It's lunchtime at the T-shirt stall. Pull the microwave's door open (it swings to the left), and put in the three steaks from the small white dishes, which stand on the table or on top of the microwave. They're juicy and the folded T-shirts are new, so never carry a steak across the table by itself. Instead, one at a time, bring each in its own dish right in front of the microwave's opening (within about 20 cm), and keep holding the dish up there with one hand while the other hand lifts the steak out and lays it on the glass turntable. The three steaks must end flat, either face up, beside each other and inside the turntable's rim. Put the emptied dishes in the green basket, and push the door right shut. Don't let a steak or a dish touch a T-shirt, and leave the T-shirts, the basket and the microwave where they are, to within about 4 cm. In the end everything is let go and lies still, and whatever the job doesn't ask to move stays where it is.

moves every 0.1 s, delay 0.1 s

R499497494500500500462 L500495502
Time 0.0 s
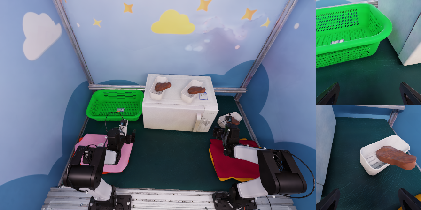C549 R605701376527550582596485478091 L454704373519543588597506476092

R497493489500499501462 L500489504
R489487478501498501481 L500475510498500500500
R480483471502496502500 L500458517
R479487472502496502500 L500457518500500500500
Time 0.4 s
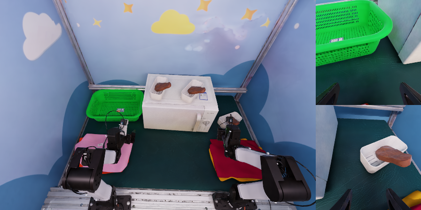C549 R602697371524548584597486480054 L454699375519544588597506476092

R476492475501497502500 L501462514497500500500
R473496477500498502500 L500471509493500500500
R467496477500498502500 L500466510492500499500
R479496482 L500471508495500499500
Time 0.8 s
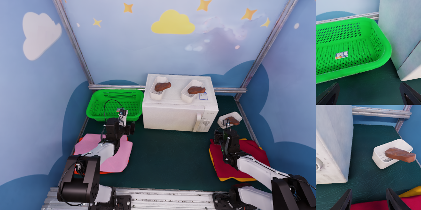C549 R591692365515545588599489488054 L454687380519546587597506476092

R481495486501501502500 L500468508495500499500
R478494489502501502500 L500469507493500499500
R467490489503499502500 L500459510493500499500
R476489492504501502500 L500463508496500499500
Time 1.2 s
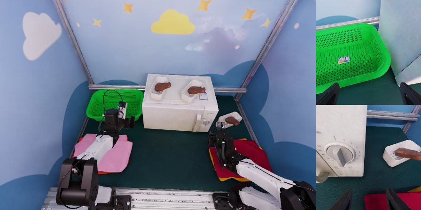C549 R582691361511544589599491492054 L454678383519549585597505476092

R478483497505502503500 L502467506495500499500
R475476501507503504500 L504472503492500499500
R466472503508501504500 L506464507492500499500
R475478503507502503500 L505470506494500499500
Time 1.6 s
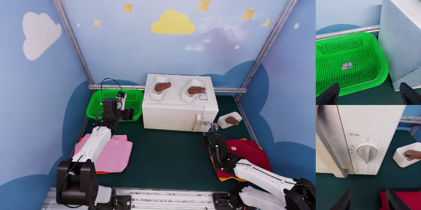C549 R572688359506541591600493497054 L454665387518551584597504476092

R481484506505503502500 L511475503493501500500
R481484510506503503500 L518480499490501500500
R473481514507501504500 L524473501490502500500
R480481512507502504500 L517478500493501500500
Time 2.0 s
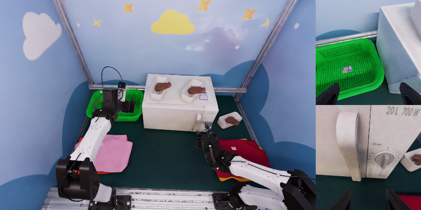C549 R562685361504539592600494499054 L459653390520555581597502474092

R488484517507502504500 L520483496493500500500
R493488521506503504500 L526490494492500500500
R492492526505502504500 L535486495492501500500
R493490522505501503500 L527487497494500500500
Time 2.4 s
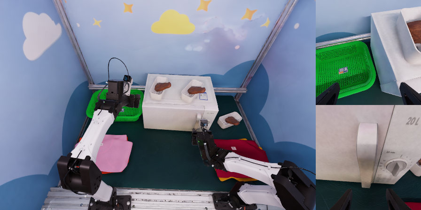C549 R558685365504537593600495498054 L469646389523559577596501471092

R495490520505500503500 L526488497495499501500
R496490520505500503500 L528492497495498501500
R497493522504500503500 L537492497494499501500
R497493518504500502500 L530493497496499501500
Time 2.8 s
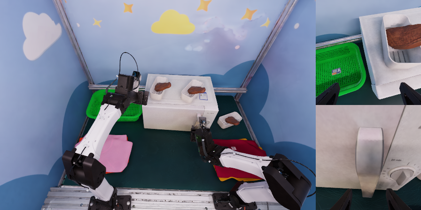C549 R558685369504536593600496497054 L477642389524562575595500469092

R496492515504499502500 L528494499496498501500
R496491512504499502500 L529497500496498501500
R497491512503500502500 L530496503496498501500
R497491510503500502460 L529499501497499501500
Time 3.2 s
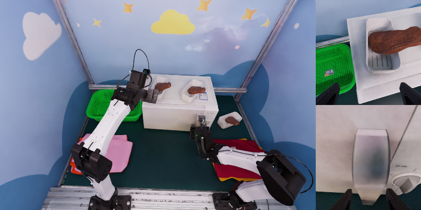C549 R558686373504535593600497497054 L491640389525565572595500467092

R497491508503500502460 L521500501497498501500
R498492506503500501465 L509500500498497501500
R499492506503501501479 L503499501499497501500
R499492506503500501479
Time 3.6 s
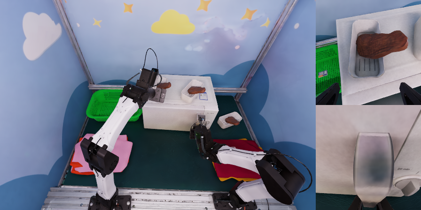C549 R558686373503535594600497498021 L496641389524567570595500468092

R499492506503500501479 L500498501
R498492504 L501497501
R498492501 L502497501
R497492495503501501490 L501498501
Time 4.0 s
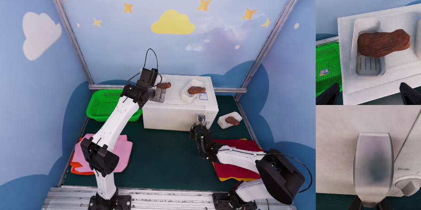C549 R558686373503535594600497498021 L496640389523567570595500469092

R496492490503501501490
R496493485503502501490
R495493480503502501490
R495492476503502501490
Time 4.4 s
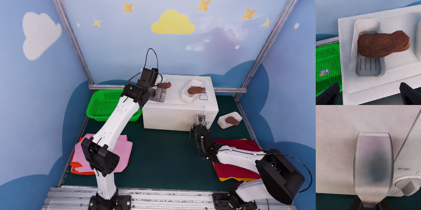C549 R557686373504535594600497497021 L496640389523567571595500469092

R494493474
R492493471
R491493467501500500490
R488493462
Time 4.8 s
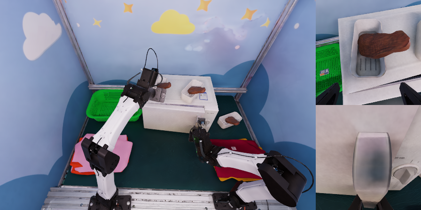C549 R556686366506534594600499494021 L496640389523567571595500469092

R487492463501500499490
R483492459
R480492456501500499490
R477492455
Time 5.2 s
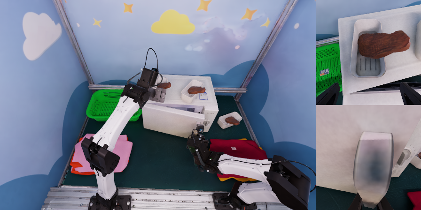C549 R553686357509533594600499491022 L496640389523567571595500469092

R476491457
R481491467
R480492471500499499490
R481492474
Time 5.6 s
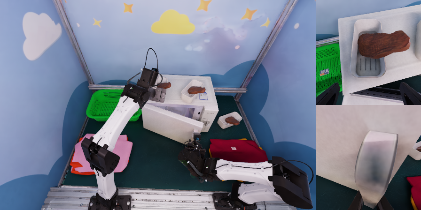C549 R546686345509534594600499491022 L496640389523567571595500469092

R481491475
R484491479
R485491481501497499490
R486491483501497499490
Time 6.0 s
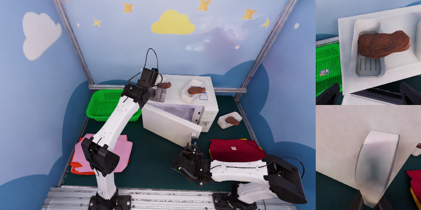C549 R543686341511534593599499488022 L496640389523567571595500469092

R487491485502497499490
R491491490502496499522
R495491494502496499522
R496491496502496499519
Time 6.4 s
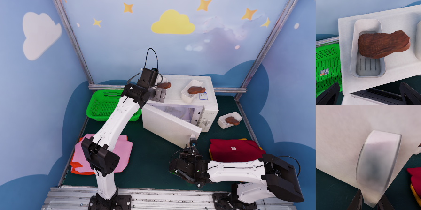C549 R541686339510534593599499490033 L496640389523567571595500469092

R504492503
R507495506
R508497506
R507498505
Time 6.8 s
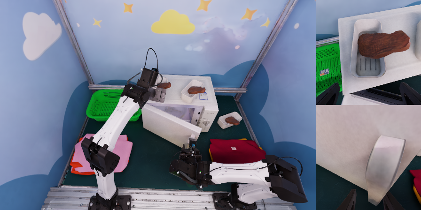C549 R541684339507533594600499492042 L496640389523567571595500469092

R504497502
R504498501
R504498500
R505498500
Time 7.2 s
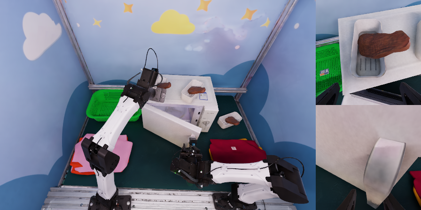C549 R541684339507533594600499493042 L496640389523567571595500469092

R504498500
R504499501
R503499501
R503500500
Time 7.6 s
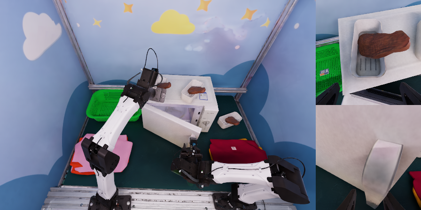C549 R541684339507533594600499493042 L496640389523567571595500469092

hold
hold
hold
hold
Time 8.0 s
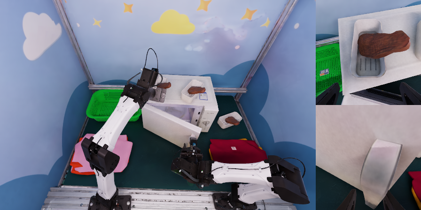C549 R542684339507533594600498493042 L496640389523567571595500469092

R500499496499499500500 L501502504
R500499492497497500500 L502505508
R501500483492494500500 L505511516
R500501474487490501500 L506516524
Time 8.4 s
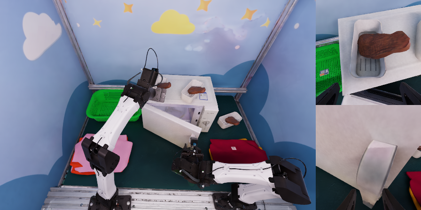C549 R543683339508534594600497493042 L496640390523567571595500469092

R506504470482485501500 L507521529
R512506471480482500500 L507522531501501500500
R522509478480480498500 L505517527
R527513484481477494500 L502512524
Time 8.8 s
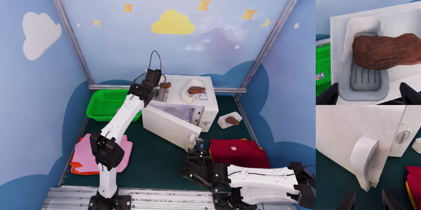C549 R546681331494544589600501506042 L500648396523568569595500469092

R527515494484476493500 L501505518
R522514499488474493500 L501502514
R515513504492471494473 L500500510
R508510508496468496473 L498500508
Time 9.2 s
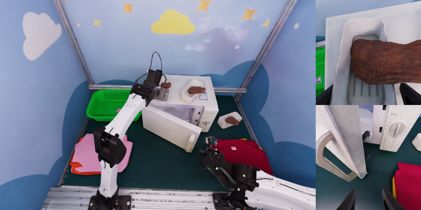C549 R561683332484555582598501518036 L501651401523568570595500468092

R498504515501466499486 L497500507
R488500519505463502500 L497501506
R476496527510460506500 L497501506500500500460
R469491533514459510500 L497502506500500500460
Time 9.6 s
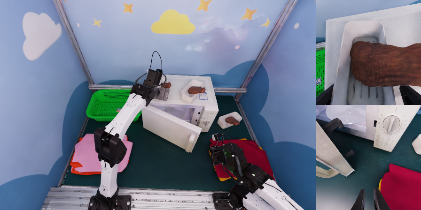C549 R571688338475559576595498532016 L501650401523567571595500468083

R462487537518459512500 L498503504500500500460
R459481539523461514500 L498503501500500500460
R455474536527466516500 L498503501500500500460
R454469532529470517500 L498503501
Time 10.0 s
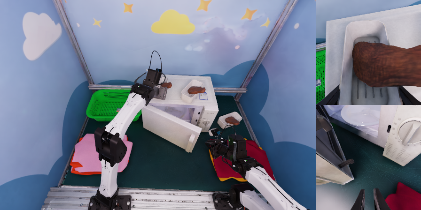C549 R566695350449554567581505558016 L501650402524567571595500468074

R453466527528475518500 L499502500
R453464524528478518500 L500501499
R454466516526482517500 L499500499
R454468508523484517500 L499499498
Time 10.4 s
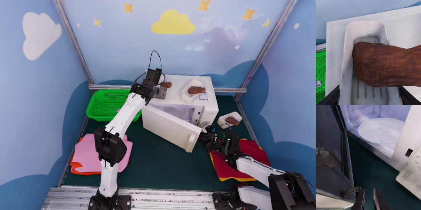C549 R556694356434538565571504570016 L501650403524566571595500468074

R458468496520487515500 L500497498
R463469488517489513500 L500496497
R464472475514490511500 L500494496
R456473463513486509500 L500491495
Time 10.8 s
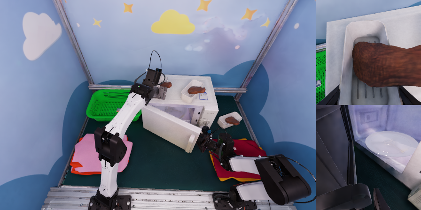C549 R549692357429525566568502573016 L501650403524566571595500468074

R461475467511486508500 L500492495
R462476465512485505500 L500490495
R462477464513485503500 L501488495
R461477463514485502500 L501488495
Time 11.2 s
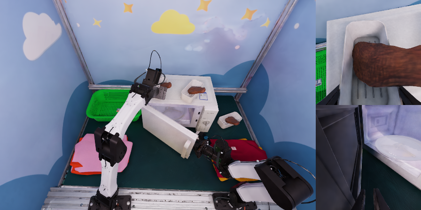C549 R541691348425521563565500576015 L500650402524567570595500468074

R459478462517484500500 L501486493
R459479462519484498500 L502485492501501499490
R459479462520484497500 L502484491
R458481463520485497500 L502482489
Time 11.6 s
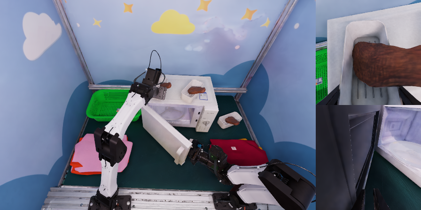C549 R531690339421520558557489581015 L500650401524568569595500468074

R456482463521485496500 L502480487
R454483463522483495500 L501478486
R450484465523482494500 L500476483501501499490
R448484468524482494500 L500475481
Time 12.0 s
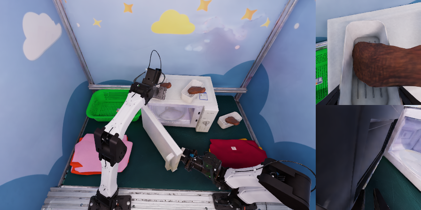C549 R521689330419519555550476583015 L500649401524568569595500468074

R448485468523482494500 L501474480502502499490
R447487468523482494500 L502472477502503499490
R446488469523482494500 L502471474503503499490
R446490470522483494500 L502470474503503498490
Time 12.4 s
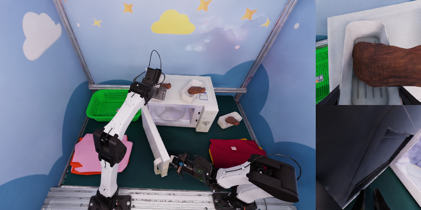C549 R507688324415517550539456581015 L500648398523570568594501467074

R445491471521483494500 L502470475504503498490
R445492474521484494500 L502471476504503498490
R446492480519485495500 L502474477503502498490
R443491479518484496500 L503475474503503498490
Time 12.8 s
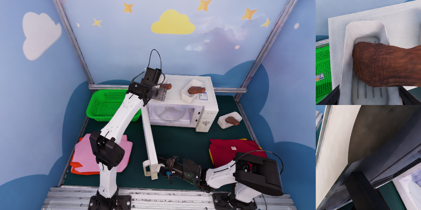C549 R495688319413517546527440575015 L500645394525569568594500465074

R442491479518483496500 L502476472503503498490
R451491480514485498500 L501477474503503498490
R459492482511486499500 L502475473504503498490
R466492482509487500500 L502475471504503498490
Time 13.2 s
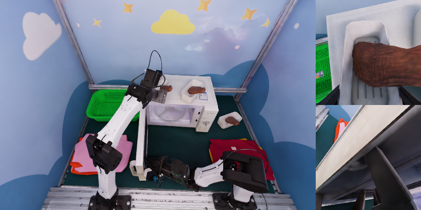C549 R482688318411517542516426566015 L500644389526569567593500463074

R478491483507488501528 L503476467503504498490
R489491484505490502528 L502475467504504498490
R507491485503491502514 L501476468504503498490
R522489488503493502500 L500479468504503498490
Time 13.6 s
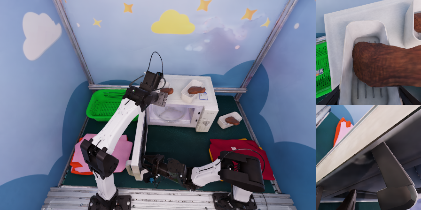C549 R481689317410518540512422562043 L501642381528570566592500460074

R523486491503495503500 L501480474503503498490
R525480496504496504500 L500482476503502498490
R527480502505497502500 L500481477504502498490
R529484502504498501500 L500483476503502498490
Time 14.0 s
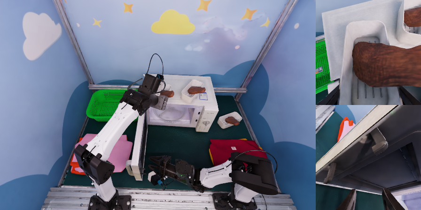C549 R491686317410518541511420560043 L501641376530570565591500458074

R528480505505497498500 L501482474504502498490
R527480507504495494500 L501482473504502497490
R527479511504494490500 L501485470504503498490
R525481511504492486500 L502485471504502497490
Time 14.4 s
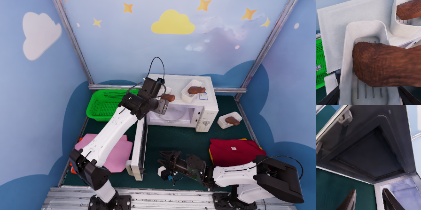C549 R501679321412517545512417555043 L502641370532570564589501455074

R523486509503491483500 L502485473504502497490
R521485508502490481500 L502485475505502496490
R513491501500490486500 L501485482505501496490
R514490499500489486500 L502486484505500496490
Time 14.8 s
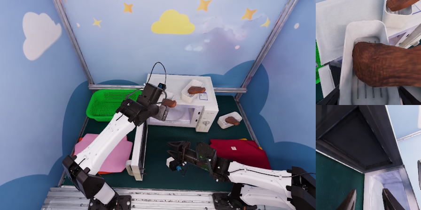C549 R512671329416527547501414551043 L502642362534571562587501451074

R517490500499489485500 L504487485505500496490
R516485502500491488500 L504488486505500496490
R518477501501490489500 L503488485505500496490
R521478500501490488500 L503487486505500496490
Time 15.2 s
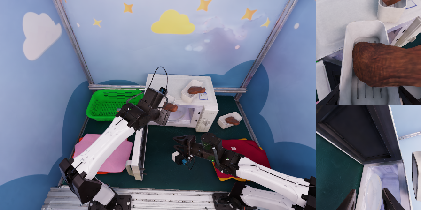C549 R520667333420539545486414550043 L504644358535571561586501449074

R521480501501490488500 L503486486505500496490
R523477500501490488500 L503488487505500496490
R524478499501489487500 L503490488505500496490
R525477500501490487500 L504491489505500496490
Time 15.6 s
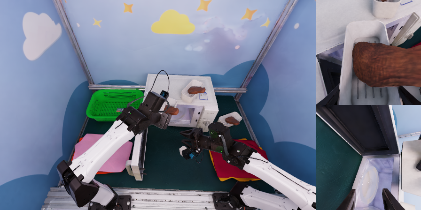C549 R528661337425548545475416548043 L505646355536571560585501448074

R525477500501489487500 L506492489505500495490
R525480499499489487500 L507493490505500495490
R518487497498490490500 L505491491505500495490
R511491494497490493500 L506492492506500495490
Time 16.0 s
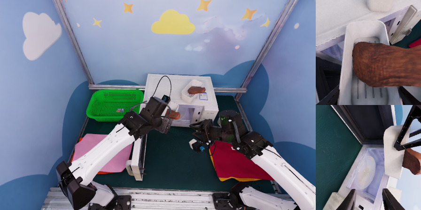C549 R541651342433557547461419544043 L507650352537572559584501446074

R506494492497490495500 L507493491506500495490
R501494494498491498500 L513504490506501495490
R497494495499493500500 L518512491505501495490
R493495495499493502500 L517510494505500495490
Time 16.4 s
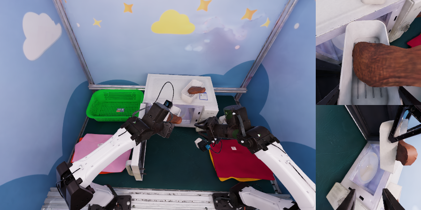C549 R544651341436563544454423544043 L509656349538572558583502444074

R491494497499494503500 L517507497505500494490
R491492498499494504500 L517503501506499493490
R490491498499495505500 L516504502506499494490
R492492499500496504500 L514501502505499495490
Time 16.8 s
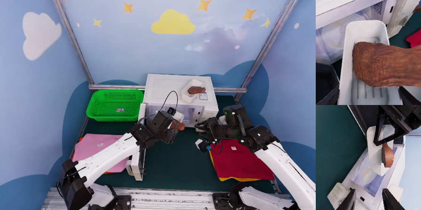C549 R544651340435564542453423543043 L514664347540571558581501442074

R494495498500497503500 L513499503505499495490
R496496500 L511499504504499496490
R498498501 L510500503504499496490
R499498501 L509500502503499497490
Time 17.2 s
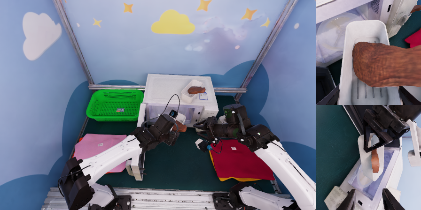C549 R543650339432562539454422543043 L516667347542570558581501441074

L509499501503499497490
L507496501503499497490
L507496501503498497490
L507497501503498497490
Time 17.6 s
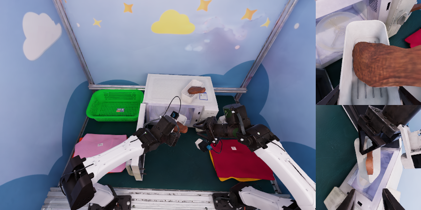C549 R542650339432562539454422543043 L518670348542569559581501441074

L507498500503499497490
L505497500502499497490
L504494500502499497490
L504492501502499497490
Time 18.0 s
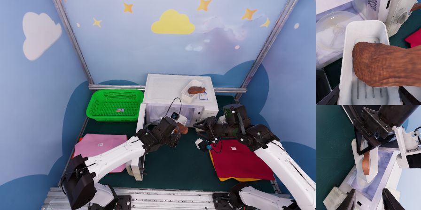C549 R542650339431562539454422542043 L519671348542569559581501441074

L504492500502499497490
L504492500502499498490
L503493500502499498490
L502493500
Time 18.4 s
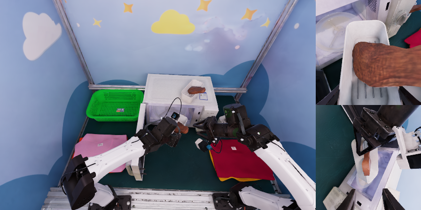C549 R542650340431562539454422542043 L519671347543568559581500441074

L501494501
L500495501
L500495501
L500495501
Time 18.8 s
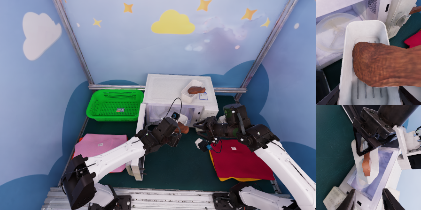C549 R542650340432562539454422542043 L519670348543568560581500442074

L500496500
L501496500
L501496500
L500496500
L500496500
L501496500
L501496500
L500496500
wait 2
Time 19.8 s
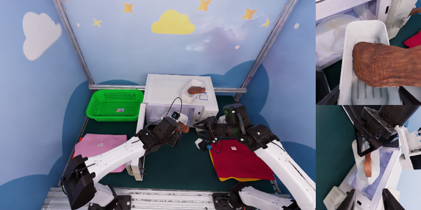C549 R542650340432562539454422542043 L520670348543567560581500442074

hold
hold
hold
hold
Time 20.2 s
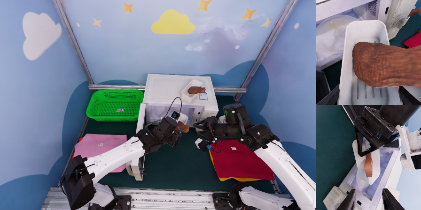C549 R542650340432562539454422542043 L520669348543567561581500442074

hold
R496503501501499500500
R493505502502498499500
R487511506504497498500
R481519507504495497500
R476526510503495496500
R475530513503496496500
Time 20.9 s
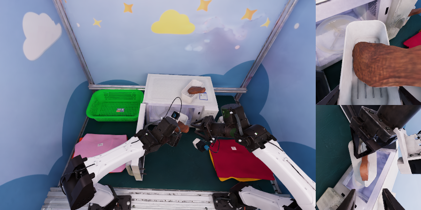C549 R538651341431560540452420537043 L520669348543567561581500442074

R478526513502498497500
R482522512
R487516510
R490514507
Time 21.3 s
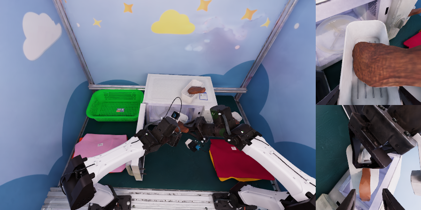C549 R533656345431561540449421534043 L520669348543567561581500442074

R494513503
R496513500
R497514499497500499460
R497514498497500499460
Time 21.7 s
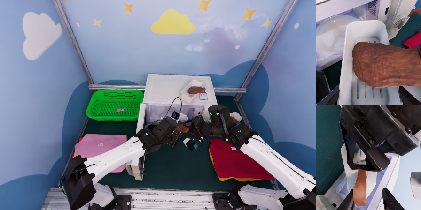C549 R531656346431560541450420532020 L520669348543567561581500442074

R497514498497500499479
R497513498497500499490
R499511499497500499490
R500507500498500499490 L503499500
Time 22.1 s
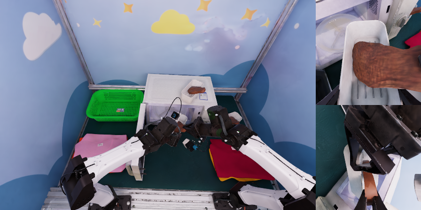C549 R531658345431560540449420533010 L519670348542568561582501443074

R500505501 L503499500
R500504501 L503499500
R500503500 L504499499
R500503500 L504499499
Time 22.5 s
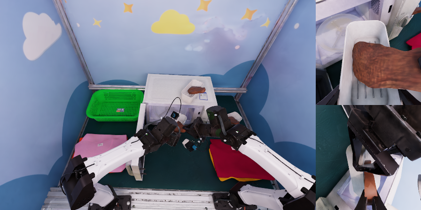C549 R531659346431561540449421534009 L518670348541568561582502443074

R503499498 L504499499
R505495497 L504499499
R512485493 L504499499
R518474488 L504499499
R524463484 L504499499
R527454480
R521461480503498501491 L495504502500498502490
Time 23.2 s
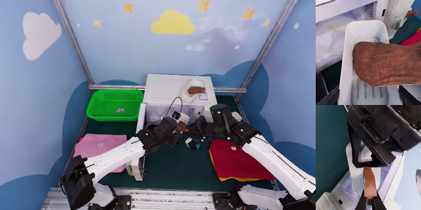C549 R535655345433563540449422537009 L521668347546566560580498440074

R520474478504500502491 L489504502499495503490
R521485477505503502491 L487503502499493504490
R523503481508509503491 L482499501499488504490
R522517486510514504491 L478496502499483504490
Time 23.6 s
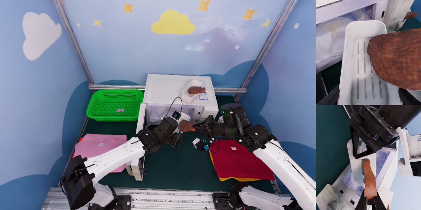C549 R542649339433560545451420535009 L521668347544566561582498442074

R515528497512518505491 L476491503499479503490
R507525508515520507491 L474489506500475502490
R503509514515517507491 L476492506500479503490
R499504520517519509491 L477495506500479503490
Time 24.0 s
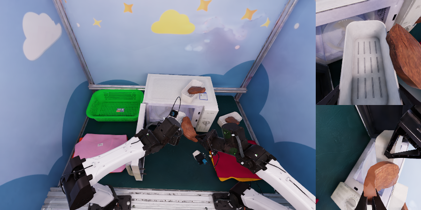C549 R545667336441557557456418537009 L517664348534565568590498457074

R494502525519520512491 L477498506499479504490
R488503526521520514491 L480502504498481505490
R486497529522521515491 L482507504497484506490
R483486532523520517491 L485512503497489507490
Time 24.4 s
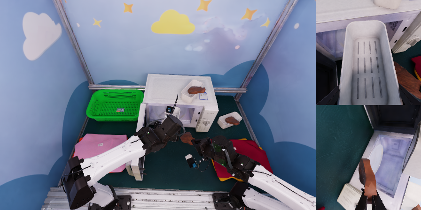C549 R542678339447551568462414535009 L515660349526563573595495470074

R483481531523520518491 L487515502497492508490
R484479528523519519491 L489513501497495507490
R485474525523518520491 L491512501498496507490
R490467520519514519491 L492511501498496507490
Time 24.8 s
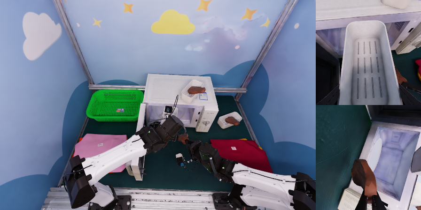C549 R536687345456540580469409529009 L513660350522564573597496474074

R492466517518513519491 L492511501498496507490
R493467514517512518491 L493509501498497506490
R492477512515511515491 L495506500499498504490
R496479509511509512491 L497502500
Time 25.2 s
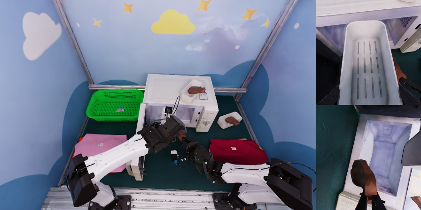C549 R533687349462527589480404520009 L512663350517567573597500477074

R497476508511508513491
R497475507511507513491
R495482506510507511491
R495485505509507510491
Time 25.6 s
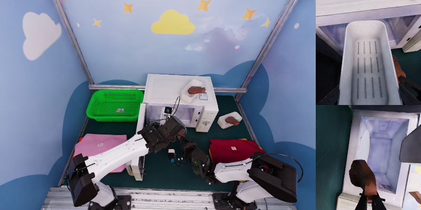C549 R531688351467519592486402515009 L511663350516567573598501478074

R496484505508506510491
R496481506508506510491
R497479505508505509491
R497478504507503508491
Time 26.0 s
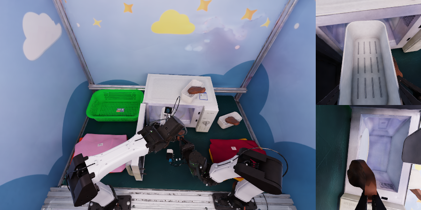C549 R531690351470515594489401512009 L511663350516567573598501478074

R496478504506502508491
R497479504505502507491
R497481503505502505491
R497484503504501504491
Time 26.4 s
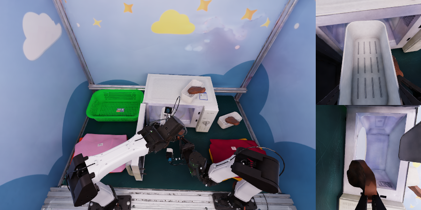C549 R531687352471512595493401510009 L511663350516567573598501478074

R497488502503500503491
R498493501
R499496500
R500497500
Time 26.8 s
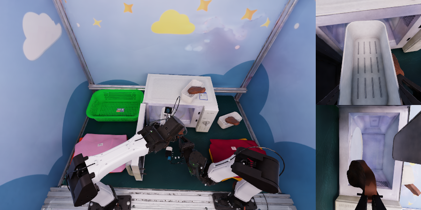C549 R530685352472509595495400507009 L511663350516567573598501478074

R500498500
R500498500
hold
hold
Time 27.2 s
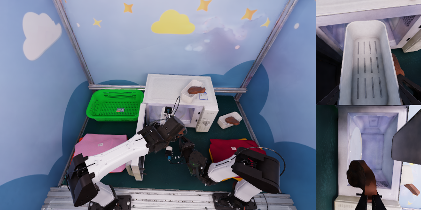C549 R530684352471508596495400507009 L511663350516567573598501478074

hold
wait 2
R500500506
R501499512501500500491
R503497526503500501491
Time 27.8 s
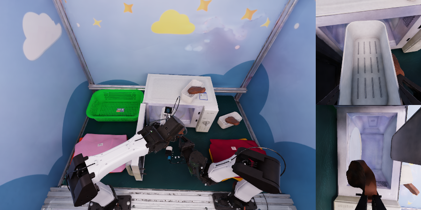C549 R530683353472507596496400507009 L511663350516567573598501478074

R505497537504500500491
R503500533504499500491
R500500533504497500491
R499499535505496500491
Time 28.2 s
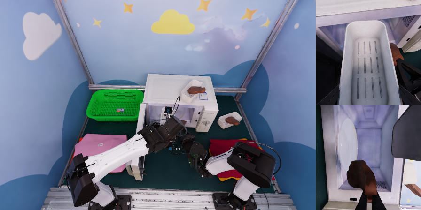C549 R533681363475504597497400503009 L511663350516567573598501478074

R499499538505496501491
R501500541504497500491
R499502540503496500491
R498503537502496500491
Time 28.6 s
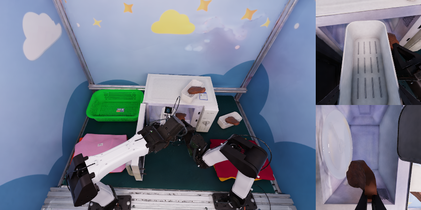C549 R535679378475498597499400498009 L511663350516567573598501478074

R498507538500496499491
R498510539499496498491
R498514537498496498491
R499520538496497497491
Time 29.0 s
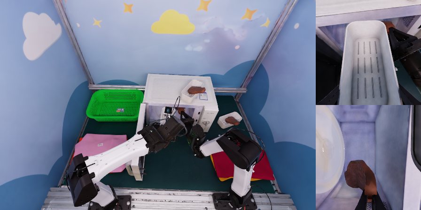C549 R535676390474494596501400494009 L511663350516567573598501478074

R499524539494497496491
R499524532493497496491
R500530525490497496491
R499538519486498495491
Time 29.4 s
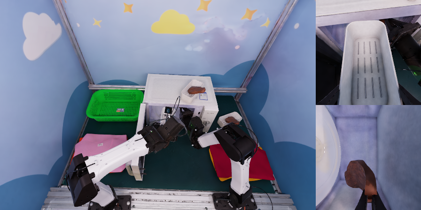C549 R536677401473494596500400494009 L511663350516567573598501478074

R498549512480498494491
R499556505475498493491
R501558499471499492491
R503554497470500492491
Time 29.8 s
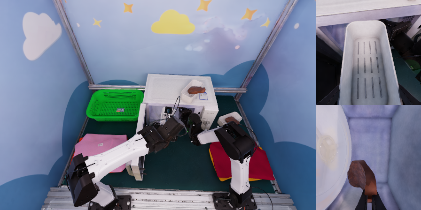C549 R534688405472513595494401512009 L511663350516567573598501478074

R504543496471500493491
R506535495473501494491
R507528495477501495491
R507525495481501496491
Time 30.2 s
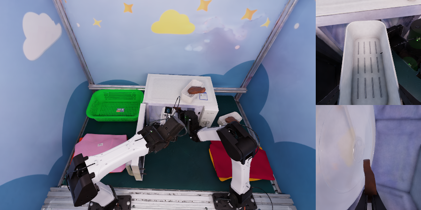C549 R534696404473536589487407533009 L511663350516567573598501478074

R507522494486501497491
R507517495490501498491
R506511496493501500517
R505506498495501501517
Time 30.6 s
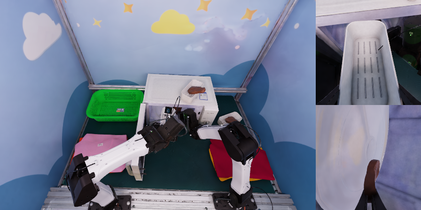C549 R535700403475545586484411542012 L511663350516567573598501478074

R504503499497501501513
R503502500
R503501500
hold
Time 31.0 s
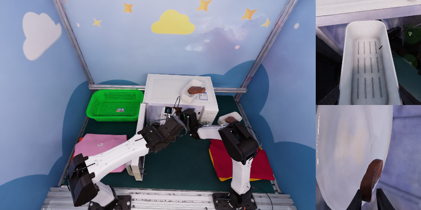C549 R535701403475547585485412544024 L511663350516567573598501478074

hold
hold
R500500497499500500500 L497494499
R500499493 L494488498
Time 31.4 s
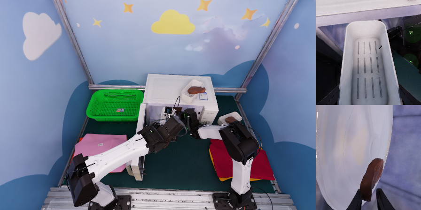C549 R536701403475547585486412545024 L511663350516567573598501478074

R501499486497500499500 L487475498500498499490
R501500480496499498500 L480463499
R502506478495499498500 L479462499500497499490
R502509474494500497500 L472462503500496499490
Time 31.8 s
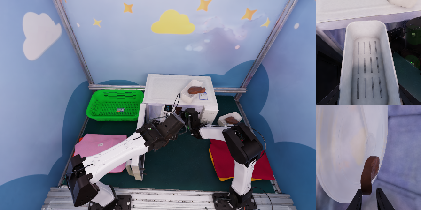C549 R537697401475547585487412545024 L510657350516567573598500478074

R500512470494499497500 L467465506499496500490
R500512466494499497500 L464466509498496501490
R501508463498500498500 L461469513498496501490
R502504462501500498500 L461473516498497501490
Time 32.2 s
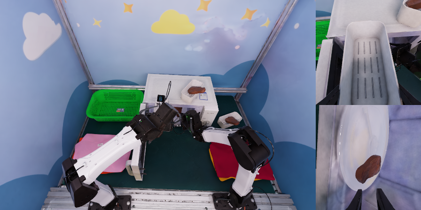C549 R537696392474549583486413547024 L501644355513566574599497485074

R502502461503501499500 L461480519498498502490
R500500475504501499500 L474489511497500503490
R503494476505500500500 L476494513497501503490
R506491473506499501500 L475498518497500502490
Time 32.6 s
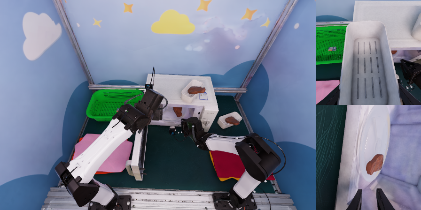C549 R537694383473548584486412545024 L491638361510566574599497489074

R509490464507497501500 L469498524496499502490
R505492473506497501500 L475498519498499501490
R508494478505498501500 L477498518498500501490
R512498478503499502500 L476501519
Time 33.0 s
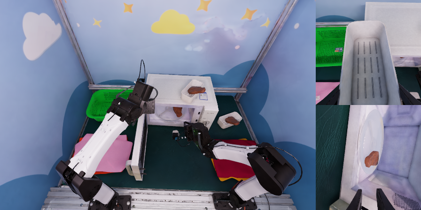C549 R540690374470542585487409541024 L482639368506568573600498494074

R518500472501498502500 L471501525498500500490
R513501479 L476500520
R514505484499501504500 L479501520500500500490
R519516487496505505500 L479503521500501500490
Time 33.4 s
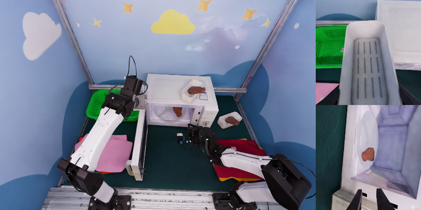C549 R544685368467537587491407536024 L473641375503571571600499497074

R526522485494508507500 L473505527500500499490
R519516489496506506500 L477503523
R520513491497508507500 L480506522501501499490
R522514492496509509500 L480507523502501499490
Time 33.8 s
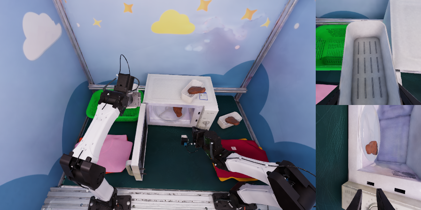C549 R551688364470538588499408540024 L464644381500573568600500500074

R528517490495511510500 L475511527501501499490
R521514492496509508500 L479512522
R521513493496509508500 L479517521499500500490
R523516492495510509500 L480518521
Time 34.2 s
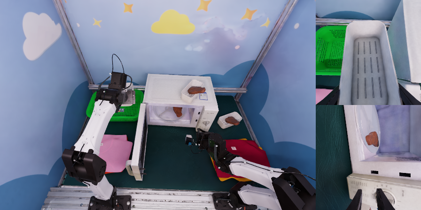C549 R558689362475537589514410541024 L456649388499574568600500502074

R530518491495512510500 L476522524500500499490
R522517492495509508500 L479521519
R522517493494508508500 L479523519499500500490
R524517494493509509500 L479524519499500500490
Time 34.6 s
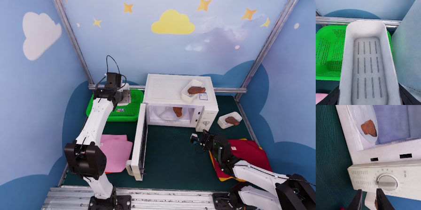C549 R565689361481536591526412540024 L449654393498575567600499504074

R530519493492510510500 L475527522
R521519493493507507500 L479523518
R521520494492507507500 L478525517499500500490
R523519496491507508500 L479524518500500499490
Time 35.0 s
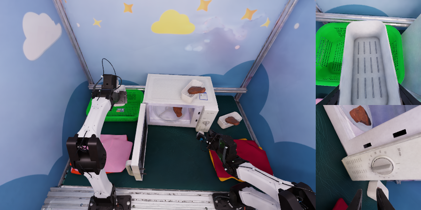C549 R574689362487536592539416538024 L442661398496576565600500506074

R530518497490509510500 L475529521500500499490
R520517496492506508500 L479524516
R518514498491505509500 L479527515500499500490
R521511502491506510500 L479527516
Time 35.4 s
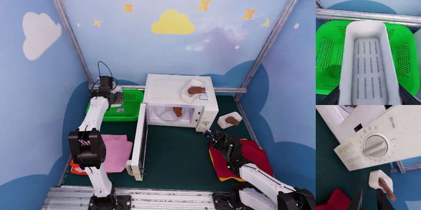C549 R584691362493541591552423538024 L434670404495577564600500508074

R529507505491508511500 L475530519500500499490
R519505505493505509500 L479526515
R517508506492504510500 L477527514500499499490
R520510507490505511500 L478523515501500500490
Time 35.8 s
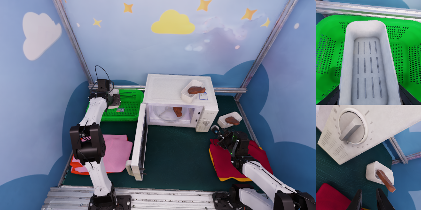C549 R593689364498543590563430535024 L427679408494579561599500510074

R527509510489507512500 L476525518502500500490
R530506514488508513500 L474530517501499500490
R529507516487508515500 L474529516
R524509514487506514500 L478520514
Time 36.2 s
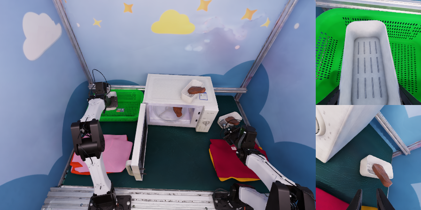C549 R606687370504550587574440531024 L420689412492580560599500512074

R522511516486507514500 L481516514503500499490
R522512518485507515500 L481516514
R519513517486507514500 L484514513
R522514517485508515500 L482515513502500500490
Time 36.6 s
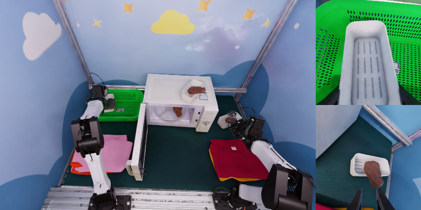C549 R615684376505556583583451528024 L416696414492580560599500513074

R522517518483509516500 L481514513
R519518516484508514500 L483510513503500500490
R520522516483509515500 L482511512503500500490
R521526514482509516500 L482512511
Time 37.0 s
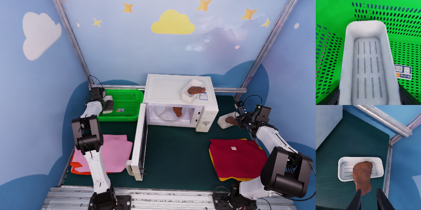C549 R624682385506564577590464523024 L411702416491580559599500515074

R519526512484508514500 L485509511503500500490
R521531510483509515500 L488507509
R519534507482508516500 L491503508
R519533509483508515500 L493503506
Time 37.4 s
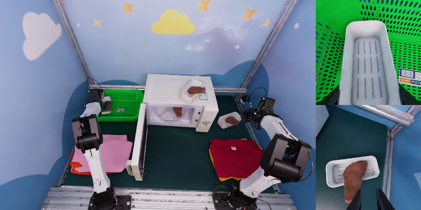C549 R634684392506573568597479515024 L407706418490580559599501516074

R515535504484507513500 L494502505502501499514
R509536499486505512500 L494502504502500499512
R506534498487504511500 L494501504501500499511
R505532499489503510500 L495502503
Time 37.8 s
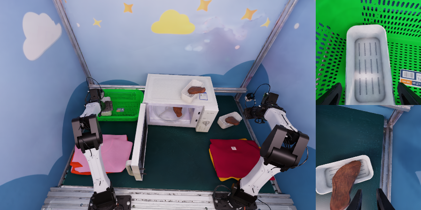C549 R640687395504579561599488509024 L407706419490579560599500516085

R504530499490503508500 L496503502
R501528499491502507500 L496505500
R501527498491501507500 L497505500
R502527499491501507500 L498503500
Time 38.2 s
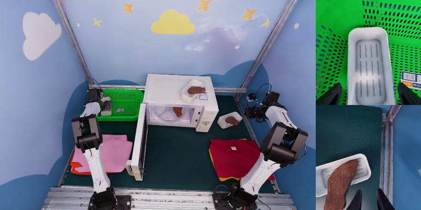C549 R643690396503582557600493505024 L406706419490579561599500516085

R503528498491501507500
R501528498492501506500 L502498500
R498527497493500506500
R496525497493499505500
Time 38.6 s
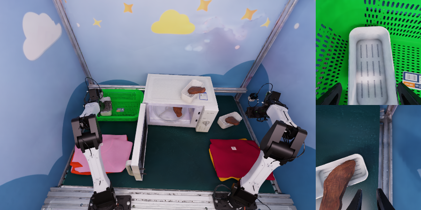C549 R645691397502583555600496503024 L405706420491579561599499516085

R496523497494499504500
R496522497494499504500
R496522497495499504500
R495522497495499504500
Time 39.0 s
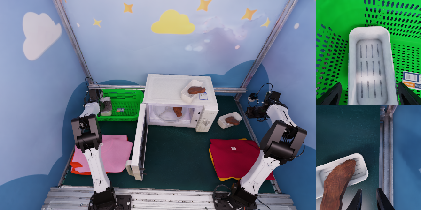C549 R645692397501584554600497503024 L405706420491579561599499516085

R496520497495499503500
R497514497496499502500
R497507498
R498501499
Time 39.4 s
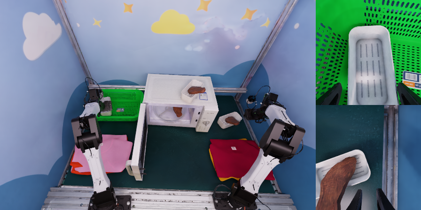C549 R645697396498586550600500503024 L405707419491579560599499516085

R499500500
hold
R500503503 L500495499
R500507505 L500490499
R501516509 L503479496
R502524514 L507466495
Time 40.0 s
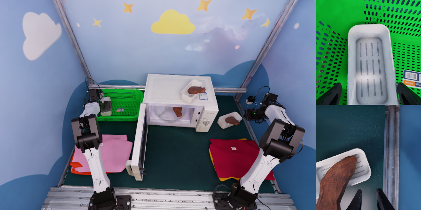C549 R645698396498587550600501503024 L406707419491580559599499516085

R503526516 L514454493503501501500
R503524517503500498500 L520444492504502501500
R501518517503500498500 L524444493505502501500
R500514515503500498500 L530451491503502500500
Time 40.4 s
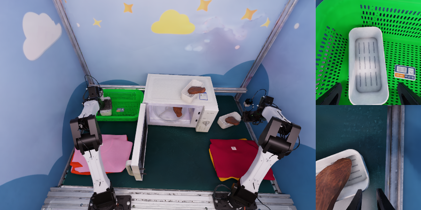C549 R646707399497587549600501503024 L410696416493579560599499513085

R499515511 L531459488502502499500
R499516509 L532463485
R500513506 L524470487
R500513504 L524471486501500499500
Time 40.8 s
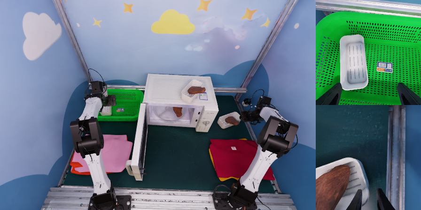C549 R646709402497586551600501504024 L420685414496578562600498509085

R500512502 L525473484
R500512501 L529471481500500499500
R500512500 L525475484
R500511500 L525474483500500499500
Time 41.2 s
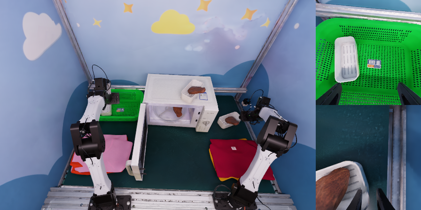C549 R645710403497585552600501504024 L427678412498578563600498507085

R500511499 L525475482500500499500
R500511499 L529473480
R500510498 L524474483501500499500
R500510498498501499475 L524471483502500499460
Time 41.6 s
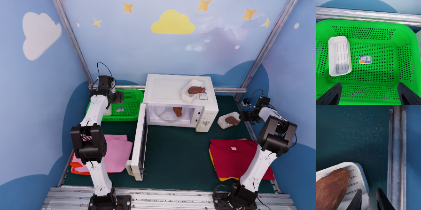C549 R645710403497585552600500504024 L436672407500578562600497504085

R500510498498501499475 L524470482502500499460
R501509497498501499491 L528468481502500499461
R501508497498501499493 L524471485503500500481
R501508497498501499493 L525469484504500500490
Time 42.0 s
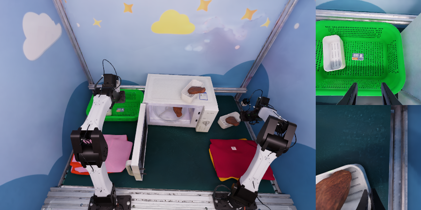C549 R645711403497585552600501505007 L445665403503578562600496500032

R501508497498501499493 L524469482504499500500
R501508497 L529467480503499499500
R502508497 L524471484503499499500
R502508497 L524472483504499499500
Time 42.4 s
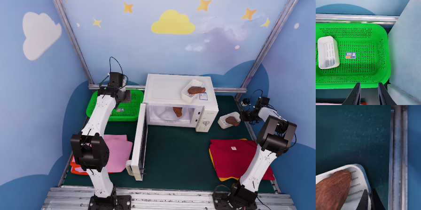C549 R645711403497585552600501505007 L454659398505577564600496497027

R501508497 L524475480503499500500
R502508497 L529474477503499500500
R501508497 L524478482
R501507497 L523479482503499499500
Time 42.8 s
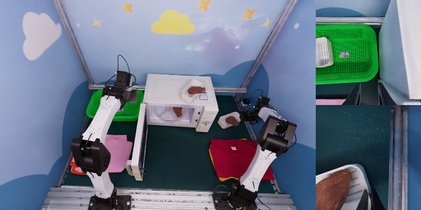C549 R645711403497585552600501505007 L466653393508576564600496493027

R501505497 L523481480503498499500
R501503497 L529481477503499500500
R501503497 L524482481504499500500
R501498496 L524485481504499500500
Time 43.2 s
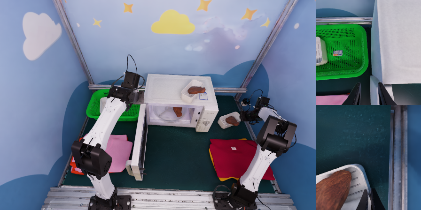C549 R645711403497585552600501505007 L476650387511576565599496489027

R500493495498500499493 L523487480504498500500
R499488494 L528489477503499500500
R499488494 L522492480
R497480491498498499494 L522497480501498500500
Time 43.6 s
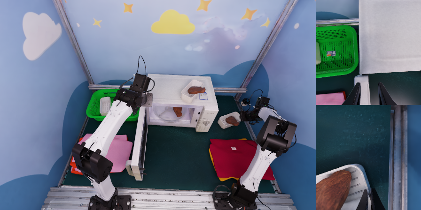C549 R645711403497585552600501505007 L485647382513574566599496486027

R495471489498497499493 L522499480501498501500
R493463487499496499493 L527500477502498501500
R494462488500497499493 L522500480
R492453489503495499493 L520502480502498501500
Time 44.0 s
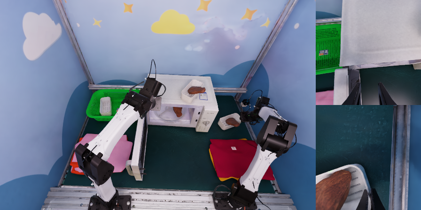C549 R643710399495588547600502506007 L498647375515574566598496481027

R491444489505494498494 L520502480502497501500
R489437488506492498494 L524503477502498501500
R490443491507493498494 L520502481
R487446488507492499494 L519505482502498501500
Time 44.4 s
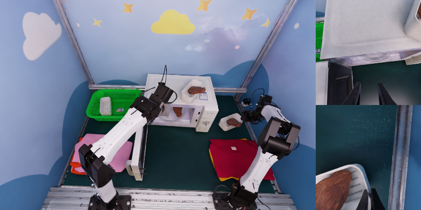C549 R641702395495589545600501510007 L508648368518573566597497478027

R484449484506490500494 L520508482502497501500
R480448479506489501494 L525511479502498502500
R481454481506490501494 L521509483
R478458478505489501494 L522512485502498502500
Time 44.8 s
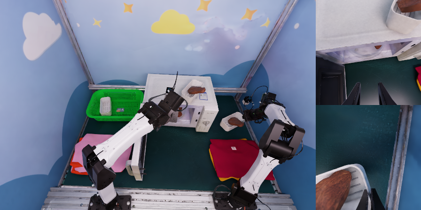C549 R638695392493589546599500516007 L515648362519572567597497476027

R476462475505489501494 L523516486502498502500
R473462471504488502494 L529519483502498502500
R478464477505490501494 L524517487
R477465477506489501494 L524516487502498502500
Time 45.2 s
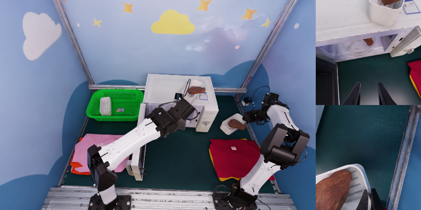C549 R633688384488589545597500525007 L525651354522571567596498471027

R473469474506488501494 L524515487503498501500
R469471469505487502494 L530515483504498501500
R474471476505489502494 L525512486503499501500
R472472477506489502494 L525513487503498500500
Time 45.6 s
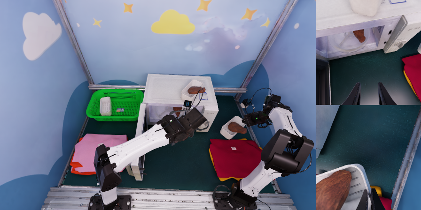C549 R627685376484589544594500533007 L534656347523571566595500468027

R469476476506488502494 L526510487504498499500
R462478470505487502494 L531509484505498499500
R468477477505489502494 L526506487505499499500
R466477478506488502494 L526507486505499499500
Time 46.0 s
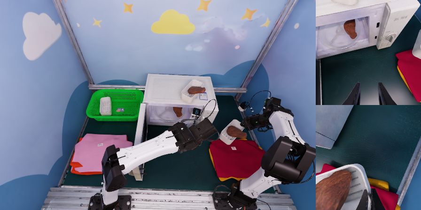C549 R620683368480589542591501541007 L543659340524571566594500465027

R463480476505487502494 L524507487505498498500
R458483472504486503494 L526508487505498498500
R454481472505486503494 L523508488505498499500
R453482473505485503494 L518506492504498499500
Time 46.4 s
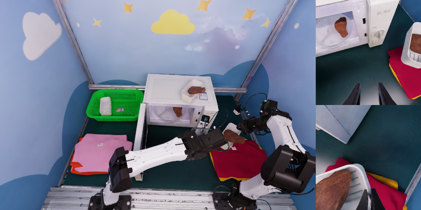C549 R610681362476588540586500551007 L551662334526569567593501463027

R455484475505486503494 L511503497504497499500
R454486479504486503494 L506500501504497499500
R452488482504486503494 L503500502504497499500
R455489485503487503494 L502500503503497499500
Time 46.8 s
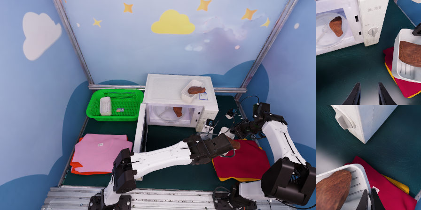C549 R599680356471588538579500561007 L553663333527569567593501462027

R457490487503488503494 L501501503503497500500
R463490491503491504494 L501501503503497500500
R467491493503492503494 L501501503503497500500
R476489495504495503494 L501502502502497500500
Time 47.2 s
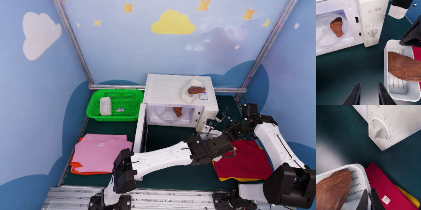C549 R585681353465588531569501572007 L553663333526568569593501463027

R480488498505496503494 L501501502
R483488499505497503494
R483488500505497502494
R485489500505497502494
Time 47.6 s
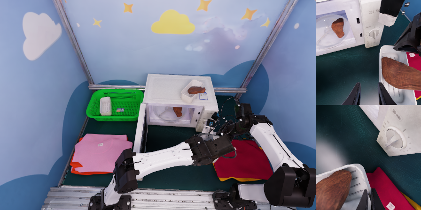C549 R579682353463588530566502576007 L554663334525567570594501465027

R487490500504498502494
R490490500504499502494
R490490500504498502494
R489491501504498502494
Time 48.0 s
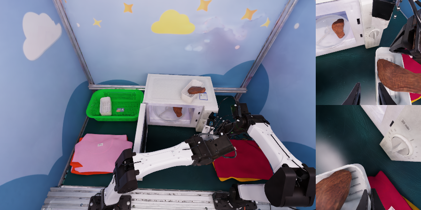C549 R576681353463588530564501577007 L554663334525566570594501465027

R489491501504498502494
R492491500503499503494
R495492500503499503494
R496492500503500502494
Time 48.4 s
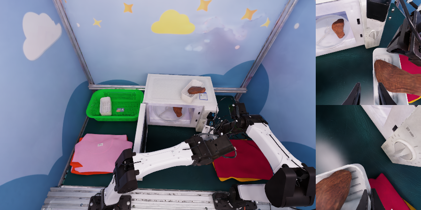C549 R575681353462588530563500578007 L554663334525566570594501465027

R496492500503500502494
R496492499502500502494
R497492499502499502494
R497492499502499502494
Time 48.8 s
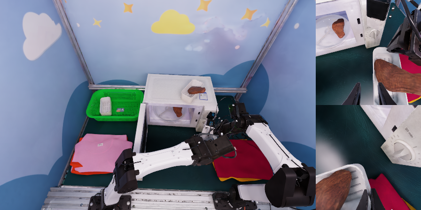C549 R575681354462587530563500578007 L554663334525567570594501465027

R497493499502499502494
R497493499
R498495499
R499497500
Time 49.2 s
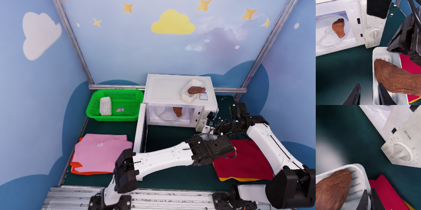C549 R574680353461586532563500578006 L554663334525567570594501465027

hold
hold
hold
hold
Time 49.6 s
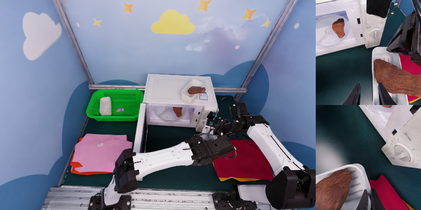C549 R574679353460586532562500578006 L554663334525567570594501465027

L502505501
L503509502501501501500
L507519505
L510530507502502502500
L510540509502502503500
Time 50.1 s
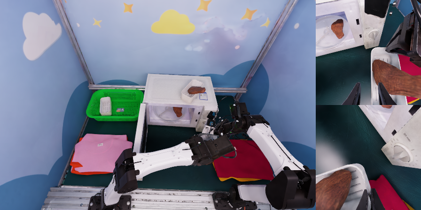C549 R574679353460586532562500578006 L555664334526566570594501465027

L511543511502502503500
L509535511
L507527512
L504518511
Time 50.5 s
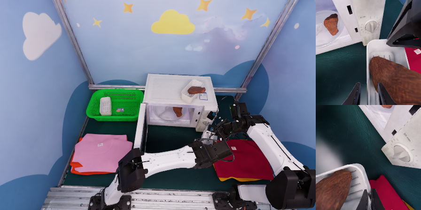C549 R574679353460586532562500578006 L557676336525567570593505463027

L503514509
L502512506
L500512504
L499511503
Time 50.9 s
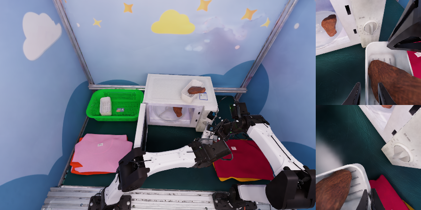C549 R574679353460586532562500578006 L559677337526565571593503463027

L498511502
L498511502500500502473
L498511502500500502473
L499509502499500502490
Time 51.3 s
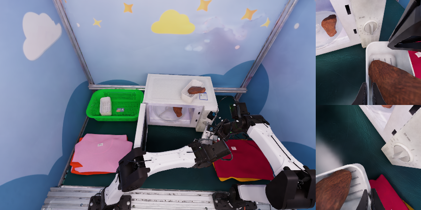C549 R574679353461586532562500578006 L558678338526565572593503463006

R498499500 L501507500
R498499500 L501507500
R498499500 L501507500
R498499500 L501507500
R498499500 L500506500
R498499499 L500506500
R497499499 L500506499
R497499499500500501522 L500506499
R497499499500500501522 L500506499
R498499499500500501516 L500505499
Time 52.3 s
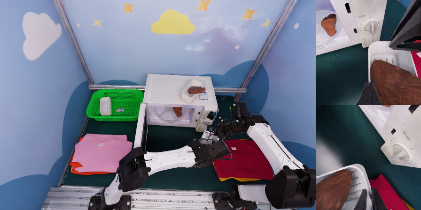C549 R574679353460586531562501578019 L558681338526566571593504463002

R503500500 L498492500
R505501501501500497500 L499481501503499496499
R505501501501500497500 L499479502504498495499
R505501501501500497500 L499479502504498495499
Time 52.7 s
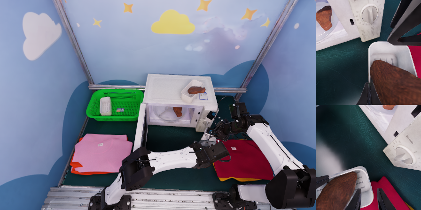C549 R573679353458585531562502578027 L558686338524569569592507461002

R505501501501500497500 L499480502504498496499
R506496499 L500482502503499496499
R506491498 L500488501502499497499
R508479495 L501494501
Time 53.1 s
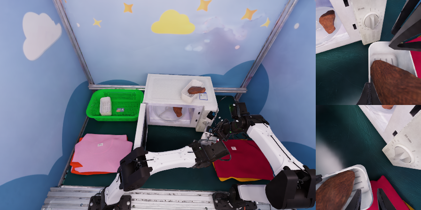C549 R573678353459586532562500578027 L558681338525566571593505462002

R510471492500499499500 L502498500
R512468492502496498500 L498500502
R510470491503493497500 L495501503
R506479493506488496500 L486500506500501499499
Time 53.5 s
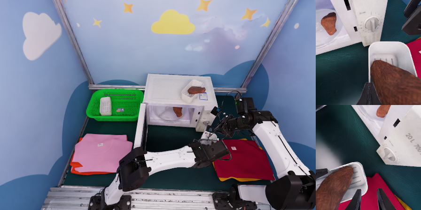C549 R577666354461585537561494579027 L558680338525565571593505463002

R502486497508484494500 L477501510
R499491500510481494500 L468499516499504500499
R497491503512480493500 L467498520498506499499
R497493503510484495500 L478499515498507499499
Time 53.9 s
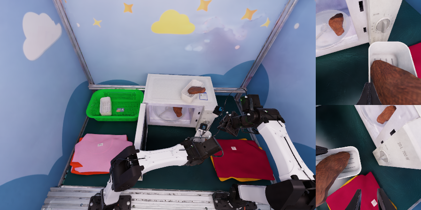C549 R577662354461584539547482586027 L547679343525565572593505464002

R495493502510485496517 L481500515497509499499
R493492503511485496516 L482502516497512499499
R492492504511485496509 L479505515496513500499
R489492502513484495500 L477502520497514499499
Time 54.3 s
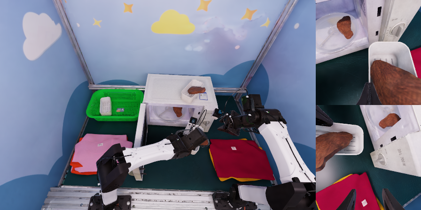C549 R577660354461582541535471589042 L537678350528566570591504460002

R484493500514481495500 L479500522497516498499
R485496499511484496500 L489501514498515498499
R484500497511484495500 L493503512498515498499
R481504496511482493500 L496504510498516498499
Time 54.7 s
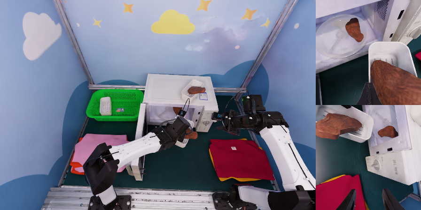C549 R574657353459579546520459589043 L528676358532566568589503455002

R477505493513480492500 L498505507497515499499
R477503492515479491500 L498504506497513499499
R478503492515480490500 L503503501498510498499
R478503493516480490500 L508503496498509498499
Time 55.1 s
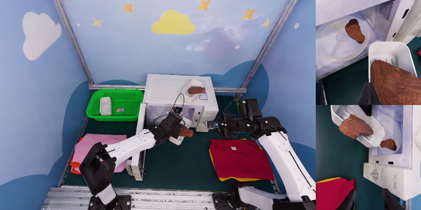C549 R566656349455576547499447585043 L524677361537567564585503447002

R478504494516480490500 L509503495499507497499
R479505494516481489500 L508504496499506498499
R479504494516481489500 L507504496499505498499
R478504494516481489500 L507504496498505498499
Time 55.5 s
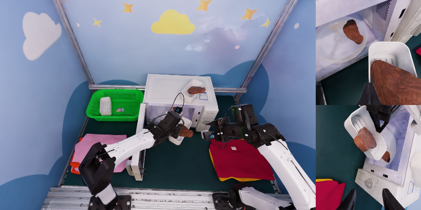C549 R559656344451573548476436572043 L525676361540567563583502445002

R480505495515482490500 L505503497498504498499
R482505496514484491500 L503502498499503499499
R486505498512487492500 L501502500
R488505499510489493500
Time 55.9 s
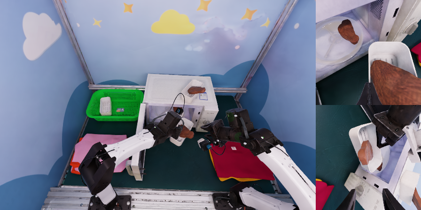C549 R552656340448570549455429554043 L526677360544567560581500441002

R490505500509492494500
R491506500507493495500
R491506500507493496500
R493506501505495497500
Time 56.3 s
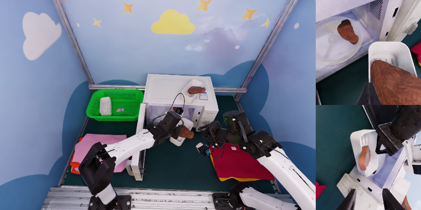C549 R549656338447569549448427545043 L526677360544567560581500441002

R493506501505495497500
R492506500505495497500
R494506501504496497500
R496506502502498498500
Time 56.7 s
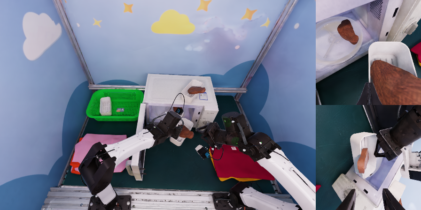C549 R547656337445567549444426538043 L526677360544567560581500441002

R498506504
R498506504
R498506504
R498506504
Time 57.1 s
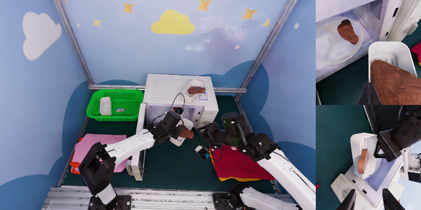C549 R547656337445567550443426537043 L526677360544567560581500441002

R498506503
R498505502
R499504501
R499502501
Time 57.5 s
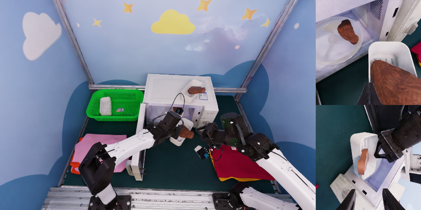C549 R547657338446567550443427537043 L526677360544567560581500441002

hold
hold
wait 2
R499504501500500501500
R497509502500501503500
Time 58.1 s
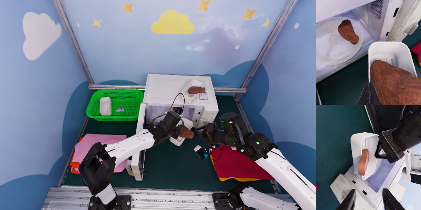C549 R547657338446568550443427537043 L526677360544567560581500441002

R493518505500502506500
R490522507500503509500
R486519510501503510500
R482514514502502511500
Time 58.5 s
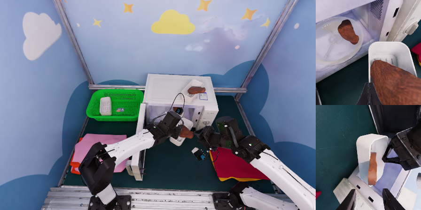C549 R546667339446568549444427540043 L526677360544567560581500441002

R480506515503501510500
R480505516502501508500
R484501512502500506500
R488498509502501505500
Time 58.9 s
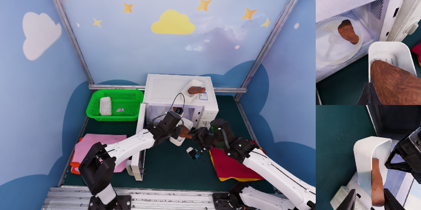C549 R540672344443564550449424540043 L526677360544567560581500441002

R493497505501501504500
R496497503501501503500
R499498502500501502460
R500499501499501502460
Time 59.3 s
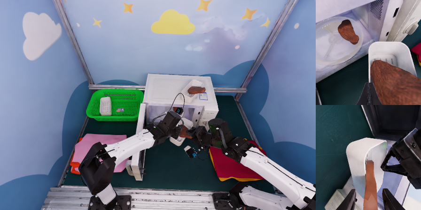C549 R539672345441562552451422538021 L526677360544567560581500441002

R500500501499501501478
R500500501499501501491
R500500501499501501491
R500500501499501501491
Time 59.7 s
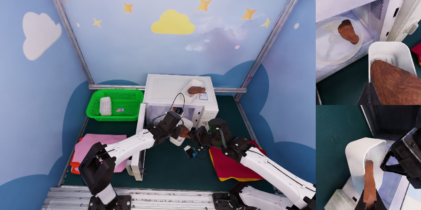C549 R539672345441562552451422538009 L526677360543567560581500441002

hold
hold
hold
hold
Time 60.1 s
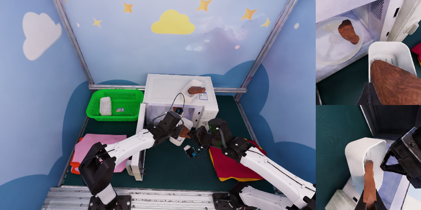C549 R538672345441562552452422539009 L526677360543567560581500441002

R502496498
R504492496
R509482490
R515472485
R521461480
R524457477
R518470481
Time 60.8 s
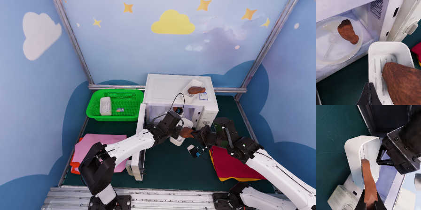C549 R542664342441561552453421540009 L526677360544567560581500441002

R518488480502500499491 L496497501500498500499
R519502480503501500491 L492493502500497500499
R519518483506504502491 L482484503500494500499
R517530488509507503491 L473475505500491500499
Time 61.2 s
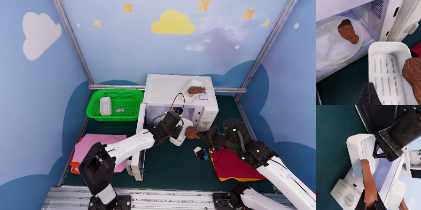C549 R549661336440558555456419538009 L525678361542568560581500442002

R511528496509506503491 L473471504501491499499
R504521506511507505491 L471460504502490498499
R498513512515507508491 L468458501502490498499
R495514513515507509491 L466460501501489498499
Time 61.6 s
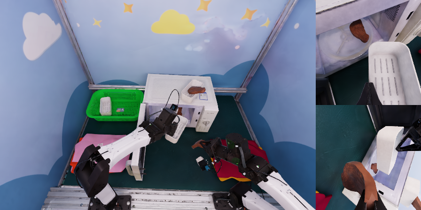C549 R552675333443555561459416537009 L517671363537568564586501449002

R492512516517508511491 L461463500501488499499
R488506520519508513491 L459467498500487499499
R483497523520508514491 L464475497500489500499
R481490525520508515491 L471481496500491500499
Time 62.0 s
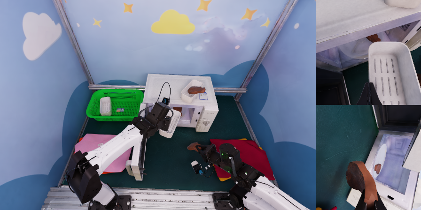C549 R549689335443547567465412532009 L506662364530567568592500460002

R478479526520507516491 L482487496500494500499
R477472526521507517491 L490490497500496499499
R474464526521506519491 L494490497
R473460525522506520491 L495488498
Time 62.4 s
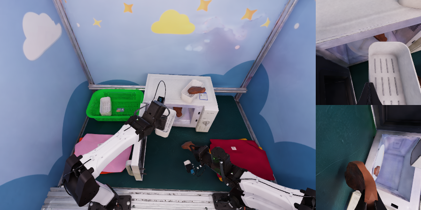C549 R542694339442540572470408526009 L503661363526568568593501463002

R472456524522506521491 L495488499
R473454522522506521491 L495488499
R479453519520506519491 L496488499
R482451519518505519491 L498491499
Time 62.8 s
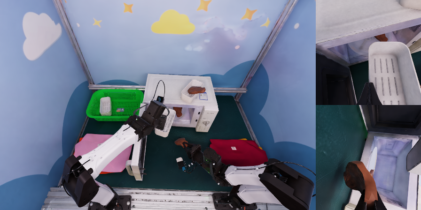C549 R533694345441526577479404517009 L502659363526568569593500464002

R484451517517505518491 L499496499
R485458514515504515491
R487466510512503512491 L500503500
R490469509511503511491 L501503500
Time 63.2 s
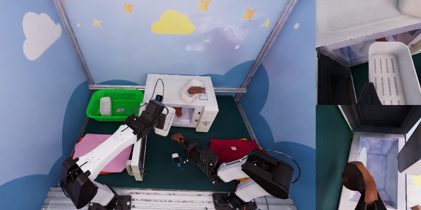C549 R529688348441514580488401508009 L502658363526566570594500465002

R493472508509503509491 L501502500
R493475508508503509491 L501502500
R492477507508503508491 L501502500
R491479507508503508491 L501502500
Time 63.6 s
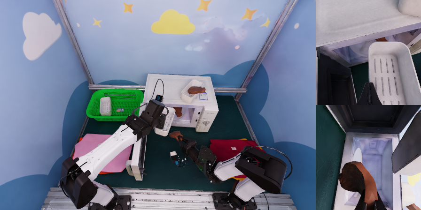C549 R527685350441507581493400504009 L502658363526567570594500465002

R494480505507502507491 L501502500
R497480504507502506491 L501502500
R499480503506502506491 L501502500
R499482504505502505491 L500502500
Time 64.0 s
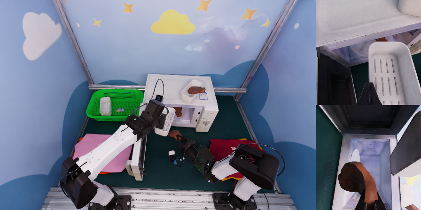C549 R525684351441504581496400502009 L502658363526567570594500465002

R499484503505502504491 L500502500
R499485503504502504491 L500502500
R499486503504502503491 L501502500
R499491502503501502491 L500502500
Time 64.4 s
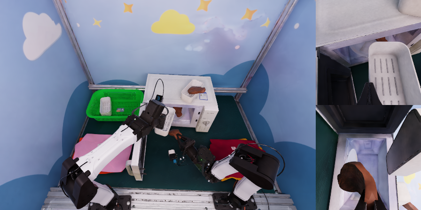C549 R525682351442501582498400500009 L502658363526567570594500465002

R499495500
R500498500
hold
hold
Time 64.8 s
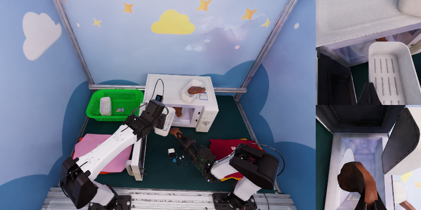C549 R525680352443498582500400497009 L502658363526567570594500465002

hold
hold
hold
hold
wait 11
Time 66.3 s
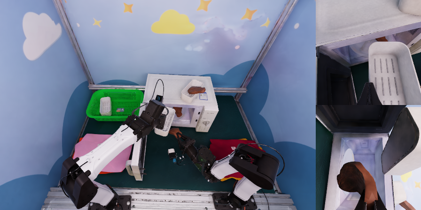C549 R525680352443498582500400497009 L502658363526567570594500465002

hold
R499500506
R497500512
R494498526
R493498536
R493500533
R492502533
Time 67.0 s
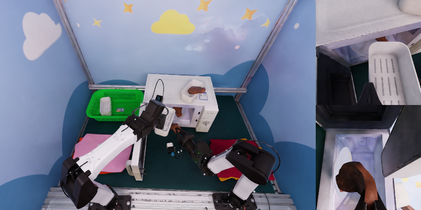C549 R524678361445496583501400496009 L502658363526567570594500465002

R491505534498497498491
R491504538498498499491
R493505540498498499491
R493507540497497499491
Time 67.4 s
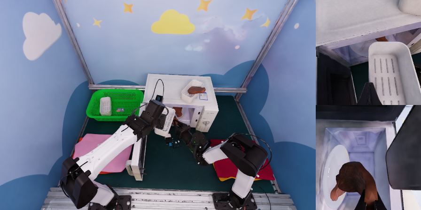C549 R521677375445496583500400495009 L502658363526567570594500465002

R495508537497497499491
R496509537497498499491
R495510538497497499491
R495510536497498499491
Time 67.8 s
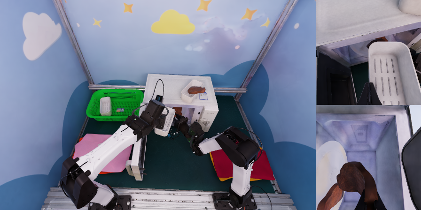C549 R520678388444496583500400495009 L502658363526567570594500465002

R497514537497498499491
R497517537497498499491
R498524527494498498491
R500529515491498496491
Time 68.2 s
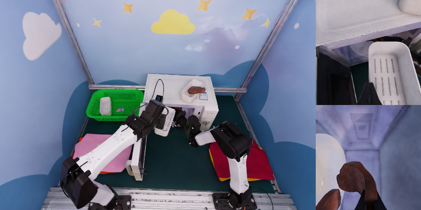C549 R520682401444497583499400496009 L502658363526567570594500465002

R501531499485498492491
R501531492482498490491
R504531489478499487491
R507528486476500485491
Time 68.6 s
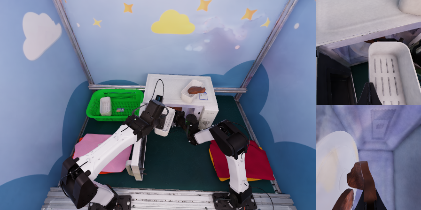C549 R520691401443511582492401508009 L502658363526567570594500465002

R509525486476500484491
R510526487476500484491
R508524489480500487491
R507520490483500489491
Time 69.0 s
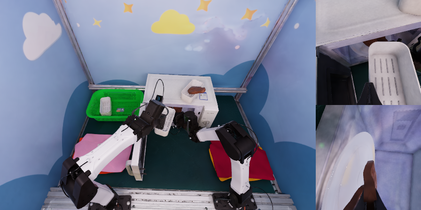C549 R521697398446534577480406527009 L502658363526567570594500465002

R507513492489500492491
R505503495494500495491
R504495497498501498517
R504493498499501499517
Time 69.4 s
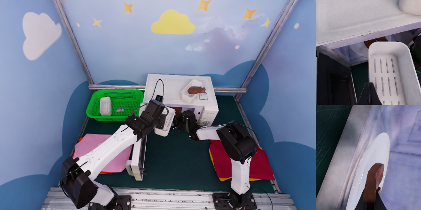C549 R522703396449546572473411537013 L502658363526567570594500465002

R504493498499501499512
R503493498
R502495499
R501497500
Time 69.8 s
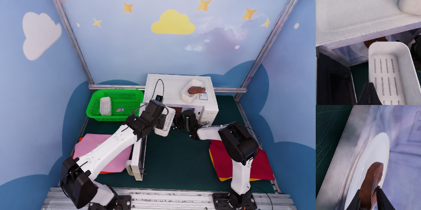C549 R523701395449548572472412539025 L502658363526567570594500465002

hold
hold
R501499498 L499493499
R502499495499500500500 L497486498501498499499
R503498489498500499500 L490473498502496498499
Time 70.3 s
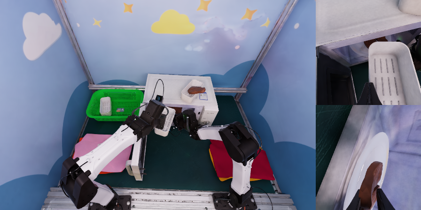C549 R523701395449547572472412539025 L502658363526567569594500465002

R505500483497500498500 L483459499502494497499
R505503482496500498500 L482456500503493497499
R505505480496500498500 L473458504503492497499
R504506477496499498500 L465466506501491498499
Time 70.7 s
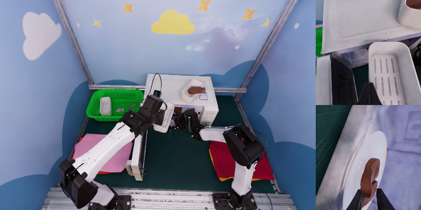C549 R525698393450548572472412539025 L499649364526565572595498468002

R503506474496499498500 L459468508501491499499
R500502471498499499500 L458470511501492499499
R499499471500500501500 L460476512501494499499
R499498470501500502500 L460482513500496500499
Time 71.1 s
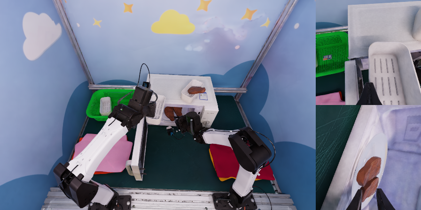C549 R527697385451550571470413540025 L486640370518563576598496480002

R499498479 L472488508
R503492480503502504500 L474492510500500500499
R506489479505503505500 L473495513500500500499
R510487473506503505500 L468497518500499500499
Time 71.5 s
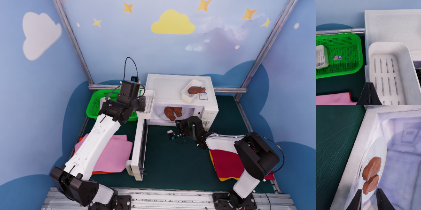C549 R528695379451548573471412539025 L476639374515563576599496484002

R506488480505502505500 L473495516
R511487481504503505500 L477496518501500500499
R517488479503505504500 L477495520
R524489473502506503500 L473497525503501500499
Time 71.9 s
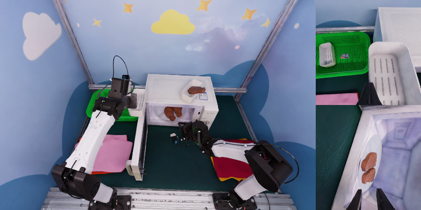C549 R532690372452543576475410535025 L465642379511566575599496489002

R517492480501504502500 L478495520503500500499
R516497481499504501500 L482499522503501500499
R518505480497504500500 L484502525504501500499
R523508476496505499500 L481506530504501500499
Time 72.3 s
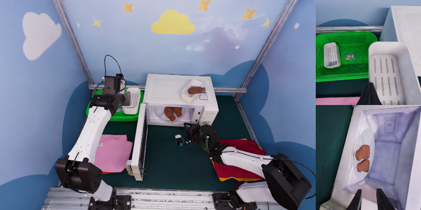C549 R539683366454536581480407531025 L457646386509567574600496491002

R517507482496504500500 L484503524504500500499
R512508488496503500500 L488509524503501500499
R509513490495503499500 L492513525503501500499
R510515489495502498500 L491521529
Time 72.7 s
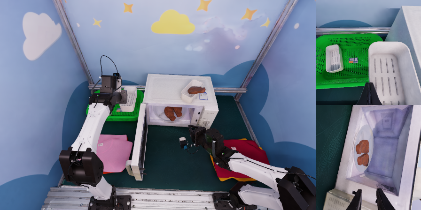C549 R543680361456535583482406530025 L451650393508566574600496493002

R508513491496502499500 L491520523
R505512494496501499500 L493524523501500501499
R502513496496501499500 L496524524501500501499
R501514497496501499500 L496528528
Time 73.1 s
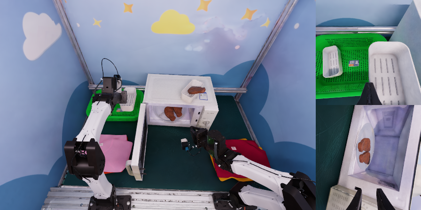C549 R545680359457536583482407531025 L449659401507567574600497493002

R501513497497501499500 L496524522
R501512498497501500500 L495527521501499501499
R501510498 L496526522
R499507499 L496530527502499501499
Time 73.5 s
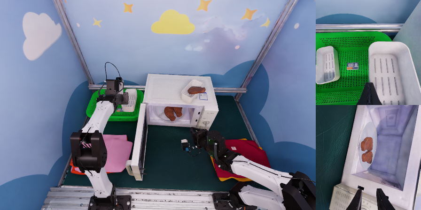C549 R546682359458538583482407533025 L448668407507568573600497493002

R499504500 L496526522
R499503500 L496528521501498501499
L496527521502498502499
R499499500 L496531524503498502499
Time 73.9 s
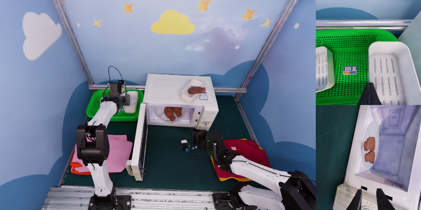C549 R546684359459539582482408535025 L448679413507568573600497494002

R498498500 L497528519
R498497501 L497531517
R499498500 L498530519
L498532521503498501499
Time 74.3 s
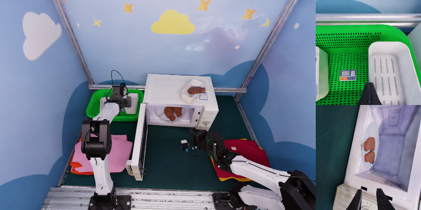C549 R546684359459539582482408535025 L448689418506569573600498495002

L499535520502498501499
L498531517502498501499
L498523515502498501499
L498512513503498501499
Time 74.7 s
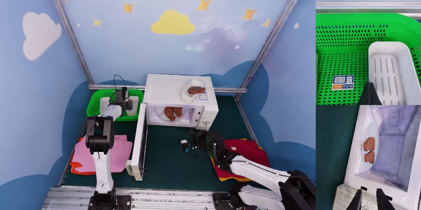C549 R546684359459539582482408535025 L447703423504569572600499496002

L498508512503498501499
L498506511503498501499
L498506511503499501499
L499506510
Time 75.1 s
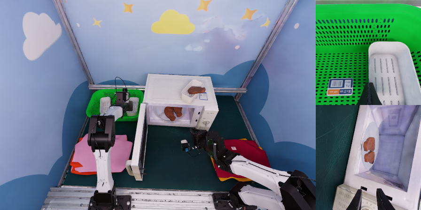C549 R546684359459539582482408535025 L447707425503569573600499497002

L499505510
L499503509
L499505508
L499507507
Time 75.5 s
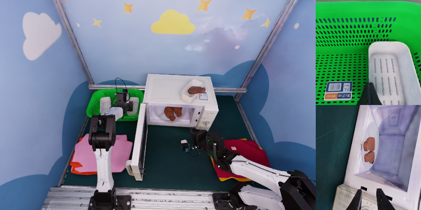C549 R546684359459539582482408535025 L447708426503567574600499497002

L499508507
L500508505499499500521
L499508503499499500521
L499507503499499501515
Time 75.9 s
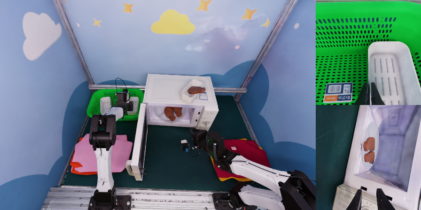C549 R546684359459539582482408534025 L447709427503566575600499497014

L499503503
L499502503
L500502503
L500501503
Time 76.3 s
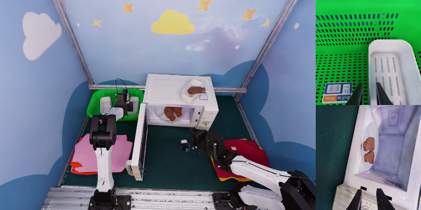C549 R546683359459539582482408534025 L446710428502567574600500497021

L500500502
hold
hold
hold
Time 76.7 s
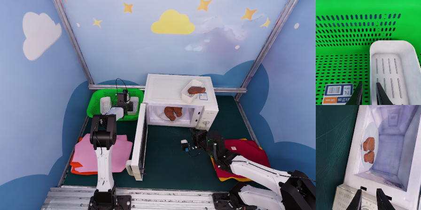C549 R546683359459539582482408534025 L446710428501567575600500498021

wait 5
R495503504500500500481 L501496499
R491506508500501500481 L500492498
R481513517501501500491 L501480496
R474516525502503500500 L502468493501501499500
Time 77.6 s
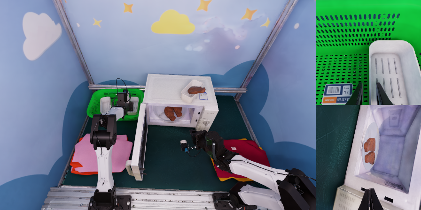C549 R544687360459541581480409536002 L446710428501568574600500498021

R476508526503504502500 L502463493
R475501529506505504500 L504449492504502499500
R474499532507505506500 L505439490505503498500
R470505534506506506500 L507435488506504498500
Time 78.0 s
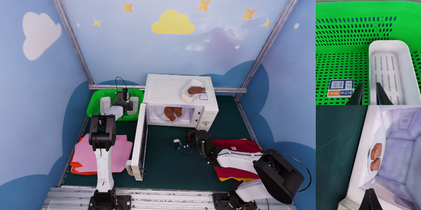C549 R537693366461542582479409536002 L447705426502569573600500498021

R473509532504505505500 L509434486506505497500
R478506529504505505500 L510436484506506497500
R481504528504506505500 L511439482505506497500
R486503521504505504500 L510452485504505498500
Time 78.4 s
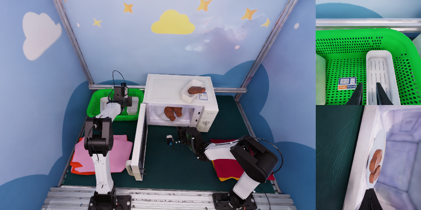C549 R529698376463539584481408534002 L448688423505565576600498495021

R490505518503504503500 L512452484505506498500
R494506517502504503500 L513450483505507498500
R494507519501504502500 L514445480506507497500
R496506517501504502500 L511449483506506498500
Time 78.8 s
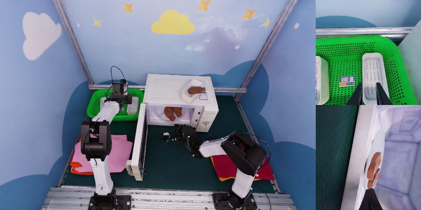C549 R526700379464537586483407533002 L451679420509563577600497491021

R498505515500504502500 L514448482507506498540
R499506515500503502500 L517449481507507498540
R499507516500503502500 L521448477506508497540
R501508514500503501500 L517454481506507498531
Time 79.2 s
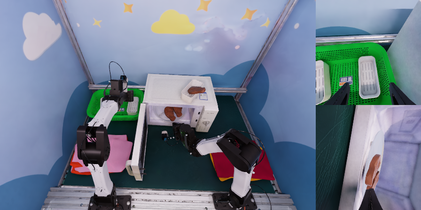C549 R523700383464536586484407532002 L455667415514559579599495486070

R502507513499503501500 L521455480507507498521
R501505513 L526458478507507498506
R500505515 L532459475507508498500
R501508512 L525466478506506498500
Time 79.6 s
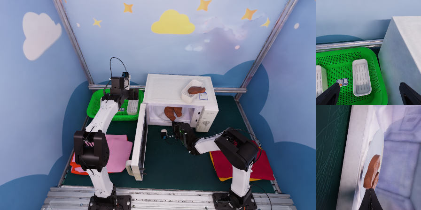C549 R523700386465535587485406531002 L463657411520555581598495479091

R502510510 L526472478506506498500
R502510509 L528479477505506498500
R501509511 L536482475505507498500
R501510510 L529483480505505498500
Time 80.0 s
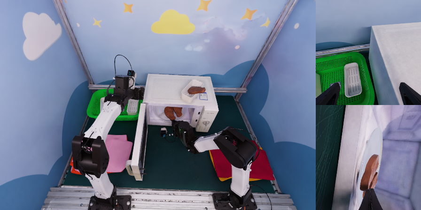C549 R523700387466534587486406531002 L471651406526551582596495473091

R502511508 L528481481506504498500
R502513506 L527481482507504497500
R502513506 L532483479507504497500
R502513506 L527483482507504497500
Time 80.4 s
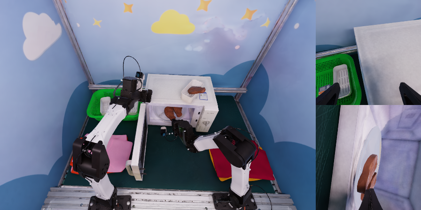C549 R523699389466534588486406531002 L483650401532549581594496465091

R502512505 L528483483507504497500
R502512504 L527483483508504497500
R502511504 L533484481508504497500
R502510503 L527485483507504497500
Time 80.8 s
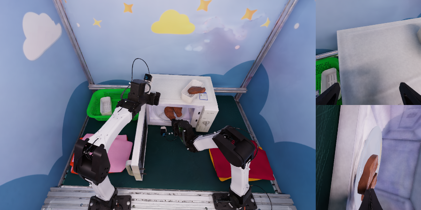C549 R523701390466535588486406532002 L496649396539546580591496458091

R502506500 L527484484508504497500
R501501497 L527484484508503496500
R501499495 L532485483508504496500
R501499495 L527485484507504496500
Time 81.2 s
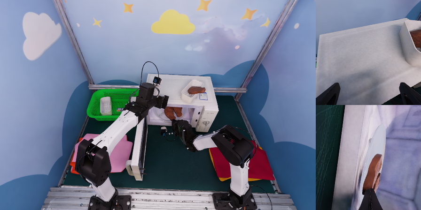C549 R524702390467536587485407533002 L508648391544543579588498452091

R502497490 L527486486507504496500
R503494485 L528491489507503497500
R505492480499500501500 L534494488507504497500
R504488483 L529498490505504497500
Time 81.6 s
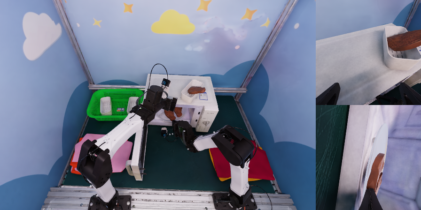C549 R525704388468539586484408535002 L519644387550536578584499446091

R504479478500500505500 L530503494505504498500
R507475472499500507500 L531504497505503498500
R509476469498500507500 L532503497505503498500
R512472467496499509500 L528500496505503498500
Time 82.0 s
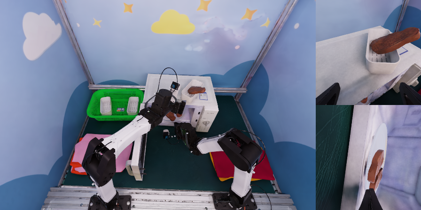C549 R527700383467539586487408537002 L528647384554535577582500442091

R514474467493499510500 L520492499505502497500
R515478466491499510500 L512485502506500496500
R511486474493499508500 L507483503506500496500
R509493477493499506528 L503486502505500497500
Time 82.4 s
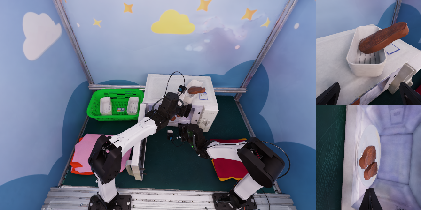C549 R531690374463538585497408540002 L535649383557534575580500440091

R510499478492499505528 L501489502504500497500
R511497478493499505515 L500491502503500498500
R510492481495499506500 L500491502503500498500
R509493485496499505500 L500492502503500498500
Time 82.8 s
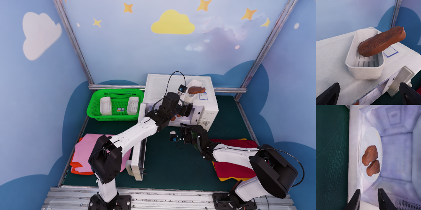C549 R533688369460541582501411545029 L536648383557532576580500440091

R508496487496499504500 L500493502
R507498487496499503500 L499494501
R507497487496500503500 L499497501
R507496487497500503500
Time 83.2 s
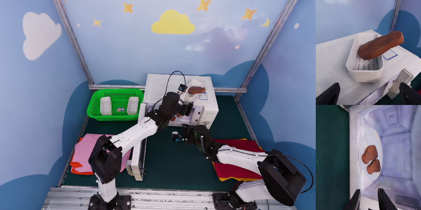C549 R535686366458542580504413549029 L536646384558529576580501440091

R507497488497500503500
R506499490
R504501492
R503501494
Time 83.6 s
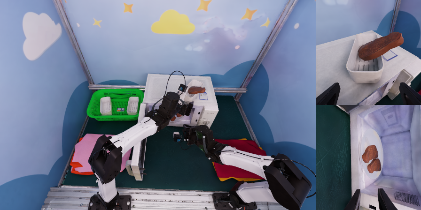C549 R536685365457543579506414550029 L536646384558529576580501440091

R503500494
R503499495
R503499495
R502498496
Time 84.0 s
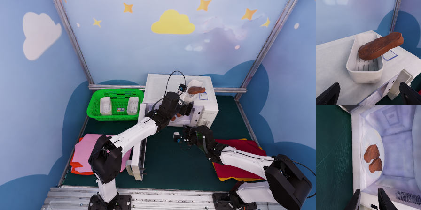C549 R536685364457544579506414551029 L536646384558529576580501440091

R501499498
hold
hold
hold
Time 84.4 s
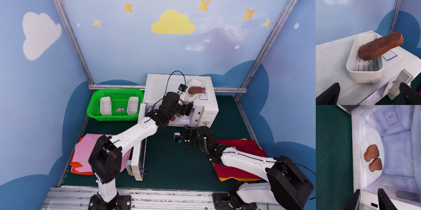C549 R537685363457544579506414551029 L536646384558529576580501440091

hold
hold
R501498499499501501514 L501501503
R503498498498502503514 L503501507
R506496495493504506508 L508502516499501501500
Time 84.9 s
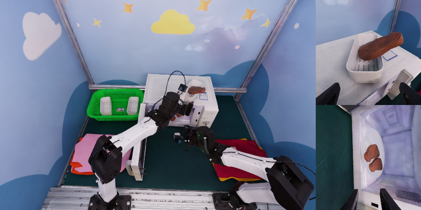C549 R537685363457544579508415551042 L536646384558529576580501440091

R509495493489507510500 L513503525
R512495491485509513500 L516508531499502501500
R512493490483511515500 L516513531498502502500
R512491490481511516500 L515515525498502502500
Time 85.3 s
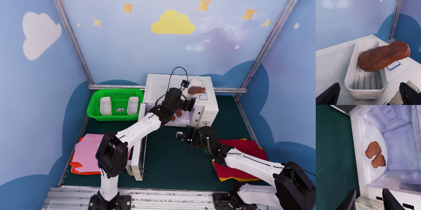C549 R540684361457547577519421558043 L540645391558527577579501439091

R511490489480512517500 L514513520
R512490489480512517500 L510510513
R511492487479512517500 L507507510
R511492486479512516500 L503506507
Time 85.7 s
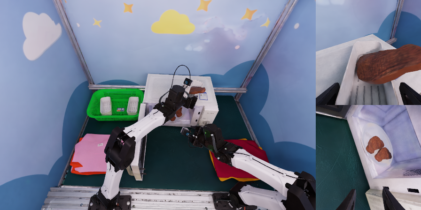C549 R544680358458552574539436567043 L544648397559528576579501438091

R510491486479512516500 L502506506
R510490485479512517500 L501506505
R510490486479512517500 L501507505
R509489486478512517500 L501507504498500501460
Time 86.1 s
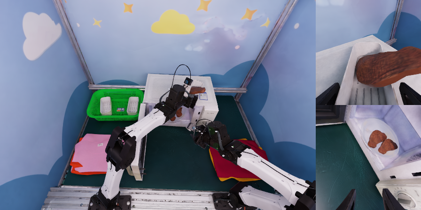C549 R549677354458559568558460571043 L545648397559528576579501438091

R507487486478511516500 L501507504498500501460
R505486487479511516500 L501507503498500501460
R504485487479511516500 L500507502499500501460
R504485488479512516500 L499507501498500501460
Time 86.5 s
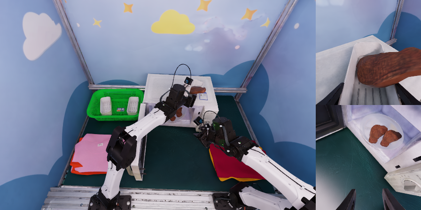C549 R551673352455565562572484568043 L545648398559528576579501438074

R503484489478512516500 L499507501
R502484490478512516500 L499504501
R501485491477511516500 L499501500
R500487491477511516500 L498496496
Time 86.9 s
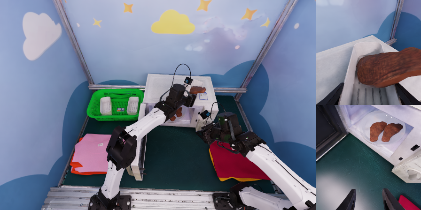C549 R553666350452567556581509558043 L545647398559528575578501438074

R500487491477511516500 L497491493499499501490
R499486490477511515500 L494484484499497501490
R498485491477511515500 L490478476500495500490
R498484492477511515500 L485473464500493500490
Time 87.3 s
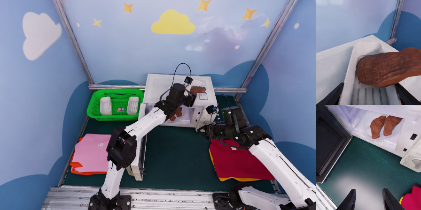C549 R554661349448570549584532544043 L545647397558530576579501439074

R498485492478510515500 L481469455500492500490
R498490493482507511500 L484468461501493499490
R498490492483507510500 L482468461503493497490
R498490493483507510500 L479469461504491495490
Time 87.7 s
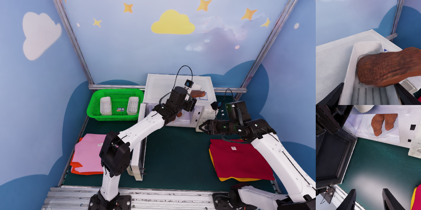C549 R554657348444570544583548530043 L542645387554535577581502442074

R498488495485507510500 L477470460505490495490
R498487496485507511500 L477468457506491494490
R498487495484507511500 L475470457506491494490
R498487496485506510500 L474471460506491493490
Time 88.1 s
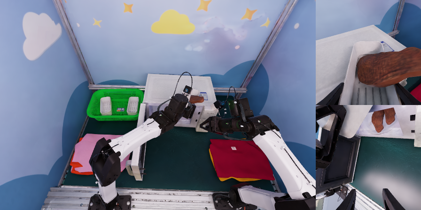C549 R554654348440570539579559516043 L537645376548537579584504447074

R498486495484506510500 L473473461507490493490
R498486495483507511500 L472477461507490492490
R498487495484506510500 L474480464506490492490
R498487495484507511500 L475485466506490492490
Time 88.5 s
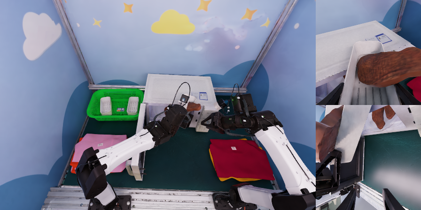C549 R555650347436568536573568500043 L531646363543536582587505452074

R498486495483507512500 L475493467506490492490
R498487495485506510500 L477495473506491493490
R498486496484506511500 L482503475505491493490
R497486495484506511500 L488504479506491491490
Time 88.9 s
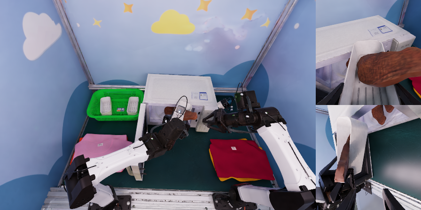C549 R555646347432566532565574485043 L526651353538537585590507456074

R498489496487505509500 L492497484506492490490
R498492496489503507500 L496495489506493489490
R498494497491502505500 L499489494507493488490
R498495498493501504500 L501493494507494489490
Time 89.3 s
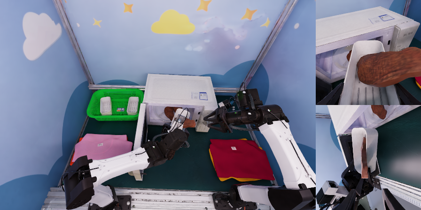C549 R555643346429563530558577473043 L525659348535537586591508460074

R498496499495500503500 L501493495506495491490
R499497499496500502500 L503494498505495492490
R499498500 L503493499505496492490
L504493499505496492490
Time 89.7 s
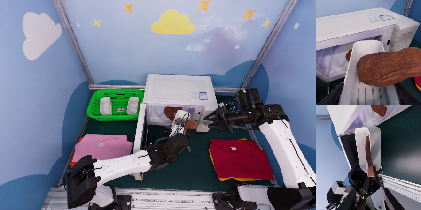C549 R555642346428563529555577469043 L527661347534535587592507462074

L504493498505497492490
L503492498504497492490
L503492498504497492490
L504491498504497493490
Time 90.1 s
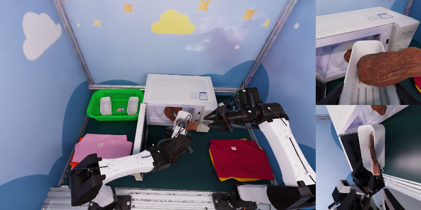C549 R554642346427563527555577468043 L529664348533534588592506462074

L504491498504497493490
L502489498504497493490
L500485499504497493490
L499483499505497492490
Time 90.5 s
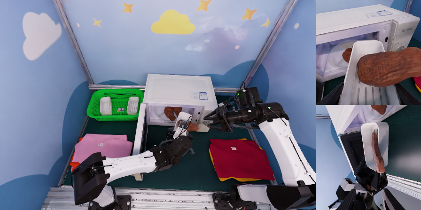C549 R554642346427563527555577467043 L530666347533535588592507463074

L499483498505497492490
L499483498505497492490
L498484498504497493490
L498487498503498494490
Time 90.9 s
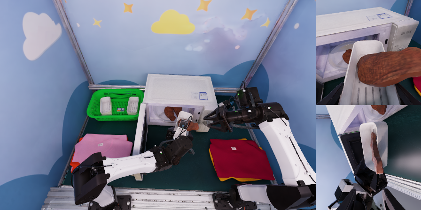C549 R554642346427563527555577468043 L531664347533532589593505464074

L497490499502498496490
L497492499502499497490
L497493499
L498495499
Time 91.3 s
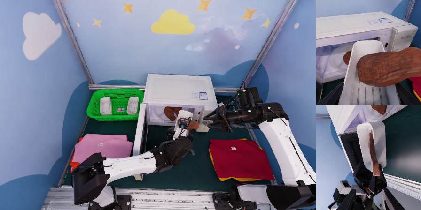C549 R554642346427563527555577468043 L530662347532529590594502466074

L499496499
hold
hold
hold
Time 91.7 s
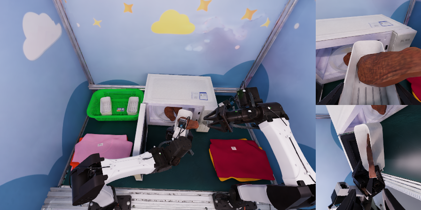C549 R554642346427563527555577468043 L530661347533528590594502466074

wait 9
R497503501502499499500
R494507502503498499500
R488515505505497498500
R483523506506496496500
R479526507506496496500
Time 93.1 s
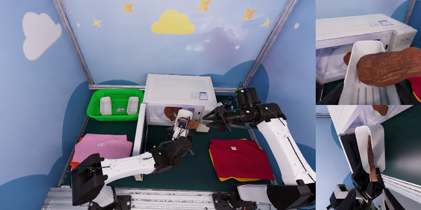C549 R552646347427563526557577471043 L530661347532528590594502466074

R478522509508498497500
R481517510507500498500
R483513510506501499500
R488507508505502500500
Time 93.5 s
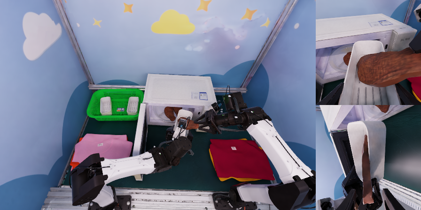C549 R546652349427564525560577476043 L530661347533528590594502465074

R491506506503502500500
R495504503
R497503501
R498504500500501499460
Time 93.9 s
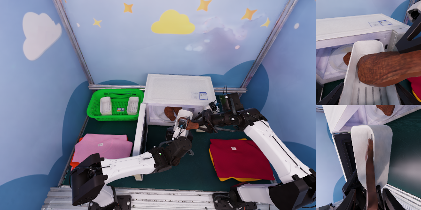C549 R543653351427563528559578479043 L530661347533529590594502465074

R498505498500501499460
R498505498499501499478
R499504498500501499491
R500501498500501499491
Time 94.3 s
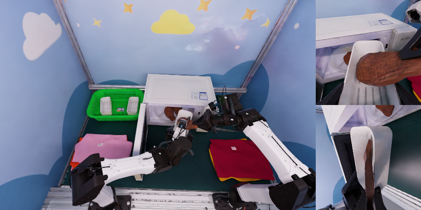C549 R543654351428563528559578478009 L530662347532529590594502465074

R500500498500500500491
R500500498 L501498501
L501498501
L501498501
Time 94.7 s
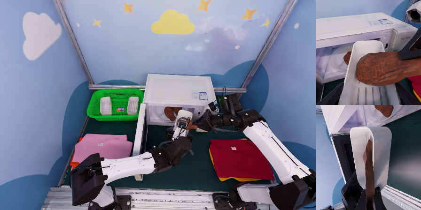C549 R543654351428563529559577478009 L530662347532529590594503465074

L501498501
R503496497 L501498500
R506491496
R514479493
R520468490
R527461489
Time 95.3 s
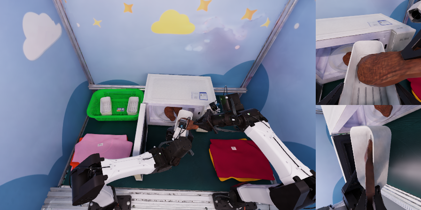C549 R546650350428564529559577477009 L531661347534527590593500464074

R530461488500498499491 L497504501
R522475489498497499491 L497504501
R522494496495494496491 L491503502499497502490
R526509503492491494491 L486501503499494502490
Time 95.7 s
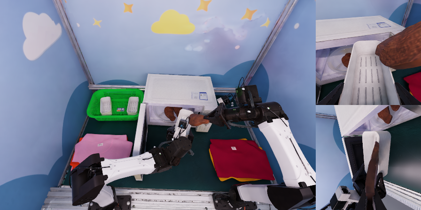C549 R554639348429564531560577479009 L531661347534527590594500465074

R519518517491490492491 L475497504499489502490
R508522524492487491491 L465493506499485501490
R500519519494488493491 L467492506499486501490
R489515519496490494491 L465489508500484500490
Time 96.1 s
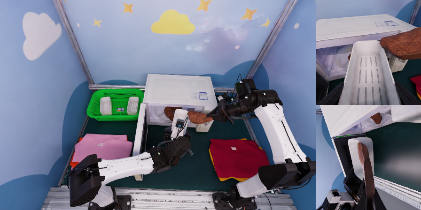C549 R558645357432571519568570478009 L524660348524529593597502474074

R479510519497493496491 L465489509500483500490
R470507523498493497491 L462489510500482500490
R478505519498496498491 L469491508500485500490
R477507521 L471492507500486500490
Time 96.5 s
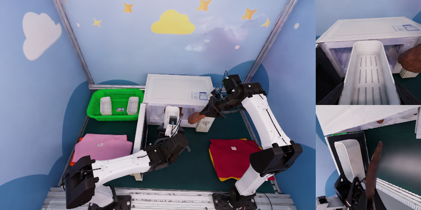C549 R551648362434574512572567483009 L516657350512528595599502487074

R474506523498500500491 L472492507499486500490
R466505528 L469492508499485500490
R472506525 L473493506500488501490
R475510527500501501491 L477495504500490501490
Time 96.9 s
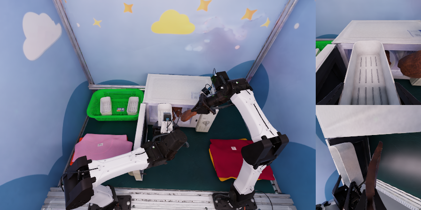C549 R542650367434574509573567484009 L509655353500528596600501499074

R475511530 L480496503500491501490
R477508529502502501491 L483496503499492501490
R494515525504502500491 L487495503500494501490
R513520521505504499491 L491496501500496501490
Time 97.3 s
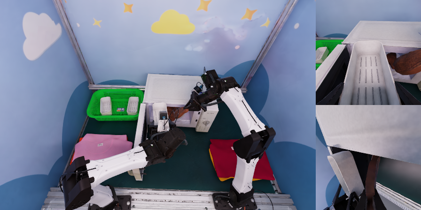C549 R533654374433574510572567485009 L504654354493528596600501507074

R529520510507505498491 L494499501500497501490
R540511501510506498491 L494499500
R537496497514504499491 L495499500
R529487487516505500491 L495498501
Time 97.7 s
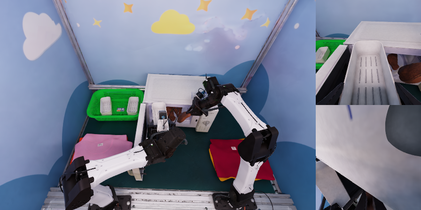C549 R541663374436576512574565480009 L504654354493528596600501507074

R523491480516505501491 L496498501
R518495480513505500491 L497498501
R512495482516509503491
R506497484518512505491
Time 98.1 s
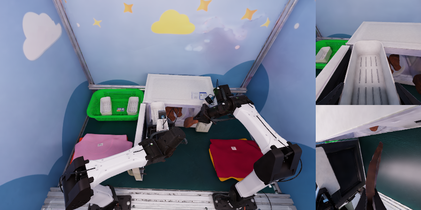C549 R548663364437574523573567484009 L503653354491528595600502509074

R497504484519515508491
R487501492521516511491
R476500505523517515491
R473500515522518517491
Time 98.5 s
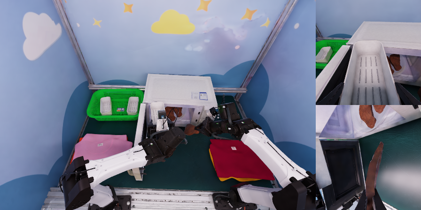C549 R547670351436566541566573486009 L503653354491528595600502509074

R470497523521519520491
R469492527521520522491
R468486528521521524491
R469481527521521525491
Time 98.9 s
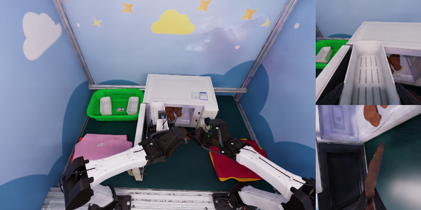C549 R537680350435552555554583486009 L503653354491528595600502509074

R470479527520522527491
R471480525518522528491
R482475523515518523491
R486471520515517523491
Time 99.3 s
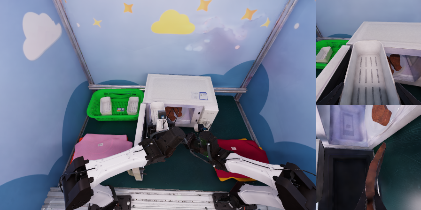C549 R526685352436535568538592488009 L503653354491528595600502509074

R488469518514517523491
R486477512512515521491
R488483510510514519491
R493481510509513518491
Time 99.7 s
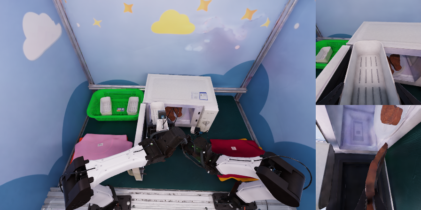C549 R521683353440521577524597493009 L503653354491528595600502509074

R496480510509512517491
R497482508508511515491
R498484507507510514491
R497488506506509513491
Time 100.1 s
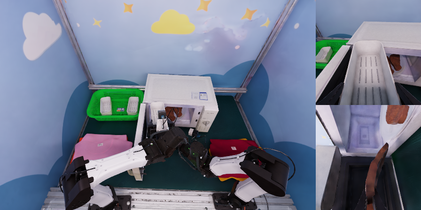C549 R518682354443511582514599496009 L503653354491528595600502509074

R497489505505509512491
R499489505505507510491
R501487506504506508491
R502486507504505507491
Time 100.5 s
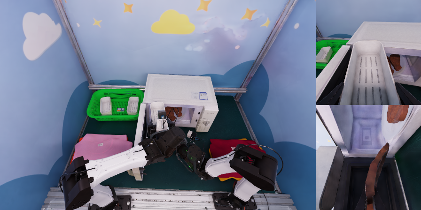C549 R517682353447506584507600497009 L503653354491528595600502509074

R501489507503504505491
R500491506503503504491
R500492505502502503491
R499493505502502503491
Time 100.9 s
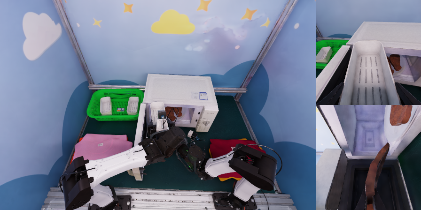C549 R518680354449503586504600499009 L503653354491528595600502509074

R499493504502501502491
R499496503
hold
hold
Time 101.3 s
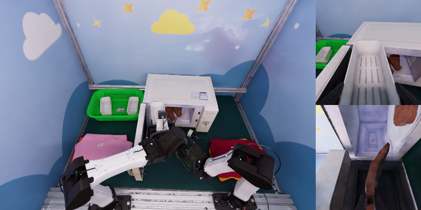C549 R517678355449500586501600501009 L503653354491528595600502509074

hold
hold
R498502505
R495504510500501500491
R489508522501502500491
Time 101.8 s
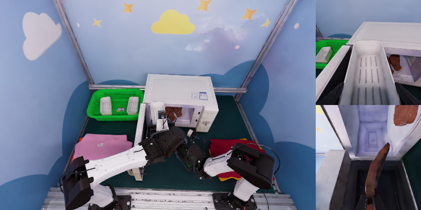C549 R516679356450500586502600500009 L503653354491528595600502509074

R485510532501503500491
R488507527
R489505527502501501491
R488505529502501501491
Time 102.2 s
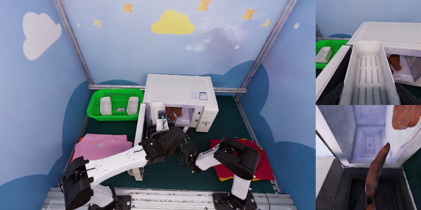C549 R512682365454500589501600501009 L503653354491528595600502509074

R486508533502501501491
R488509536
R490507537502500500491
R493505534
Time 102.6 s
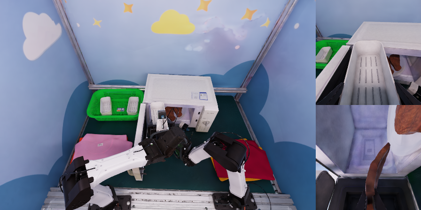C549 R509685378457497590499600503009 L503653354491528595600502509074

R495506535
R497507536499498497491
R497508533498497497491
R498512535497497496491
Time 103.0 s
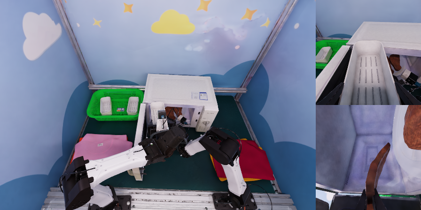C549 R508683391459493591496600506009 L503653354491528595600502509074

R497516536496496495491
R496517530495496495491
R497520524491497493491
R496523519488496492491
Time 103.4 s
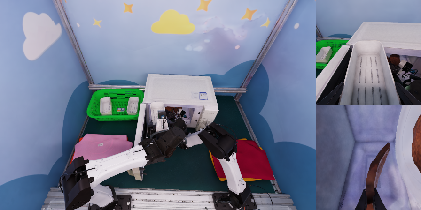C549 R509684401459494591498600505009 L503653354491528595600502509074

R495528511482496489491
R498534504478497488491
R500539497474498486491
R501533493473498486491
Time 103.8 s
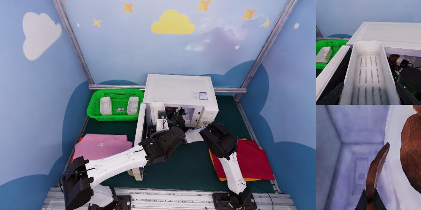C549 R507691405457511590507599491009 L503653354491528595600502509074

R502520494475499488491
R504514494476499489491
R505513493480500491491
R507514492483500492491
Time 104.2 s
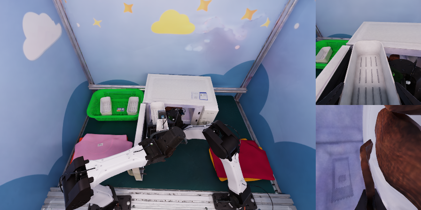C549 R506698404459536584519593470009 L503653354491528595600502509074

R508511492488500495491
R507504494492500497491
R505497496495500499517
R503495496496500500517
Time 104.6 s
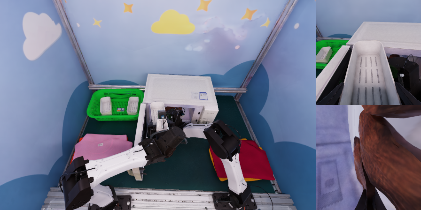C549 R508703403461544581523590462012 L503653354491528595600502509074

R503494496497500500513
R503494496497499500500
R503495497
R502495498
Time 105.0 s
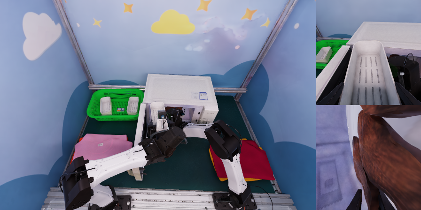C549 R508702403461546580523589460025 L503653354491528595600502509074

R502497499
hold
R501499497
R502499494499501499500
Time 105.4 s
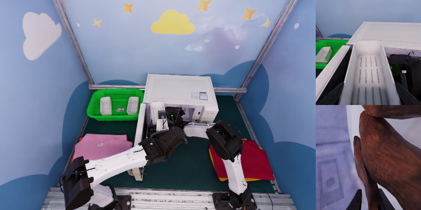C549 R508701402460547579523588459025 L503653354491528595600502509074

R504499486498501498500
R505500479496500497500
R508501471496501497500 L499494502
R508501466496501497500 L498487504
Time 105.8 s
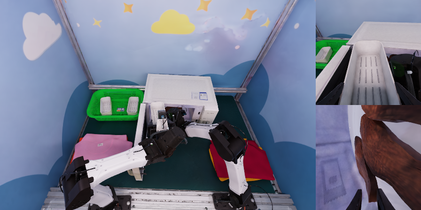C549 R510699399461548578523588458025 L503653354491528595600502509074

R510500462499501498500 L493475510
R512497462502501499500 L488468515498500501490
R512497471503501500500 L487473514497501502490
R513492476506503502500 L482478516496501502490
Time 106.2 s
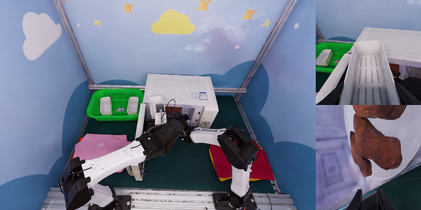C549 R514698387461551577525586455025 L501645359490527596599498511074

R513487478508505503500 L478486518494502504490
R516486474509507503500 L473486522494502504490
R515484477508509503500 L470487523494502502490
R516485482507511503500 L471491522494503502490
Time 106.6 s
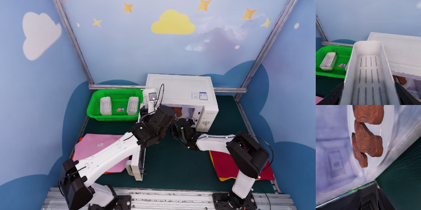C549 R519694379463547580522588459025 L492638367487530594599499514074

R517487485505512502500 L471496522494504502490
R514494489503510501500 L481498515495504501490
R511498492502509500500 L481499515495505501490
R510503493501507498500 L479500518495504500490
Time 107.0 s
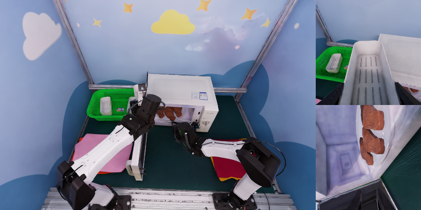C549 R524688374469541586514591462025 L481637375485536592599500516074

R510506492500507497500 L475503522495504500490
R508507492499505497500 L480504518496503500490
R506508494499504497500 L484510519495504501490
R504510495499503497500 L484514522495505501490
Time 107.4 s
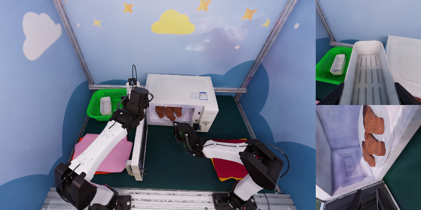C549 R525686373472540588512592462025 L470637381484539591598500518074

R503512495499502497500 L480516526495505500490
R502512495499501497500 L484511521497504500490
R502511495499501497500 L488512522498504499490
R501508497 L488514524498505499490
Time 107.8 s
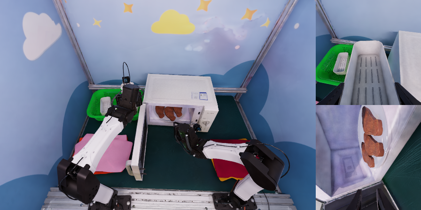C549 R526688372474541588513591462025 L461643388483545588598502518074

R501505499 L484519528498504499490
R501505500 L486514523499503499490
R500505500 L490516522500504499490
R499504500 L491518522500505498490
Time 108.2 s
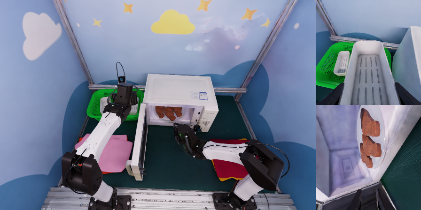C549 R527688372475541588514591462025 L454649394483549585598502518074

R499503501 L488525526499504498490
R499502501 L489525521499503499490
L490529520498503500490
L491530520498504500490
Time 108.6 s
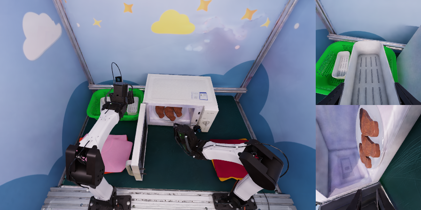C549 R526689372475541588514591461025 L449656400484551584598502518074

L487535523498504499490
L489532518498503499490
L489534517498504499490
L491534517498504499490
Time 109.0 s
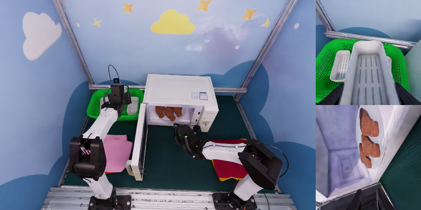C549 R526689372475541588514591461025 L444664406484554583598502518074

L489538521498504499490
L490534516498503500490
L491535515498504500490
L491533516500504499490
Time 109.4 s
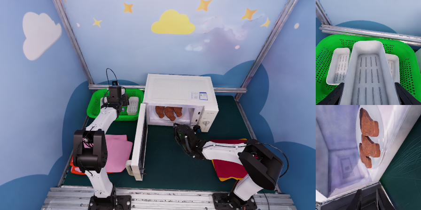C549 R526689372475541588514591461025 L439675411485557581598502517074

L491533517500504499490
L489540516498503499490
L490541515498504499490
L495528511500504500490
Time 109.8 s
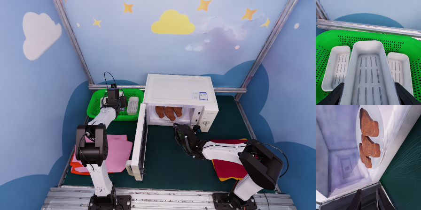C549 R526689372475541588514591461025 L434686415486560579599502517074

L497524511501504500490
L498520511501503500490
L498523511501503499490
L497524509
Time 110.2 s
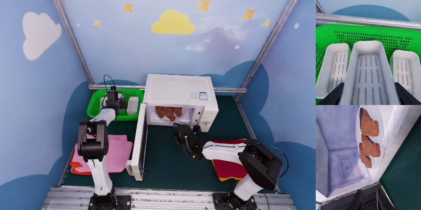C549 R526689372475541588514591461025 L432693418487561578599502515074

L497519508
L499513508502503499490
L500510507502503500490
L501511506
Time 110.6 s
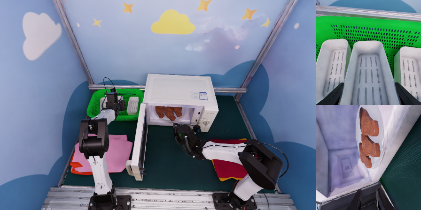C549 R526689372475541588514591461025 L430698419487561578599501515074

L501510506
L501510506
L500510506500502499490
L500509506
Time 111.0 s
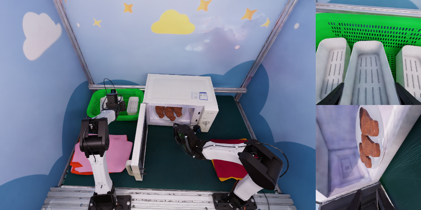C549 R526689372475541588514591461025 L430700420487561578599501515074

L500508505500502499514
L501507503500502499512
L502507502500502500511
L503507502
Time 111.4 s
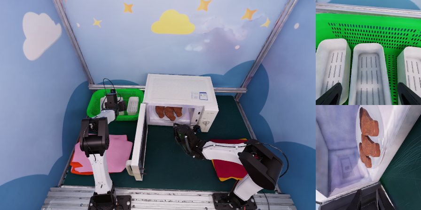C549 R526689372475541588514591461025 L429700421488561578599501515085

L503507501
L503508501
L503508500
L503506500
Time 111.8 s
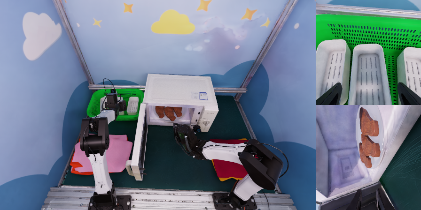C549 R526689372474541588514591461025 L429701421488560579599501514085

L502504499
L501502499
L501502499
L501502499
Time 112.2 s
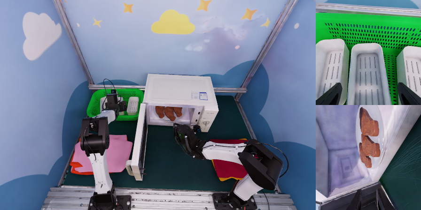C549 R526689372474541588514591461025 L430701422489560579599501513085

L500502498
L500502498
L500503498
L500503498
L500502498
L500502499
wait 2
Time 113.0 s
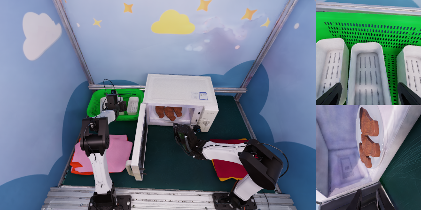C549 R526689372474541588514591462025 L430702421489561579599501513085

R499501501500500497500 L500496499
R498501501500500495500 L500492498
R498504503501499489500 L501482495499501500500
R498507504501499483500 L503471492499503500500
R497510504501498477500 L507462485499509500500
R497511504501498473500 L510450480501514500500
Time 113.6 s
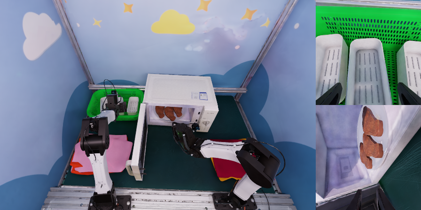C549 R524689374477542588525590463025 L431702419491564576599501510085

R499512504502498470500 L513450471501520500500
R500513504502498469500 L516460463499524500500
R501514504501498468500 L519473457496526500460
R502512504501498469500 L523481454495528500460
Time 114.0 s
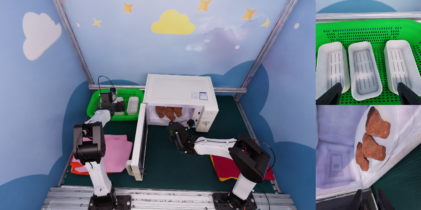C549 R521691376484544588545583467025 L433690412504563577600501494076

R504509502501499476500 L520485465497522500460
R505509501501499477540 L520484464498522499463
R504509501501499476540 L520482461499522499473
R502508501501499478522 L518482461499520499491
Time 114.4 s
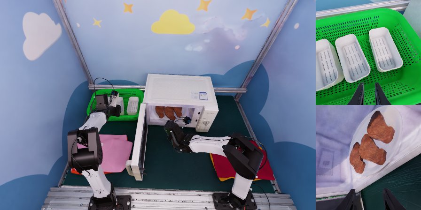C549 R520693379492546589566569470064 L438688400522567571595500470009

R501508501501499478500 L519480459500520499500
R502508501502499478500 L521480457501521499500
R503508502502500478500 L521483456500521499500
R503508502502500478500 L521484453500521499500
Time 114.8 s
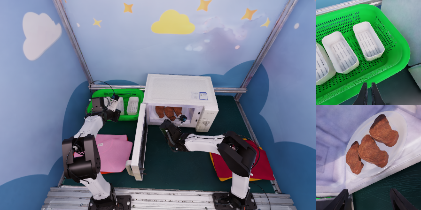C549 R518694380498545589578557473066 L442685388535567565589500454008

R502507502501500478500 L521483452500521498500
R502506502501499478500 L522485450500521498500
R502506502501499478500 L523485449500521498500
R503507501502499477500 L524486448500522498500
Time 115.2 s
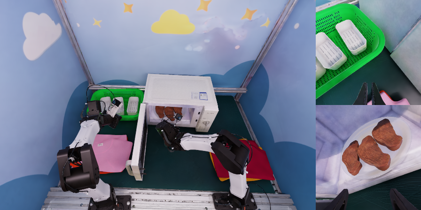C549 R517696382504544590587542476066 L446682376546567558579500438008

R502507501502499477500 L524487446500522497500
R503505499501500483500 L519490459499516497500
R503504500501500483500 L519490458499516497500
R502503501502500483500 L521490455499517496500
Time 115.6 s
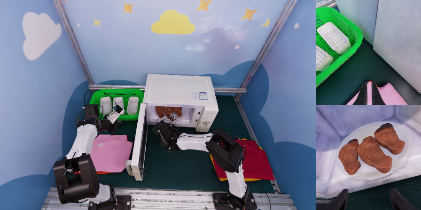C549 R516697383508541591594528479066 L450680365555567550567501426008

R501505502502500480500 L523489447499519496500
R502505500501500484500 L519489456500515496500
R502505501501501485500 L520489456500515496500
R502503502502501486500 L521490453499516495500
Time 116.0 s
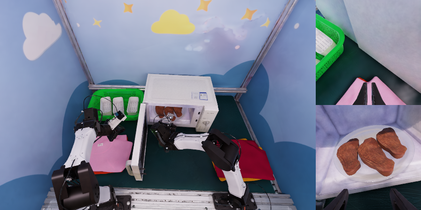C549 R515698384512539591597514481066 L454678354561567542556501417008

R501504504502501485500 L523489447499518495500
R503505502501500487500 L520489455499515495500
R503505504501501490500 L520489455499514495500
R503503506502501493500 L519490457499514495500
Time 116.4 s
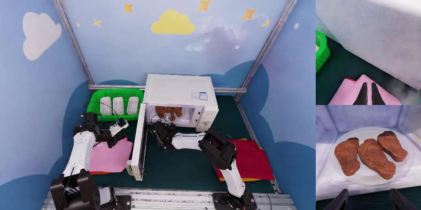C549 R515700386515537591598503482066 L458677343567566533543502410008

R503502509502502495500 L519490457498513495500
R504503509502502495500 L518489461498512494500
R504502511502502497500 L516490465498510494500
R507502514502503498500 L515491469498509494500
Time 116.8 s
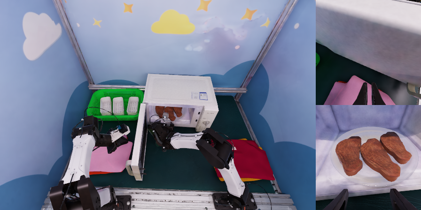C549 R513701388515536592599498484066 L461676335571566526532503405008

R508502514502503499500 L514491472498507494500
R507502511502502500500 L512491477497505495500
R505502509 L510491482497503495500
R503502509 L508491486497502495500
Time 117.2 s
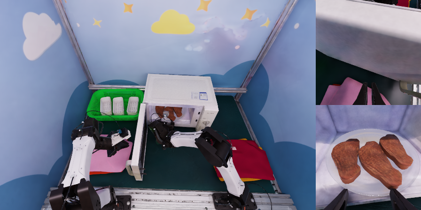C549 R514701391517535592599498483066 L462676331572566523527503404008

R503504510 L507491488497501495500
R503504509 L507491488497501495500
R503503508 L508491489497500495500
R503503507 L507492490498500496500
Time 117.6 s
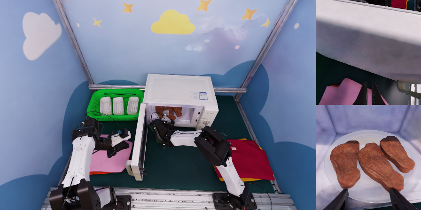C549 R515701393517534592598497483066 L463676330573565521526501404008

R503503506 L505494493499500497500
R503503505 L502497496
R502502504
R502502503
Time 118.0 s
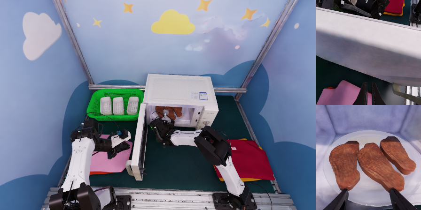C549 R515702394517534592598497483066 L464674328575563520526500404008

R502502503
R502502503
R502502502
R501502501
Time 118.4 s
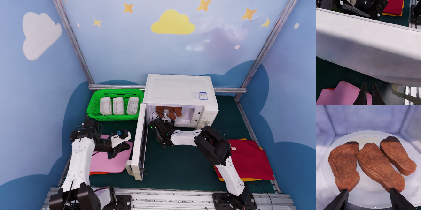C549 R515702395517534592598498483066 L464674328575563520526500404008

hold
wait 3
R500499496
R500497492
R502491480
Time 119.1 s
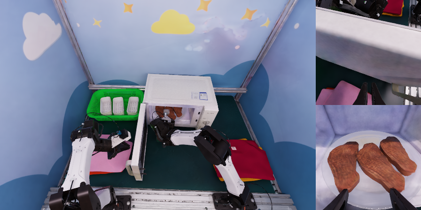C549 R515702395517534592598498482066 L464674328575563520526499404008

R505485468
R515479459498500499500 L503500501
R520473455498499499500 L506500500
R521468459499499500500 L507500500
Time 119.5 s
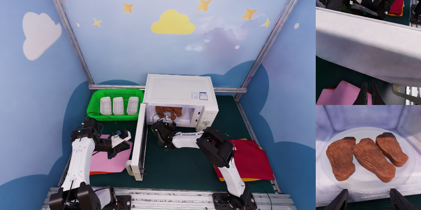C549 R518701386517537591599497483066 L464674328575563520526500403008

R527468464 L511500499
R531472466499499500500 L514501498
R536476466 L516501498
R525481475 L510501499
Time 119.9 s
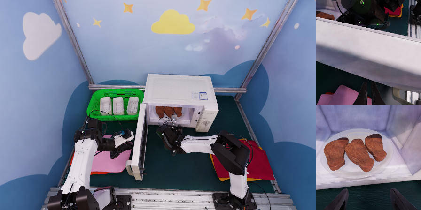C549 R526695378516538591599498484066 L468674328576562519524500403008

R527482479499499500500 L510501501499496500500
R531485480 L513501500499495500500
R541486476497498499500 L519501499499496499500
R533484482 L517500498499497498500
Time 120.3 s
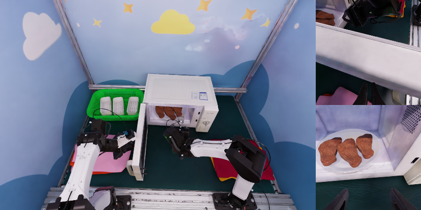C549 R536691371515540591599499485066 L472674328573564522528502404008

R533484484 L520500498498496496500
R534488482498498498500 L522500497498496496500
R542491478497498497500 L527499497499495495500
R533490483498498498500 L522498498499496495500
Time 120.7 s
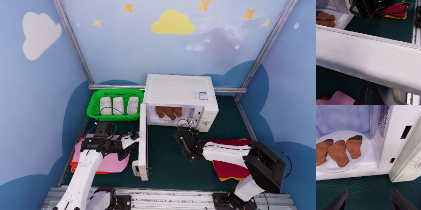C549 R547687367515541590599500484066 L477675327573564526531503405008

R533491483499498498500 L524498498498495495500
R535494482499497497500 L526498499498494494500
R543496479498498496500 L531498500500493494500
R532493483499498497500 L525497501500494494500
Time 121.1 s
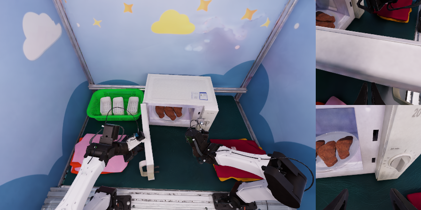C549 R557685364515541590599501484066 L482676326572564528535501406007

R530494483500497497500 L526494505501493494500
R533499482499496496500 L528492509502492493500
R542501479499497496500 L533492510504491493500
R531498483500497497500 L527491510504492493500
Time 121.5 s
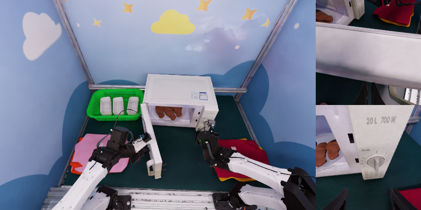C549 R569682360515540590599501483066 L489677325571564530540499409007

R528499483500496497500 L529488515506490493500
R531504482499496496500 L533485519507489492500
R534506481498497496500 L536485520508489492500
R526504483499496496500 L542482524509488490500
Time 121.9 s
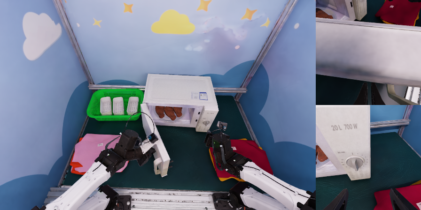C549 R581680356517537591598502481066 L496678325568564535547499412007

R517506486498495496500 L546481528509486489500
R508510489497495496500 L536478527510488489500
R502510491497495496500 L537472532512486487500
R498508493497496497500 L540468537513484486500
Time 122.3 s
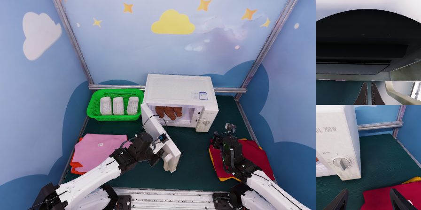C549 R587679353516536592598501482066 L508683327565565538553498415007

R499507494498497497500 L535467533512486487500
R499506494498498498500 L537466538513485486500
R499505495499498498500 L538467539513484486500
R500504495 L534467535513486487500
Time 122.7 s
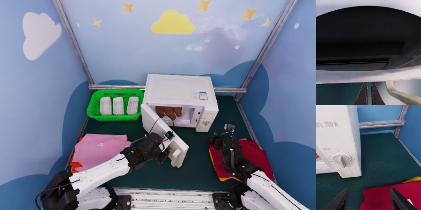C549 R587680353515537591599500484066 L517683333562563546560499420007

R500503497 L536466538514486485500
R500501499 L537466541516485484500
L533465536515487484500
L534464540518486481500
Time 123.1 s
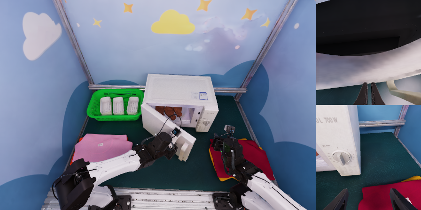C549 R587681352515538591599499484066 L525684340559559555567502426007

L534462542520486479500
L530462538519488480500
L531458543521487478500
L531456546523485476500
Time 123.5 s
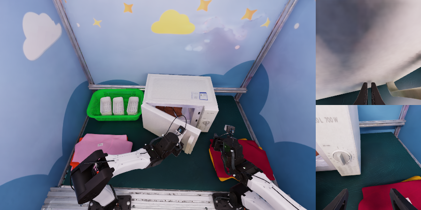C549 R587681352515538591599499485066 L531686346558551563572504431007

L527455541521487478500
L525453544523487477500
L523450547525486476500
L520449541523488477500
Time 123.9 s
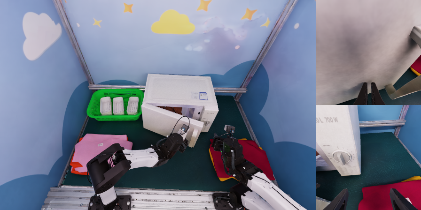C549 R587681352515538591599499485066 L540687355556537574578506437007

L517448543523487478500
L511447542522487479500
L510447542521487480500
L505448540519488481500
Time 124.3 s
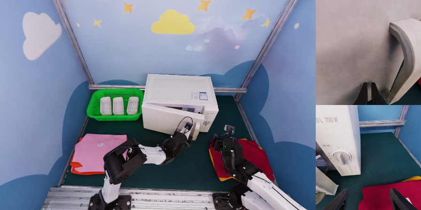C549 R587681352515538591599499485066 L546687362555526579581507442007

L500449538516488483500
L498451536515488484500
L495452533514488485500
L493455530513489485500
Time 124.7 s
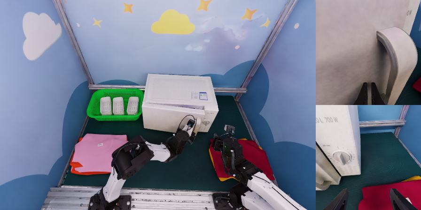C549 R587681352515538591599499485066 L550685368554518582583507444007

L491457529511489486500
L491458530511489487500
L491459530510489487500
L491461529510490488500
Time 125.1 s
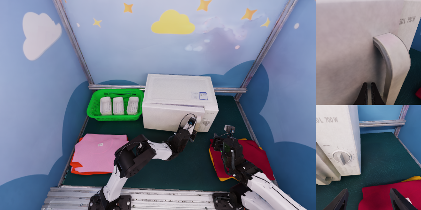C549 R587681352515538591599499485066 L552684371553516583584507445007

L490462528509490488500
L489462527509490488500
L488463527509490489500
L487463527509490489500
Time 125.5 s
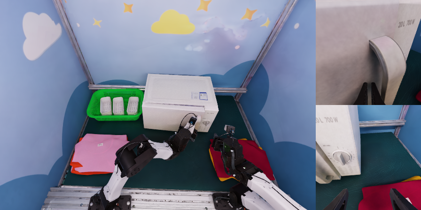C549 R587681352515538591599499485066 L553684371554515583583507445007

L487463527509489489500
L487463527509489489500
L487463527509490489500
L486463527509489489500
L485463527509489489500
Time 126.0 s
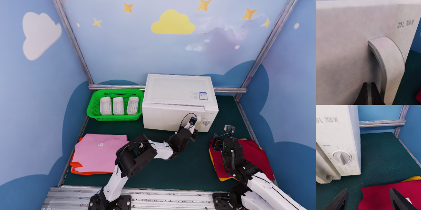C549 R587681352515538591599499485066 L553684371554515583583507445007

L485463527509489489500
L486463529509489488500
L488463531509489488500
L489463534509489488500
L489463535508489489500
L487464536508489489500
L488464538508490489500
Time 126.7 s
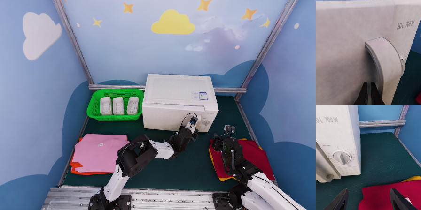C549 R587681352515538591599499485066 L554684372553515583583507445007

L489464539509490489500
L490464540508491489500
L490464540508491489500
L490464539508492489500
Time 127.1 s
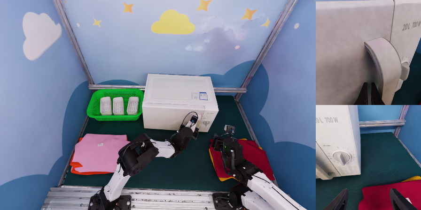C549 R587681352515538591599499485066 L554684374552515584585507447007

L490463539508492489500
L490463539509492488500
L490463539509492488500
L490463539509492488500
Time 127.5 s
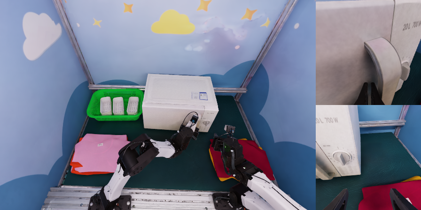C549 R587681352515538591599499485066 L554684374551515585585507448006

L490463539509492488500
L490463539509493488500
L490463539509493488500
L490463538509493488500
L500500500500500500500
hold
L498500501
L497499501
L497499500
L496499499
L496499500
L496499500
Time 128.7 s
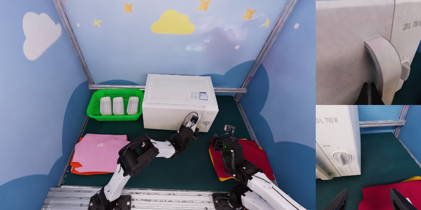C549 R587681352515538591599499485066 L554684374551516585585508448006

L497495500
L497493501
L497492501502498498500
L497492501502498498500
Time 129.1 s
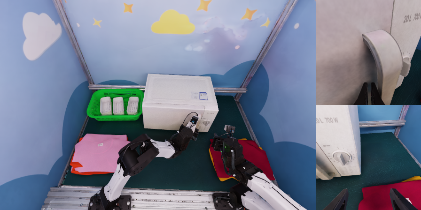C549 R587681352515538591599499485066 L554686373551517584584508447007

L497492501502499498500
L498491501502499498500
L499490501502499498500
L499491501
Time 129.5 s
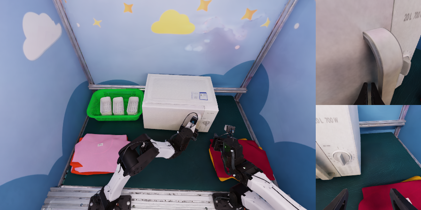C549 R587681352515538591599499485066 L554686373551517584584508447007

L499492501
L499493501
L499496501
hold
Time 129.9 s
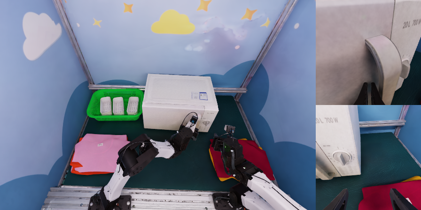C549 R587681352515538591599499485066 L554684374551515585585508448007

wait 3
L497500494
L493499488
L486497475
L482495467
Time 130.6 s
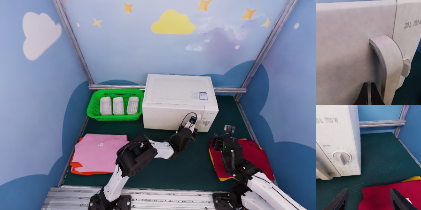C549 R587681352515538591599499485066 L550684372550516585586508449007

L484494464
L487494465500501498533
L488496471500500498533
L488499476500500499517
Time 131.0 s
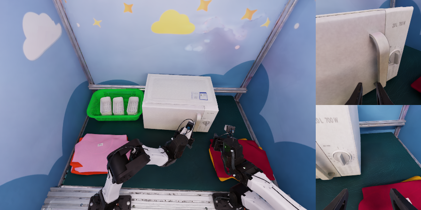C549 R587681352515538591599499485066 L545681361550515585585509448039

L490500480
L492501483
L495502486
L496502487
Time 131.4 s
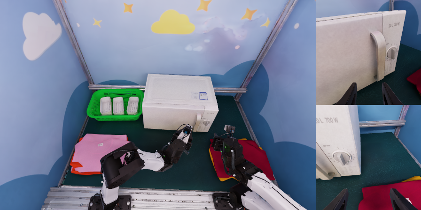C549 R587681352515538591599499485066 L542680356550514585585509448039

L497503488
L497504489
L497503489
L497504489
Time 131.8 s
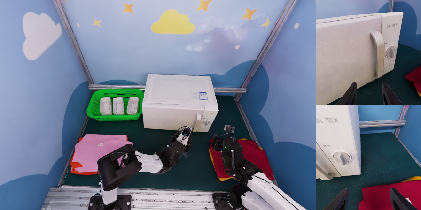C549 R587681352515538591599499485066 L540679353550514585585509449039

L498504491
L500504494
L501505496
L501506496
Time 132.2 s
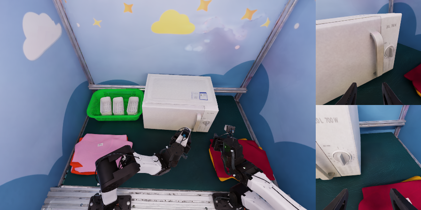C549 R587681352515538591599499485066 L539679352550513586585509449039

L501506496
L501506496
L501505497
L501504498
L501503499
L500503499
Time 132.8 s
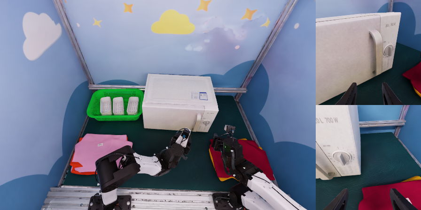C549 R587681352515538591599499485066 L539679351550514585585508448039

L500503500
L500502500
hold
hold
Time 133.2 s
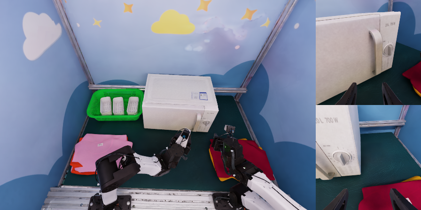C549 R587681352515538591599499485066 L539680351551514585585508448039

hold
hold
hold
hold
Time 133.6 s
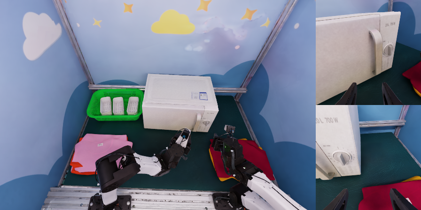C549 R587681352515538591599499485066 L539680351551514585585508448039

hold
hold
hold
hold
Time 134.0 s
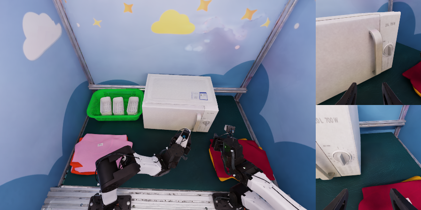C549 R587681352515538591599499485066 L539680351551514585585508448039

done
